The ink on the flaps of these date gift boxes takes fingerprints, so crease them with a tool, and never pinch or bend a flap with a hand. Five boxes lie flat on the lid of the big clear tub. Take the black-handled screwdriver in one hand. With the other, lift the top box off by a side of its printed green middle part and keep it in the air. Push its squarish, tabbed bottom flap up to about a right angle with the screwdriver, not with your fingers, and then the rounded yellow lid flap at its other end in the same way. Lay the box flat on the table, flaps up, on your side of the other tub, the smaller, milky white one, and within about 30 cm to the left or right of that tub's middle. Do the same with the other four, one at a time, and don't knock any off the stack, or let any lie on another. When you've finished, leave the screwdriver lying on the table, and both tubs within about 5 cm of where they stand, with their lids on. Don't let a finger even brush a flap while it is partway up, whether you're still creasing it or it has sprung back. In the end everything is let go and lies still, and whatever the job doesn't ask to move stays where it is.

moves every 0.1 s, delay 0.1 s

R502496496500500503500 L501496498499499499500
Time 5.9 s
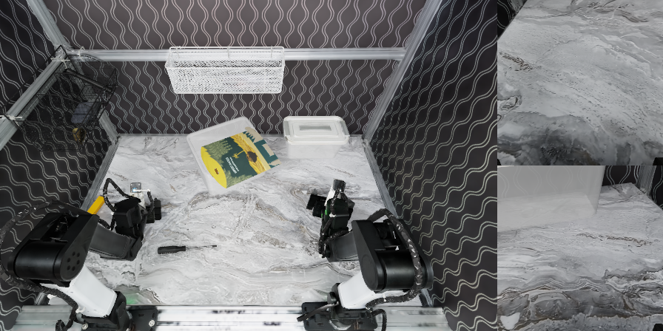C551 R568692372520533593597505478094 L402700371474544586596519519095

R503492493500499506500 L502492497499498498500
R504485488500498510500 L503485494498497497500
R504480485501498514500 L503477494499495495500
R495482485499496518500 L503475492498494494500
R484489485497495521500 L503479490496493494500
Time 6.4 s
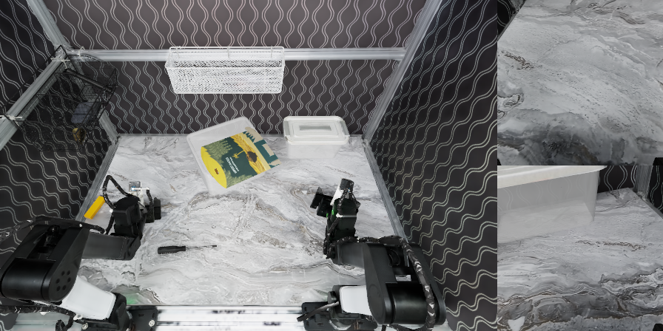C551 R570685369517531594597513478094 L403696369474546585596517520095

R470494487495494525493 L503485486493492494500
R462492490495494527493 L504488484492491494500
R457486492496494529492 L506490481491490493500
R458480494498495530495 L507491479492489492500
R460477495498497530493 L507492477491489492494
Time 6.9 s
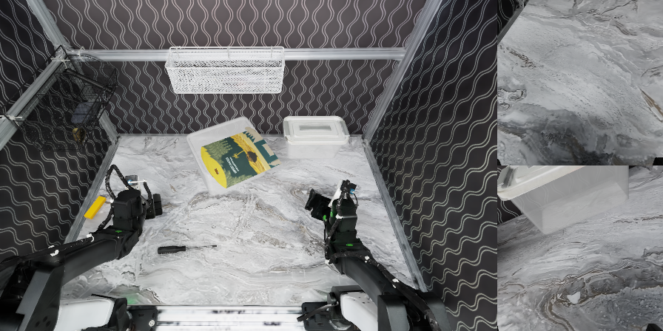C551 R559681364501537593591539484086 L408688366473552581596510525095

R461477495498497530495 L507493475491488492494
R461476495498498530493 L507493475491487492493
R462473495499499530500 L507492474491487492500
R462471495500499531494 L507492473491486492495
R463469496501500531500 L506491472491486492500
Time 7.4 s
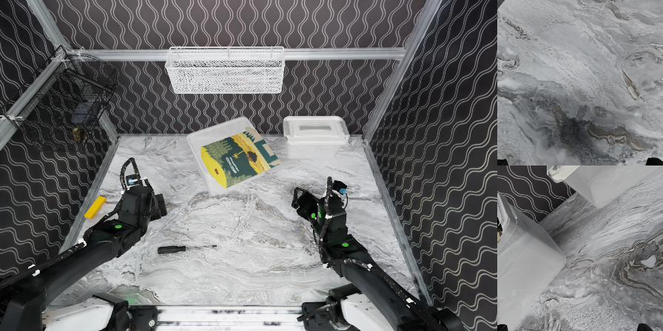C551 R541676361481538591574567488075 L414684359473562574594502533086

R464467496501500531493 L507490471491485492495
R464465497501500531495 L506490470491485492500
R465462498502501531493 L507489468491485492494
R465460499503501531495 L506489467490484492500
R464459499503501531493 L507488465490484492494
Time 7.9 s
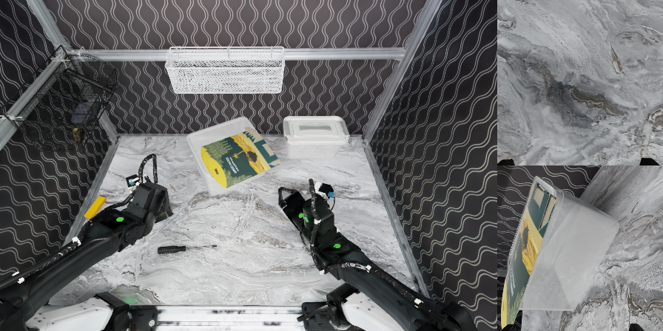C551 R525670357465533587548587487065 L422679351475572564590493543078

R464458500504501532495 L507488464489483491500
R464455501504501533493 L508490462488483491493
R464454501505501534500 L509492461486483491495
R477458503505503526500 L511492459485483490493
R489463505506504519500 L512491458485483490495
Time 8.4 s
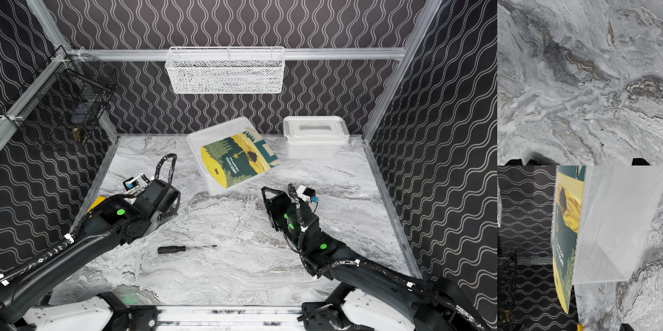C551 R509665354453524585520597484056 L431672342478581554581484557068

R499468507506504513500 L512490457485483490492
R501473507506504509500 L510492459485484491495
R500476506505502507500 L506494463486485493500
R501478505505502505500 L502496467487487495494
R500481504504501504500 L500497471488489497494
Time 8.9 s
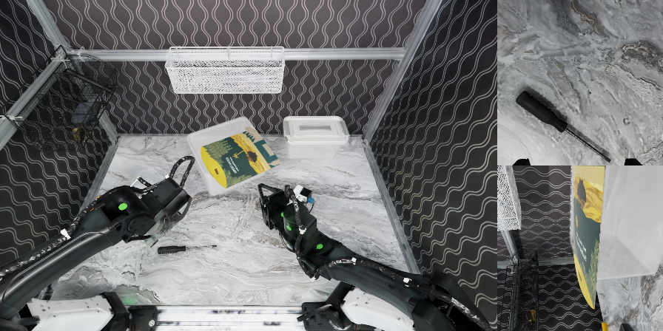C551 R507660354453517586510598486056 L440667331486590541568479570059

R501488503503501503500 L499497475490491498500
R502494501 L498497479491492500500
R501498500 L497498481492494500500
L496498483493494501500
L496498483493495501500
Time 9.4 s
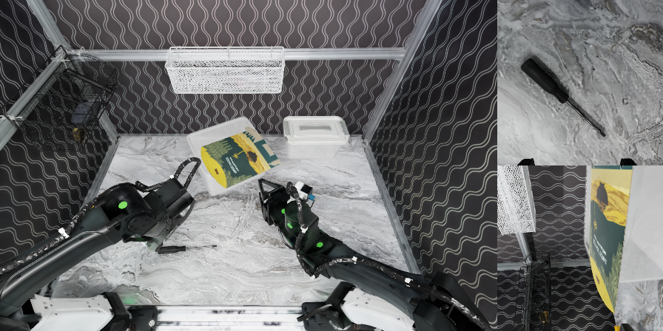C551 R507656355453513587506599489056 L444665326490594534561479577055

L497498484494495501500
L496498486494496502500
L494500488495497503500
L492500490495498504500
L491501491496498504500
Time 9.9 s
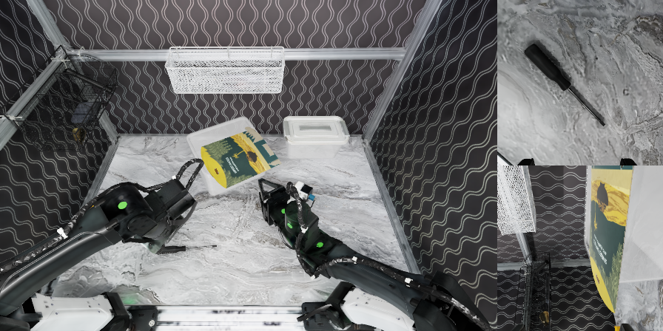C551 R507656355453513587506599489056 L445664323492595531557479579055

L492501492496499504500
L492501492496499504500
L491501492496499504500
L492500493497499504500
L494500495498499503500
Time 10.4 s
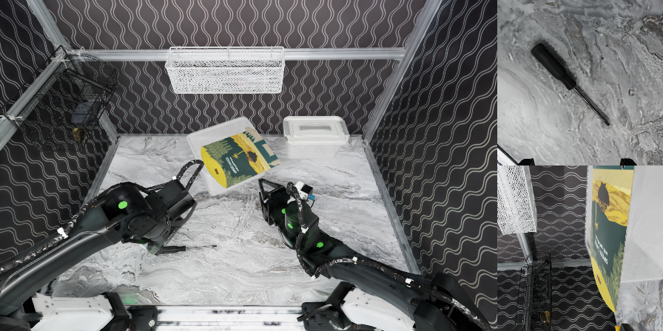C551 R507656355453513587506599489056 L444664322490595529557482580055

L497500497
hold
hold
hold
hold
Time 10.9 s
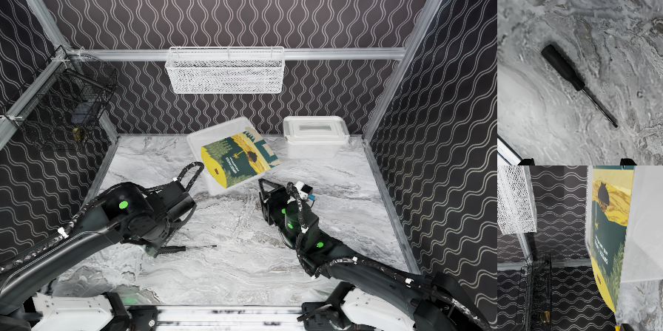C551 R507656355453512587506599489056 L443664321488596527556484581055

R498506504 L497507503499496498500
R495511509501500500500 L494515506497491497500
R492518515 L491526508495485495500
R489523519502500501500 L489534509493480493500
R489524521504500501500 L491538510492478491500
R488522521506499503500 L493538511493477490500
R487515523508499504500 L494539512493477489500
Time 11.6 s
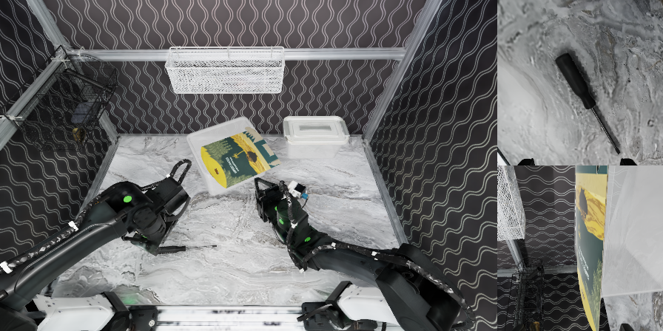C551 R504665362455514588506599488056 L437674323487598517537489592054

R485509525510499505500 L494539512493477489500
R482500530512499506500 L494538512493477489500
R479490536515500508500 L495538512493477489500
R484482527514499507500 L497541511495481490500
R491482513511499505500 L499542509496484491500
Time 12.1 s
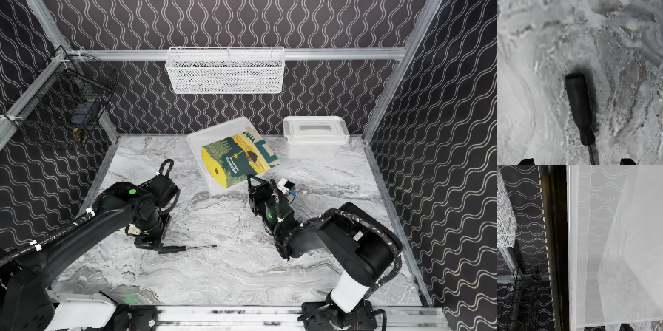C551 R498673374456507590503600494056 L432688327492600503506498600054

R497486502507499503500 L500540507498488492500
R498492501505499501500 L502527506500492493500
R498497501503499500500 L504522506501495495500
R498499501 L504520504502497496500
R498501501 L503523502500498497500
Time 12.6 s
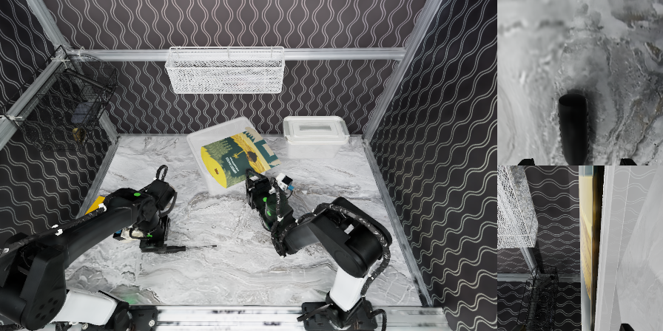C551 R497669376456498590499600501056 L431700329498600499493501600054

R498503501 L501521499
R499502501 L502518501
L501515500
L500514499
L500514498
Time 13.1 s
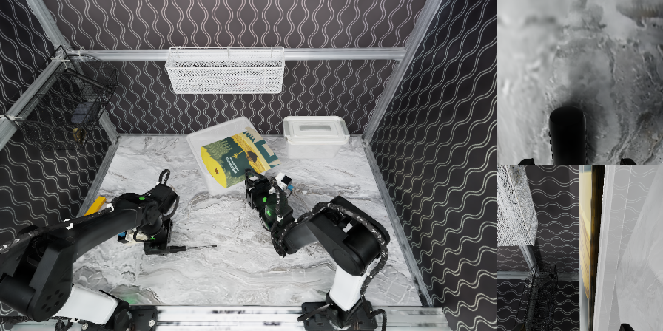C551 R497669376455498589500600502056 L431705329499600499493501600054

L500514498
L500513498
L499509498
L499507498
L499505497
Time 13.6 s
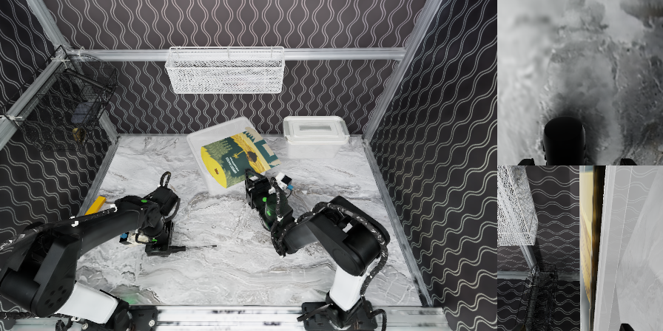C551 R497669376455498589499600502056 L431708330499600500493500600054

L499505496
L499505496
L499505496
L499505497
L500503498
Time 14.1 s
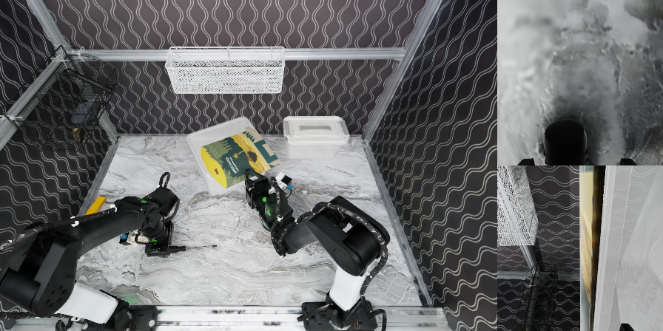C551 R497669376455498589499600502056 L431709329500600499492501600054

hold
hold
hold
hold
hold
R500501500500500500475 L498503498500500500494
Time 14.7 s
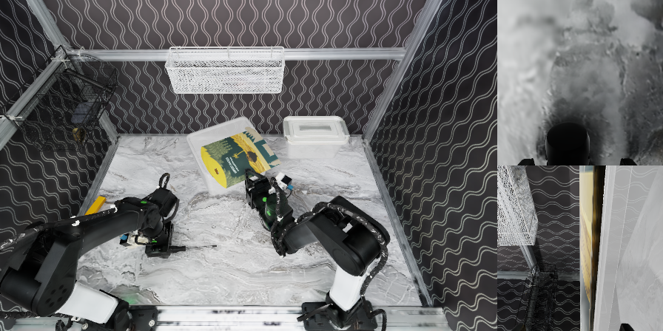C551 R497669376455498589499600502056 L431710329500600499492501600054

R500501500500500500475 L497505497500500500494
R500501500500500500486 L497507496
L498504499
R500500500500500500469 L500502501501501500485
R500500500500500500470 L501499503502501500485
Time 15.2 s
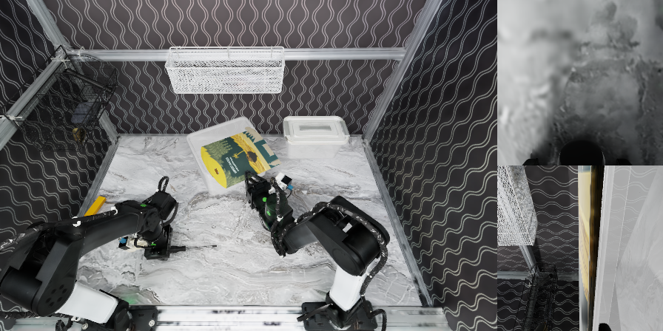C551 R497669376455498589500600502022 L430712327500600498491502600046

R500500500500500500488 L501499502501501500492
hold
hold
hold
L500499501501501500465
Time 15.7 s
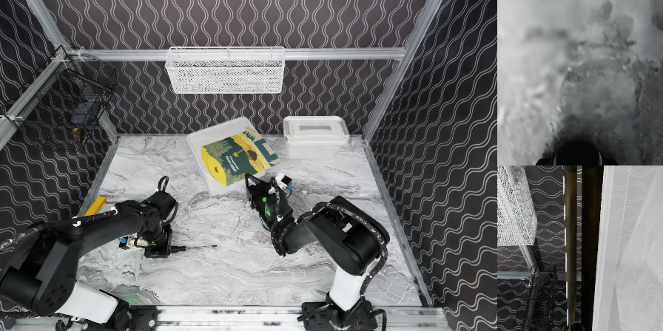C551 R497669376455498589500600502001 L430712328500600498491502600035

L500499501501500500465
L500499501501500500479
L500499501501500500479
L500499501501500500479
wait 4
R502485497502500502500 L499484500502501500490
R504471495505500505500 L499469501504502499490
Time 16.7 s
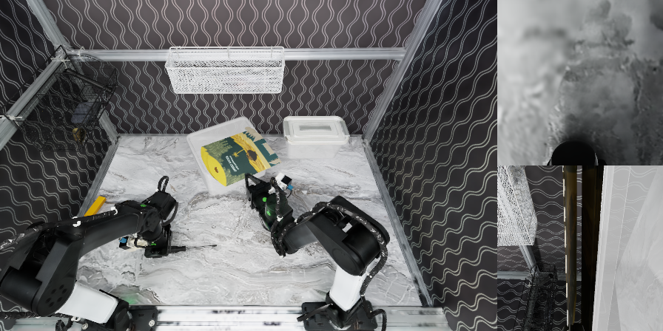C551 R497669376455498589500600502001 L430712328501600499491501600022

R508465490505499504500 L497456502506504498490
R512463485504498504500 L496451505508506498490
R513471484502498502500 L494456503507507498490
R516483480497497499500 L486470506509509498490
R516492477494496496500 L481481511512511497490
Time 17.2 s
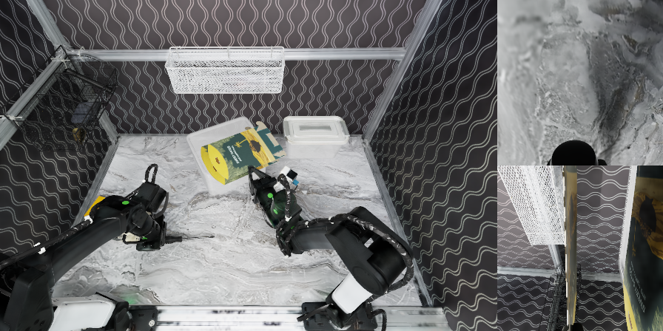C551 R500655373455489589494599509001 L430696331505599512495488599022

R518494474492495495500 L478489517515513495490
R517495474492495495500 L481495519516516494490
R514501475491494495500 L484496525519518493490
R512507475490493494500 L487495530521519493490
R504510471489491493500 L487493533524520492490
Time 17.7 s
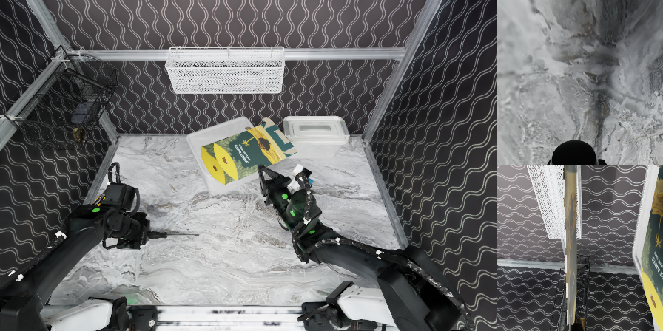C551 R507645364451490587494599508001 L418693334511596527503473596022

R498510467489489493500 L487490535526520492490
R485512463490485494500 L489489535526520492490
R475514461491483494500 L490487535527520493490
R473515467493484495500 L495487532523518494490
R472513468494485496500 L495488530522517495490
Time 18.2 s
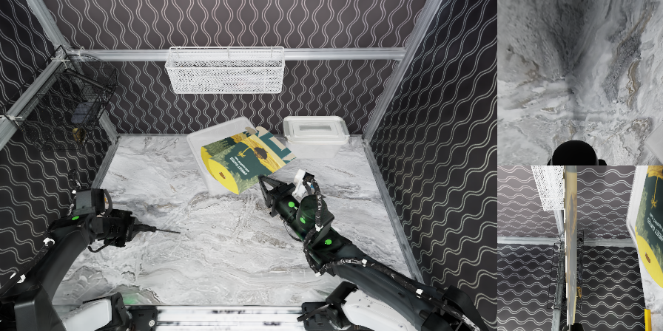C551 R505643352439498579498600502001 L410693342523586545513452586022

R471509468496485497500 L494488529522517495490
R471505467498485499500 L491488528522515495490
R472502466499486500500 L491489528522515495490
R476500469500488500500 L494488526521514495490
R480500473500489500500 L495487524520513496490
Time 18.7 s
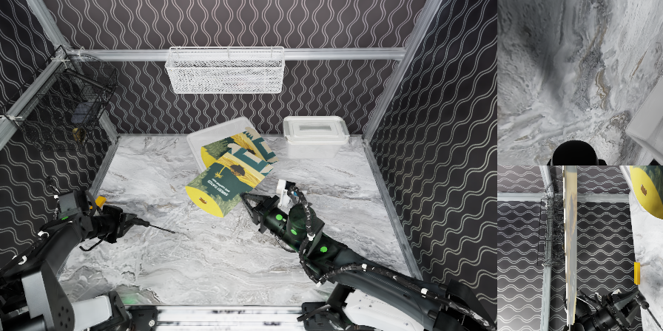C551 R493646340424502565501600498001 L405693349535576555519437575022

R485500478500492500500 L496486522519512497490
R489500484500494500500 L496485521517510497490
R493500489500496500500 L495485521517510497490
R497500494 L494484522517509497490
R499500497 L493482522517509498490
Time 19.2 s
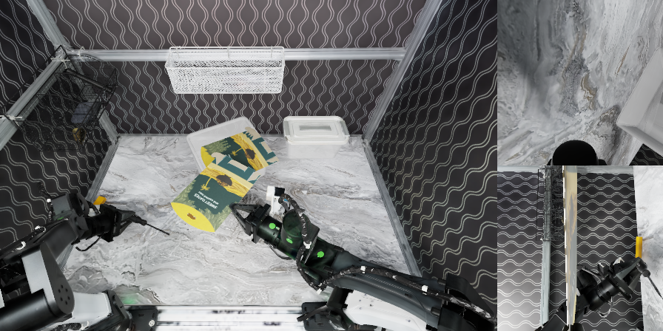C551 R487646333418502558502600498001 L402694352543568559522428566022

R500500497 L493482522517508498490
R500500497 L493482521517508499490
R500500497 L493483520516508498490
R500500498 L493484519515507498490
L495484517514506499490
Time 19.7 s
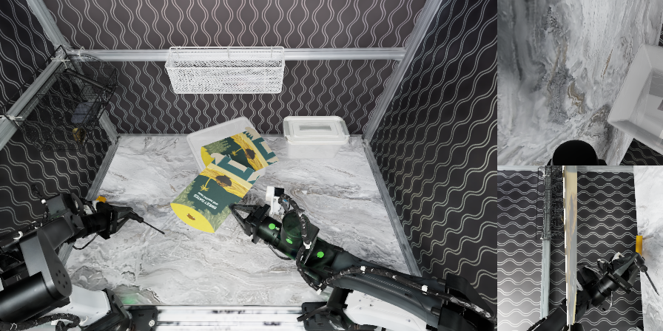C551 R487646333418502557502600498001 L400693355548561563523422559022

L497484514512505500490
L499485513511504500490
L498486512510504500490
L498486512509503500490
L498487511509503499490
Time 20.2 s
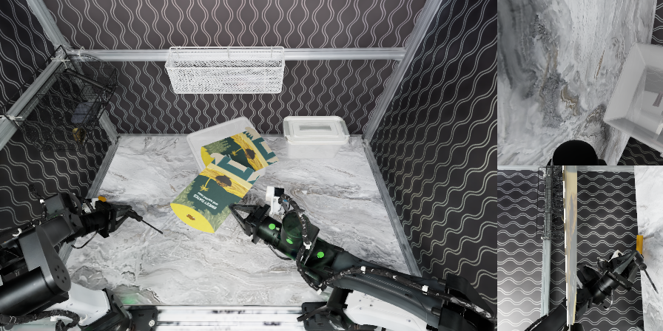C551 R487645333418502557501600498001 L399692356549559564524420555022

L498489510507502499490
L499493507505502499490
L500496503
L500498501
hold
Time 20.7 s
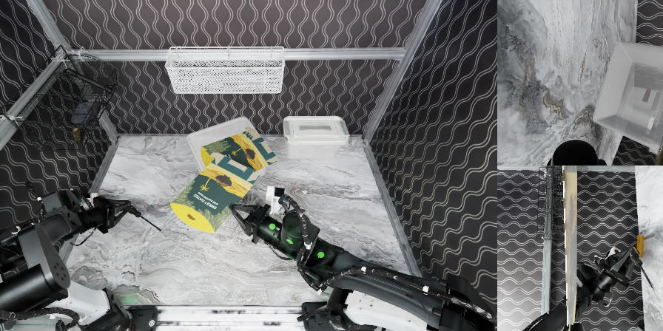C551 R487645333418502557501600498001 L399689359552553567525416548022

hold
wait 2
R496501493500497500500 L511496501
R493501486500495500500 L522491503
R491501482499494500500 L533485504
R492501482499494500500 L539482504500498501490
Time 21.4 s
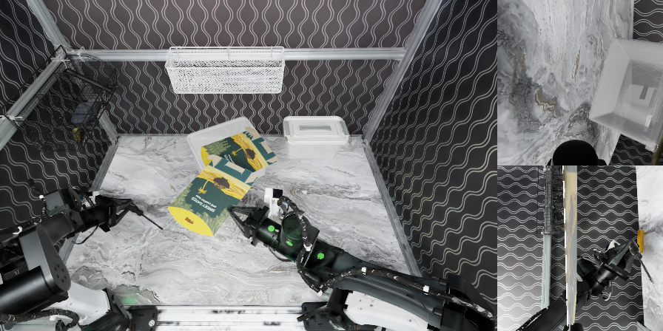C551 R486645330416502554501600499001 L403687360553552566525415547022

R493501487499495500500 L533485503499496501490
R494502488499496500500 L531487505499494500490
R493502487499495500500 L531488506498493500490
R493502485499495500500 L533487506498493501490
R493502485499495500500 L532484508499492501490
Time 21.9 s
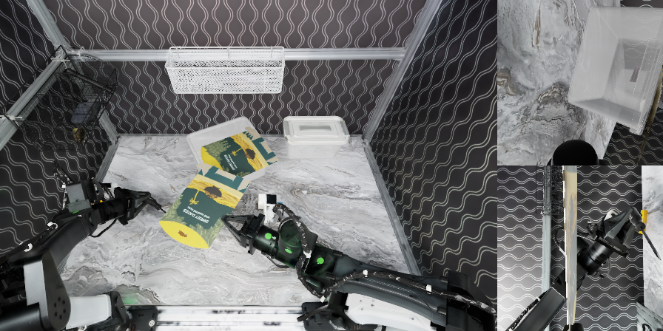C551 R483645324412502547501600499001 L420680362556552565527415545022

R493502485500495500500 L530483509500491501490
R493502486499495500500 L528482510501491501490
R491502484500494500500 L524474511502491501490
R490501482500493500500 L521466513503491501490
R488501479500492500500 L510457513504491501490
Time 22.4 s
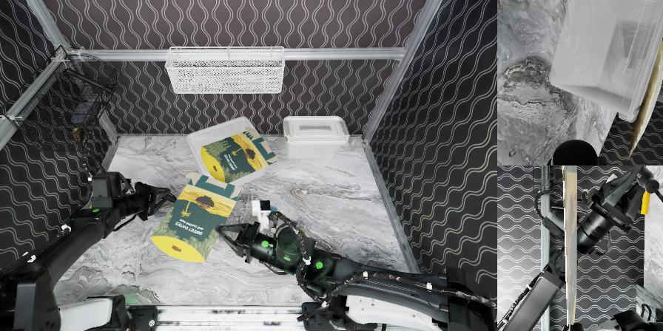C551 R479645317408502540501600499001 L436675363556554563528416547022

R488501478500492500500 L502456509503492501490
R491501488500495500500 L494463506503492500490
R496500499500499500500 L493471506503493500490
R500499508500502500500 L494469508505494500490
R501498511500503501500 L495464511508494500490
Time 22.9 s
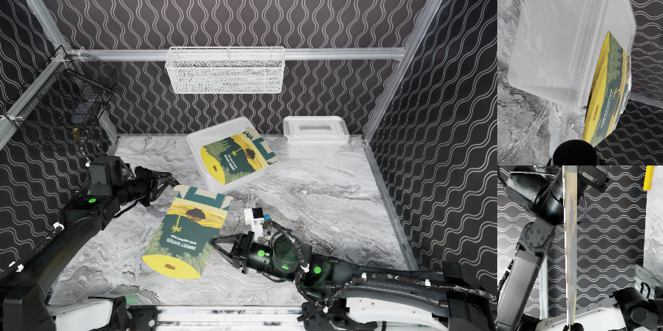C551 R477646310405503532502600499001 L439661367555550567526413542022

R501498510500503501500 L495464511509495500490
R501498509500503501500 L495466510508495500490
R501498509 L495469508508495500490
R501498510500503501500 L494470508508495500490
R500498508 L494478506506495500490
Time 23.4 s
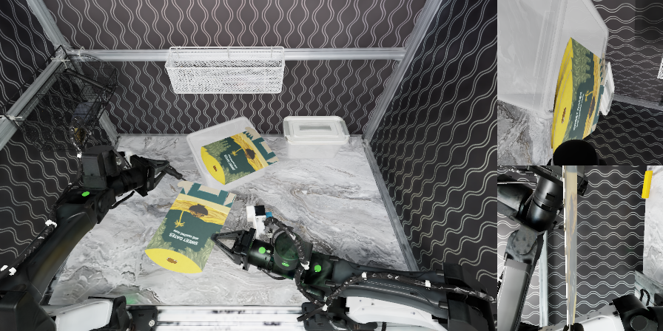C551 R478646313406503535502600498001 L439650370555543572526410535022

R501498509500503501500 L494480505505495500490
R502498512500504501500 L494480505505495500490
R503498513500504501500 L494479505505495500490
R502498511500504501500 L494482505505495500490
R502498510500504501500 L494486504504495500490
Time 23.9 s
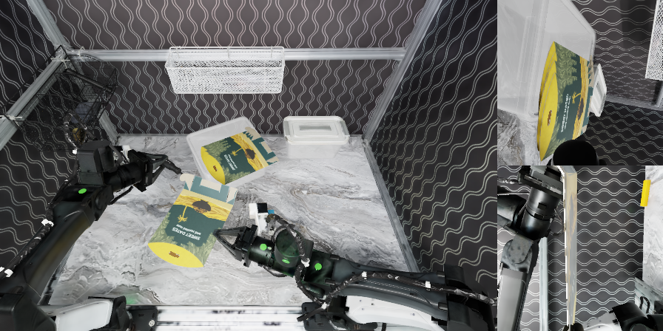C551 R479646315407503538502600498001 L439645371554540574525409532022

R502498511500504500500 L495488503503495500490
R503498513500504500500 L495487504504495499490
R504499514500505500500 L495487504504495499490
R502498511500504501500 L495488503504496499490
R501498508 L495487503504496500490
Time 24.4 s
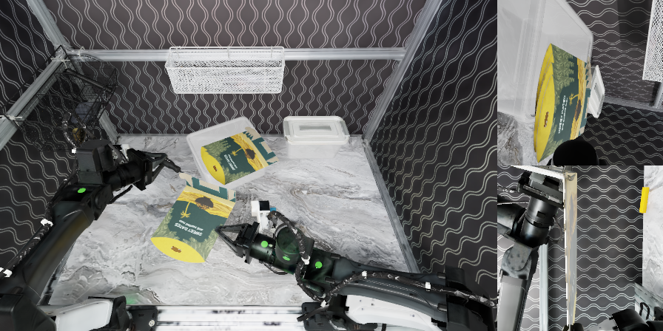C551 R480646318408503540502600498001 L439644372554540574525408532022

R501498507 L495487503504496500490
R500498507 L496488503504496500490
R500498507 L496489502503496500490
R500498506 L497491502503497500490
R500497505 L498491501503498500490
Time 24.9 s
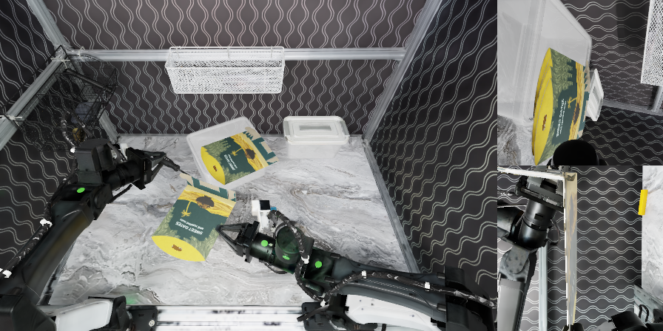C551 R480647318409503541503600498001 L438643372552540576524408532022

R500495503 L500493501
R500495502 L500496500
R500496502 L501498500
R500496501
R500497501
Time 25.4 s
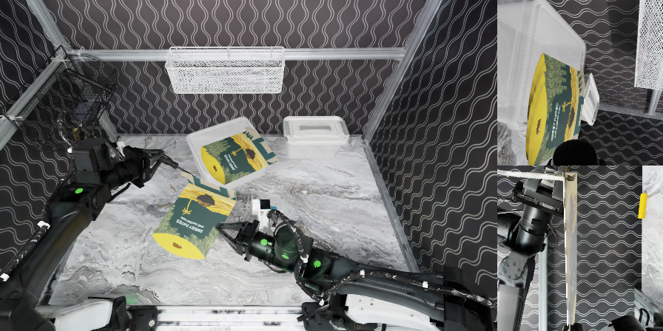C551 R480646319409503542502600498001 L437641373551538578524408530022

R500497500
R500498500
R500498500
R500498500
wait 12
R495500489500496500500 L500514497497501500490
R491500480500493500500 L501528494494501501490
R490500478500492500500 L501542489490501501490
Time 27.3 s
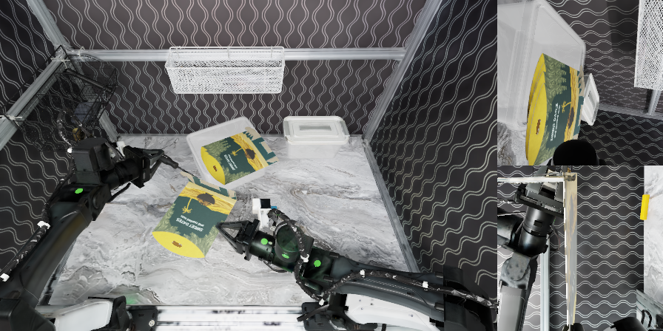C551 R480646319409502542501600498001 L437641373551538577524408530022

R492500481500493500500 L501553486487501501490
R495500487500496499500 L500551486487500501490
R501500501500500499500 L500542487489500501490
R506500512500504499500 L500535488491500501490
R513503526500509499500 L500526491493500501490
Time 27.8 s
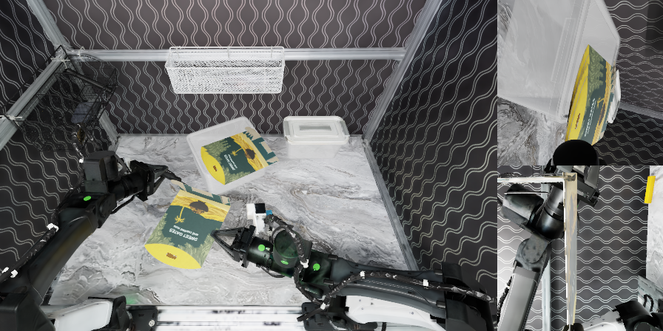C551 R478645315407501537501600499001 L437656369551548572524412541022

R518503534500512499500 L501519493495500501490
R519504535499513499500 L501514495496500501490
R521504534499513499500 L500513495497500501490
R523503533499513499500 L500513495497500501490
R525503534499513499500 L499513495497500501490
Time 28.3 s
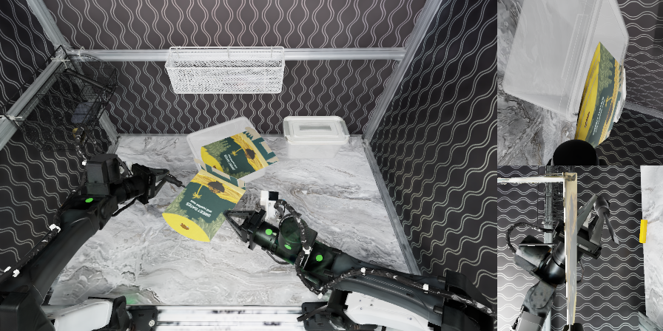C551 R485645329415501553501600498001 L437658368551549571525413543022

R527503533499513499500 L499511497
R528504532499513499500 L500507498
R520504522499510499500 L500504499
R516504516499507499500 L499493503501500500490
R515504513499506499500 L499483507504500500490
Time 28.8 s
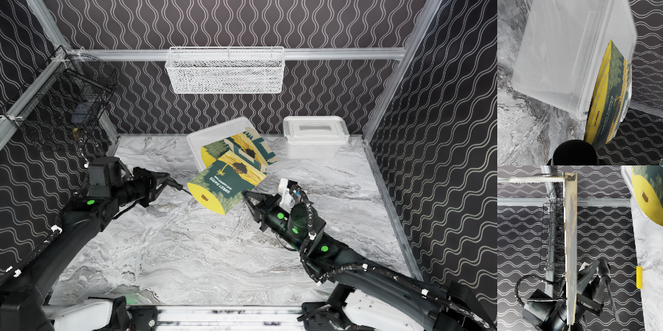C551 R496645343427501569500600498001 L437661366551551569525414545022

R513503512499505499500 L499472510507499499490
R508503507499503499500 L500464513509499499490
R502503501 L499469511507499499490
R500503499 L498471510507499499490
R500503499 L498474509506499499490
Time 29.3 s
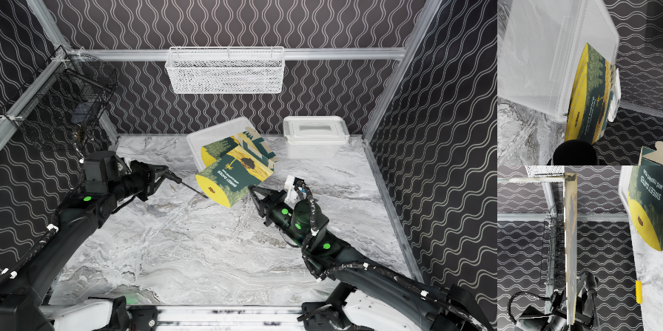C551 R500645347432501573500600498001 L437654369551546573525411539022

R500503499 L499475508506499499490
R498503498 L499475508506500499490
R497503496 L499478507505499499490
R496503496499498499500 L499479507505499499490
R497503496 L499482506504500499490
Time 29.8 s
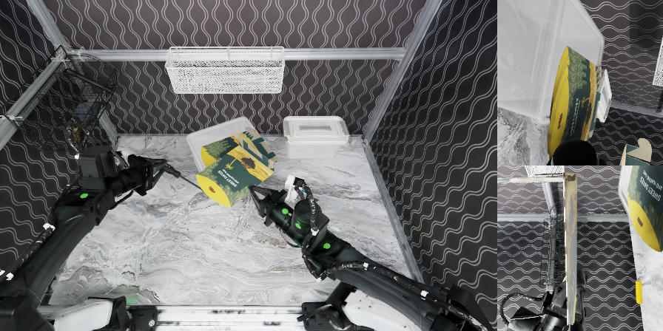C551 R500645347432502573500600498001 L437649370551543575525410535022

R495503495499498499500 L498484506503499499490
R493503493499497499500 L499485505503499499490
R492503491499496499500 L499487505
R494502494 L499489504
R496503496 L499489504
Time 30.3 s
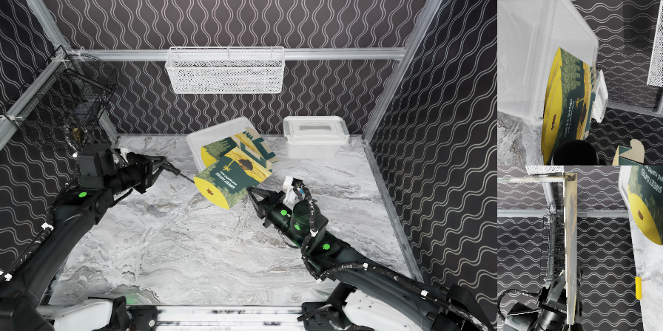C551 R498645346430502572500600498001 L437647371551541575525409533022

R497502497 L499489504
R498502497 L498489504
R498502497 L498489505
R497503496 L499491504
R498504497 L499496503
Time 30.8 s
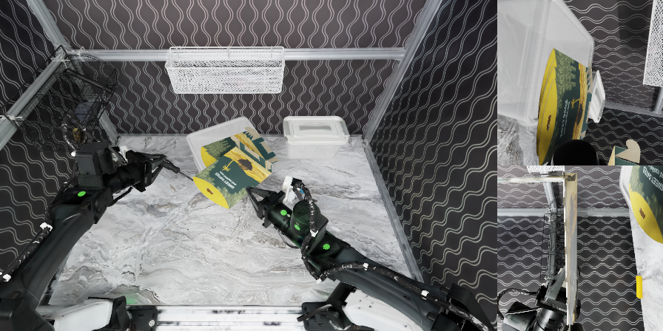C551 R498645346430501571500600498001 L438644371551540576525408531022

R498505497
R499505498 L499502501
R499504499 L499502501
R499503499
R499502499
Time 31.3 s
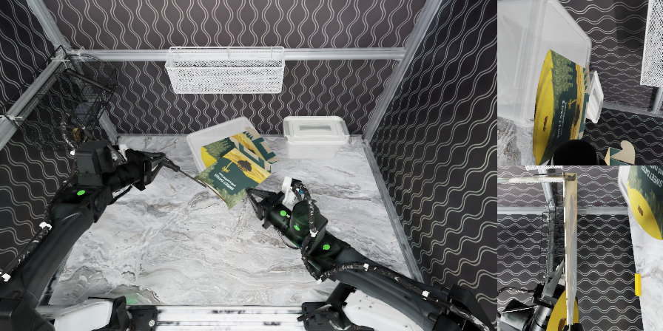C551 R498645345430502571501600497001 L438644372551539576524408531022

hold
hold
hold
hold
hold
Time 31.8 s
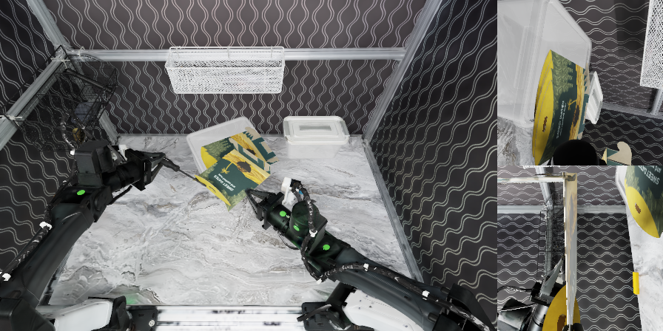C551 R497646345429503570501600497001 L437644372551539576523408532022

hold
R506500506501503500500 L500494501502501500490
R512500511501505500500 L500487503504500500490
R525500516499509500500 L500488502503501500490
R537501519496511499500 L501492501
R531501514496509499500 L501498500
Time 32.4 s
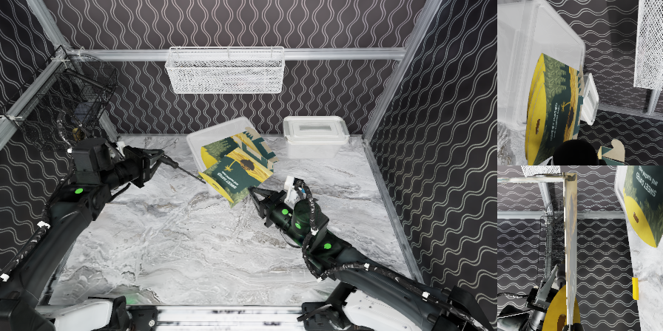C551 R501646348432504573502600497001 L437640373551537578523407529022

R532503513495509499500 L502502499
R533505514493509498500 L503502499
R540504518491511498500 L502501498
R531500513493509499500 L502501498
R529498511494507500500 L502501498
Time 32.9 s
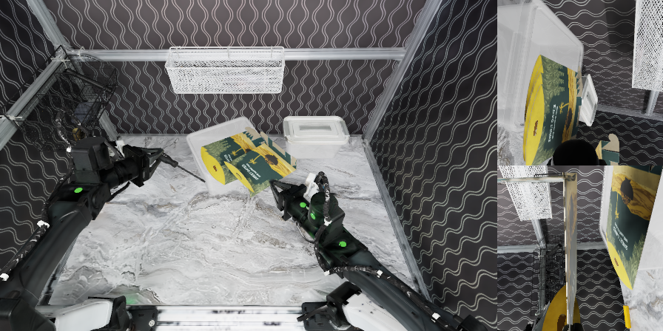C551 R516647354444510582504599490001 L437640373551537578523407529022

R532500512493508500500 L502501499
R540500516492510499500 L502501499
R542498517492511499500
R540499516493510499500
R541503516492510499500
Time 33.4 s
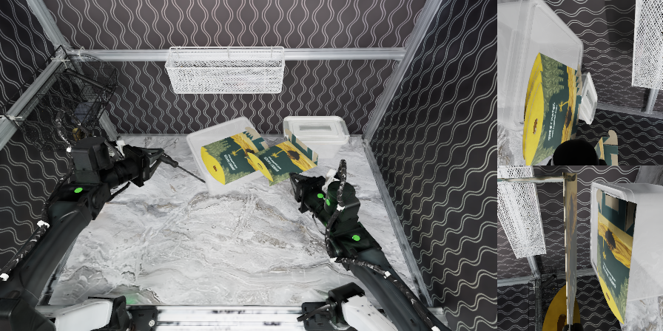C551 R530647360455517588504598482001 L437640373551537577523407529022

R527505511493507499500
R527507510493506499500
R531507511494507498500
R540507515494509498500
R532505512495508498500
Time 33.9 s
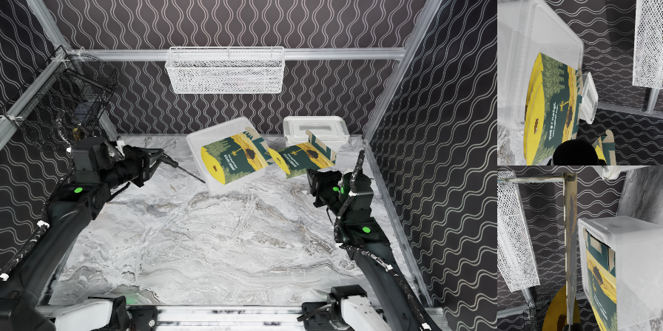C551 R544649365466526591502596473001 L437640373551537577524407529022

R529507510495506498500
R531509510495507498500
R540513513495509498500
R531510510496507498500
R529511509497506498500
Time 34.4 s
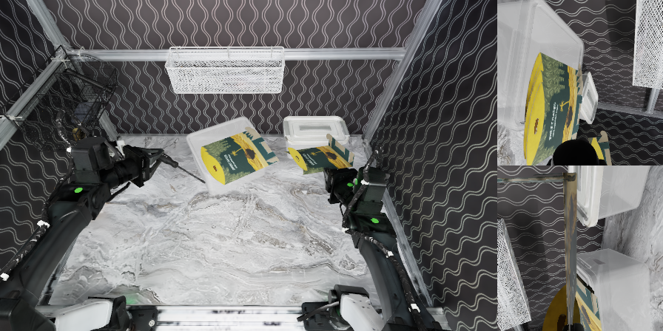C551 R558654369478534591500594466001 L437640373551537577524407529022

R531511509497506498500
R539515511497508497500
R530510510498506497500
R528509510500506497500
R530509510501506497500
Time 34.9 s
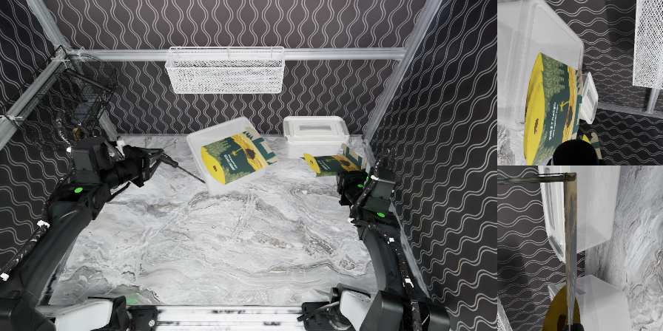C551 R569663371486542590498591458001 L437640373551537577524407529022

R538515511500508497500
R531512509500506497500
R530515509499506497500
R531516509499506497500
R538521510498508497500
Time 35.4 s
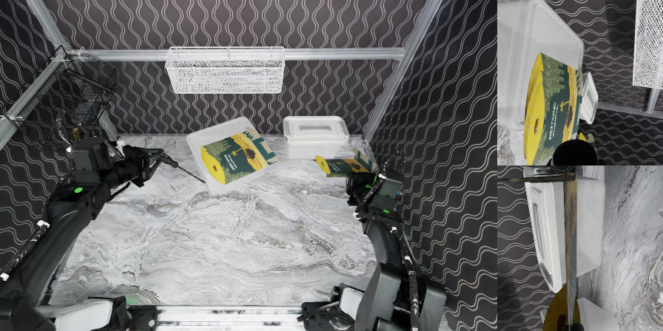C551 R580669374494545589497589454001 L437640373551537577524407529022

R530515508499506497500
R526517511501505497500
R523519514502505496500
R524524515501506496500
R520521510500506497500
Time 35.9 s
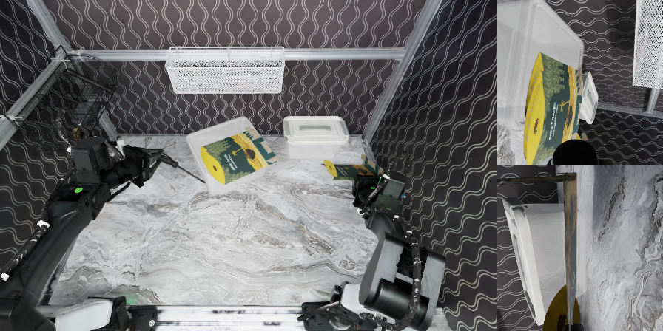C551 R588679378499549587495587451001 L437640373551537577524407529022

R517517508501506497500
R514516507502505497500
R511518506501505497500
R509519504500504498500
R507516503500504499500
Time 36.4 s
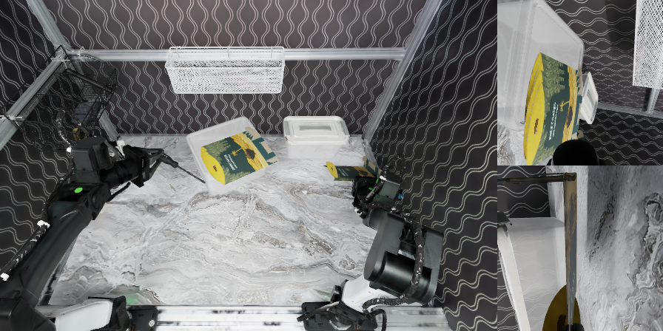C551 R592686381502549587496587451001 L437640373551537577524407529022

R508513503500504499500
R507514502500504499500
R506515501500504499500
R505515501499504500500
R504513500499503500500
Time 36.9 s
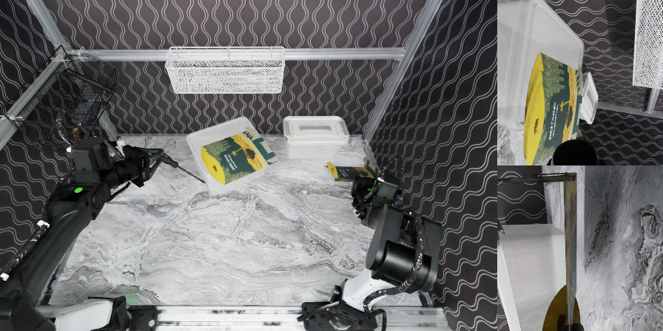C551 R593689383504549587496587452001 L437640373551537577524407529022

R504510499499503500500
R504508498500503500500
R504508498499503500500
R504508497499503501500
R504509497498503501500
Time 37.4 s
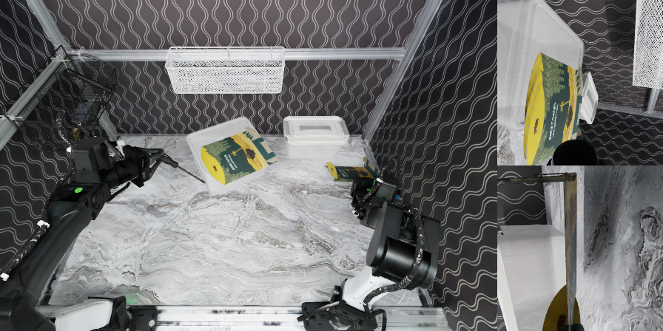C551 R593690384504548588497588452001 L437640373551537577524407529022

R503508497498503501500
R502506498
R502502499
hold
hold
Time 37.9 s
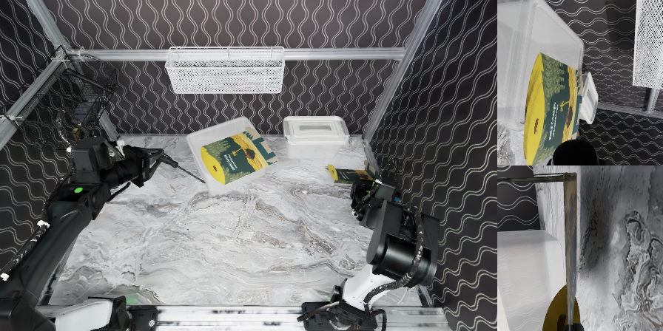C551 R594692383506550587495587451001 L437640373551537577524407529022

hold
hold
R500499500500500500534
R500499499500500500534
R500503497498501500522
R499506494496502500500
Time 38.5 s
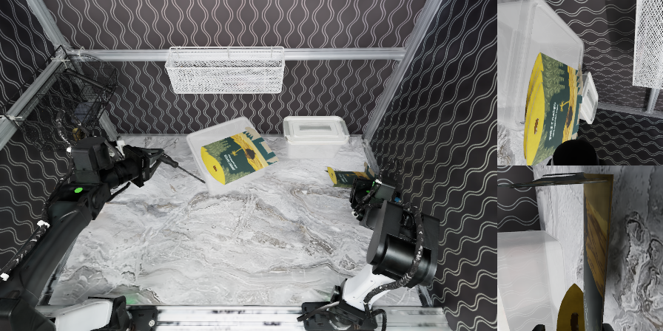C551 R594692383507550586495587451034 L437640373551537577524407529022

R498513490493503500500
R497520485489503501500
R497525481486504501500
R497526479485504501500
R496509477488503500500
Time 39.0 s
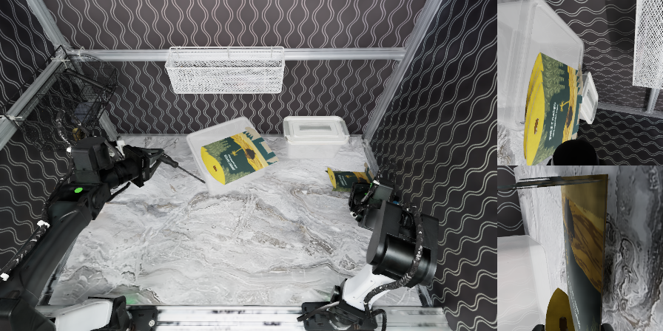C551 R594697380509556582493583444034 L437640373551537577524407529022

R496491476492502500500
R489474477497499500500
R481466479501497500500
R479479481500496501500
R469492485500494502507
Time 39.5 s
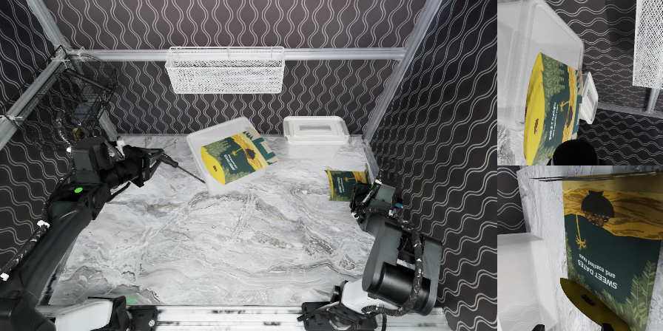C551 R591689374511557581493582443034 L437640373551537577524407529022

R461499490501492503507
R453499492504491504500
R468494496505494503500
R471488499508495502505
R467483502510495502505
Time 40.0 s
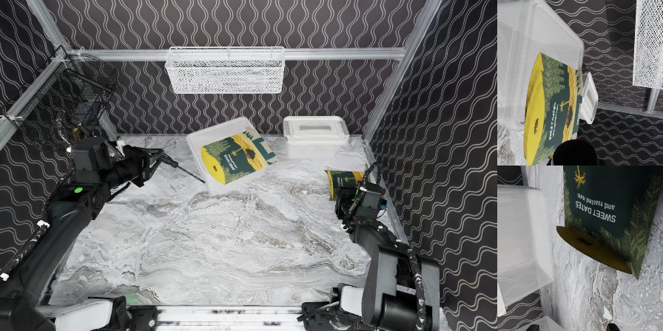C551 R576689371500555583497583445041 L437640373551537577524407529022

R460482501512494502500
R470484501510495502500
R474483502510497501505
R472482502511497501505
R462481501513495502500
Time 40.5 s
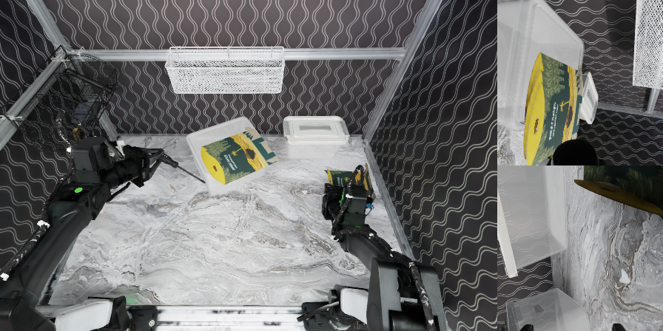C551 R562685371491547588499588453048 L437640373551537577524407529022

R473484501510496502500
R476482502511498502500
R472480503512497502500
R463480501513496502500
R473484501510497501500
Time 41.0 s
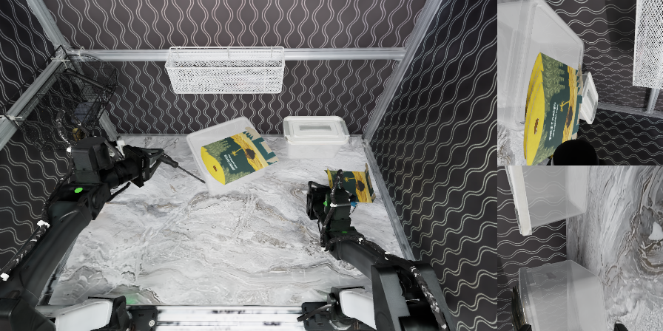C551 R547682371482537591502593463049 L437640373551537577524407529022

R476485502509499502506 L500507498499500500490
R473485502509498502506 L500514497497500500490
R465486500510497502500 L500520495495500501490
R474488500508498501500 L500517496496500501490
R476486500508499502500 L500520495495500501490
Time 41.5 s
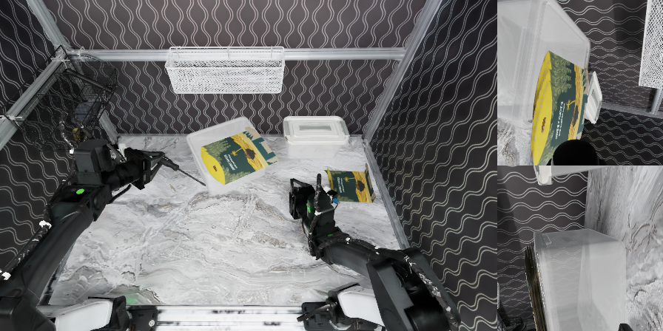C551 R532678370472527592503596473054 L437643372551539576524408532022

R474484501509499502500 L500526493494500501490
R466483500510498502500 L500534491492500501490
R474485501508499502500 L500526492494500501490
R475479503509500503500 L501523491495500501490
R471474505511499503500 L501523491495500501490
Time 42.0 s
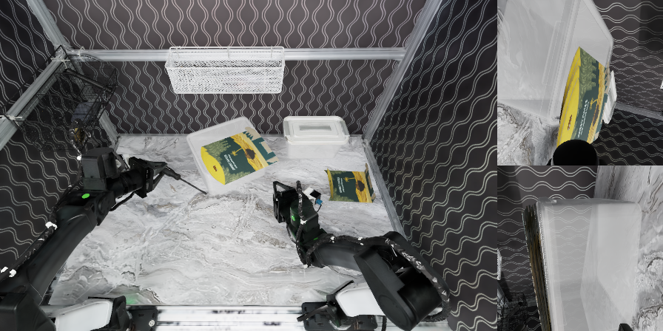C551 R520677368466521592504598479054 L437653370551546573524411539022

R463473505512498504500 L501529488493501501490
R470476504510498503500 L501521491495501500490
R473477509510499503500 L501518491496501500490
R473477514511499503500 L501517491496501500490
R470480516511498502500 L501519490496501500490
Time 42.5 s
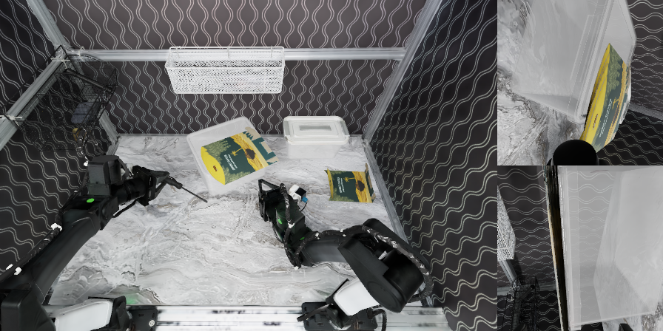C551 R507673368461513591502599487054 L437661367550552569525415546022

R476482511509497501500 L501514492497501500490
R484483513509498502500 L501507494
R489484516508498502500 L502501496
R489489517507498501500 L502501497
R490489515506498500500 L502501497
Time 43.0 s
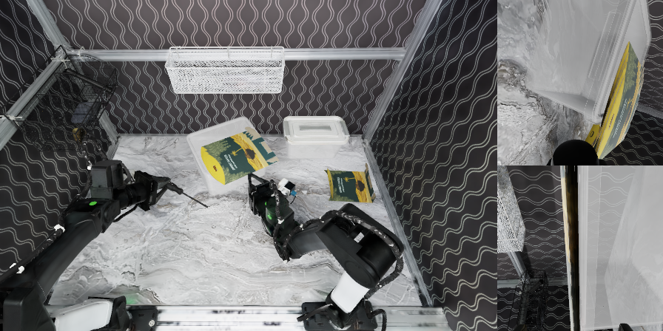C551 R499672373458506591501600494054 L437665365550554567525416549022

R492489513506498501500 L502501497
R493489512506497501500 L502500497
R493491512505497500500 L501498498
R493491512505497500500 L501497499
R492490511505497500500 L501498499
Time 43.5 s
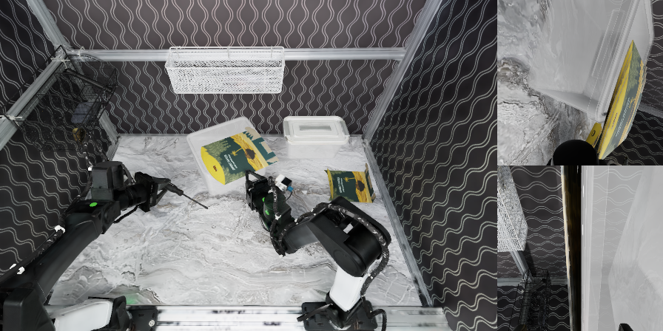C551 R497672377457503590500600497054 L437666365550555567525417549022

R494491508504498500500
R496492506504499500500
R497492505503499500500
R497492505503499500500
R497492504503499499500
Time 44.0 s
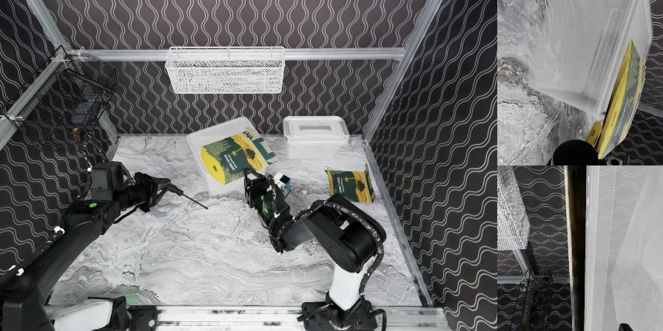C551 R496671378456501590499600498054 L437666364550554567525416549022

R498492504503499499500
R498494504
R499497502
hold
hold
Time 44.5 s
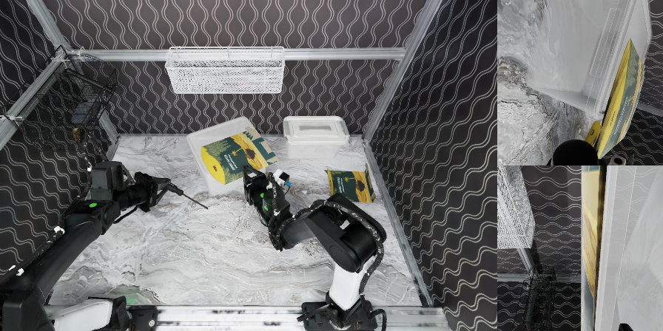C551 R495669379455499589500600501054 L437666364551554567525416549022

hold
hold
R500501500500500501460
R500500500500500501460
R500500500500500501464
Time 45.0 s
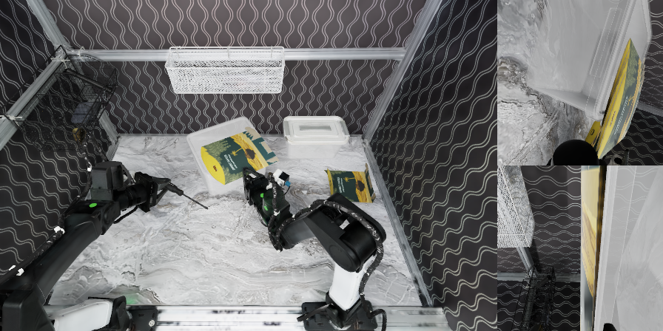C551 R495669379455499589500600501026 L437666364551554567525416548022

R500499500500500501485
hold
hold
hold
hold
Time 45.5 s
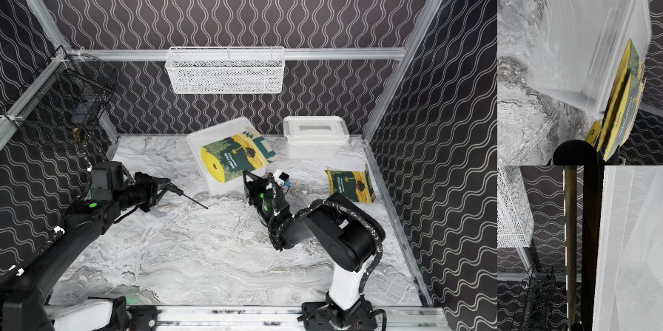C551 R495670379455499589500600501001 L437666364551554567525416548022

R503483497503500503500
R505466494506500505500
R513457484505499505500
R520453474504497503500
R525465467499496500500
R525483467495496496500
R522498469491495493500
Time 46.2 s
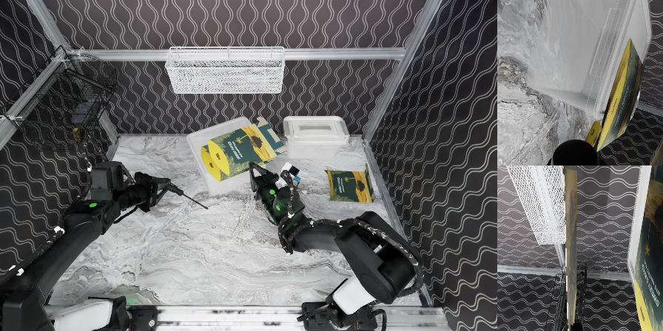C551 R501650372454487588492599510001 L437666364551554567525416548022

R520506470489494492500
R516508468488493491500
R511509465488492491500
R495514463488488492500
R482521462489485492500
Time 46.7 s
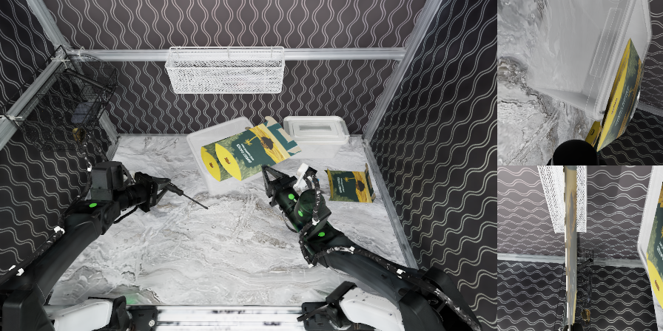C551 R509640360448490585494599508001 L437666364551554567525416548022

R474526463489484492500
R468525463491483492500
R469521463493484494500
R468517464495484495500
R477515473496488496500
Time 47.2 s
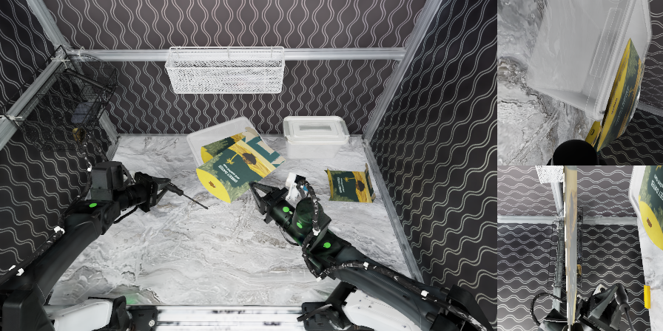C551 R499642347431498572498600501001 L437666364551554567525416548022

R480512472497489497500
R479510468498488497500
R475510463498486497500
R481509470498489497500
R485509470499489498500
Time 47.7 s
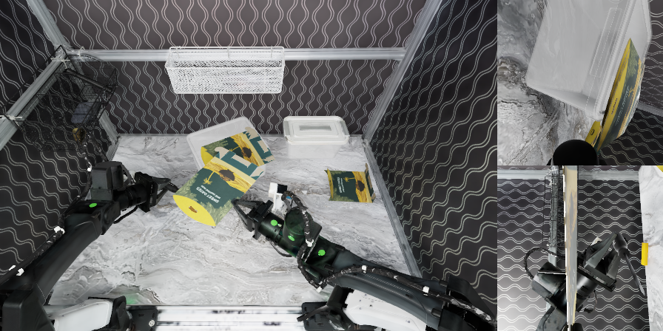C551 R488643334419500558499600499001 L437666364551554567525416548022

R485509467499488498500
R482508461499487498500
R486508466499488498500
R490508471499490498500
R493508476499492498500
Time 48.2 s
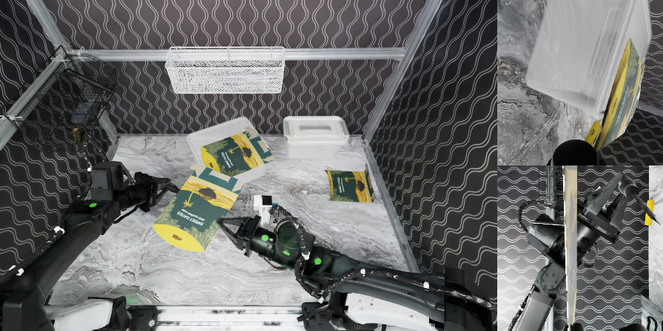C551 R480644321410500544500600499001 L437666364551554567525416548022

R493508477499493498500
R494508478499493498500
R496508483500495498500
R498508487500496498500
R498508488500497498500
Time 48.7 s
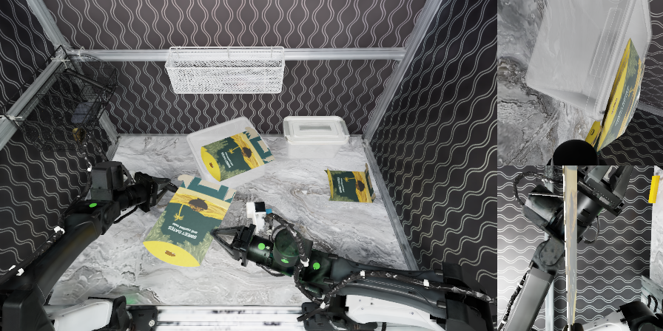C551 R477644314407500536500600499001 L437666364551554567525416548022

R498508489500497498500
R498508489500497498500
R498508490500497498500
R499508492500498498500
R499508494
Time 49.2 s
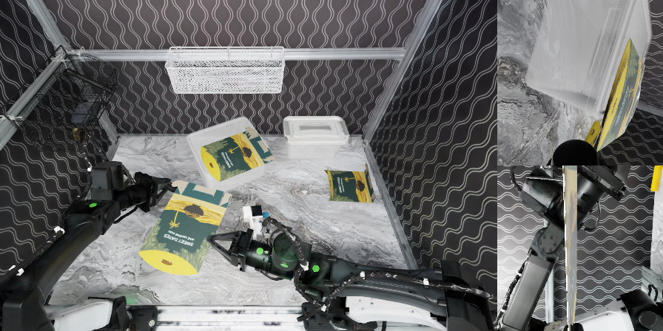C551 R476644310405500532500600499001 L437666364551554567525416548022

R501507496
R501507498
R502507498
R502506498
R501506498
R501504499
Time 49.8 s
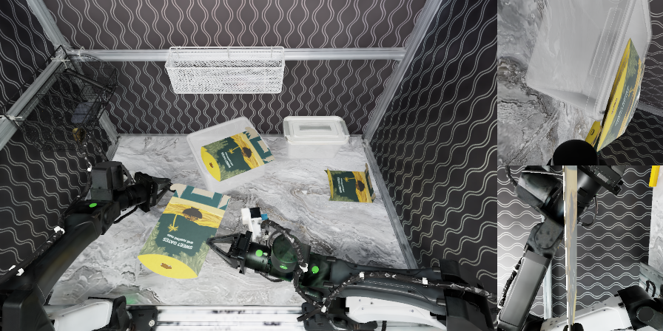C551 R475645309405501530501600498001 L437666364551554567525416548022

R502502500
hold
hold
hold
hold
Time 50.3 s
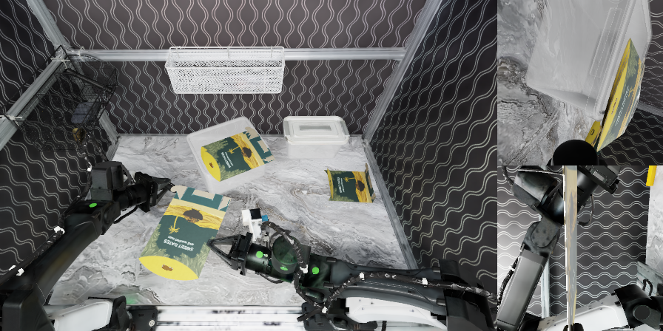C551 R476646309405502530501600499001 L437666364551554567525416548022

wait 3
R501500504499501499500 L500486506503500500490
R503501509499503499500 L500472511507500500490
R503501511499503499500 L500458516511499499490
R504500512500504500500 L500450518512499499490
R503499509 L499459514510499499490
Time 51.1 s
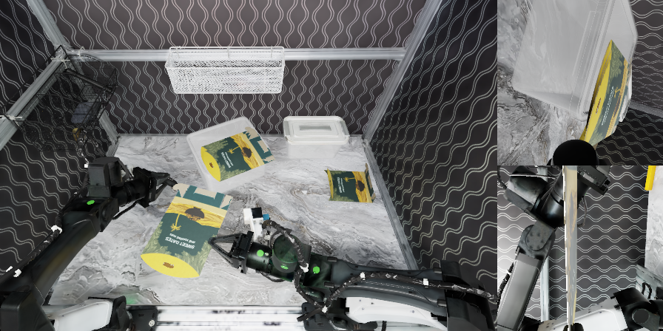C551 R476646310405502532502600499001 L437659367551550570525413543022

R502499508500502500500 L499464512509499499490
R502499508500502500500 L498470510507499499490
R502499508500503500500 L498470510507499499490
R501499505 L498475508506499499490
R502499507500502500500 L499479507505499499490
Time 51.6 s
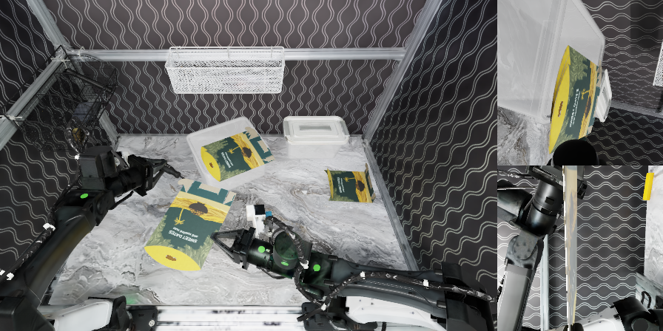C551 R477646313406502535502600499001 L437648370551542575524409535022

R503499510499503500500 L499481506504499499490
R504499512499504500500 L499479507505499499490
R503499508 L498480506505499499490
R503499508 L498484506504499500490
R503499509499503500500 L499485505503499500490
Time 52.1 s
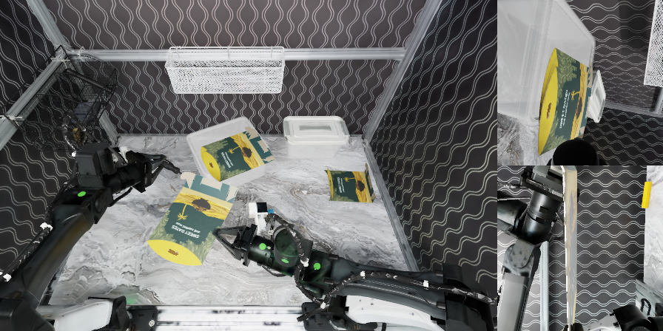C551 R478646316408502538502600499001 L437645371551540576524409532022

R504499511499503500500 L499484505503500499490
R503500510499503500500 L498485505503499499490
R503500508 L498488505
R501500505 L499490504
R501500504 L499491504
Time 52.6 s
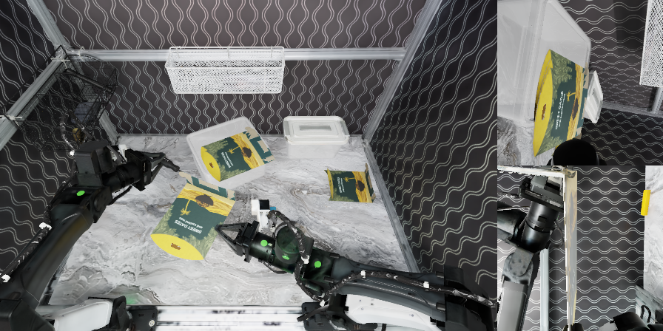C551 R479646318409502541502600499001 L437643372551539577524408531022

R501500504 L499490504
R501500504 L499491504
R501500503 L499492504
R500500502 L499496503
L499500502
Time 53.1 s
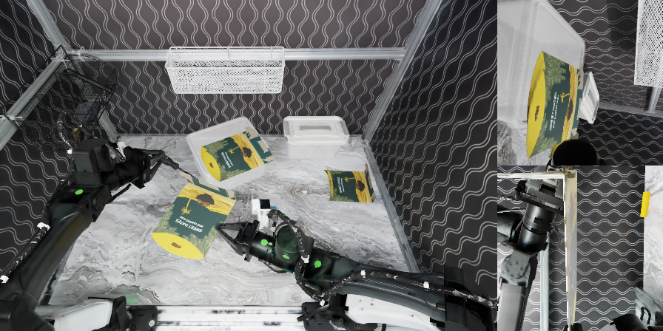C551 R480646319409502541502600499001 L437641372551537577524407529022

L499502501
L499502501
hold
hold
hold
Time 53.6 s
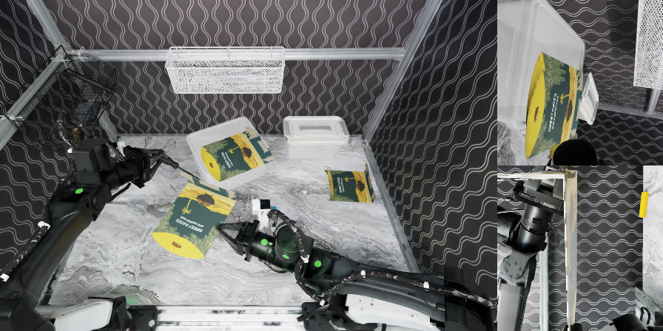C551 R480646319409503542502600498001 L437641373551538577523407530022

R499498500
R499498500
R499498500
R499498500
R499498500
R500498500
R500497500
R500498500
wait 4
R496500490500497500500 L501514497497501501490
R491500480500493500500 L501527494494501501490
R491500479501493500500 L501541490490501501490
R493499482501494500500 L501551486488501502490
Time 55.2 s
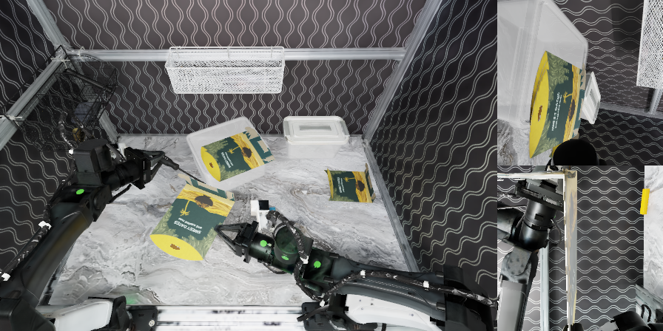C551 R479646317408503539502600498001 L437644372551540576523408532022

R496499489501496500500 L501547486489501502490
R501500502500501500500 L501538487491501502490
R506500513500504500500 L501531488492501502490
R513500526500509500500 L502520491495501501490
R518500535500512500500 L502514493497501501490
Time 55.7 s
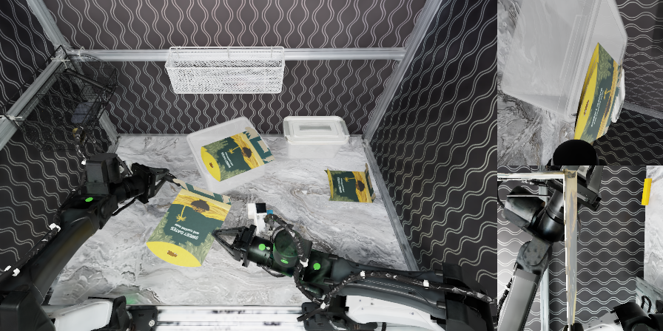C551 R478646316408502539502600498001 L437658368551549571524413543022

R519500536500513500500 L501510495
R521500535500513500500 L501508495
R523500534500513500500 L502507495
R524500535500513500500 L502507495
R526499533500513500500 L501505496
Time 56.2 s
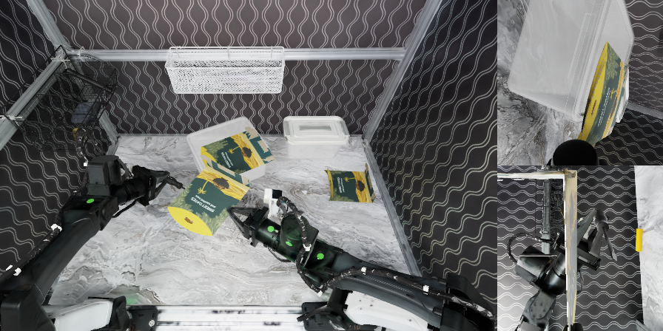C551 R487646332418503557502600498001 L437661367551551570524414545022

R527499532500513500500 L500502498
R520499522500510500500
R517499517500508500500 L500489503503500501490
R515500514500506500500 L500479506505500500490
R513500512501505500500 L500469510508500500490
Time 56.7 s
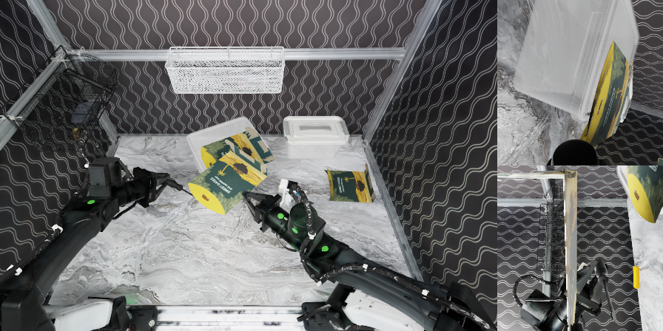C551 R496646344428503569501600497001 L437662367551551569525414545022

R508499507501503500500 L500461512510499500490
R502499502 L500468510508499500490
L499472508507499500490
L499474507506499500490
R500499500 L499474508506499499490
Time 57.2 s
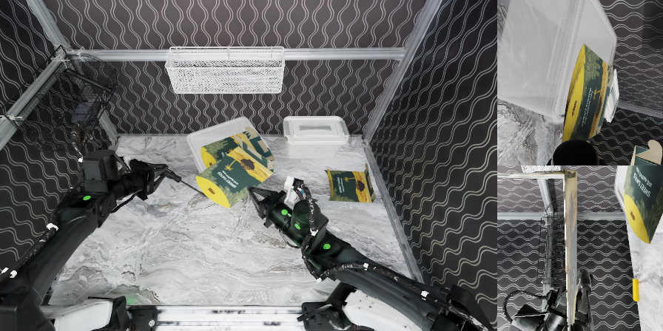C551 R499646347431503573501600497001 L437653369551546573524411539022

R499499498 L499474507506499499490
R498499497 L499478506505499500490
R496499496501498500500 L499479506505499500490
R497499496 L499481505504499500490
R496499495501498500500 L499484505504499500490
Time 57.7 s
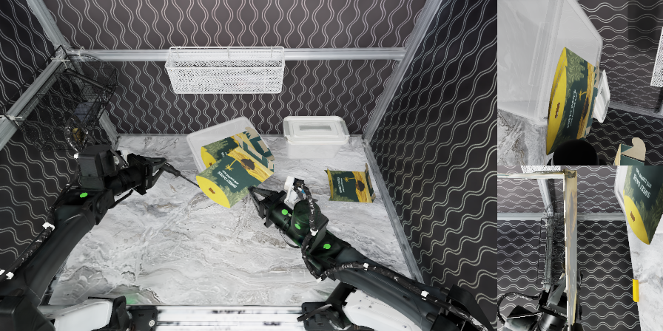C551 R499646347432503573501600497001 L437648371551542575524409534022

R493499493501497500500 L499486504503499500490
R492499491501496500500 L499486504503499500490
R493499493501497500500 L498486504503499500490
R496499496 L498487504
R497499497 L499488504
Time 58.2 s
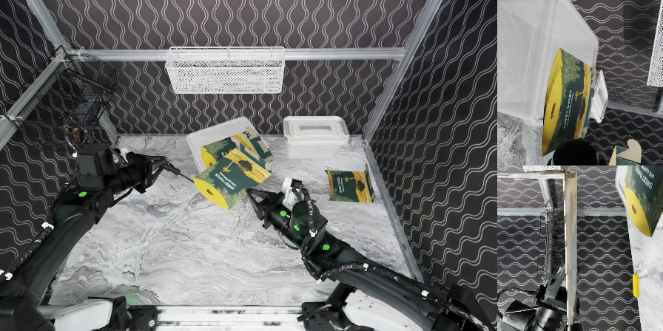C551 R498646345430503571501600497001 L437647371551541575525409533022

R498499497 L500488503
R498499497 L499488503
R498500497 L498490503
R498500497 L499495502
R498501498
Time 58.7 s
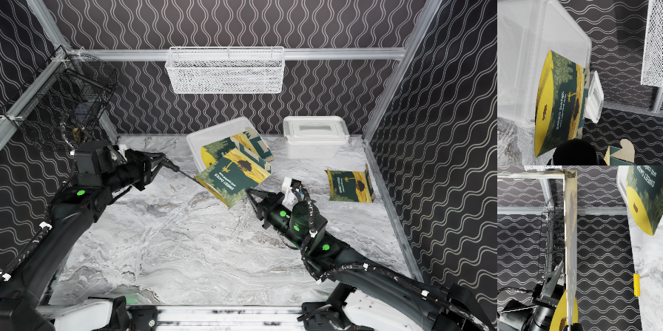C551 R498646345430503571501600498001 L437643372551539576525408530022

L499502501
L498503501
L499502501
L500502500
L500502500
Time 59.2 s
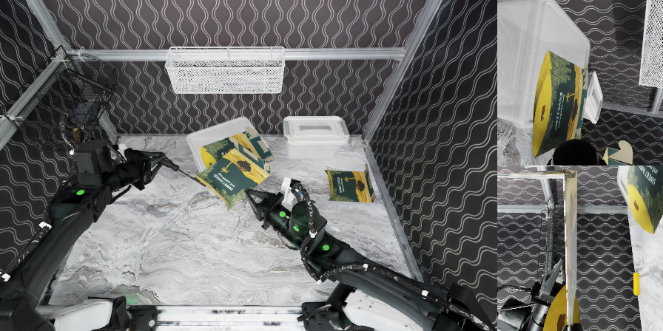C551 R497646345429502571501600498001 L437643372551539577524408531022

hold
hold
hold
hold
hold
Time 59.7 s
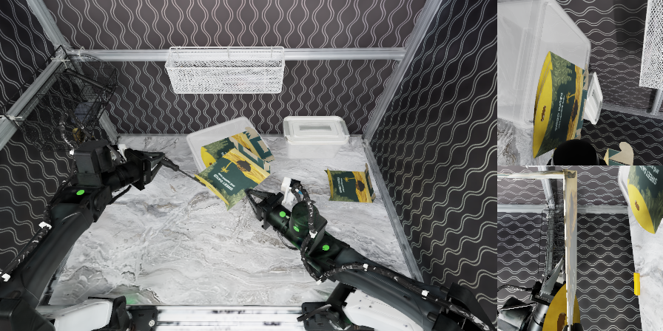C551 R497645345429502570501600498001 L437643372551539577524408531022

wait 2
R501502500
R501502500
R506502506499502500500 L500495501501500500490
R512502511499505500500 L500488503503500499490
R523504512497509499500 L500488503503500499490
R533505512495513499500 L501492502
R542507511493517498500 L501497501
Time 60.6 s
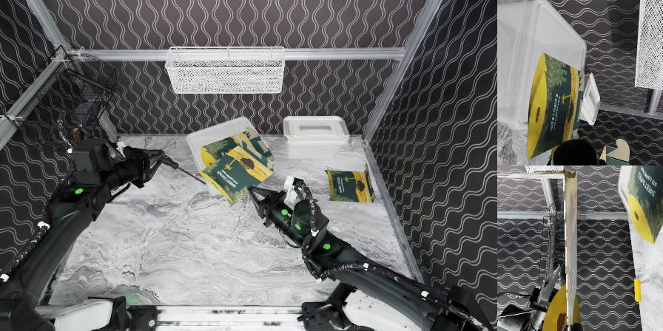C551 R500645347432502573501600498001 L437641372551538578524408530022

R548510511492520497500 L501498501
R543514511491519497500
R545518512489519496500 L501498501
R547520512488520496500 L501498500
R544518511488519496500 L501498500
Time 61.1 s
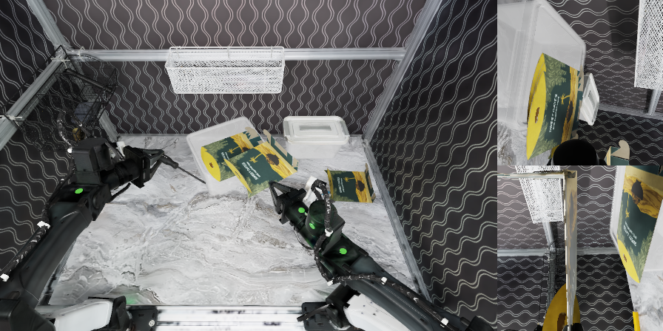C551 R515645351448506585501600494001 L437641373551538578523408530022

R545515510489519497500 L500498500
R546512510489520497500 L500498501
R544507509491519498500 L500498500
R545502508492519498500 L501498500
R546500508493519499500
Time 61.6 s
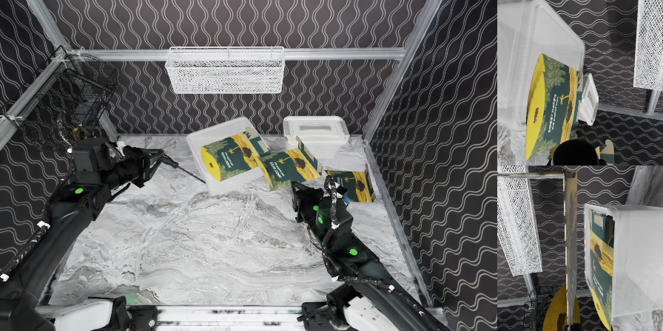C551 R531651355470518594504598482001 L437641373551537578523407530022

R544499507493518499500
R542505508492520499500
R540512509491521499500
R532511508492518499500
R521521509492516499500
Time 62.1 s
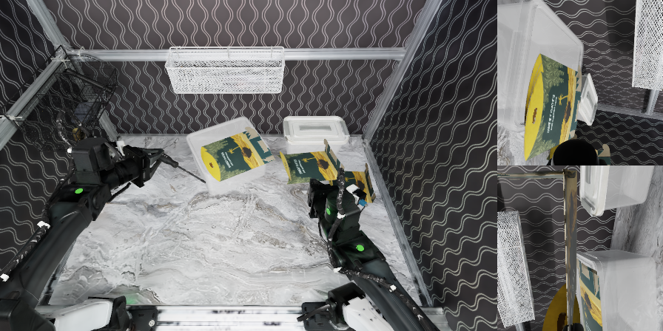C551 R546654359491526596502597474001 L437640373551537578523407529022

R511527510492514500500
R506532512492515501500
R499537512493513501500
R496538511494512501500
R494534510496512502500
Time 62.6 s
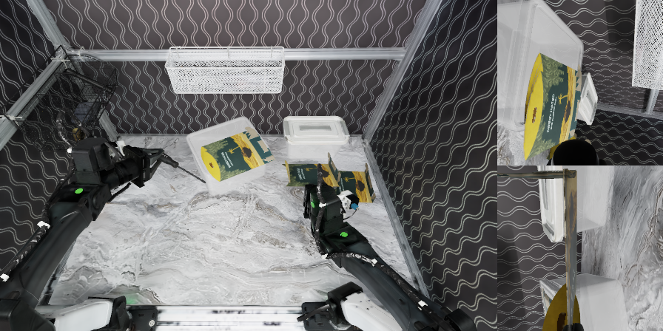C551 R546668364503540592501592460001 L437640373551537578523407529022

R495530514498511502500
R496529519499511503500
R501521516500510502500
R503518521500509502500
R503512524501507502500
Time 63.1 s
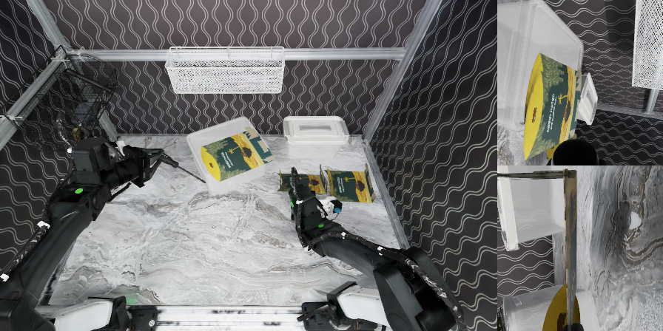C551 R541684369510547588498588453001 L437640373551537578523407529022

R503510527501506502500
R503504527501506502500
R503498526503505503500
R502498523502504503500
R503501518501503502500
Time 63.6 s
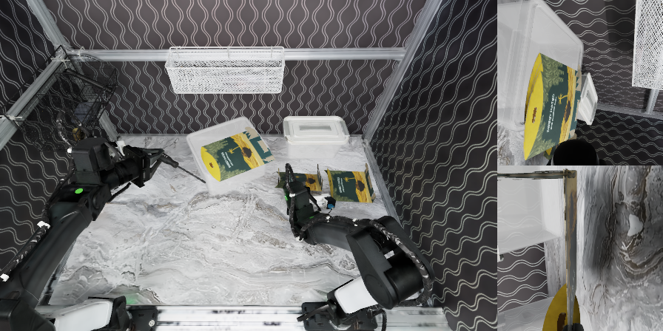C551 R541690377513548587496587452001 L437640373551537578523407529022

R503501515500503502500
R503501513
R503500513
R503501513
R504501513
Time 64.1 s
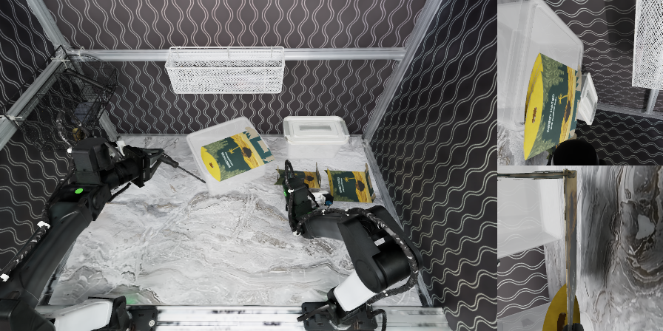C551 R540692381513549587495587452001 L437640373551537578523407529022

R504500510
R504498508
R503497506
R504497506
R504498505
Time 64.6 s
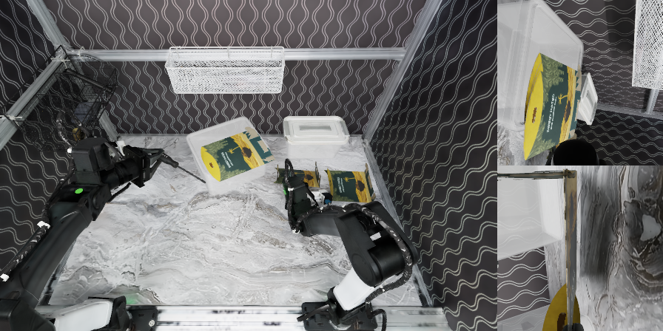C551 R540693382512548587494588452001 L437640373551537578523407529022

R504498505
R504499503
R503501501
R503504498497501499500
R502504498
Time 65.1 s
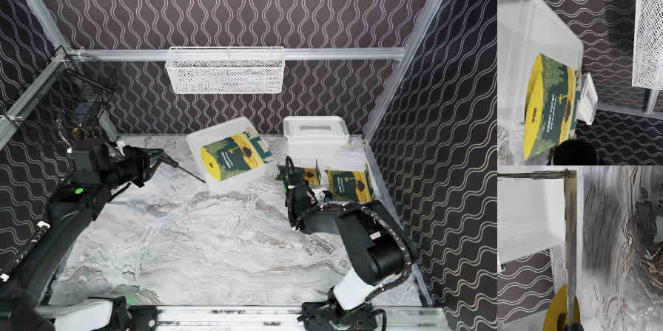C551 R540691384513547587493588453001 L437640373551537578523407529022

R502503498
R501502499
hold
hold
hold
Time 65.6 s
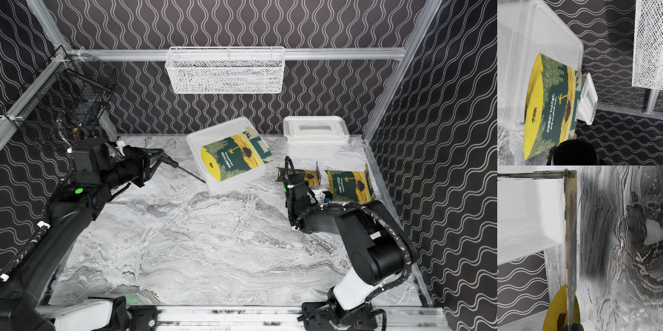C551 R541692384514549586494587451001 L437640373551537578523407529022

hold
R501499500501500500534
R500499499500500500534
R500502497499499501522
R499506495497498501500
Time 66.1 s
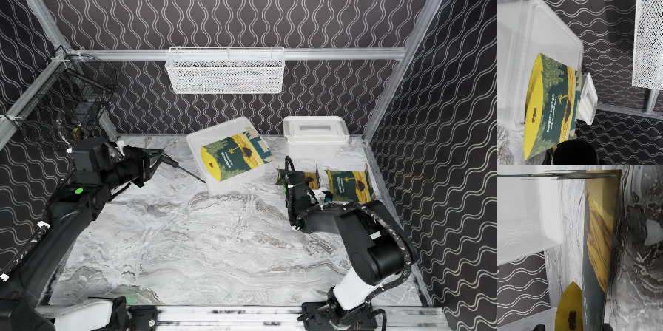C551 R541692384514549586493587451033 L437640373551537578523407529022

R498513490493497502500
R497520486490495503500
R496525482487493504500
R496527479486493505500
R495512476489494504500
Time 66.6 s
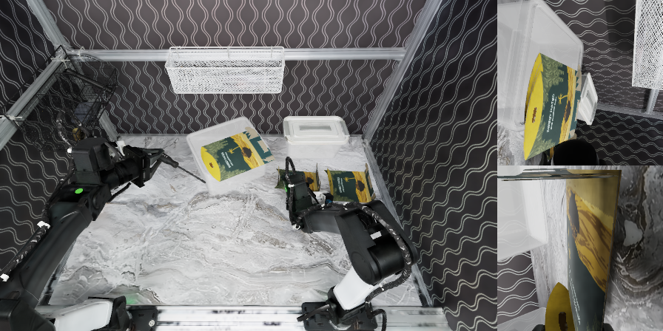C551 R541696382511556582493583445034 L437640373551537578523407529022

R494497474492495503500
R489478474498495502500
R484468475501494502500
R486480478500495501500
R480488484504493500508
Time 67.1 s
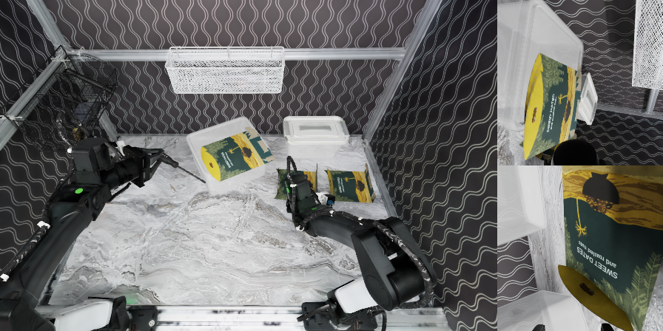C551 R538689376505558581493582443034 L437640373551537578523407529022

R472491491509491500508
R476495493508492500505
R473487497513490501506
R470482501516489502506
R464480501519488502508 L500511498497500501490
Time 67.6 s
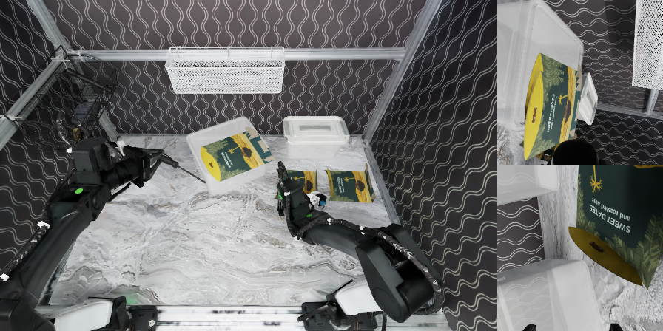C551 R529686373495551586497586449045 L437640373551537578523407529022

R459478501520486502505 L500521496495501501490
R459477500521487502506 L500534492492501501490
R460474499521487502500 L500541489490501501490
R472478498517490502500 L501529492493501501490
R471476495517490502500 L501526491493501501490
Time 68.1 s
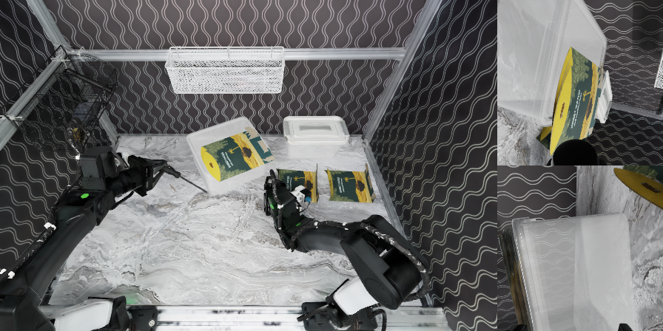C551 R514680374480532593501595468054 L437652370551545574524410538022

R468476492518490502500 L501527490493501501490
R470481491515491501500 L501527490493501501490
R467482494515490501500 L501527490493501501490
R470480500516490502500 L500522491494501501490
R472480502515491502500 L500519492495501501490
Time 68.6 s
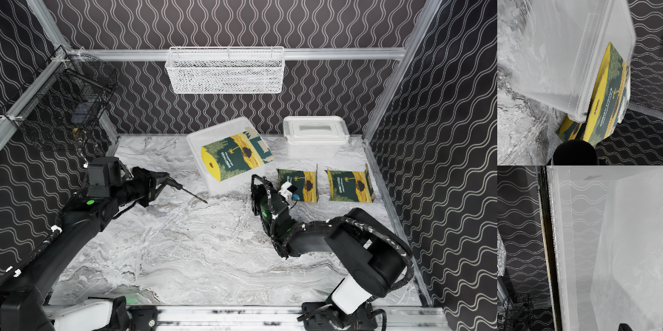C551 R502675373469517594503598483054 L437662366551551569524414546022

R475480508514492503500 L501512495497501501490
R479478510512492504500 L501505497
R482482511510493503500 L501502499
R484487508508493502500 L501502499
R488489508507494502500 L501502499
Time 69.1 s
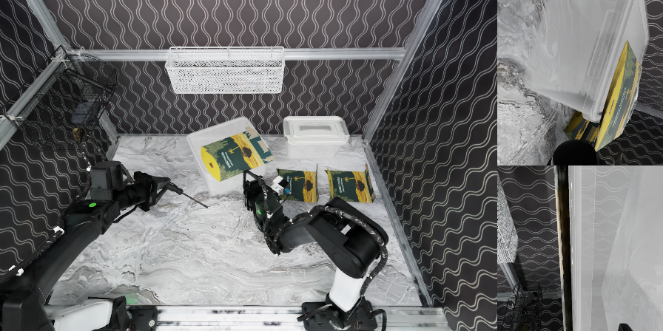C551 R496673377464508593502600493054 L437665365550553568524416548022

R490491506507494501500 L501502499
R490491505506494501500 L501502499
R490490505506494501500 L501502499
R489490505506495501500 L501502499
R491491503506495501500
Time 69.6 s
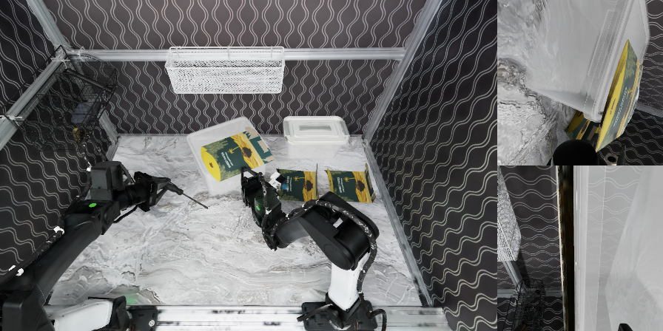C551 R494673381462505593502600496054 L437665365551554568525416548022

R492492500505495501500
R494492498504496501500
R494491498504496501500
R494491498504496501500
R495491498504496501500
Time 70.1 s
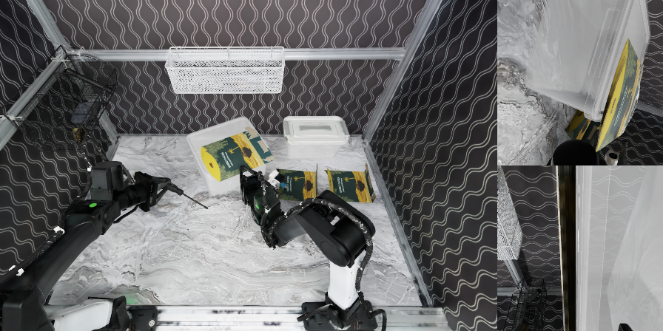C551 R493673382461503592501600497054 L437665365551554568525416548022

R496493498503497501500
R497495499
R498498499
hold
hold
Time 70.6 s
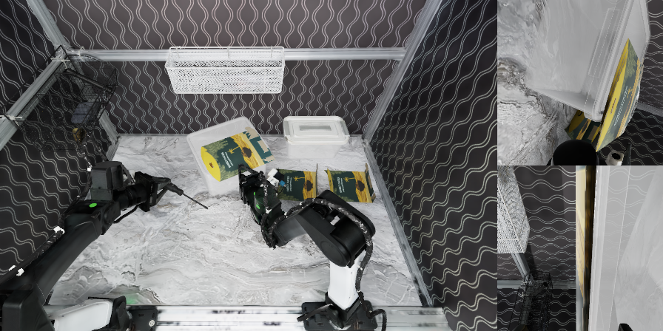C551 R492671382458500591500600500054 L437665365551554568525416548022

hold
hold
R500501500500500500460
R500501500500500500460
R500501500500500500464
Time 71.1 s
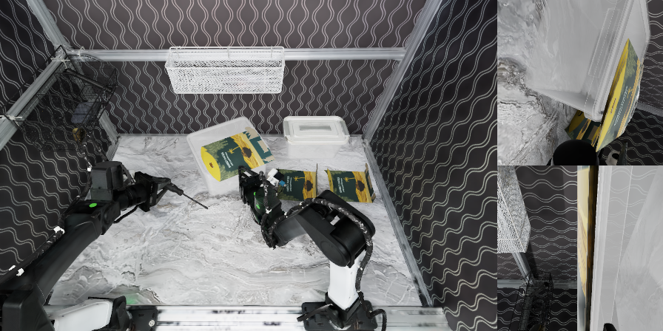C551 R492671382458500591500600500026 L437665365551554568525416548022

R500500500500500500485
hold
hold
hold
hold
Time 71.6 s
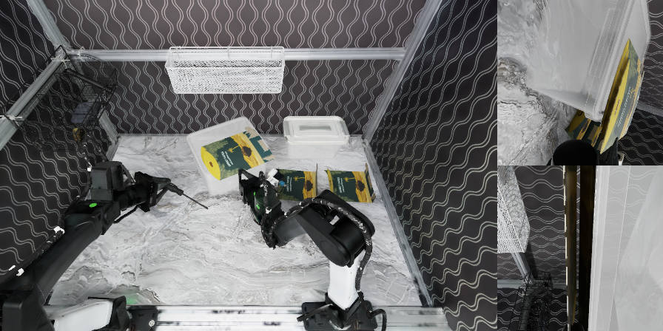C551 R492671382458500591500600500001 L437666365551554567525416548022

R502485497503500502500
R504470495505500504500
R512460486505499504500
R520451476505497504500
R527459468502495502500
R528475467498495498500
R526490468494494495500
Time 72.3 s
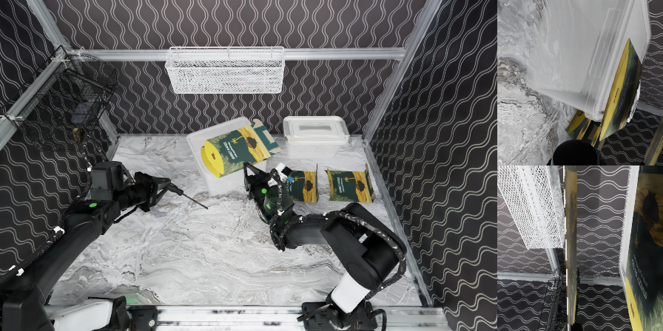C551 R497654375457490590494599508001 L437666365551554567525416548022

R523498469491494494500
R522501469491493494500
R521503469490493494500
R514506465490490493500
R507508460489488493500
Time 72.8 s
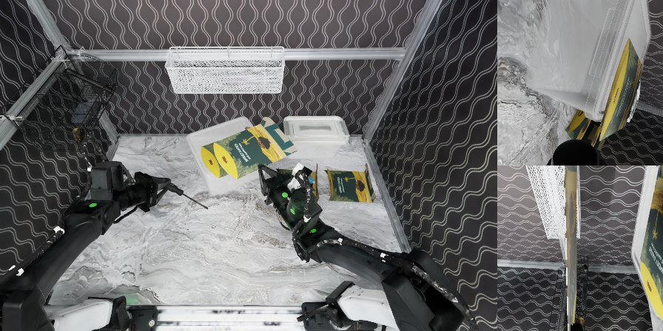C551 R507644364451491587495600507001 L437666365551554567525416548022

R490514460490485494500
R476521462490483494500
R466527464490482493500
R465526463491482494500
R469518463494484496500
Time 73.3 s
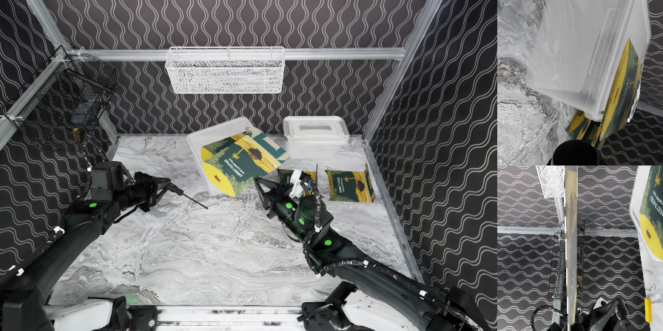C551 R502642350435498576499600502001 L437666365551554567525416548022

R470512463496485498500
R482510475497490499500
R484510474497490499500
R483510471498489499500
R478510463498486499500
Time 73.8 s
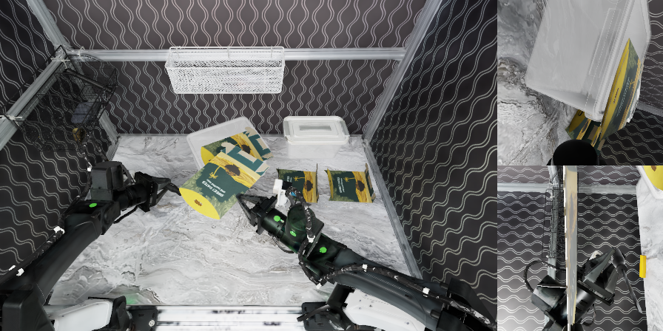C551 R491643338422500563500600500001 L437666365551554567525416548022

R484509471498490499500
R487507472498490499500
R487507468498489499500
R485507464498488499500
R488507469498490499500
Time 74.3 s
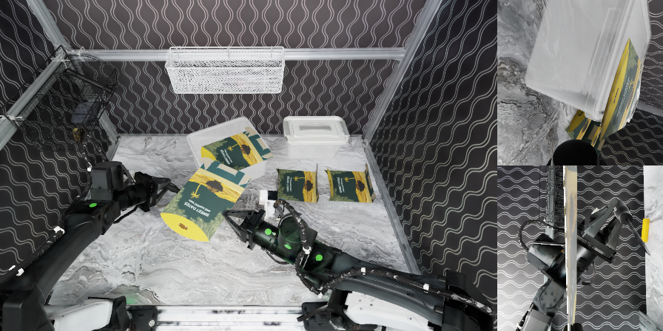C551 R482644325413501549501600500001 L437666365551554567525416548022

R492507476498492499500
R495507480498494499500
R495507480498494499500
R495507481498494499500
R497507485498495499500
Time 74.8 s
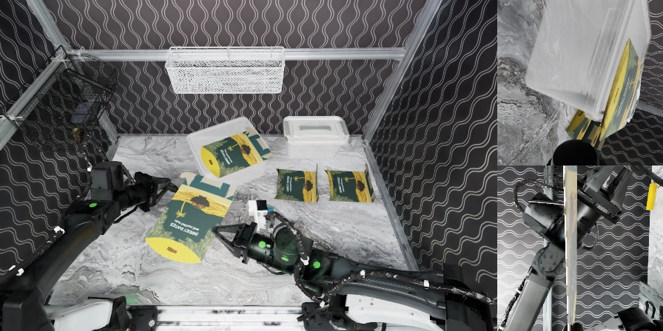C551 R478644315407501538500600500001 L437666365551554567525416548022

R498507488498497498500
R498507489498497498500
R498507489499497498500
R499507491499497499500
R498507491499497499500
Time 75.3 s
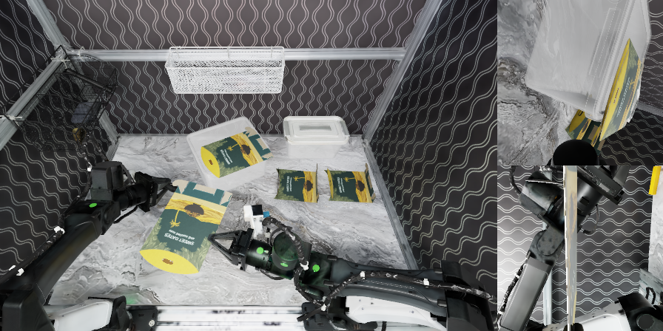C551 R476644311405501533501600500001 L437666365551554567525416548022

R499507494
R500506495
R501504497
R501504497
R502504497
R502504497
R502504497
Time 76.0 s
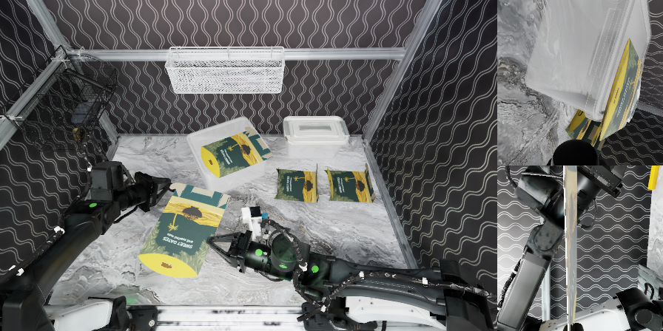C551 R475645310405502531501600500001 L437666365551554567525416548022

R502503498
R502500499
R501499499
hold
hold
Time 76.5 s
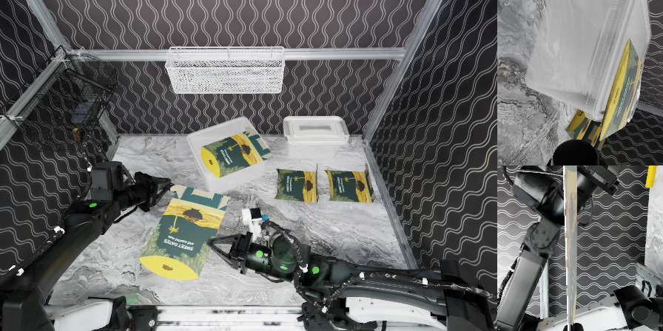C551 R475646309405502530502600499001 L437666365551554567525416548022

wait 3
R502499505500502500500 L500486505503500500490
R503499509500503500500 L500472511507499500490
R504499512500504500500 L500458516510499499490
R504499513500505500500 L500448518513499499490
R504499511500504500500 L499455515512499499490
R504499510500504500500 L498462512510499499490
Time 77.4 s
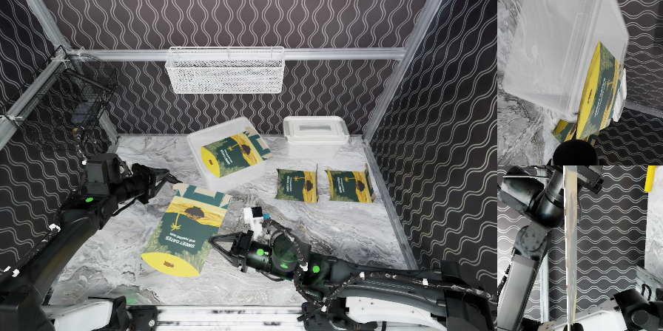C551 R476646311405502532502600499001 L437656368551548571525412541022

R504499510500504500500 L498467510509499499490
R504499510500504500500 L498466510509499499490
R503500508500503500500 L499471508508499499490
R504500511500504500500 L499473507507499499490
R505500512500504500500 L498475506507499500490
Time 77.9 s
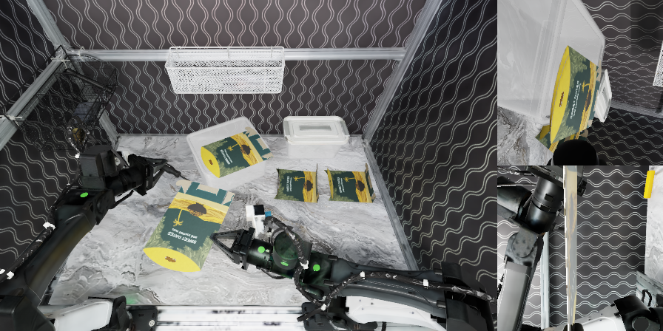C551 R477646313406502535502600499001 L438649370551543574524410536022

R505500513500505500500 L498474507507499500490
R504500510500504500500 L498476506506499500490
R504500510500504499500 L498480505506499500490
R505501511500504499500 L498483504505499500490
R505502513499505499500 L497483504505499500490
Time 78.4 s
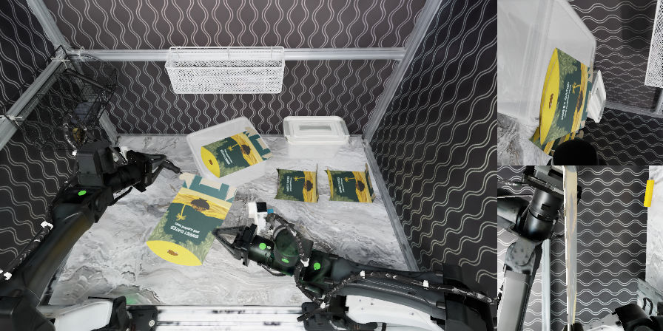C551 R478645316407501538501600499001 L438645371551541575524409533022

R505502512499505499500 L497482505505499500490
R504502510499504499500 L498482504505499500490
R503502508499503499500 L498483504505500500490
R502502507 L498484503505500500490
R502502506 L498484503505500500490
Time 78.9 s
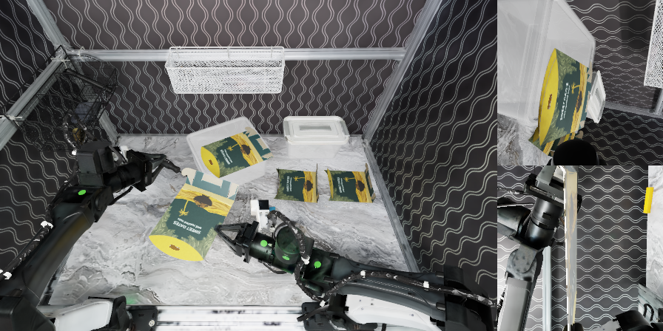C551 R479645318408501540500600499001 L438645372551541576524409533022

R502502506 L499484503505500500490
R502503505 L499485503504500500490
R501503505 L499489502503500500490
R501503503 L499494501
R500503503
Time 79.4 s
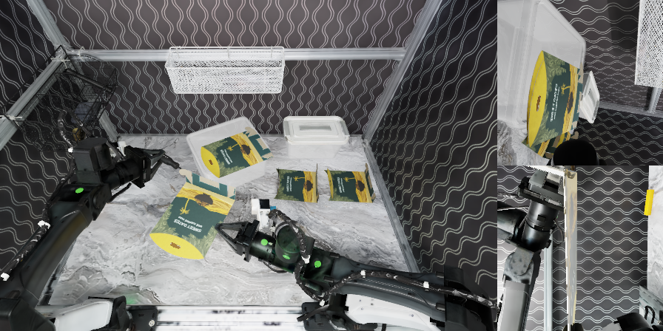C551 R479645319409501541500600498001 L438641372552538577524407530022

R500502501
hold
hold
hold
R499498500
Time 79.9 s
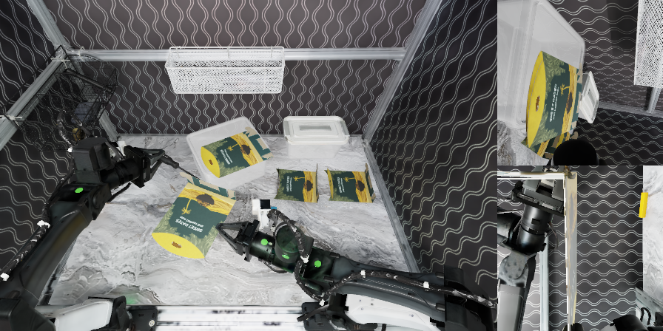C551 R480646319409503542502600498001 L438641373552538577524407529022

R499498500
R499498500
R499498499
R499498500
R499498500
R499498500
R500497499
R500496499
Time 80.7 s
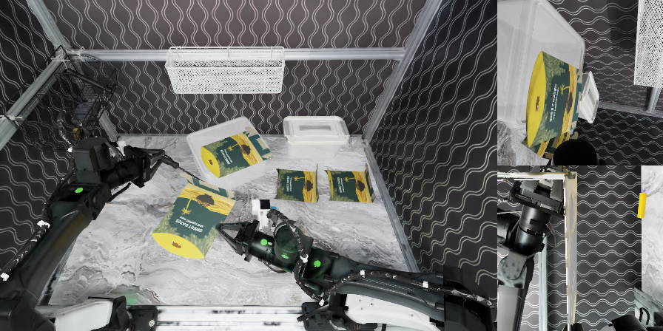C551 R480647319409503542502600497001 L437641372552538577524407529022

R500496499
R500497499
R500497499
R496496490501496501500 L499515497497500500490
R491496480501493501500 L500528494494500501490
R491497479501493501500 L500542490490500501490
R493497482501494501500 L501545487489500501490
R496497490501496501500 L501540487490500501490
R502497503501501501500 L501532488492500501490
R506497515501505501500 L500526490494500501490
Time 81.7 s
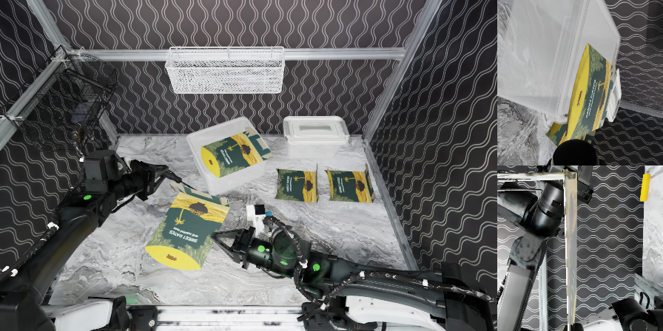C551 R477646314407503536502600498001 L437656369551548571525412541022

R513497527501510501500 L500516493496500501490
R518497537501513501500 L501509495
R520497538501513500500 L501503497
R522497537501513500500 L501503497
R523497535501513500500 L500503497
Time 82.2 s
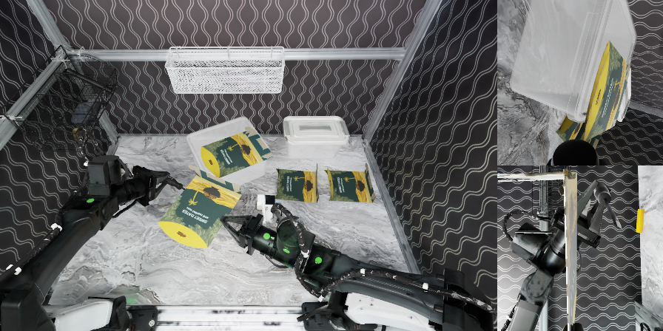C551 R483646326413503550502600497001 L437661367551551569525414545022

R524499534501513500500 L501503497
R526499533501513500500 L500503498
R528499532501514500500 L500503498
R521499523501510500500 L501502498
R518499518501508500500 L501492502502500499490
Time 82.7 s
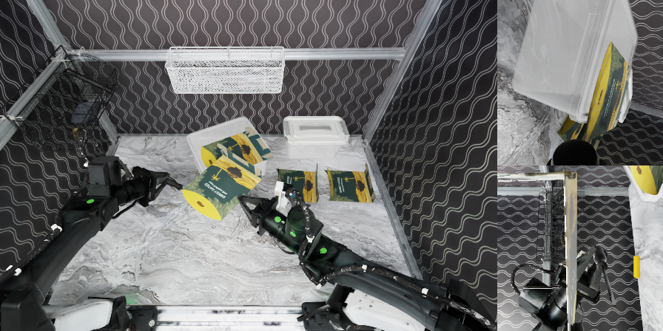C551 R494646341425503566501600497001 L437661367550551569525414545022

R516499515501507500500 L501482506505500499490
R513499512501506500500 L500471510507500499490
R509499508501504500500 L500463513509500499490
R504499503 L500465512509500499490
R503499502 L500470509507500499490
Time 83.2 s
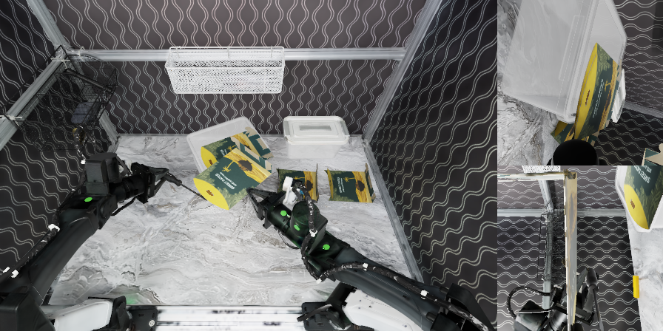C551 R498646346430503572501600497001 L437657368550549571525413542022

R502499501 L500475508506500499490
R502499501 L500474508506500499490
R500499500 L500474508506500499490
R499499499501499500500 L500478507505500499490
R498499498 L500480506505500499490
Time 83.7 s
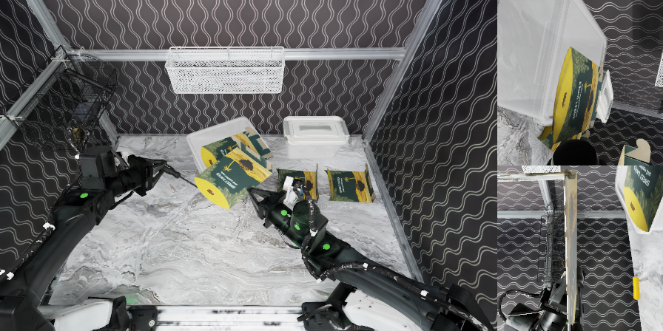C551 R499646346431503572501600497001 L437649370551543574525410536022

R498499497 L500483505504500499490
R496499496500498500500 L500485505504500499490
R494499494 L500484505504500499490
R493499493500497500500 L500484505504500499490
R494499494 L499484505504500499490
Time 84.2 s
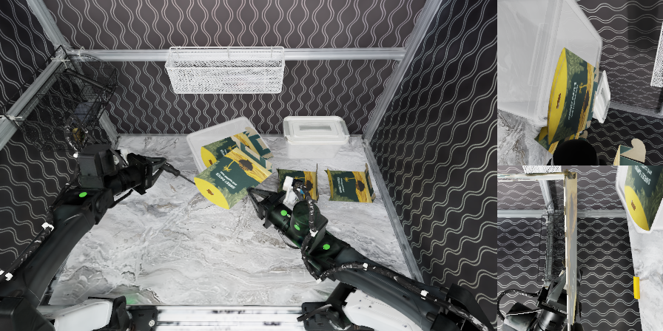C551 R498646346430503571501600497001 L437648371551542575525409534022

R497500496 L500485505504500499490
R498500497 L500486505503500499490
R498500498 L500486505503500499490
R498500498 L500486505503500499490
R498500498 L500489504503500499490
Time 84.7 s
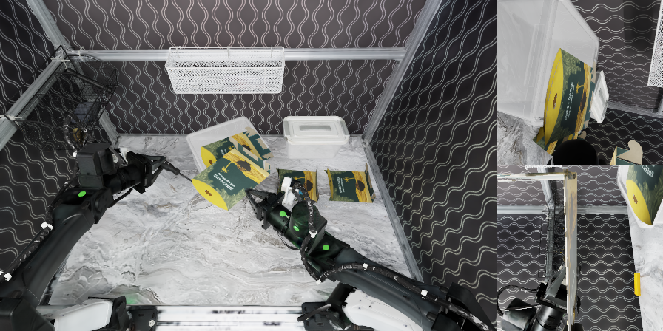C551 R497645345429502571500600498001 L437646371551541576525409533022

R499503498 L501494503
R499505498 L501498502
R499505498 L501498502
R499505498 L500499502
R499505498 L500499502
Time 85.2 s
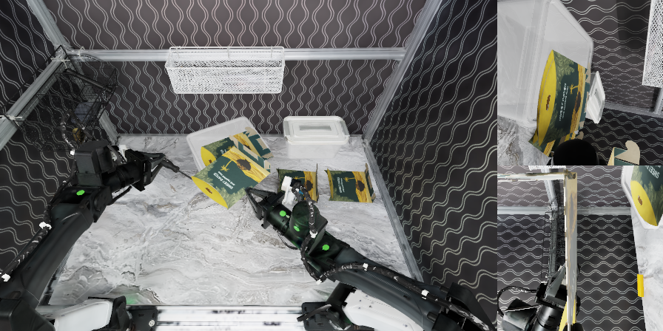C551 R497644345430501571500600498001 L437644372551540576525408532022

R499505499
R499505499 L500498501
R499504499 L500498501
R499504499 L500498501
R499504499 L500498501
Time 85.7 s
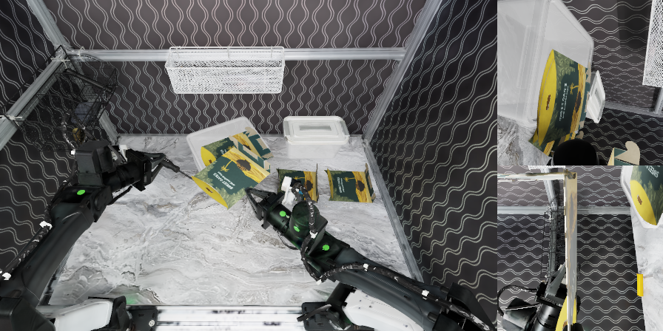C551 R497645345430501571500600498001 L437644372551540576525408532022

R500504499
R500504499
R500504499
R499504500
R499504500
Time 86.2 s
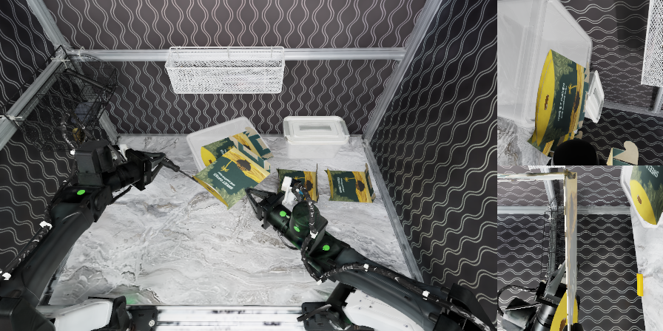C551 R497645345430501571500600498001 L437644372551540576525408531022

R499504500
R499503500
hold
R500498501 L499503499
R501496501 L499503498
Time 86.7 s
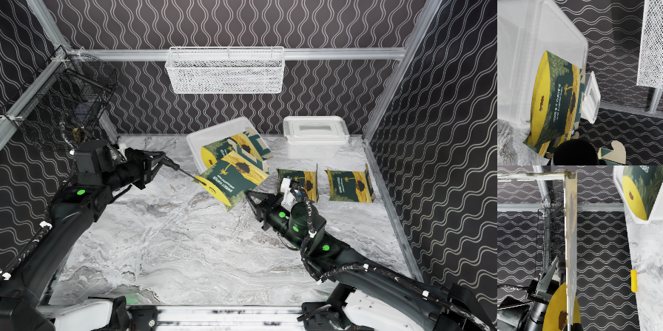C551 R497647344428504570502600496001 L438643372552538577523408530022

R502496502 L499504498
R502495502 L499504498
R502495502 L499504498
R502494502 L499503499
R502495502 L499503499
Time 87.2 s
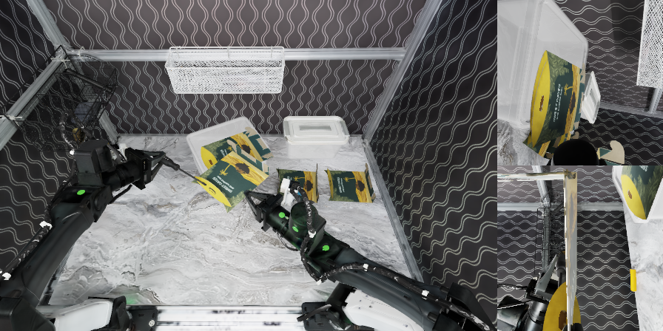C551 R497647344428504570502600496001 L438643372552538577523408530022

R501496501 L499503499
R501497501 L500503499
R501498501 L500502499
hold
hold
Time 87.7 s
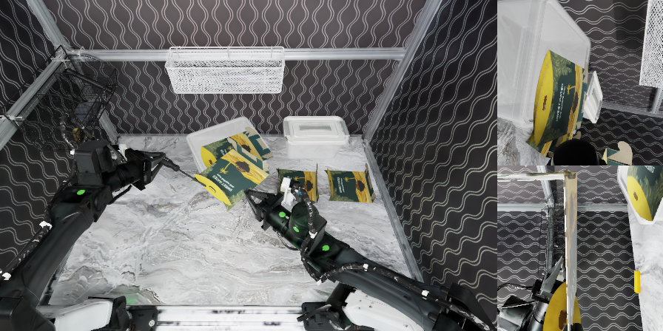C551 R497646344429502570501600497001 L437643372551539576524408531022

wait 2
R506501505500502500500 L500488502503500499490
R512501511500505500500 L500476504506499499490
R513501508499501498500 L499463506509499499490
R510502502498496496500 L499454507511499499490
R507503493497489494500 L499461505509500499490
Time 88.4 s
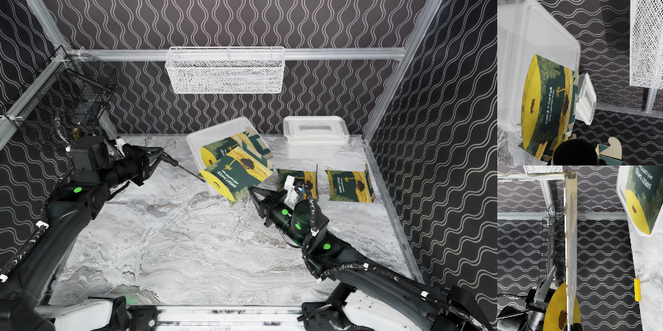C551 R500646347431503573501600497001 L437637373551535579524406526022

R506503487496485493500 L499472503507500499490
R505502484495482492500 L499488502
R503501483494480491500 L500496501
R502499481494478491500 L500498501
R503499479494477491500 L500497501
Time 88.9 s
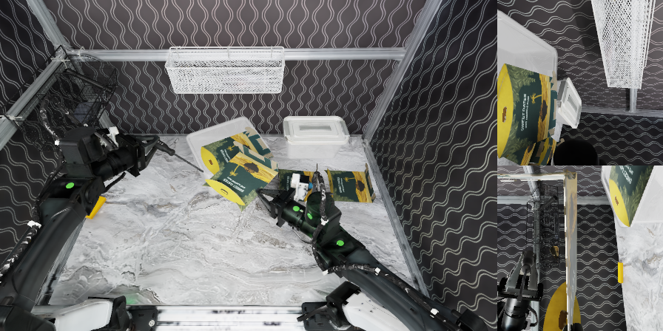C551 R505648346423511563509599493001 L437628374551529581524405519022

R504501476494476491500 L500498501
R504501475493475491500 L501498501
R504503474493475491500 L501498501
R503507475492475491500 L501498501
R503517475492477491500 L501498501
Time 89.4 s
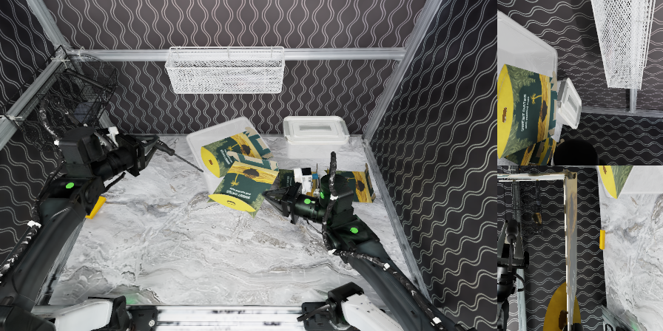C551 R509647343413523544521597492001 L437628374551529581524405519022

R504524477492478491500 L501498500
R504534479492481491500 L501498500
R504539483493484492500
R502534484495487494500
R501535487496489495500
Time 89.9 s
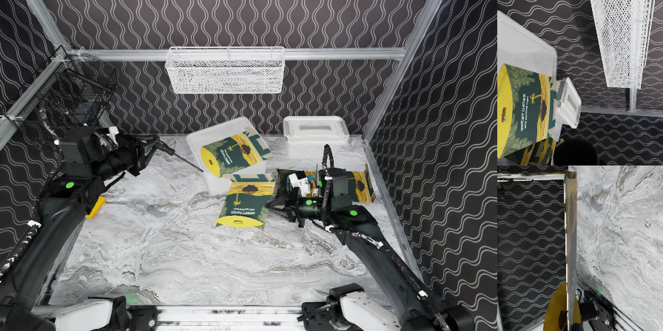C551 R511659339410536525535593491001 L437628374551529581523405519022

R501541488495491495500
R502548490494492495500
R502536491494494497500
R500532494497495498500
R497528497499496499500
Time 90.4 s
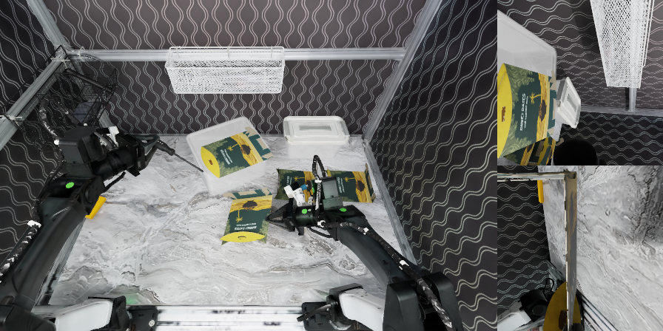C551 R512674338412544516544590491001 L437628374551528581523405519022

R496531498498497498500
R496528498497497498500
R496522499498498499500
R496518499
R496516497498499499500
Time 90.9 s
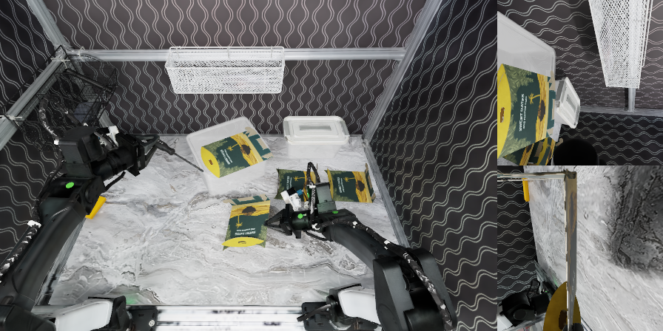C551 R511684339413546514546589492001 L437628375551528581523404518022

R497514497497499499500
R497512497496500499500
R498513496495500499500
R498513495494500499500
R498514495494500499500
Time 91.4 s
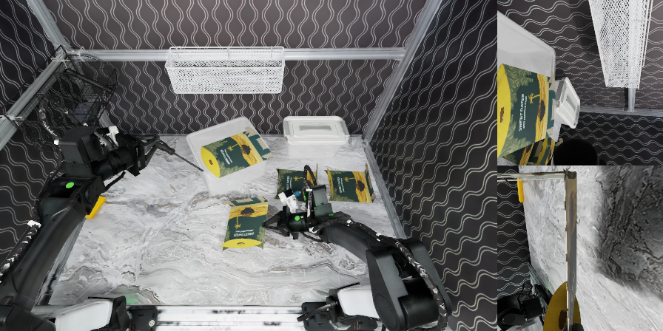C551 R510688340413547515547588495001 L437628375551528581523404518022

R498511495494500500500
R499509494494500500500
R500506493494500500500
R500505493494500500500
R500505492493500500500
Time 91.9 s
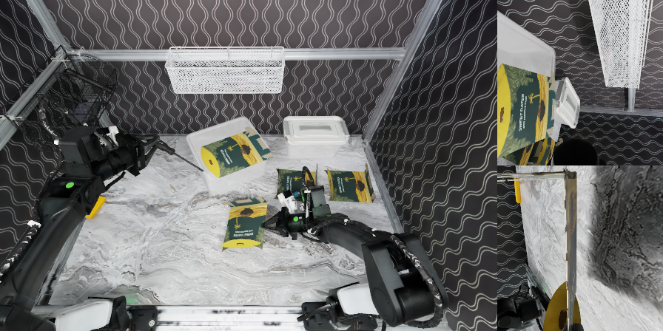C551 R509690341413547515547588495001 L437628375551528581523404518022

R500505492493500500500
R500505493494500500500
R500505493494500500500
R500504494495499500500
R500502496497499500500
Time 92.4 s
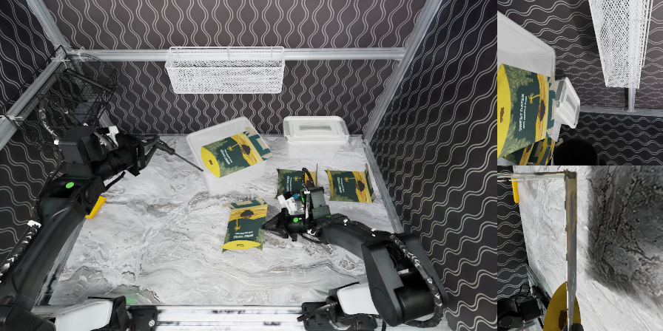C551 R509691339413548514547588491001 L437628375551528581523404518022

R500500498
R499498500
R499497500
R499497501
R499497501
R499497501
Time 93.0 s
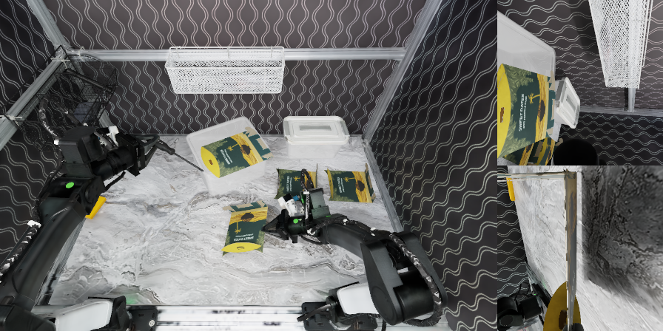C551 R509692338414549512548587489001 L437628375551528581523404518022

R499497501
R500498501
R500498502
R500498502
R500498502
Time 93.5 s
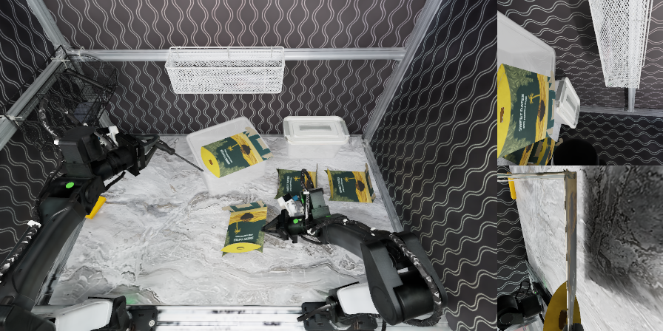C551 R509692338413549512548587490001 L437628375551528581523404518022

R500498502
R500498501
R499498501
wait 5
R501500500500501499534
R501500501501501499534
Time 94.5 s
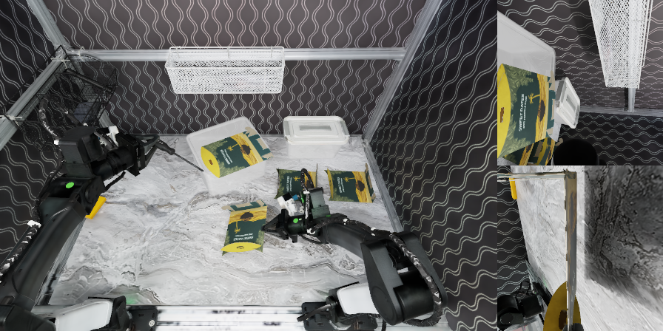C551 R509692338413548512547587490006 L437628375551528581523404518022

R503505500501502497522
R506510500501504495500
R510519500501506492500
R514527498500508489500
R517534496500509486500
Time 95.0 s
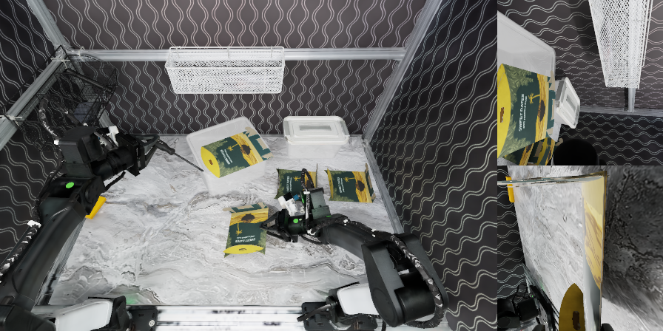C551 R510693339415551514550586490034 L437628375551528581523404518022

R519535497500510485500
R518519499501508489500
R517504500502506492500
R518487500502504495500
R521479498501503496500
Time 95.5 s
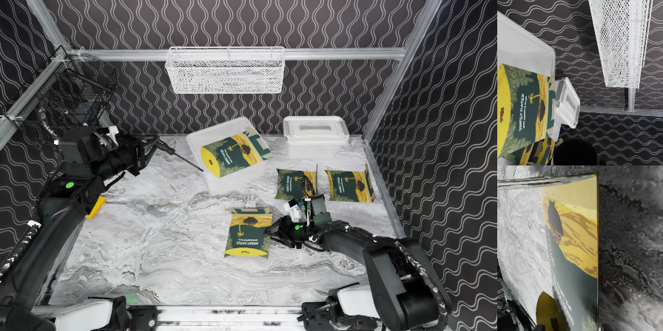C551 R514698337422559520558580487034 L437628375551528581523404518022

R515472508502506499508
R506470514502509503508
R500481510501508503500
R496482517501511506508
R492478526504514507507
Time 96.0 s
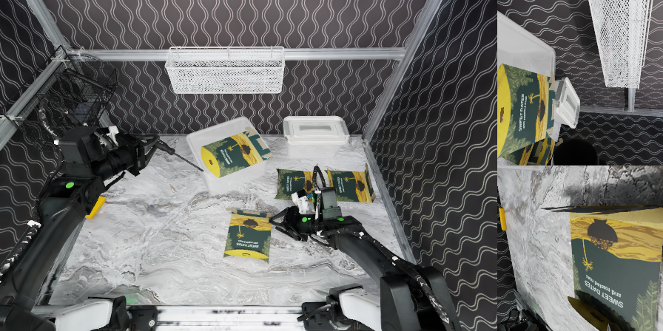C551 R517687341422556529555582486043 L437628375551528581523404518022

R494481525505513506500
R492478531508515507505
R491476535509517508505
R487476539510519509505 L500512499497500500490
R485478541510520510500 L501524498494500500490
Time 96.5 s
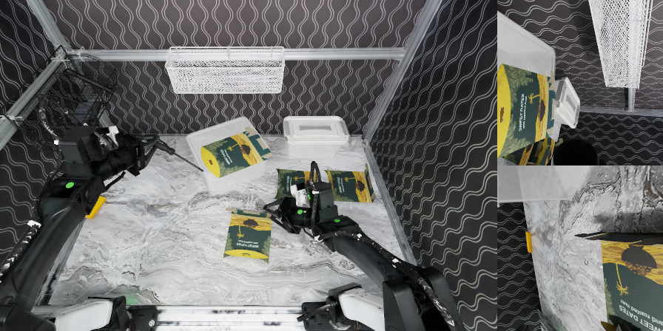C551 R513680348422548541545588483053 L437628375551528581523404518022

R486483541509521510500 L501539495490500500490
R487485541510521510500 L501552493487500501490
R492486535510519509500 L501547493488500501490
R493485534510519509500 L501545491489500501490
R492483535511520509500 L501547489488500501490
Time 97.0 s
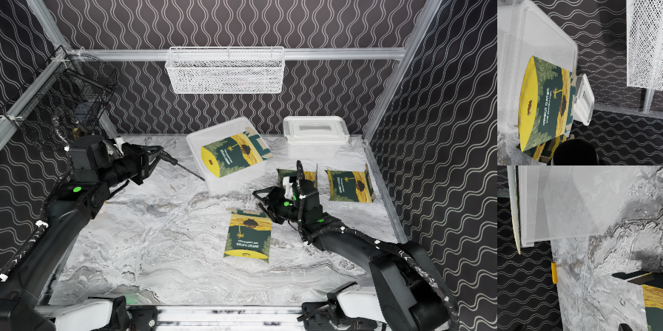C551 R504677359426538556534592482054 L437639373551536578524407527022

R491484533510518509500 L501548488488500501490
R489481537512520511500 L501548485488500501490
R487474542514522513500 L500548484488500501490
R489472539514520512500 L501541485489500501490
R493473539515521513500 L501535485491500501490
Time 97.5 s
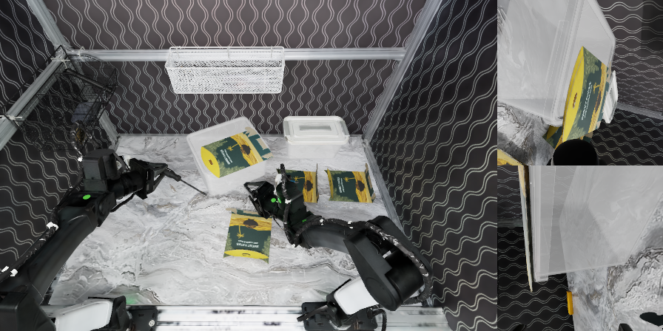C551 R496677367433530568525595483054 L437655369551547572524412540022

R498475537515522513500 L501530486492501501490
R499480536514521513500 L501531485492501501490
R502482525511516511500 L501523488494501501490
R505480522511515510500 L502516490495501501490
R505480520510514510500 L502511492497501501490
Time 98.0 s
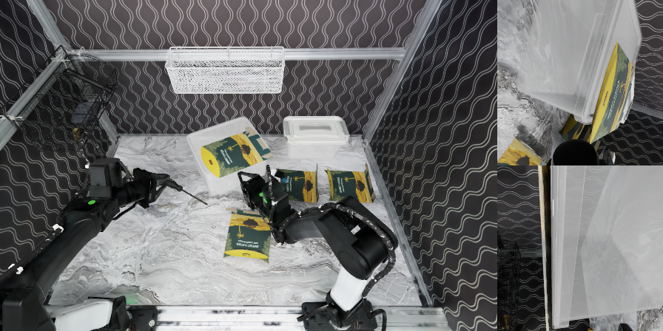C551 R492676377443517581514598488054 L437663366551552569524415546022

R503484520509513509500 L502511492497501501490
R503489517508512508500 L502511492497501501490
R504490516507511507500 L502511493497501501490
R505490515507511507500 L501509493
R504490514507511507500 L500505495
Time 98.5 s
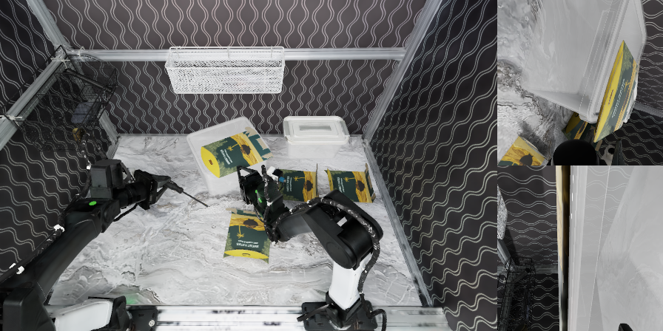C551 R490674382450510586507600493054 L437665366551553568525416547022

R505491512507510506500 L500503497
R506492509506508505500 L500502498
R507492506505507504500 L500503498
R507491505504506504500 L499503499
R507492505504505504500 L499502499
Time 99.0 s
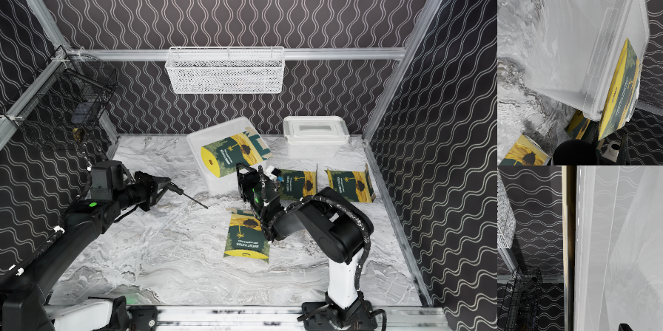C551 R490673385454505589504600496054 L437665365551554567525416548022

R506493504503505503500
R505495503503504503500
R504497502502503502500
R502499501
hold
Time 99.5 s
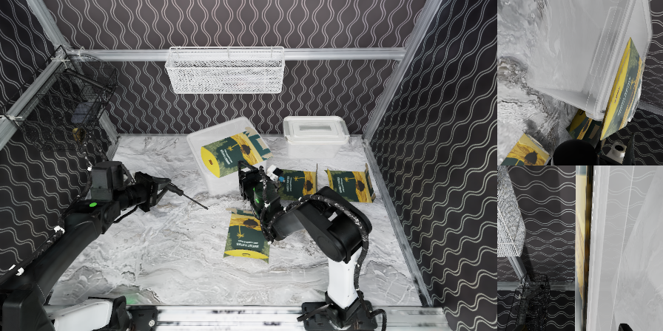C551 R491671386458501591501600499054 L437666364551554567526416548022

hold
hold
R499502500
R499502500
R499502500
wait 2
R499501500499500499460
R500501500499500499460
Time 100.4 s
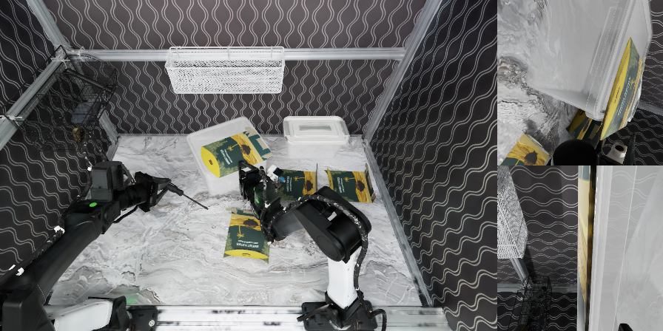C551 R492671386459500591500600500045 L437666364551554567526416548022

R500501500499500499464
R500502500499500499485
hold
hold
hold
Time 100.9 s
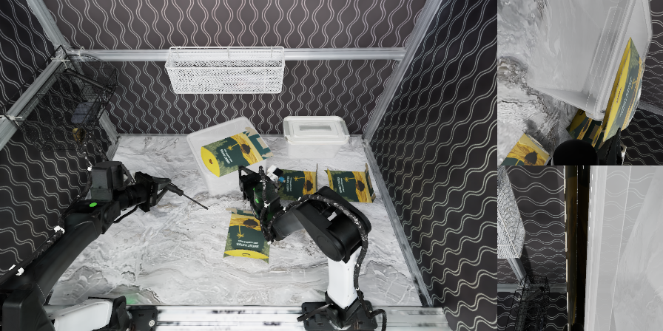C551 R491672386459502591501600499001 L437666364551554567526416548022

R500498500
R502483498503500503500
R503467495506500505500
R512457484506498505500
R520448473506497505500
R526456465503496503500
R526472462499494500500
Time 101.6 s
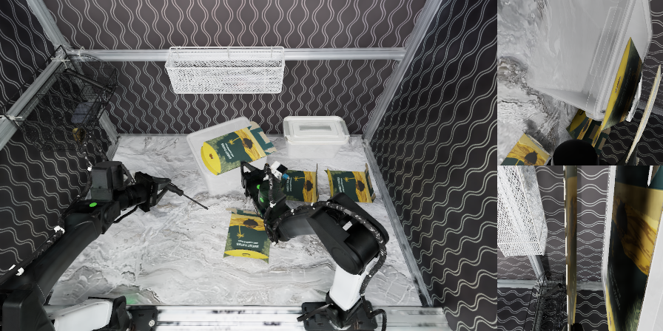C551 R494660382458495590497600504001 L437666364551554567526416548022

R518493474497495498500
R518501475495495496500
R519503474494495495500
R524498467494494495500
R526490465495494497500
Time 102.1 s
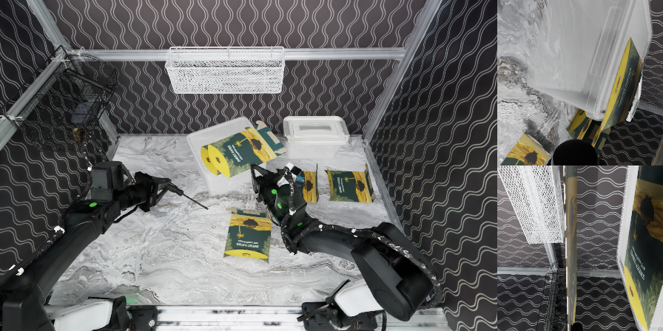C551 R502651370453495588497600503001 L437666364551554567526416548022

R519493462494492496500
R511502460492489495500
R493513460492486494500
R478520462492484494500
R468523464492482494500
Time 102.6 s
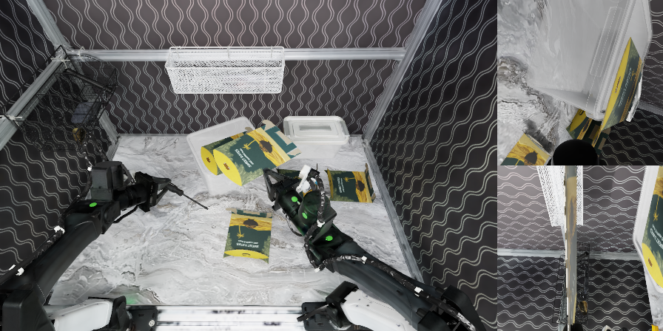C551 R510640358446494584496600505001 L437666364551554567526416548022

R476521474494487495500
R480515475496488497500
R478510472498488498500
R472508467499485499500
R479507474499488499500
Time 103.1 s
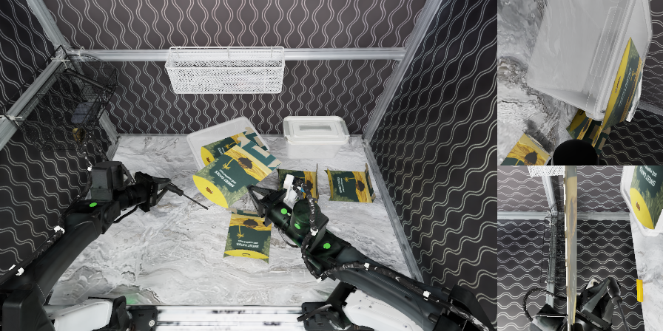C551 R497644345430502571501600498001 L437666364551554567526416548022

R482507474500489500500
R480507470500488500500
R476506464500486500500
R483504473500489500500
R486504473500490500500
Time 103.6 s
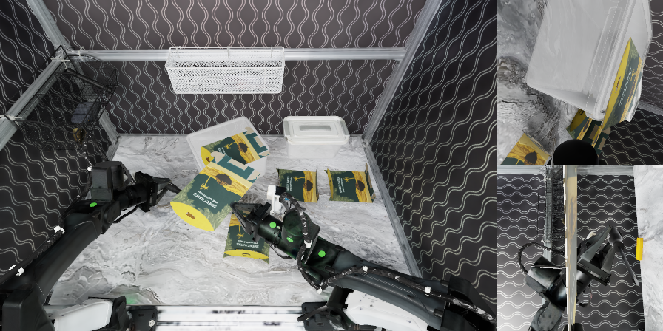C551 R487645332418503557502600498001 L437666364551554567526416548022

R486504469500489500500
R483504464500487500500
R488504471500490500500
R492504477500492500500
R493504479500493500500
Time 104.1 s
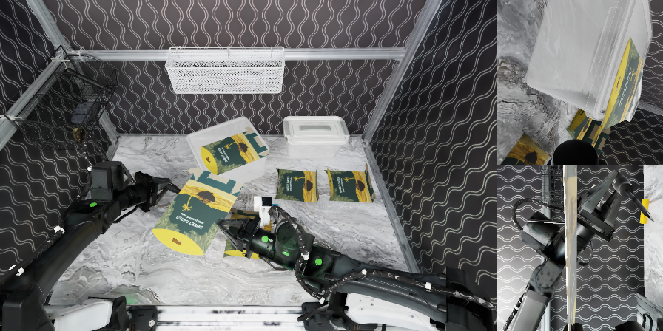C551 R480645320410502544502600498001 L437666364551554567526416548022

R494504480500493500500
R495504482500494500500
R496504486500495500500
R497504488500496500500
R498504490500497500500
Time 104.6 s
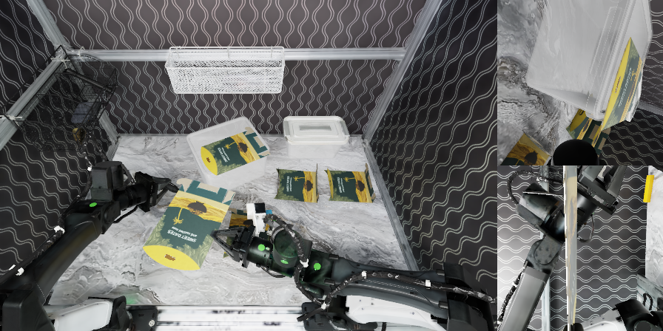C551 R477645313407502536502600498001 L437666364551554567526416548022

R498504491500497500500
R498504492500497500500
R497504492500497500500
R498504494
R499504496
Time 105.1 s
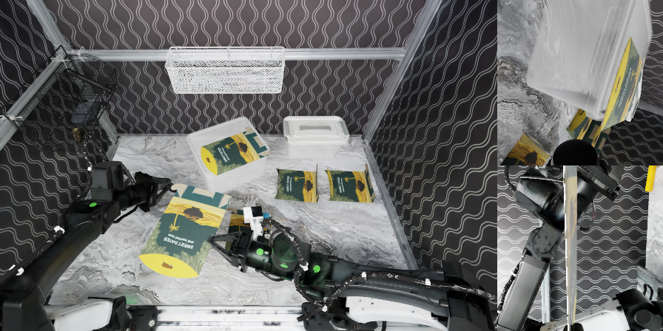C551 R476645310405503532502600498001 L437666364551554567526416548022

R500503498
R501502499
R501502499
R501502499
R500501499
R500499500
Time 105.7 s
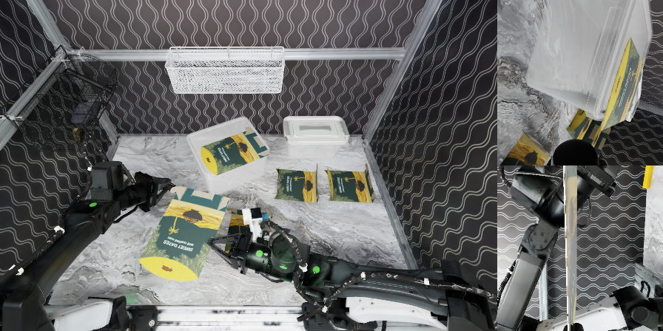C551 R476646309405504531503600498001 L437666364551554567526416548022

R500498500
hold
hold
hold
hold
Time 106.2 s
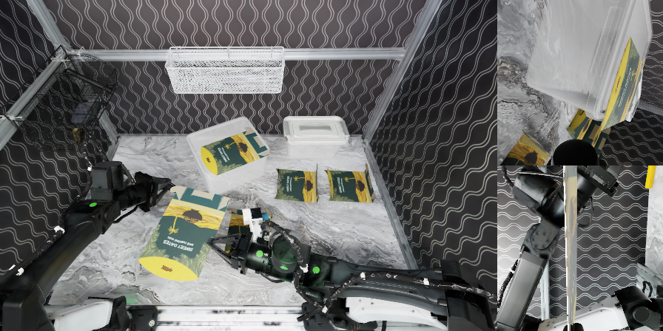C551 R476645309405502531502600498001 L437666364551554567526416548022

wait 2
R502501504500501500500 L500486506503499500490
R503501509500503500500 L500472511507499499490
R504500511500504500500 L500458516511499499490
R505499513500505500500 L499449518513499499490
R504499511500504500500 L500457515511499499490
R504499510500504500500 L500463512509499499490
R504499510500503500500 L500468510508499499490
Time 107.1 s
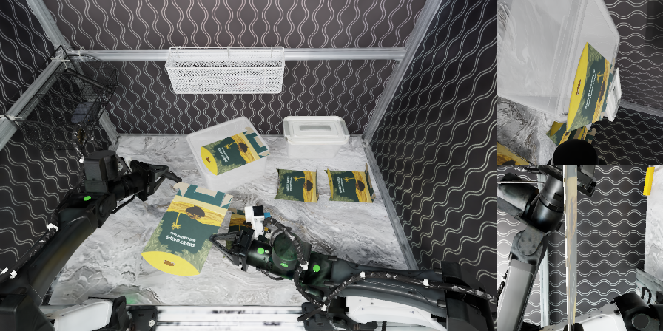C551 R477646312406502534502600498001 L437654369551546572525411539022

R503499509500503500500 L499469510508499499490
R503499507 L499475508506499499490
R503499508500503500500 L499477507505499499490
R504499510500504500500 L499478507505499499490
R505499512500504500500 L499478507505499499490
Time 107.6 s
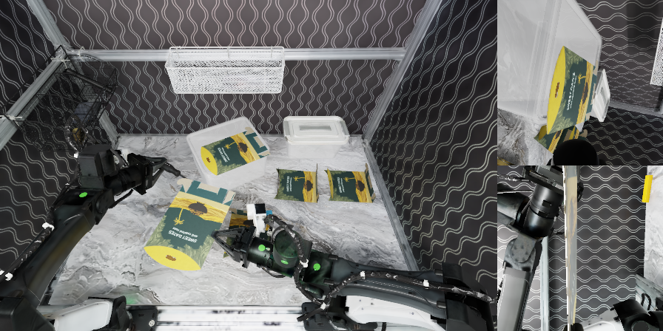C551 R478646314407502536502600498001 L438647371551542575525409534022

R504499510500504500500 L499482506504499499490
R504500510500504500500 L499485505503499499490
R504500510500504500500 L499486505503499499490
R505500512500505500500 L499486505503499499490
R505501512500505499500 L499486505503499499490
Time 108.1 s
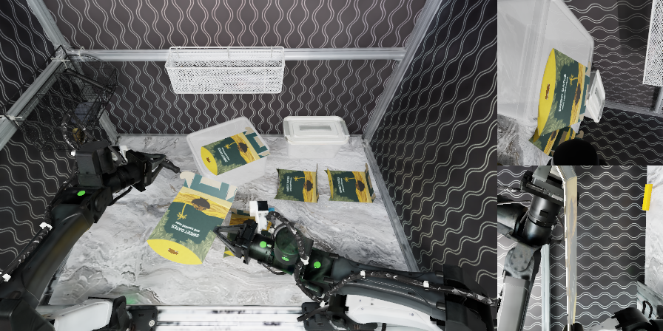C551 R479645317408502539501600498001 L438644371551540576525408532022

R504502509500504499500 L499487505503499499490
R503502507500503499500 L499487504503499499490
R503502506 L499488504
R502502506 L499488504
R502503505 L500489504
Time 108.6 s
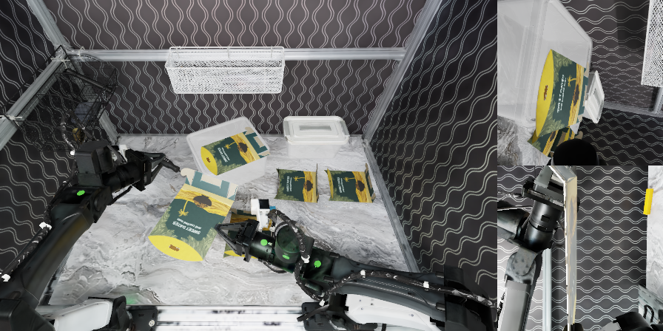C551 R479645318409501540500600499001 L437643372551539576525408531022

R502504505499502498500 L500492503
R502504504 L500497502
R501504504
R501504502
R500502501
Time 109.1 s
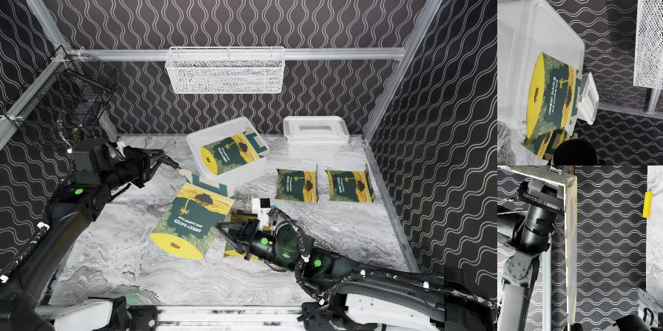C551 R480645319409501541501600499001 L437641372551537578524407529022

hold
L500502501
R500497500 L500502501
R500497500 L500503500
R500496500 L500502500
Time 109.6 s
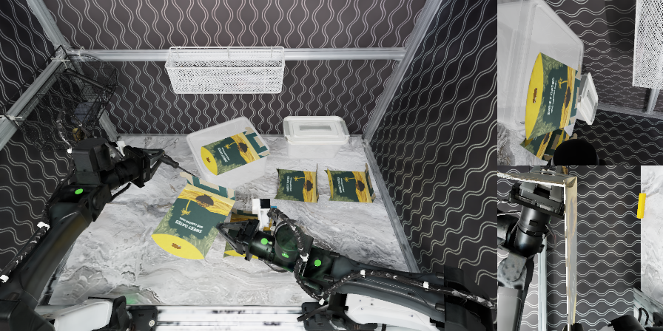C551 R480646320409504542503600498001 L437641373551537578524407529022

R500496500
R500496500
R500496500
R500496500
R500496499
R500496499
R500496499
R500496499
R500496499
R500497499
R495496490501497501500 L500515497496501500490
R491497480501493501500 L500528494493501501490
R491497480501493501500 L500543489489501501490
R493497483501494501500 L501550486487501501490
R495497489501497501500 L501546486488501501490
R501497502501501501500 L501537487491501501490
R506497514501505501500 L501530488492501501490
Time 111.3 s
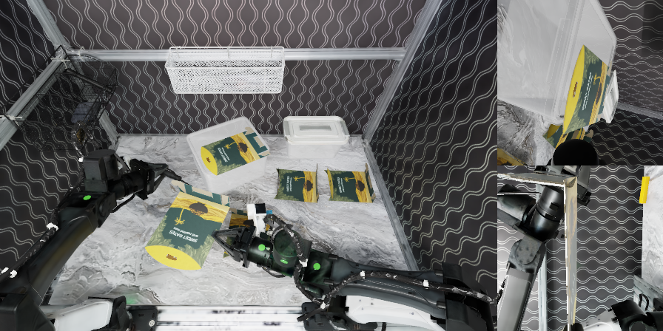C551 R477646314407504536503600498001 L437655369551547572524412540022

R513498528501510501500 L502520491495501501490
R518498537501513501500 L502511494497501501490
R520497537501514501500 L501507496
R522497536501514501500 L500506496
R523497535501514501500 L501506496
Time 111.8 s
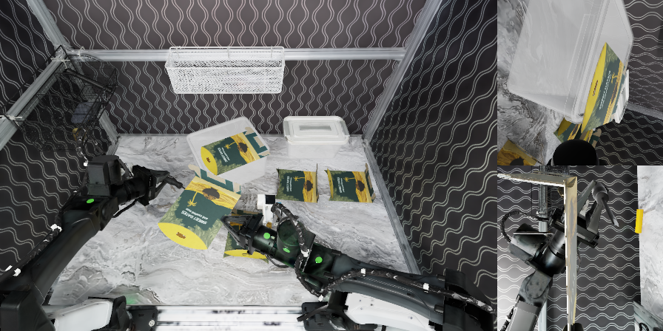C551 R483646326413504549503600497001 L437660367550550570524414544022

R525497536501514501500 L501506496
R528497535501514501500 L501506496
R529497534501514501500 L500504497
R522497524501510501500 L500502498
R518497518501508501500 L500492502502500500490
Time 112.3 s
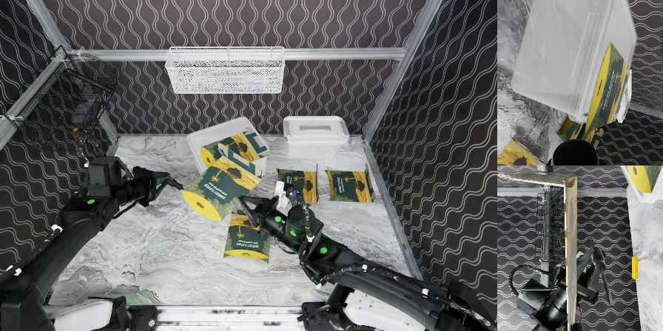C551 R494646341425504566502600497001 L437661367550551570525414545022

R516497515501507501500 L500482505504500499490
R513497512501506501500 L500472508507500499490
R509497508501504501500 L500463511509500499490
R504497503 L500466510508500499490
R502497502 L500468509508500499490
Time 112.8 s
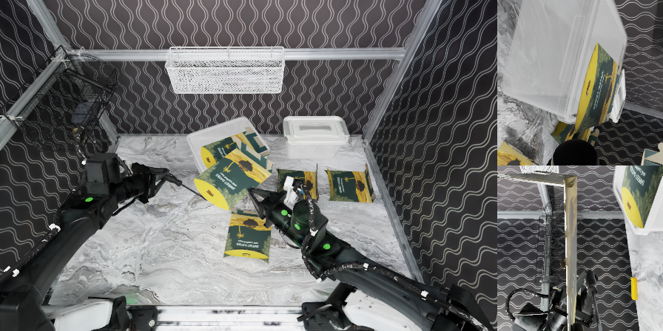C551 R499647347431504572502600497001 L437656369551548572525412541022

R501497501 L500473507506500499490
R501497501 L501474506506500499490
R500497500 L501474506506500499490
R499497499 L500477506506500499490
R498497498501499501500 L499478506505500499490
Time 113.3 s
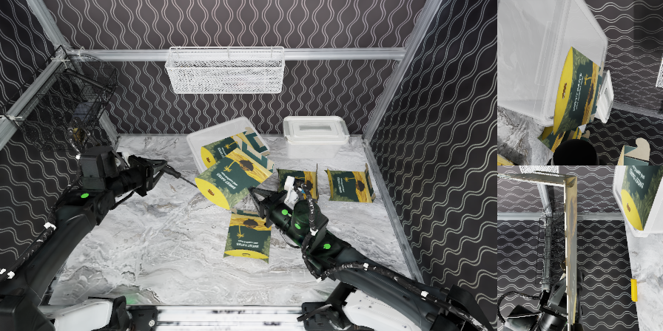C551 R500647347431504573502600497001 L437650370551544574525410536022

R497498497 L500480505505500499490
R495498496501498501500 L500481504505500499490
R493499494500497501500 L500484504504500499490
R493499493500497500500 L500483504504500499490
R494499494 L500483504504500499490
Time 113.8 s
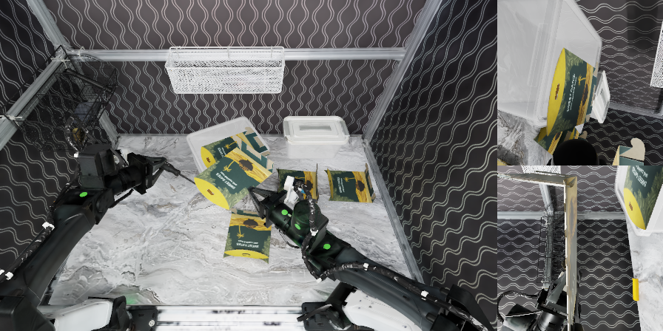C551 R499646346431503572501600497001 L437648371551542575525409534022

R496499496 L500484504504500499490
R498500497 L500486503503500499490
R498501498 L500486503503500499490
R498501498 L500488503
R498503498 L500492502
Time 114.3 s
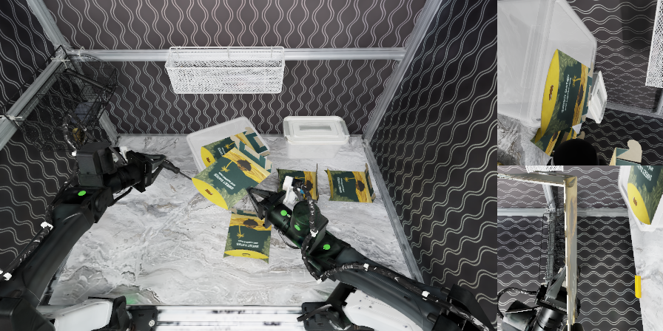C551 R498645346430502572500600498001 L437645371551541576525409532022

R498505498 L500496501
R498506498
R499506499
R499506499
R499506499
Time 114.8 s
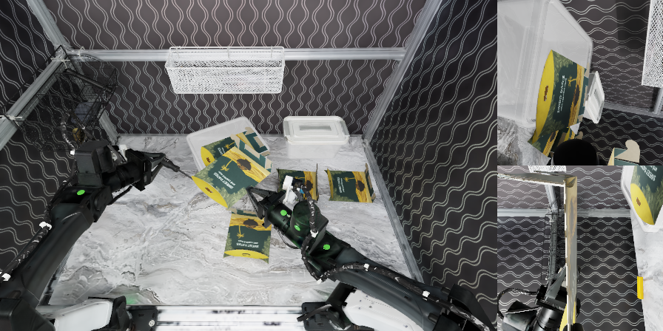C551 R498644346430501572500600498001 L437644372551540576525408531022

R499506499
R499506499
R499505499
R499505499
R499505499
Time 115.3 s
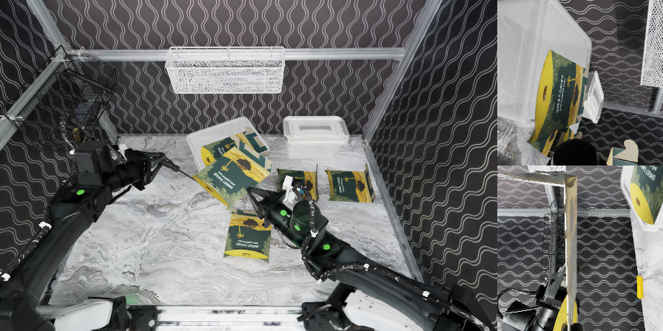C551 R498644346430501572500600498001 L437643372551540576525408531022

R499505499
R499504499
R499504499
R500502500
hold
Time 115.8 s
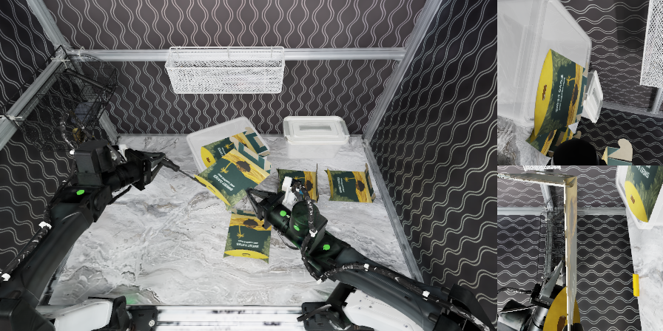C551 R498646345430504571502600497001 L437643372551539576524408532022

R501498501
R501497502
R501497502
R501497502
R501497501
R501496501
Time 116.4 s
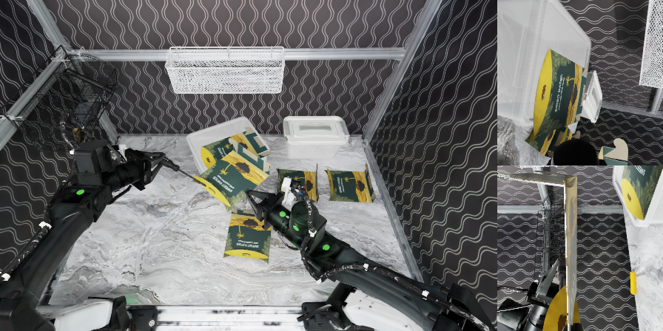C551 R497647345429504570503600496001 L437643372551539576523408532022

R501496501
R502496501
R501496501
R501497501
R501498501
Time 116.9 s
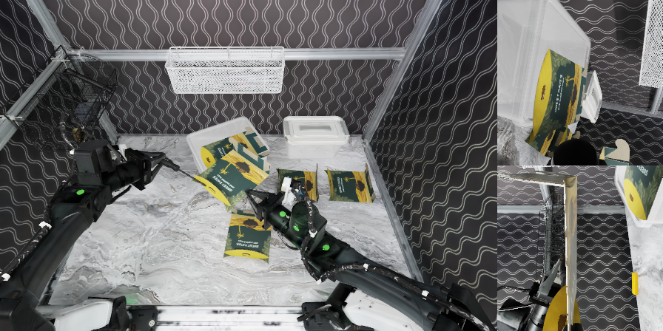C551 R497646345429503571502600497001 L437643372551539576523408532022

hold
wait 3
R505500505500502501500 L500495502502500500490
R510500510500504500500 L500488503503500500490
R517503509499503499500 L500489503
R521508506497500497500 L500490502
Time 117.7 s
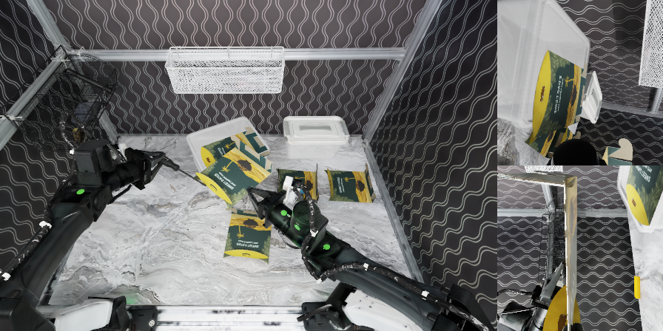C551 R499645347431502572501600498001 L437642372551539577524408530022

R525512501495496495500 L500494500
R527518496493493493500 L500497500
R527523494491491491500 L500497500
R524528492489489490500 L500497500
R523530491488487490500 L500497500
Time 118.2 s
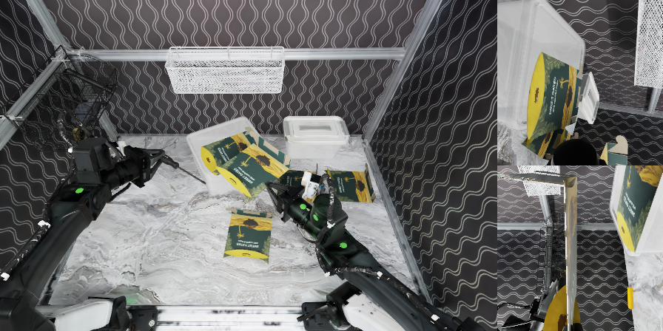C551 R511645350433504574503600497001 L437641373551538577524407529022

R521529489488486490500
R521525488489486491500
R521520486491485492500
R520514487492484493500
R520512487493484494500
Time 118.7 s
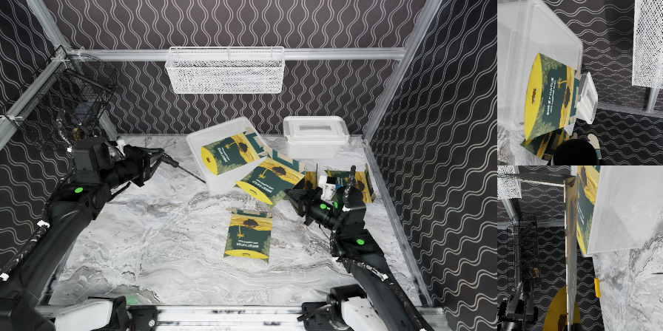C551 R526656351430522568516597484001 L437640373551537578524407528022

R515513487493483495500
R513513485494484496500
R509512485494484497500
R508509485495486498500
R507508485495487499500
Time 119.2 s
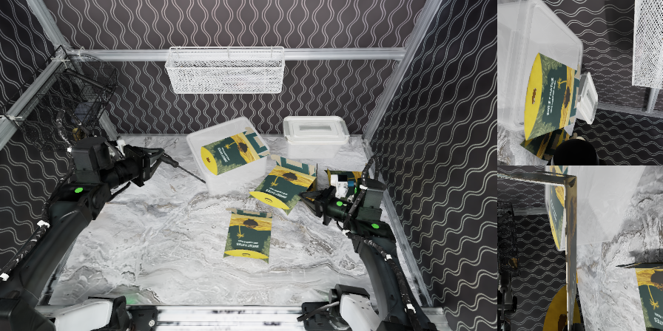C551 R536661351426532559526595481001 L437640373551537578524407528022

R506507485496488500500
R505507485495488501500
R505506485496489501500
R505505486496489502500
R504504485496489503500
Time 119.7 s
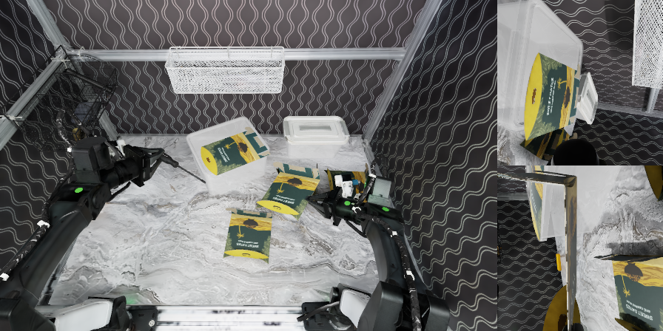C551 R542666350423539551534592481001 L437640373551537578524407528022

R504503485495490503500
R503502485495490504500
R503502484496490504500
R504502485495490505500
R505503484495490505500
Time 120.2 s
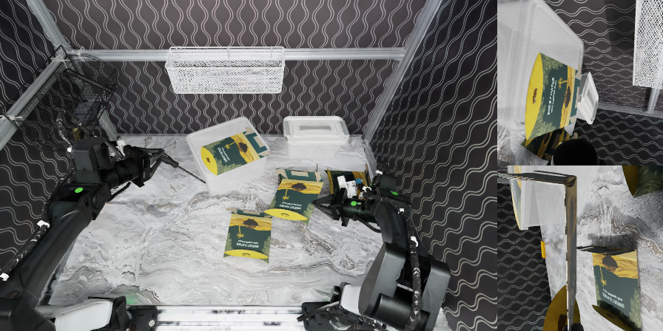C551 R547671350420544542541590483001 L437640373551537577524407529022

R505502485495490505500
R507504484494489505500
R509506483493489504500
R513512482492487502500
R514516480491485501500
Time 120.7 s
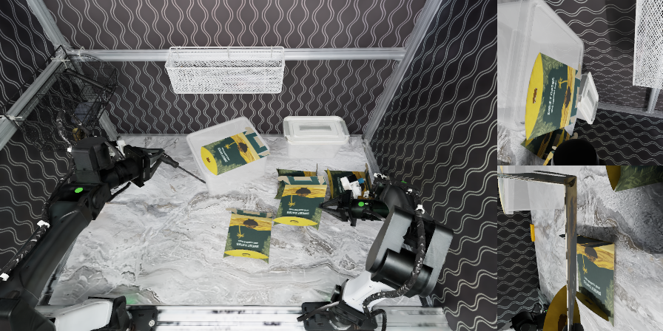C551 R554676349417546532545589489001 L437640373551537577524407529022

R508510481491488502500
R499510480491490503500
R492508481491493504500
R490509483490494505500
R490511484489496506500
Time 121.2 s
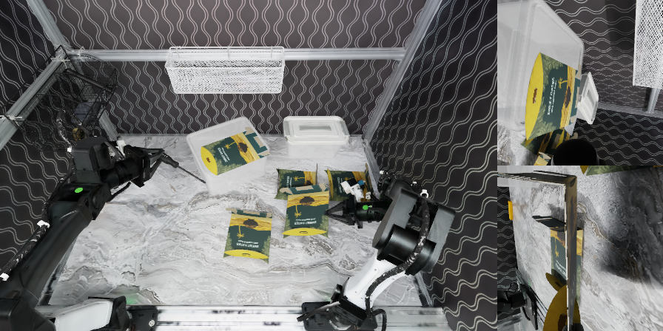C551 R559684348417551522552585496001 L437640373551537577524407529022

R490510484489497506500
R489507484489497507500
R488505485489498507500
R488504485489498507500
R488504485489498507500
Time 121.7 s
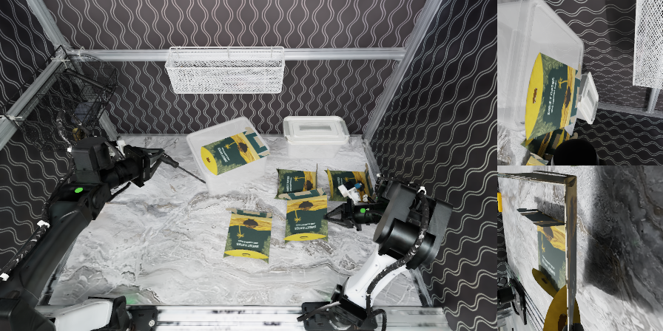C551 R559690347417553518554584498001 L437640373551537577524407529022

R489503485489499507500
R489501485488499508500
R489498484488500508500
R489497485488500508500
R490496485489500507500
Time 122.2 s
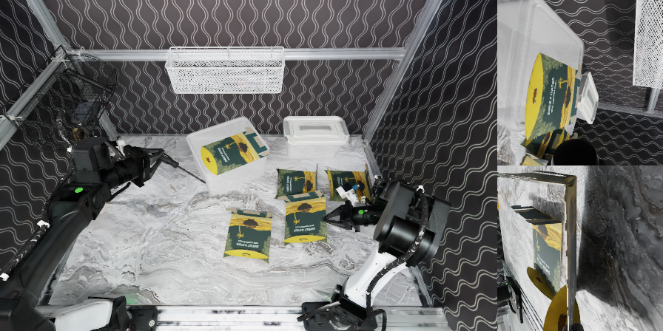C551 R559692347417554517554584499001 L437640373551537577524407529022

R490496485489500507500
R490496485489500508500
R490496486489500507500
R491495488490500506500
R493493490492500505500
R495493493494500504500
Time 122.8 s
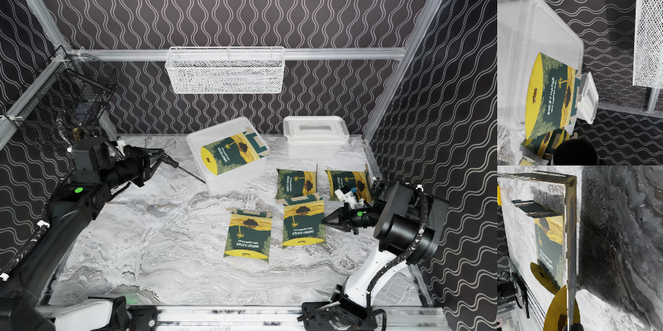C551 R557693345416552514552585495001 L437640373551537577524407529022

R497494495495501504500
R498496497497501502500
R499497499
hold
hold
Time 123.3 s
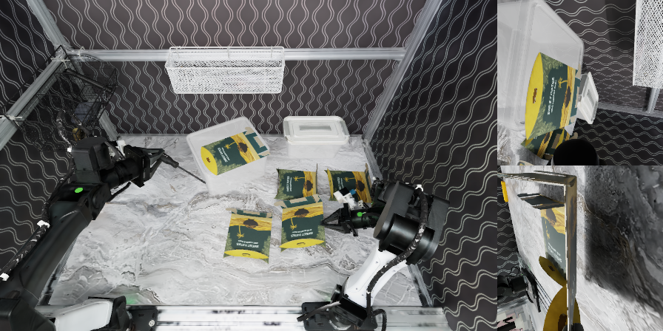C551 R556691343414550511549587491001 L437640373551537577524407529022

R501499502
R501499502
hold
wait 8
R501500501502500500534
R501500501502500499534
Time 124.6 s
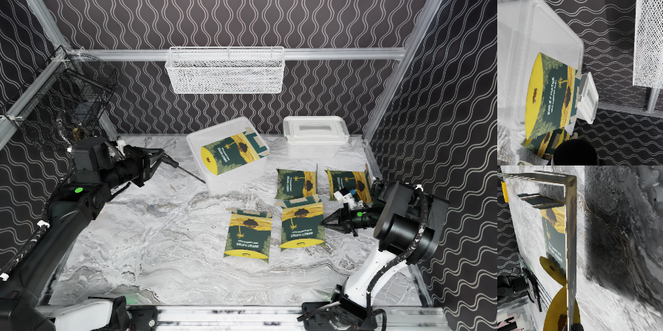C551 R556691343414550511549587490006 L437640373551537577524407529022

R503506501502500497522
R505511500502500494500
R509519499502501491500
R512527496500501488500
R516533494499501485500
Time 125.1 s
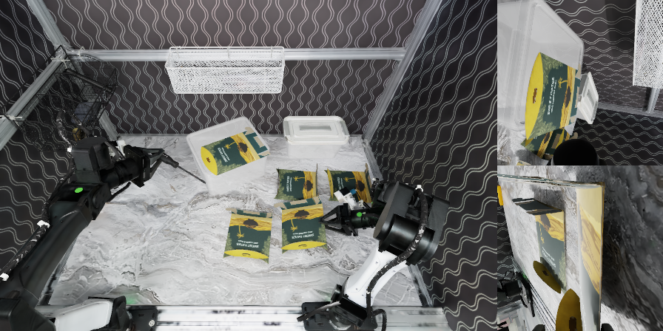C551 R557694344416553513552585492034 L437640373551537577524407529022

R520535495499502483500
R522517495499502486500
R523497495500501490500
R518477497500502495500
R513464499501503498500
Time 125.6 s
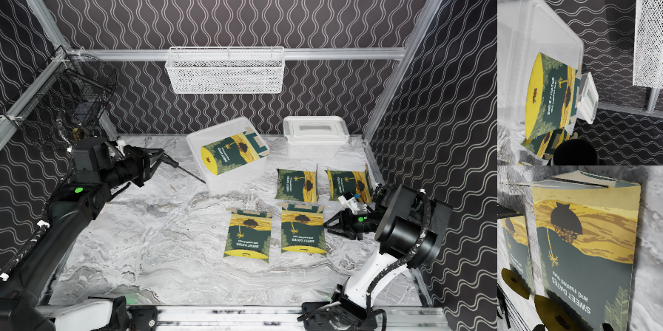C551 R563699343423562517561578490034 L437640373551537577524407529022

R505466498
R493466500500505504512
R484466504501508507512
R478463509503511509506
R474463512504513510505
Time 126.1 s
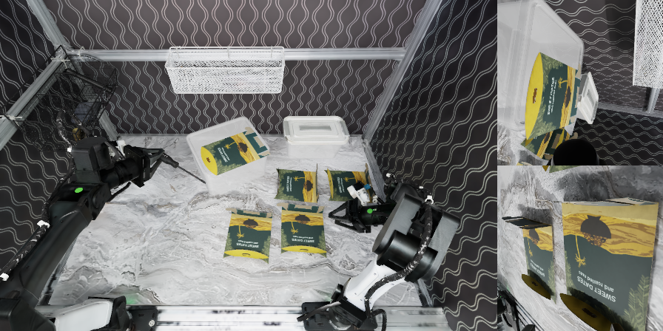C551 R564686346425561524561579490045 L437640373551537577524407529022

R472466514503513512505
R475475515502513512505
R478480517502512511500
R481486516503511509500
R482488517503510507500
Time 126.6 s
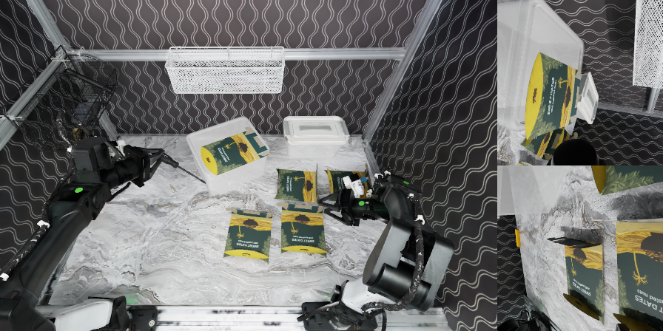C551 R553674349423552536551585486051 L437640373551537577524407529022

R484489518504510506500
R485491519504509506500
R485492519505509505500
R485493520505508505500
R484493521506508504500
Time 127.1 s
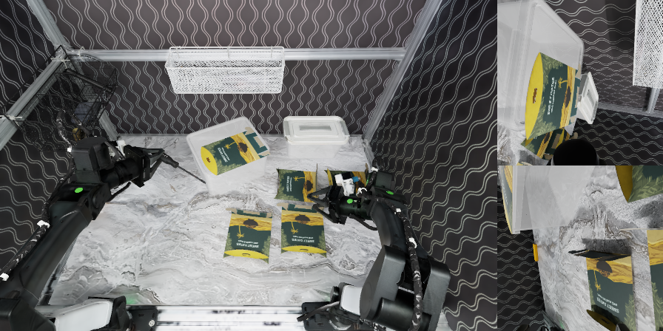C551 R545671352423547543543588482051 L437640373551537577524407529022

R485494522506508503500
R485495523507509502500
R485496525507510501500
R484495527508511500500
R483494529509512501500
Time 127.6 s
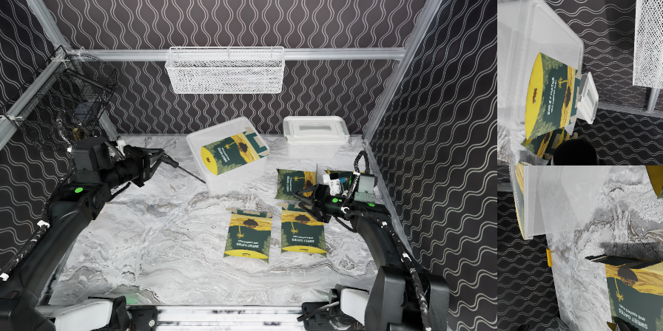C551 R535672354422542546537591480051 L437640373551537577524407529022

R482492531511513501500
R480490532512514502500
R476487535513516503500
R474486538514517504500
R472487540513518505500 L500510498498500500490
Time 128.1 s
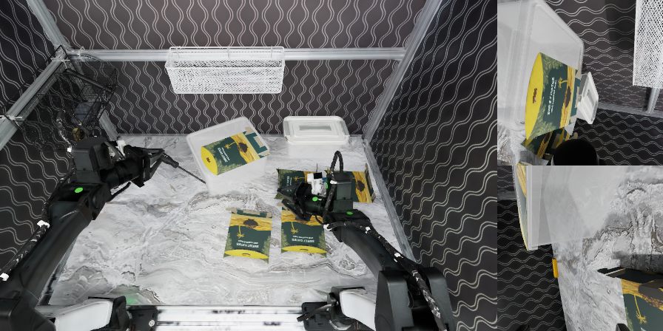C551 R522674358424539551534592480051 L437640373551537577524407529022

R472486540514519506500 L500519496495500500490
R481483536514518506500 L500521495495500500490
R481480536515519507500 L500532492492500500490
R478479536515519508500 L501539490491500501490
R479479534514517507500 L501537489491500501490
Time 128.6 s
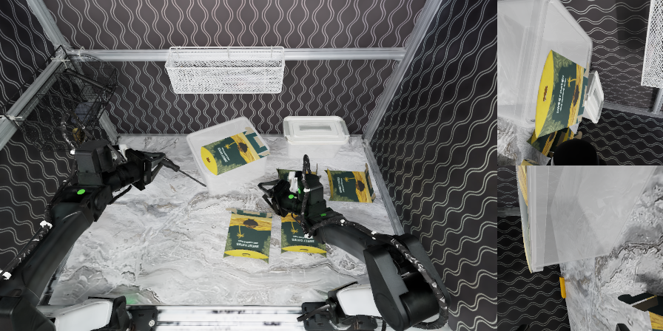C551 R508676365429536560529593479051 L437645372551541576524409533022

R475475536515517509500 L501537488491500501490
R474466541518519511500 L500536487491500501490
R476463541519519512500 L500535487491500501490
R481465541519521514500 L501533487492500501490
R490465541520522515500 L501528488493500501490
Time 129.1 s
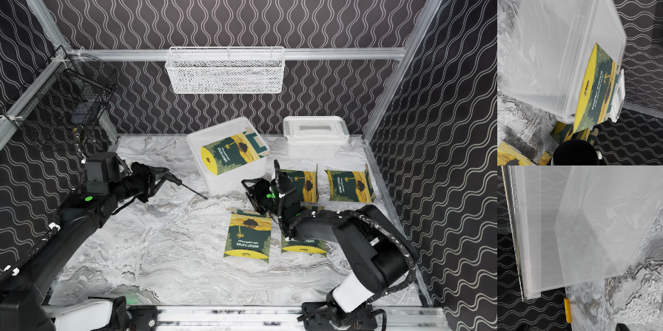C551 R494680372435532568525595479051 L437658368551549571525413543022

R494465541519522515500 L501526488494500501490
R500464533518519514500 L500519490495500501490
R501462528517517514500 L500513493497500501490
R502463526517516514500 L500508494
R502468524515514513500 L500508494
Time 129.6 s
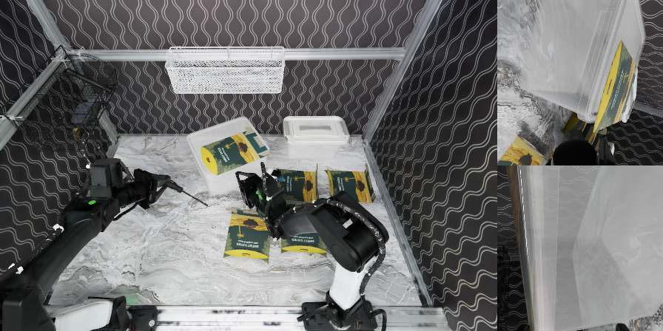C551 R490680381444522580516597485051 L437664366551553568525415547022

R502471522514513512500 L501508494
R503471519513513512500 L501508494
R503470519514512512500 L500506496
R503471518513512511500 L500504498
R504473516512511510500 L500502499
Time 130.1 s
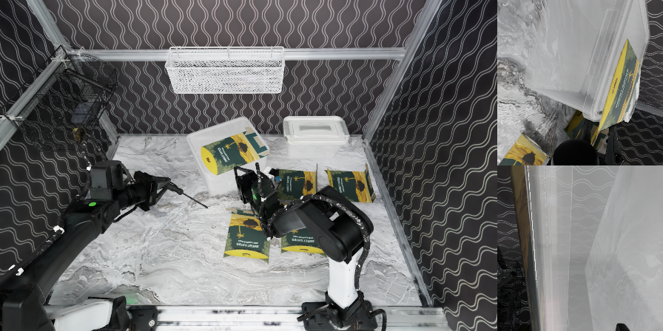C551 R488679386451515586510599489051 L437665365551554567525416548022

R505473512511509509500 L500502499
R506474509511508509500
R506476508510507508500
R505477507509506508500
R505478507509506507500
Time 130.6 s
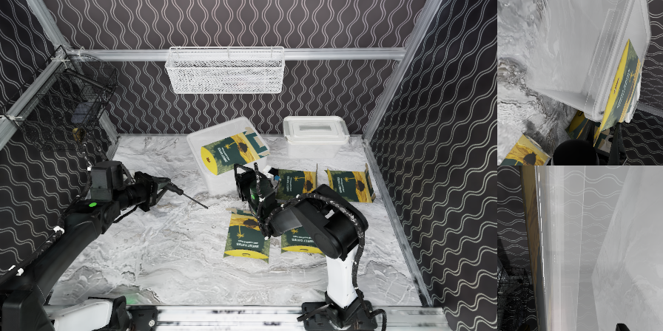C551 R488678387454511588507599491051 L437665365550554567525416548022

R504478506508505507500
R503481504507503506500
R502484502506502505500
R501489501504501503500
R500493500503500502500
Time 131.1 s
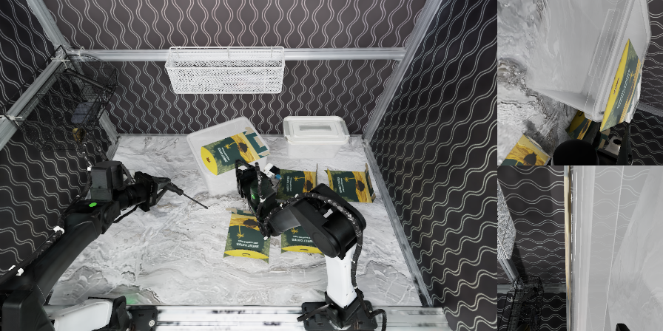C551 R489673389458504591502600497051 L437665365550554567526416548022

R499497500
hold
R499502499
R499502499
R499502499
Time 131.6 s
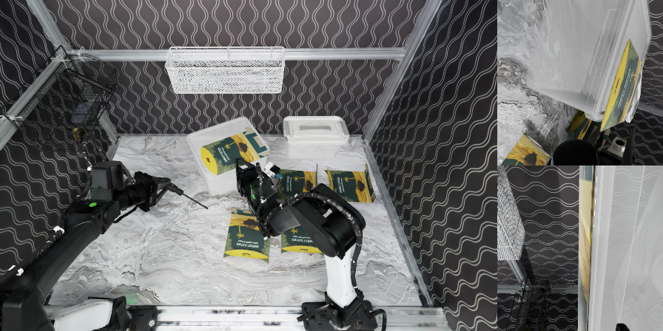C551 R489672389458501591500600499051 L437666365550554567526416548022

R499502499
R500502500
R500502500
hold
R500502500
R500502500
R500502500
R500502500
R500502500
hold
R500502500499500499460
R500501500499500499460
R500501500499500499467
R500500500500500499488
hold
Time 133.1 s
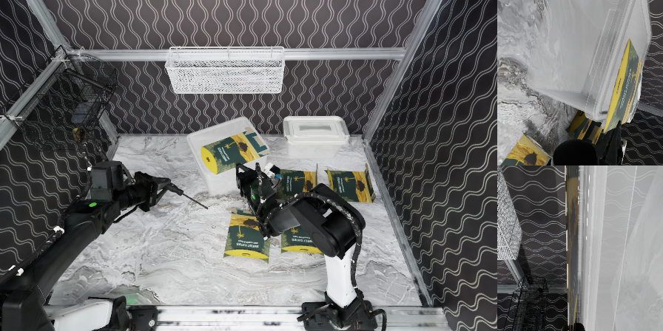C551 R489673389458502591501600498002 L437666365550554567526416548022

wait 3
R502482498503500503500
R503466496506500505500
R513456483506499505500
R522447471506497505500
R528453462504496503500
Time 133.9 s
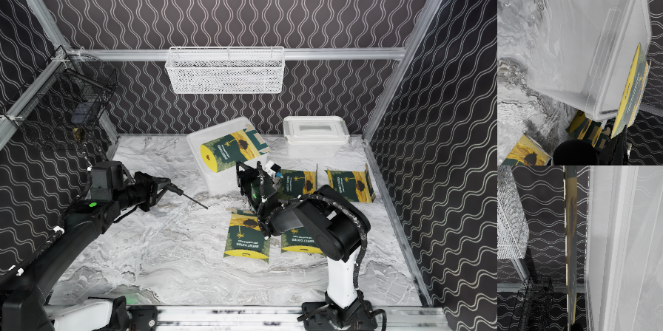C551 R490667387457499590500600501001 L437666365550554567526416548022

R527467462501495501500
R521486472498496499500
R521495473495496498500
R522496471495496497500
R519497476495497498500
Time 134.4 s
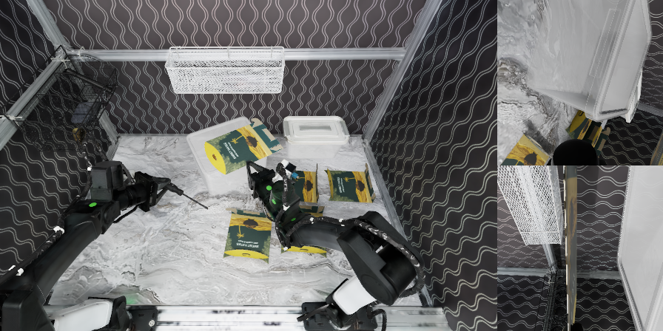C551 R499653375452495588497600504001 L437666365550554567526416548022

R520493474496497499500
R521496472495496498500
R522498464494494497500
R519494460494493498500
R500500460494489498500
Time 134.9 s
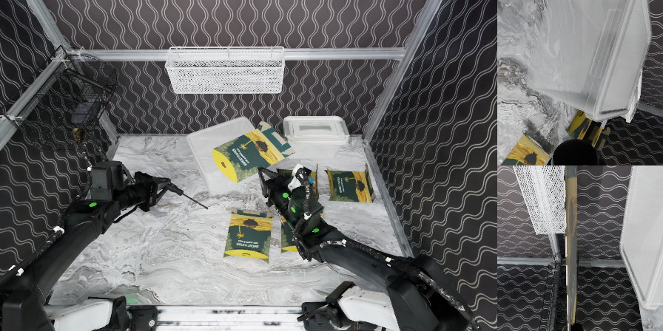C551 R507645363448496585498600503001 L437666365550554567526416548022

R484510461493486497500
R473518463493484496500
R479519474493488496500
R481513476496489498500
R478508473497488499500
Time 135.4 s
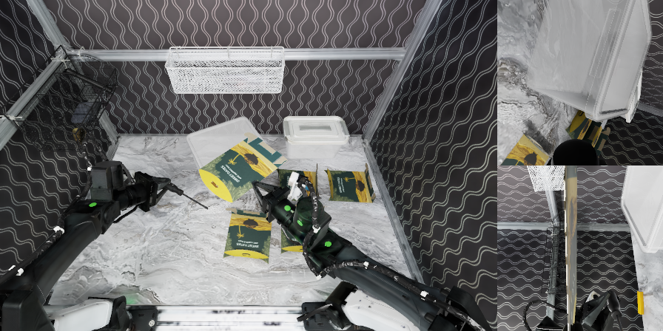C551 R502644349434501576501600499001 L437666365550554567526416548022

R472505468498486500500
R478504473499489501500
R481502474499490501500
R481502471499489501500
R477502466499487501500
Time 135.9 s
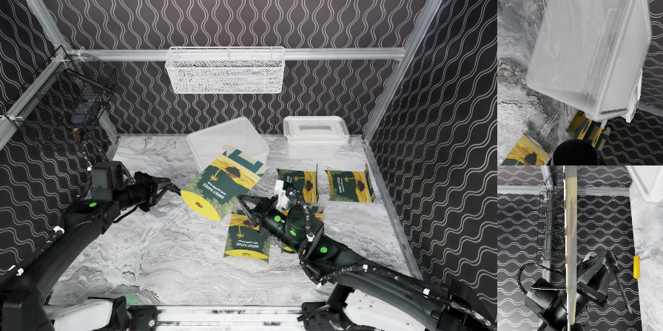C551 R492645339423503563502600498001 L437666365550554567526416548022

R483501473500490501500
R486501472500490502500
R485501469500489502500
R483501464500488502500
R487500469500490502500
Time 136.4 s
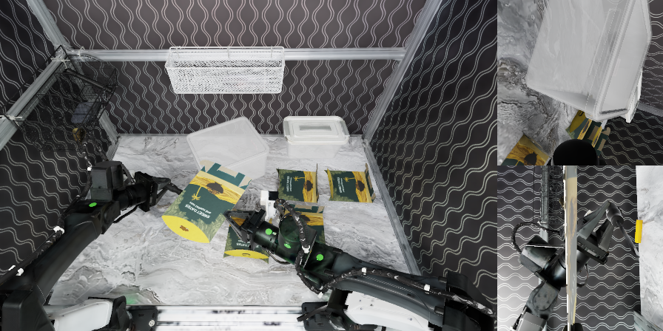C551 R483646326413503549503600498001 L437666365550554567526416548022

R491499475500492502500
R494499480500494502500
R495500481500494502500
R495500483500495502500
R497500486500496502500
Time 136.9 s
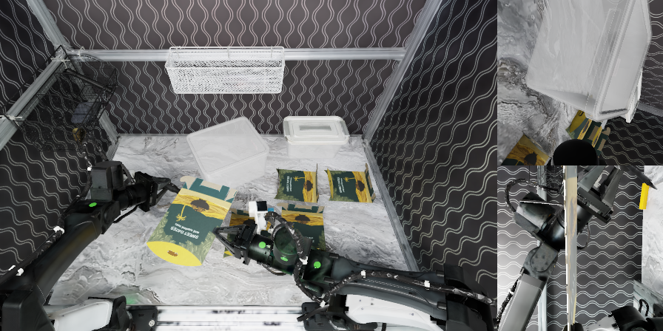C551 R478646316407503538503600499001 L437666365550554567526416548022

R498500489500497502500
R498500491500497502500
R498500492
R498500491500498502500
R497499491500497502500
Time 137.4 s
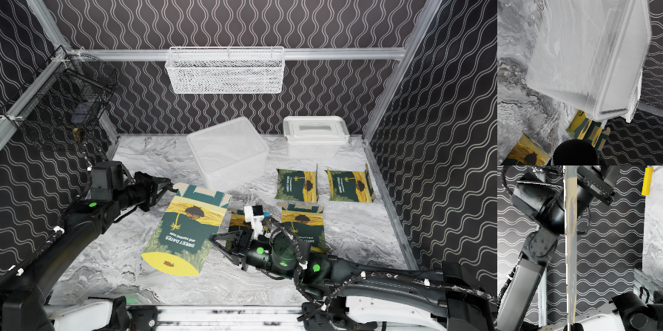C551 R476646311406503533503600499001 L437666365550554567526416548022

R499499495
hold
hold
hold
hold
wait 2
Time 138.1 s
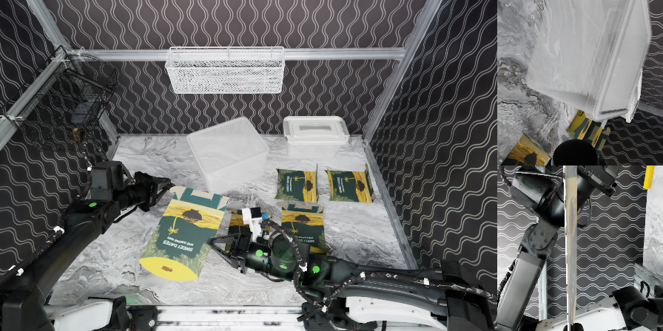C551 R476646309405503531503600499001 L437666365550554567526416548022

hold
hold
hold
hold
hold
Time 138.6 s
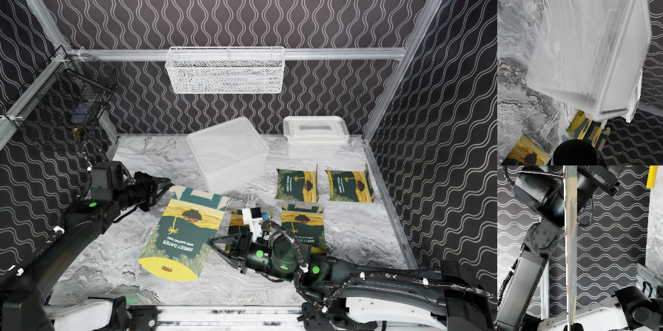C551 R476645309405502531502600499001 L437666365550554567526416548022

hold
R502501505499502500500 L500487505503500499490
R504501510499504500500 L500473511507500499490
R505501513499505500500 L500459515511500499490
R505500514500505500500 L501449518513500498490
R504500512500505500500 L501456515511500499490
R504500511500504500500 L500462512510500499490
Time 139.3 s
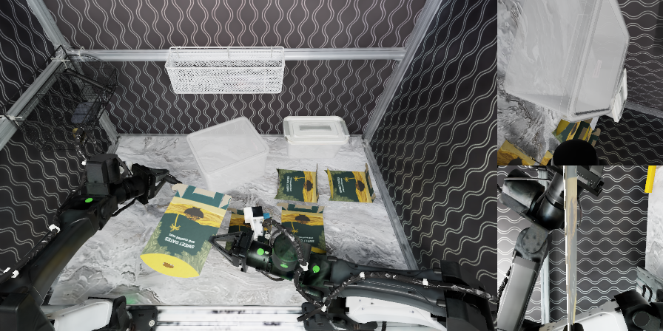C551 R476646311406502533501600499001 L437656368551548571525412541022

R504500511500504500500 L500468510508500499490
R504500511500504499500 L499470509508500499490
R503500509500503499500 L500475508506500499490
R504500510500504500500 L500478507506500499490
R505500512500505500500 L500479506505500499490
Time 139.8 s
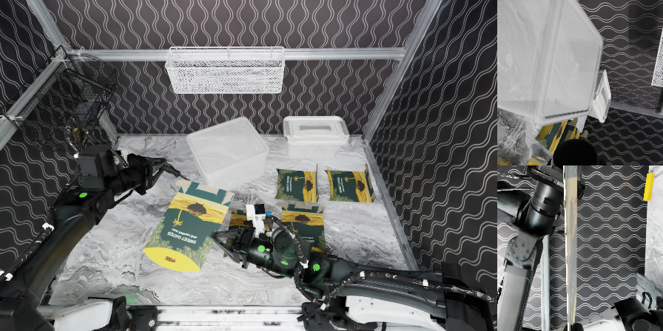C551 R477646314407502536501600499001 L437648370551543575525410535022

R506500513500505500500 L500479506505500499490
R505500511500504499500 L500480506505500499490
R505501511500504499500 L500483506504500499490
R505501511500504499500 L500486505503500499490
R506501512500505499500 L500485505504500499490
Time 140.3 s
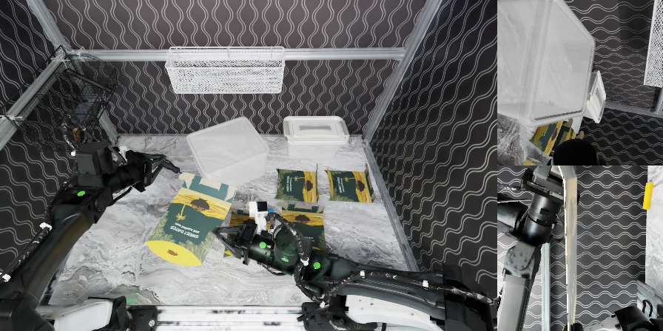C551 R478645317408501539501600499001 L437645371551540576525409532022

R506500513500505499500 L500486505503500499490
R505501510500504499500 L500487505503500499490
R504501508500503499500 L500487504503500499490
R503501506 L500488504503500499490
R503501506 L500489504503500499490
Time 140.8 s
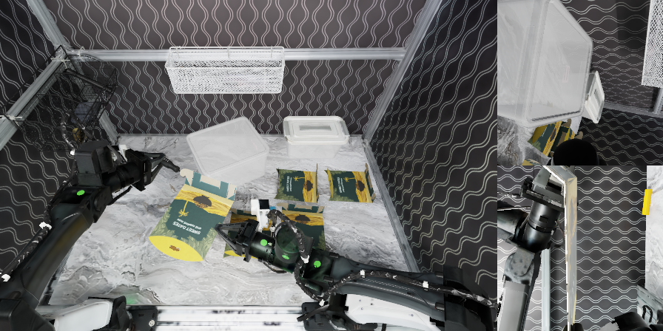C551 R479645318409501540501600499001 L437644372551540576525408531022

R503501506 L500489504503500499490
R503501506 L500490504
R502501504 L500492503
R501501503 L499495502
L499498501
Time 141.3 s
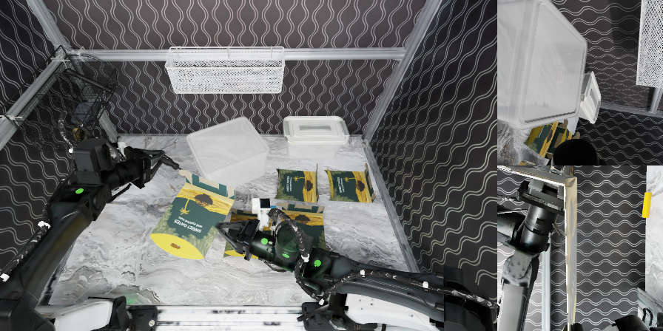C551 R480645319409501542501600499001 L437641372551538577524408530022

hold
hold
hold
hold
R500498500
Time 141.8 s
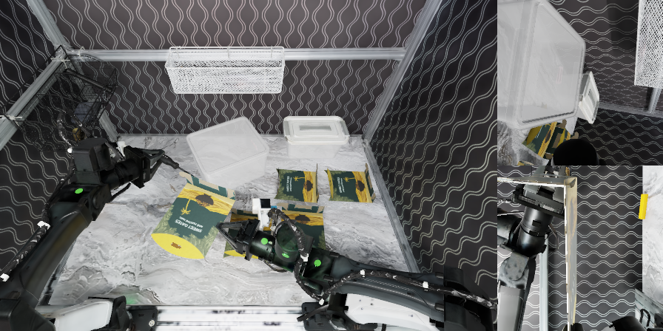C551 R480646320409503542502600498001 L437641372551538577524407529022

R500497500
R500497499
R500497499
R495497489500496501500 L500515497496500500490
R490497479500493501500 L500529494493500501490
R490497478500492501500 L500543489489500501490
R491497481500493501500 L500552486487500501490
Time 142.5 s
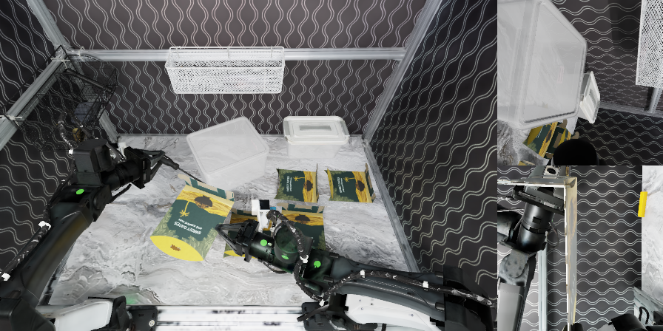C551 R479646317408503540503600498001 L437644372551539576524408531022

R495497488500495501500 L501548485487500501490
R500497501500500501500 L501539486490500501490
R505497513500504501500 L501531488492500501490
R512497525500508501500 L501522491494500501490
R517497534500512501500 L501513493496500501490
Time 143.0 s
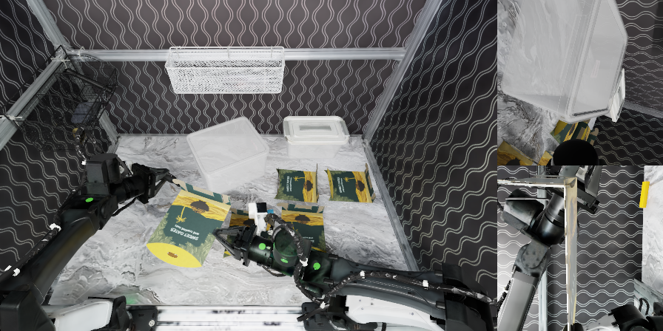C551 R479646317408503540503600498001 L437659368551549571524413543022

R518497534500512501500 L500508495
R520497533500512501500 L500508496
R522497533500512501500 L500508495
R524497534500513501500 L501508495
R526497532500513501500 L500507496
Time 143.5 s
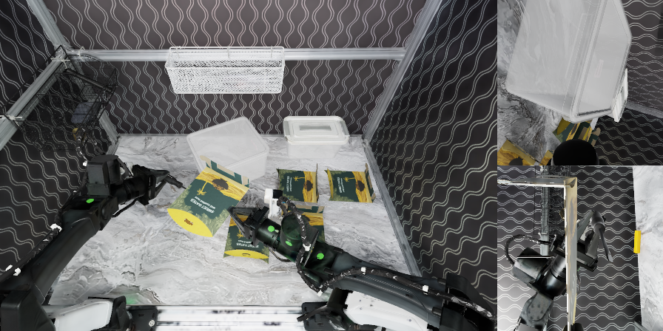C551 R487646333418503557502600498001 L437660367551550570524413544022

R527497531500513501500 L500505497
R520497522500509501500 L500503497
R516497518500507501500 L500493501501500501490
R514498515500506501500 L500484505504500500490
R511497511500504501500 L499472508507500500490
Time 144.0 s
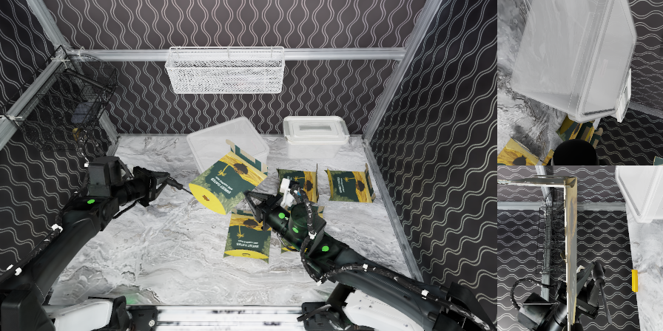C551 R497646345429503570502600497001 L437661367551551569525414545022

R506497506500502501500 L499463511509500500490
R501497501 L499465510509500500490
R499497500 L499469509508500500490
R499497500 L499474507507500500490
R499497500 L499473507507500500490
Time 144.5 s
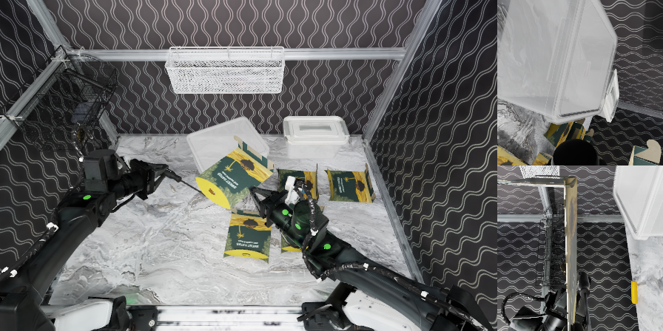C551 R500647347432503574502600497001 L437653369551546573524411539022

R497497498 L500473507507500500490
R496497497 L499475506506500500490
R495497496 L499477505506500500490
R495497496 L499481505505499500490
R493497494500497501500 L499483504504500500490
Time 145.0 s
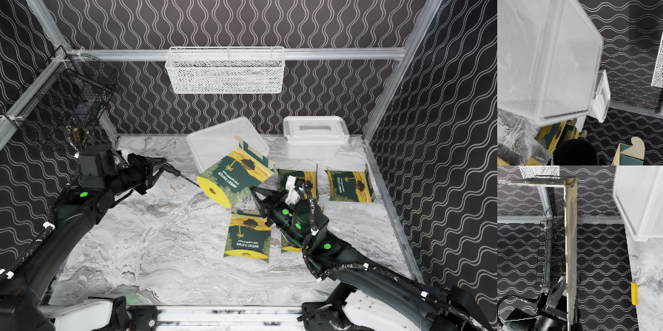C551 R500647348433503574502600497001 L437648371551543575524410535022

R492497493500496501500 L499483504504500500490
R491497492500496501500 L498482504505500500490
R493497494500496501500 L500484504504500500490
R494497495500497501500 L500485504504500500490
R496497497 L500485503504500500490
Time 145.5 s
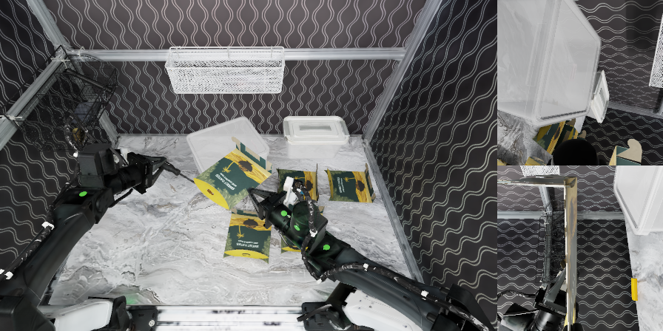C551 R499647346431503573502600497001 L437647371551542575524409535022

R496497497 L499486504504500500490
R496497497 L499486504504500500490
R496497497 L499487503504500500490
R496498497 L500492502
R496499497 L500497501
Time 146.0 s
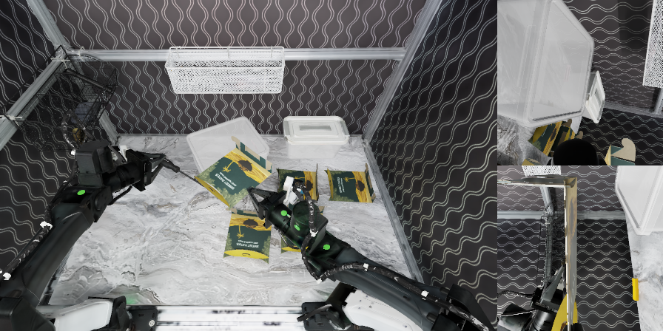C551 R499646346431503572502600498001 L437644372551540576524408532022

R497500497
R498499498
R498500499
hold
hold
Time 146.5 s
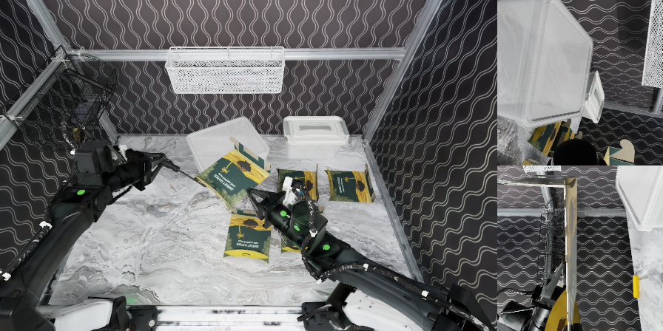C551 R498646346430503571501600497001 L437644372551540576524408532022

hold
hold
hold
hold
hold
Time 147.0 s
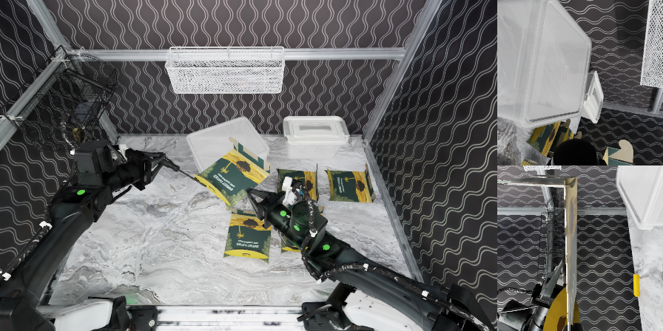C551 R498646345430503571501600497001 L437644372551539576524408531022

hold
hold
hold
hold
hold
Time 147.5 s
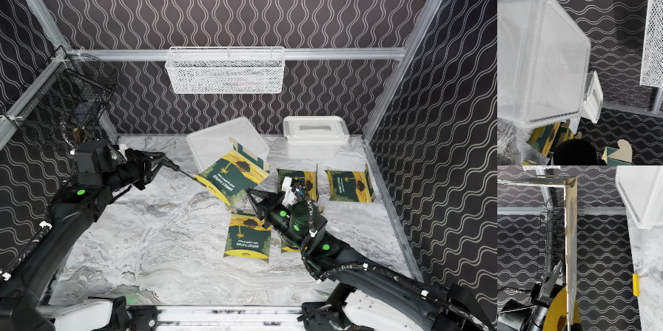C551 R498646345430503571501600497001 L437643372551539576524408531022

hold
R506499505501503500500 L500494501501500499490
R511499510501505500500 L500488502502500499490
R525502513499508499500 L488484510
R537506515497511498500 L477483518
R533506510497510498500 L478490517
R534511507495510497500 L486510512493501502490
R536520508492510496500 L493524506487502504490
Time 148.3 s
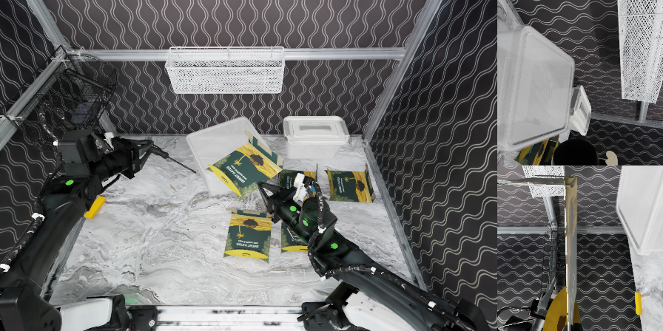C551 R506644349436502577500600498001 L429636378548534581523406526022

R545525512490513495500 L492529506484502505490
R534524508491510495500 L494525504487502504490
R532526506491508495500 L496530499485501505490
R535528506490509495500 L501535496483500506490
R544527509490511495500 L502539496480500508490
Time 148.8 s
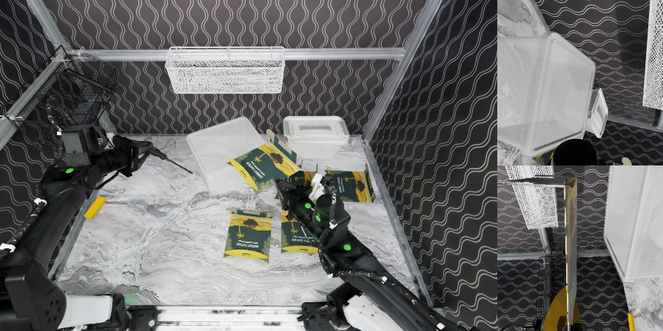C551 R520646354447508585502600492001 L426642381547545576527411536022

R546527508489512494500 L501544496478499509490
R544528507489511494500 L501547494477499510490
R541527506489510494500 L500546492478498510490
R541524502491510495500 L499545490478498511490
R541522499491510495500 L498544488478498511490
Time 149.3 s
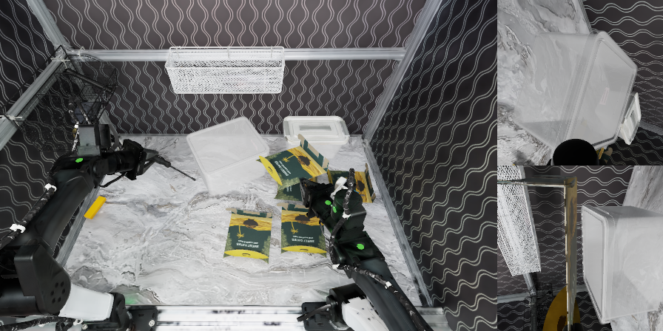C551 R538653359464519591504598481001 L427654382542563565534422553022

R540520497492510496500 L498541488478499511490
R540522493492510496500 L497542485477499512490
R539523489491509496500 L497542483477500513490
R535523486491508497500 L497540481477500513490
R533527482491507497500 L496540477476501514490
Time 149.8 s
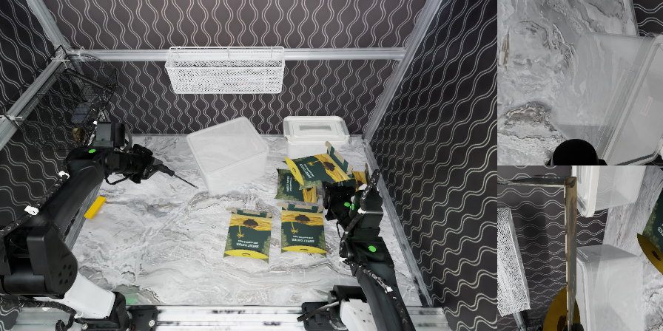C551 R555657358479527594503596473001 L427665381534578552542438566022

R532531478490507498500 L495540475475502515490
R526530479491505498500 L494536474478502513490
R525535477489505499500 L493537471476503515490
R525539476488505500500 L492538467474503516490
R519535479489503501500 L494532471477503514490
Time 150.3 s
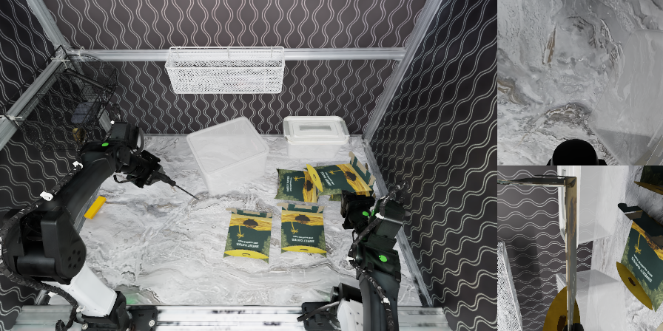C551 R569660352492532595501595468001 L426674377523590536551457575022

R518535478490503501500 L493538468475503515490
R519535476490503501500 L491543464474503517490
R515532480491503501500 L492536468477503515490
R512530482491502502500 L492541470480502512490
R509529483492500502500 L491544473484501510490
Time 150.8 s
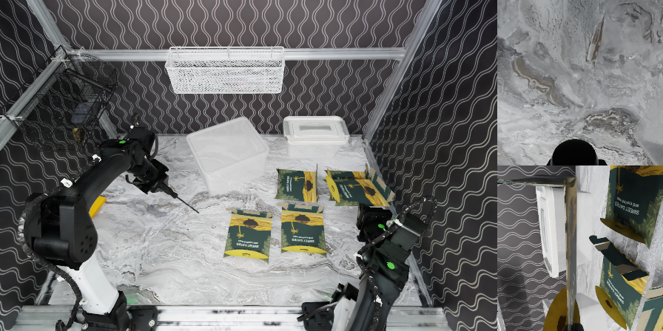C551 R581666346502538592498592462001 L426685373512597518558478578022

R514530481492502502500 L491553474484501509490
R510528484493502502500 L493548475485501508490
R507533484492501503500 L495549480488501507490
R509537482492502504500 L496548482491501505490
R514540480491504504500 L496551482491501505490
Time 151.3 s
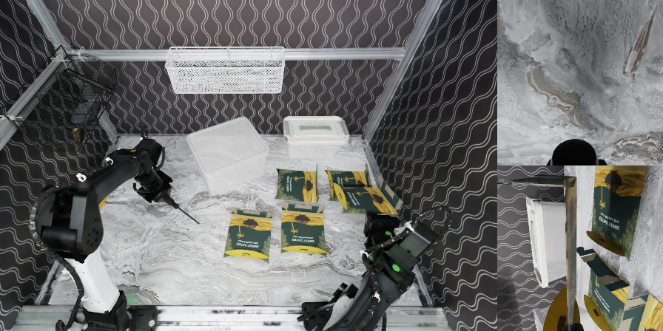C551 R587670341507541591498591459001 L425698370508599512559486579022

R509537483492502504500 L496546482491501505490
R500536487494500504500 L496532483491500505490
R495536490495499503500 L496519483492500504490
R493536491496499503500 L496513482492500504490
R496531492497500502500 L496513479490500505490
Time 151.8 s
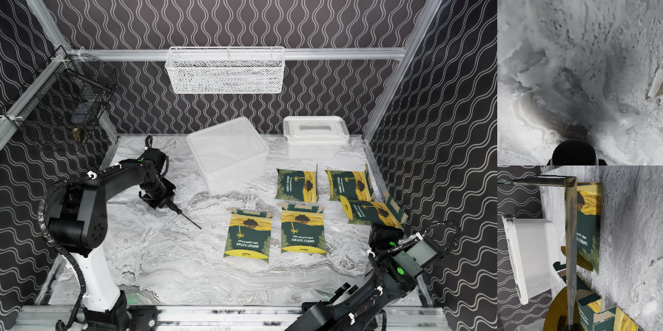C551 R592680336510548587494588453001 L425708371508599513560485579022

R498525494 L495514477489500505490
R498522495 L495514476489500505490
R497521495498500502500 L495513476489500504490
R497520494 L496510479490500503490
R496521494498500502500 L497506486493500502490
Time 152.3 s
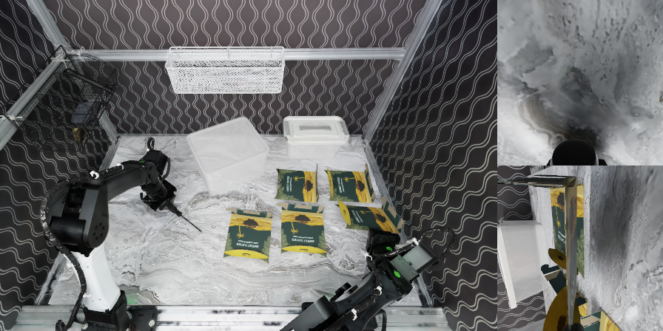C551 R592686335511549587494587451001 L425710369505599509560489579022

R496521494498500502500 L498502492496500501490
R495519495498500503500 L499500496
R495515495498500503500
R495513495
R495513495498500502500
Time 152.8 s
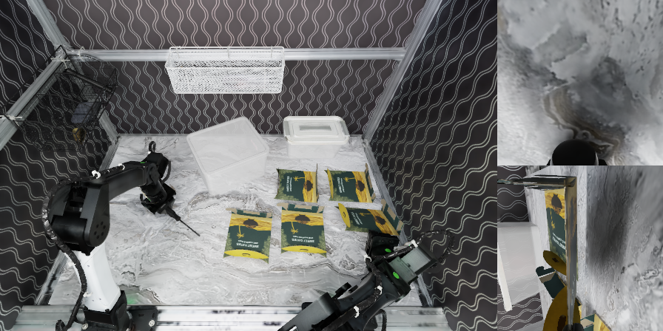C551 R592688335511549586494587451001 L424711366504600504561495579022

R495513495498500503500
R495513495498500503500
R495511496498500503500
R496507498
R497504499
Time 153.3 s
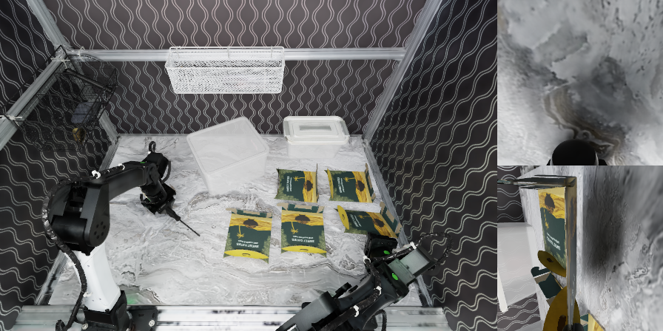C551 R592691334511551586493586450001 L424711366504600504561495579022

R498503499
R498502499
R498502499
R499502499
hold
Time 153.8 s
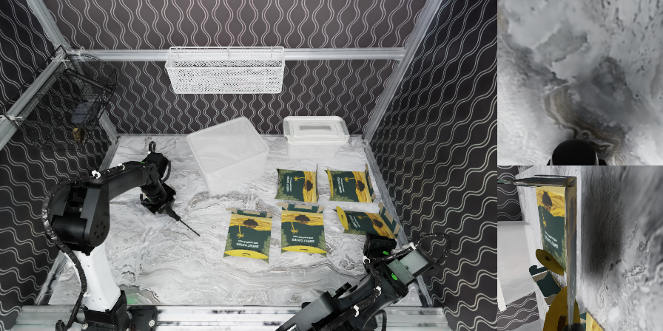C551 R591691334511551585492586450001 L424711366504600504561495579022

hold
hold
hold
R500500500500500500534 L501500501501500500514
R500501499500501499534 L501501501501500500509
R500505497498501499522 L501501500500500500525
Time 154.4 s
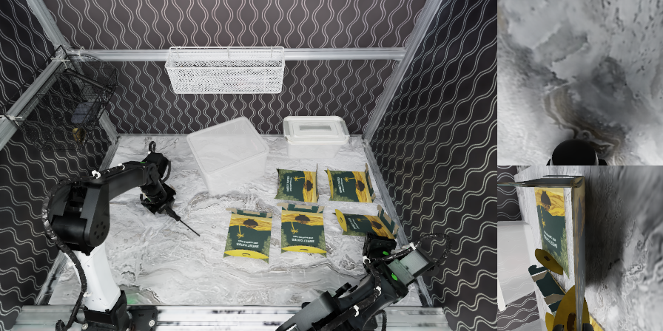C551 R591691334510551585492586449023 L424711366504600504561495579027

R500510495496502499500 L500500500500500500516
R501517491493504499500 L500498501500500500510
R502523487491505499500 L500496501
R502528484489506499500 L500485501
R502529482487507499500 L501475502
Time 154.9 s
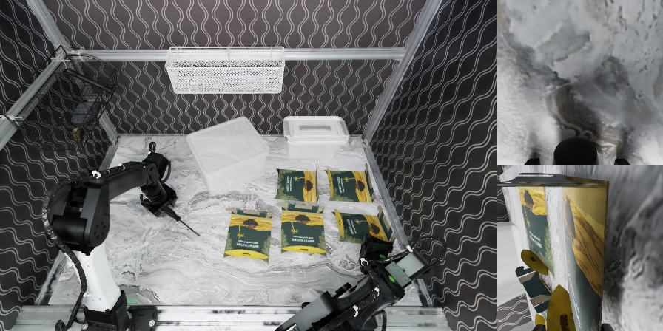C551 R590697331511556582490583445034 L424712365504600503561495579047

R502516484490505499500 L501461503
R503502487493504498500 L501449503
R504496491496503498500 L501455500
R503485490497502498500 L500452497
R504475488498501498500 L500451493
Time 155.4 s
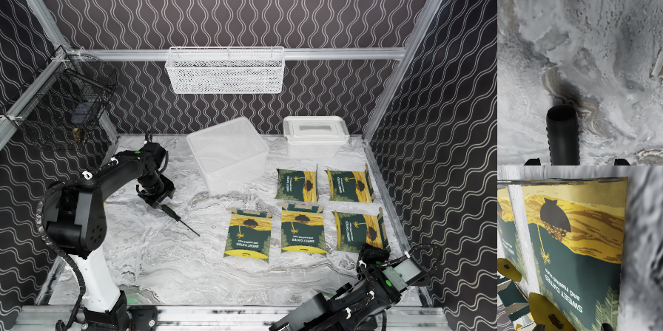C551 R589702326514562577487578439034 L424700368504600505561493579047

R503464488499500498505 L500461494
R498461490499498499505 L500472495
R493471494499497500500 L500485492
R491475496499497501517 L500491494
R492478498499498502517 L501491497
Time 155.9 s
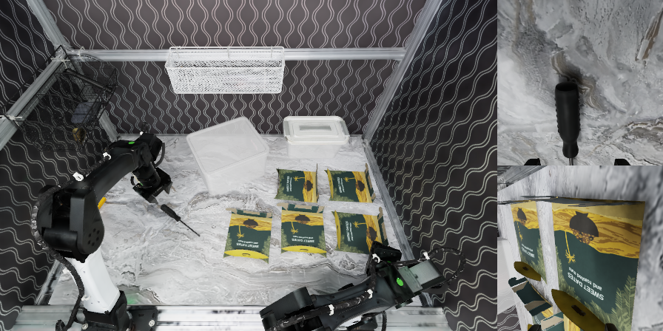C551 R592690323518562576488578439042 L424691367503600504561495579047

R495476499500499501510 L501491499
R498476500 L501491500
R498480500 L501492501
R498482500 L501494502
R499483500 L501497501
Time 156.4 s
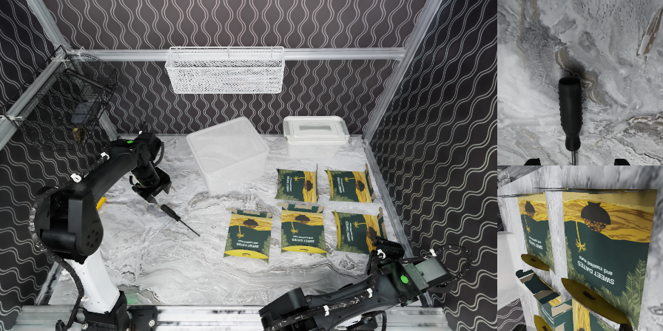C551 R590684322516563576488578438055 L424689366504600504561495579047

R499483500
R500483500
R500484501
R500487501
R500490501
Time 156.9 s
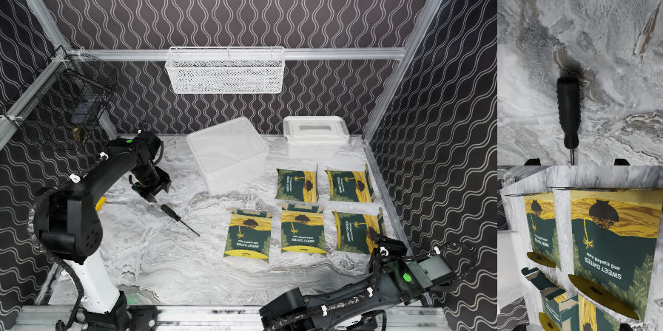C551 R590680322516563576488578438055 L424688366504600504561494579047

R500492501
R500492501
R501491501
R501493501
R500496501
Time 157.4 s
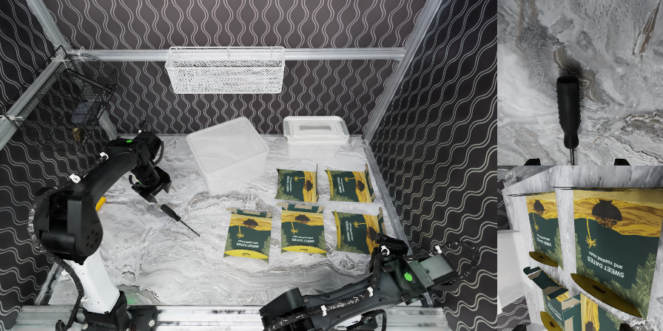C551 R590679322517563576488578438055 L424688366504600504561494579047

hold
hold
hold
hold
hold
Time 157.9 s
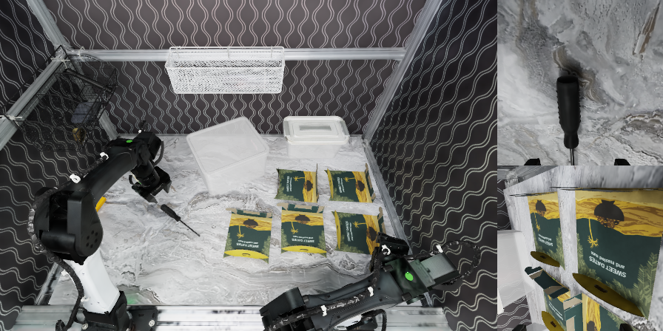C551 R590678322517563576488578438055 L424688366504600504561494579047

hold
hold
hold
hold
hold
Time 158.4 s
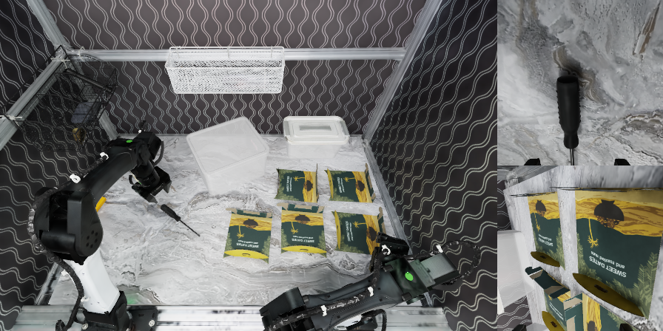C551 R590678322517563576488578438055 L424688366504600504561494579047

hold
hold
hold
hold
hold
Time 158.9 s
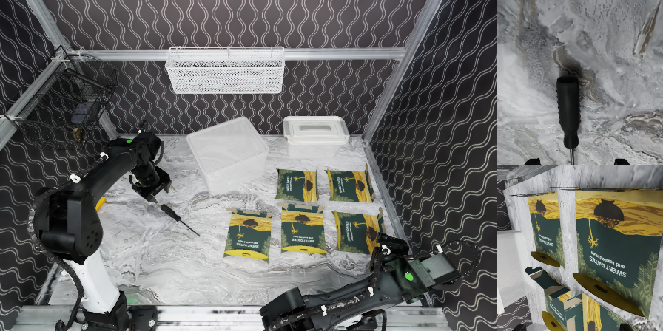C551 R590678322517563576488578438055 L424688366504600504561494579047

done
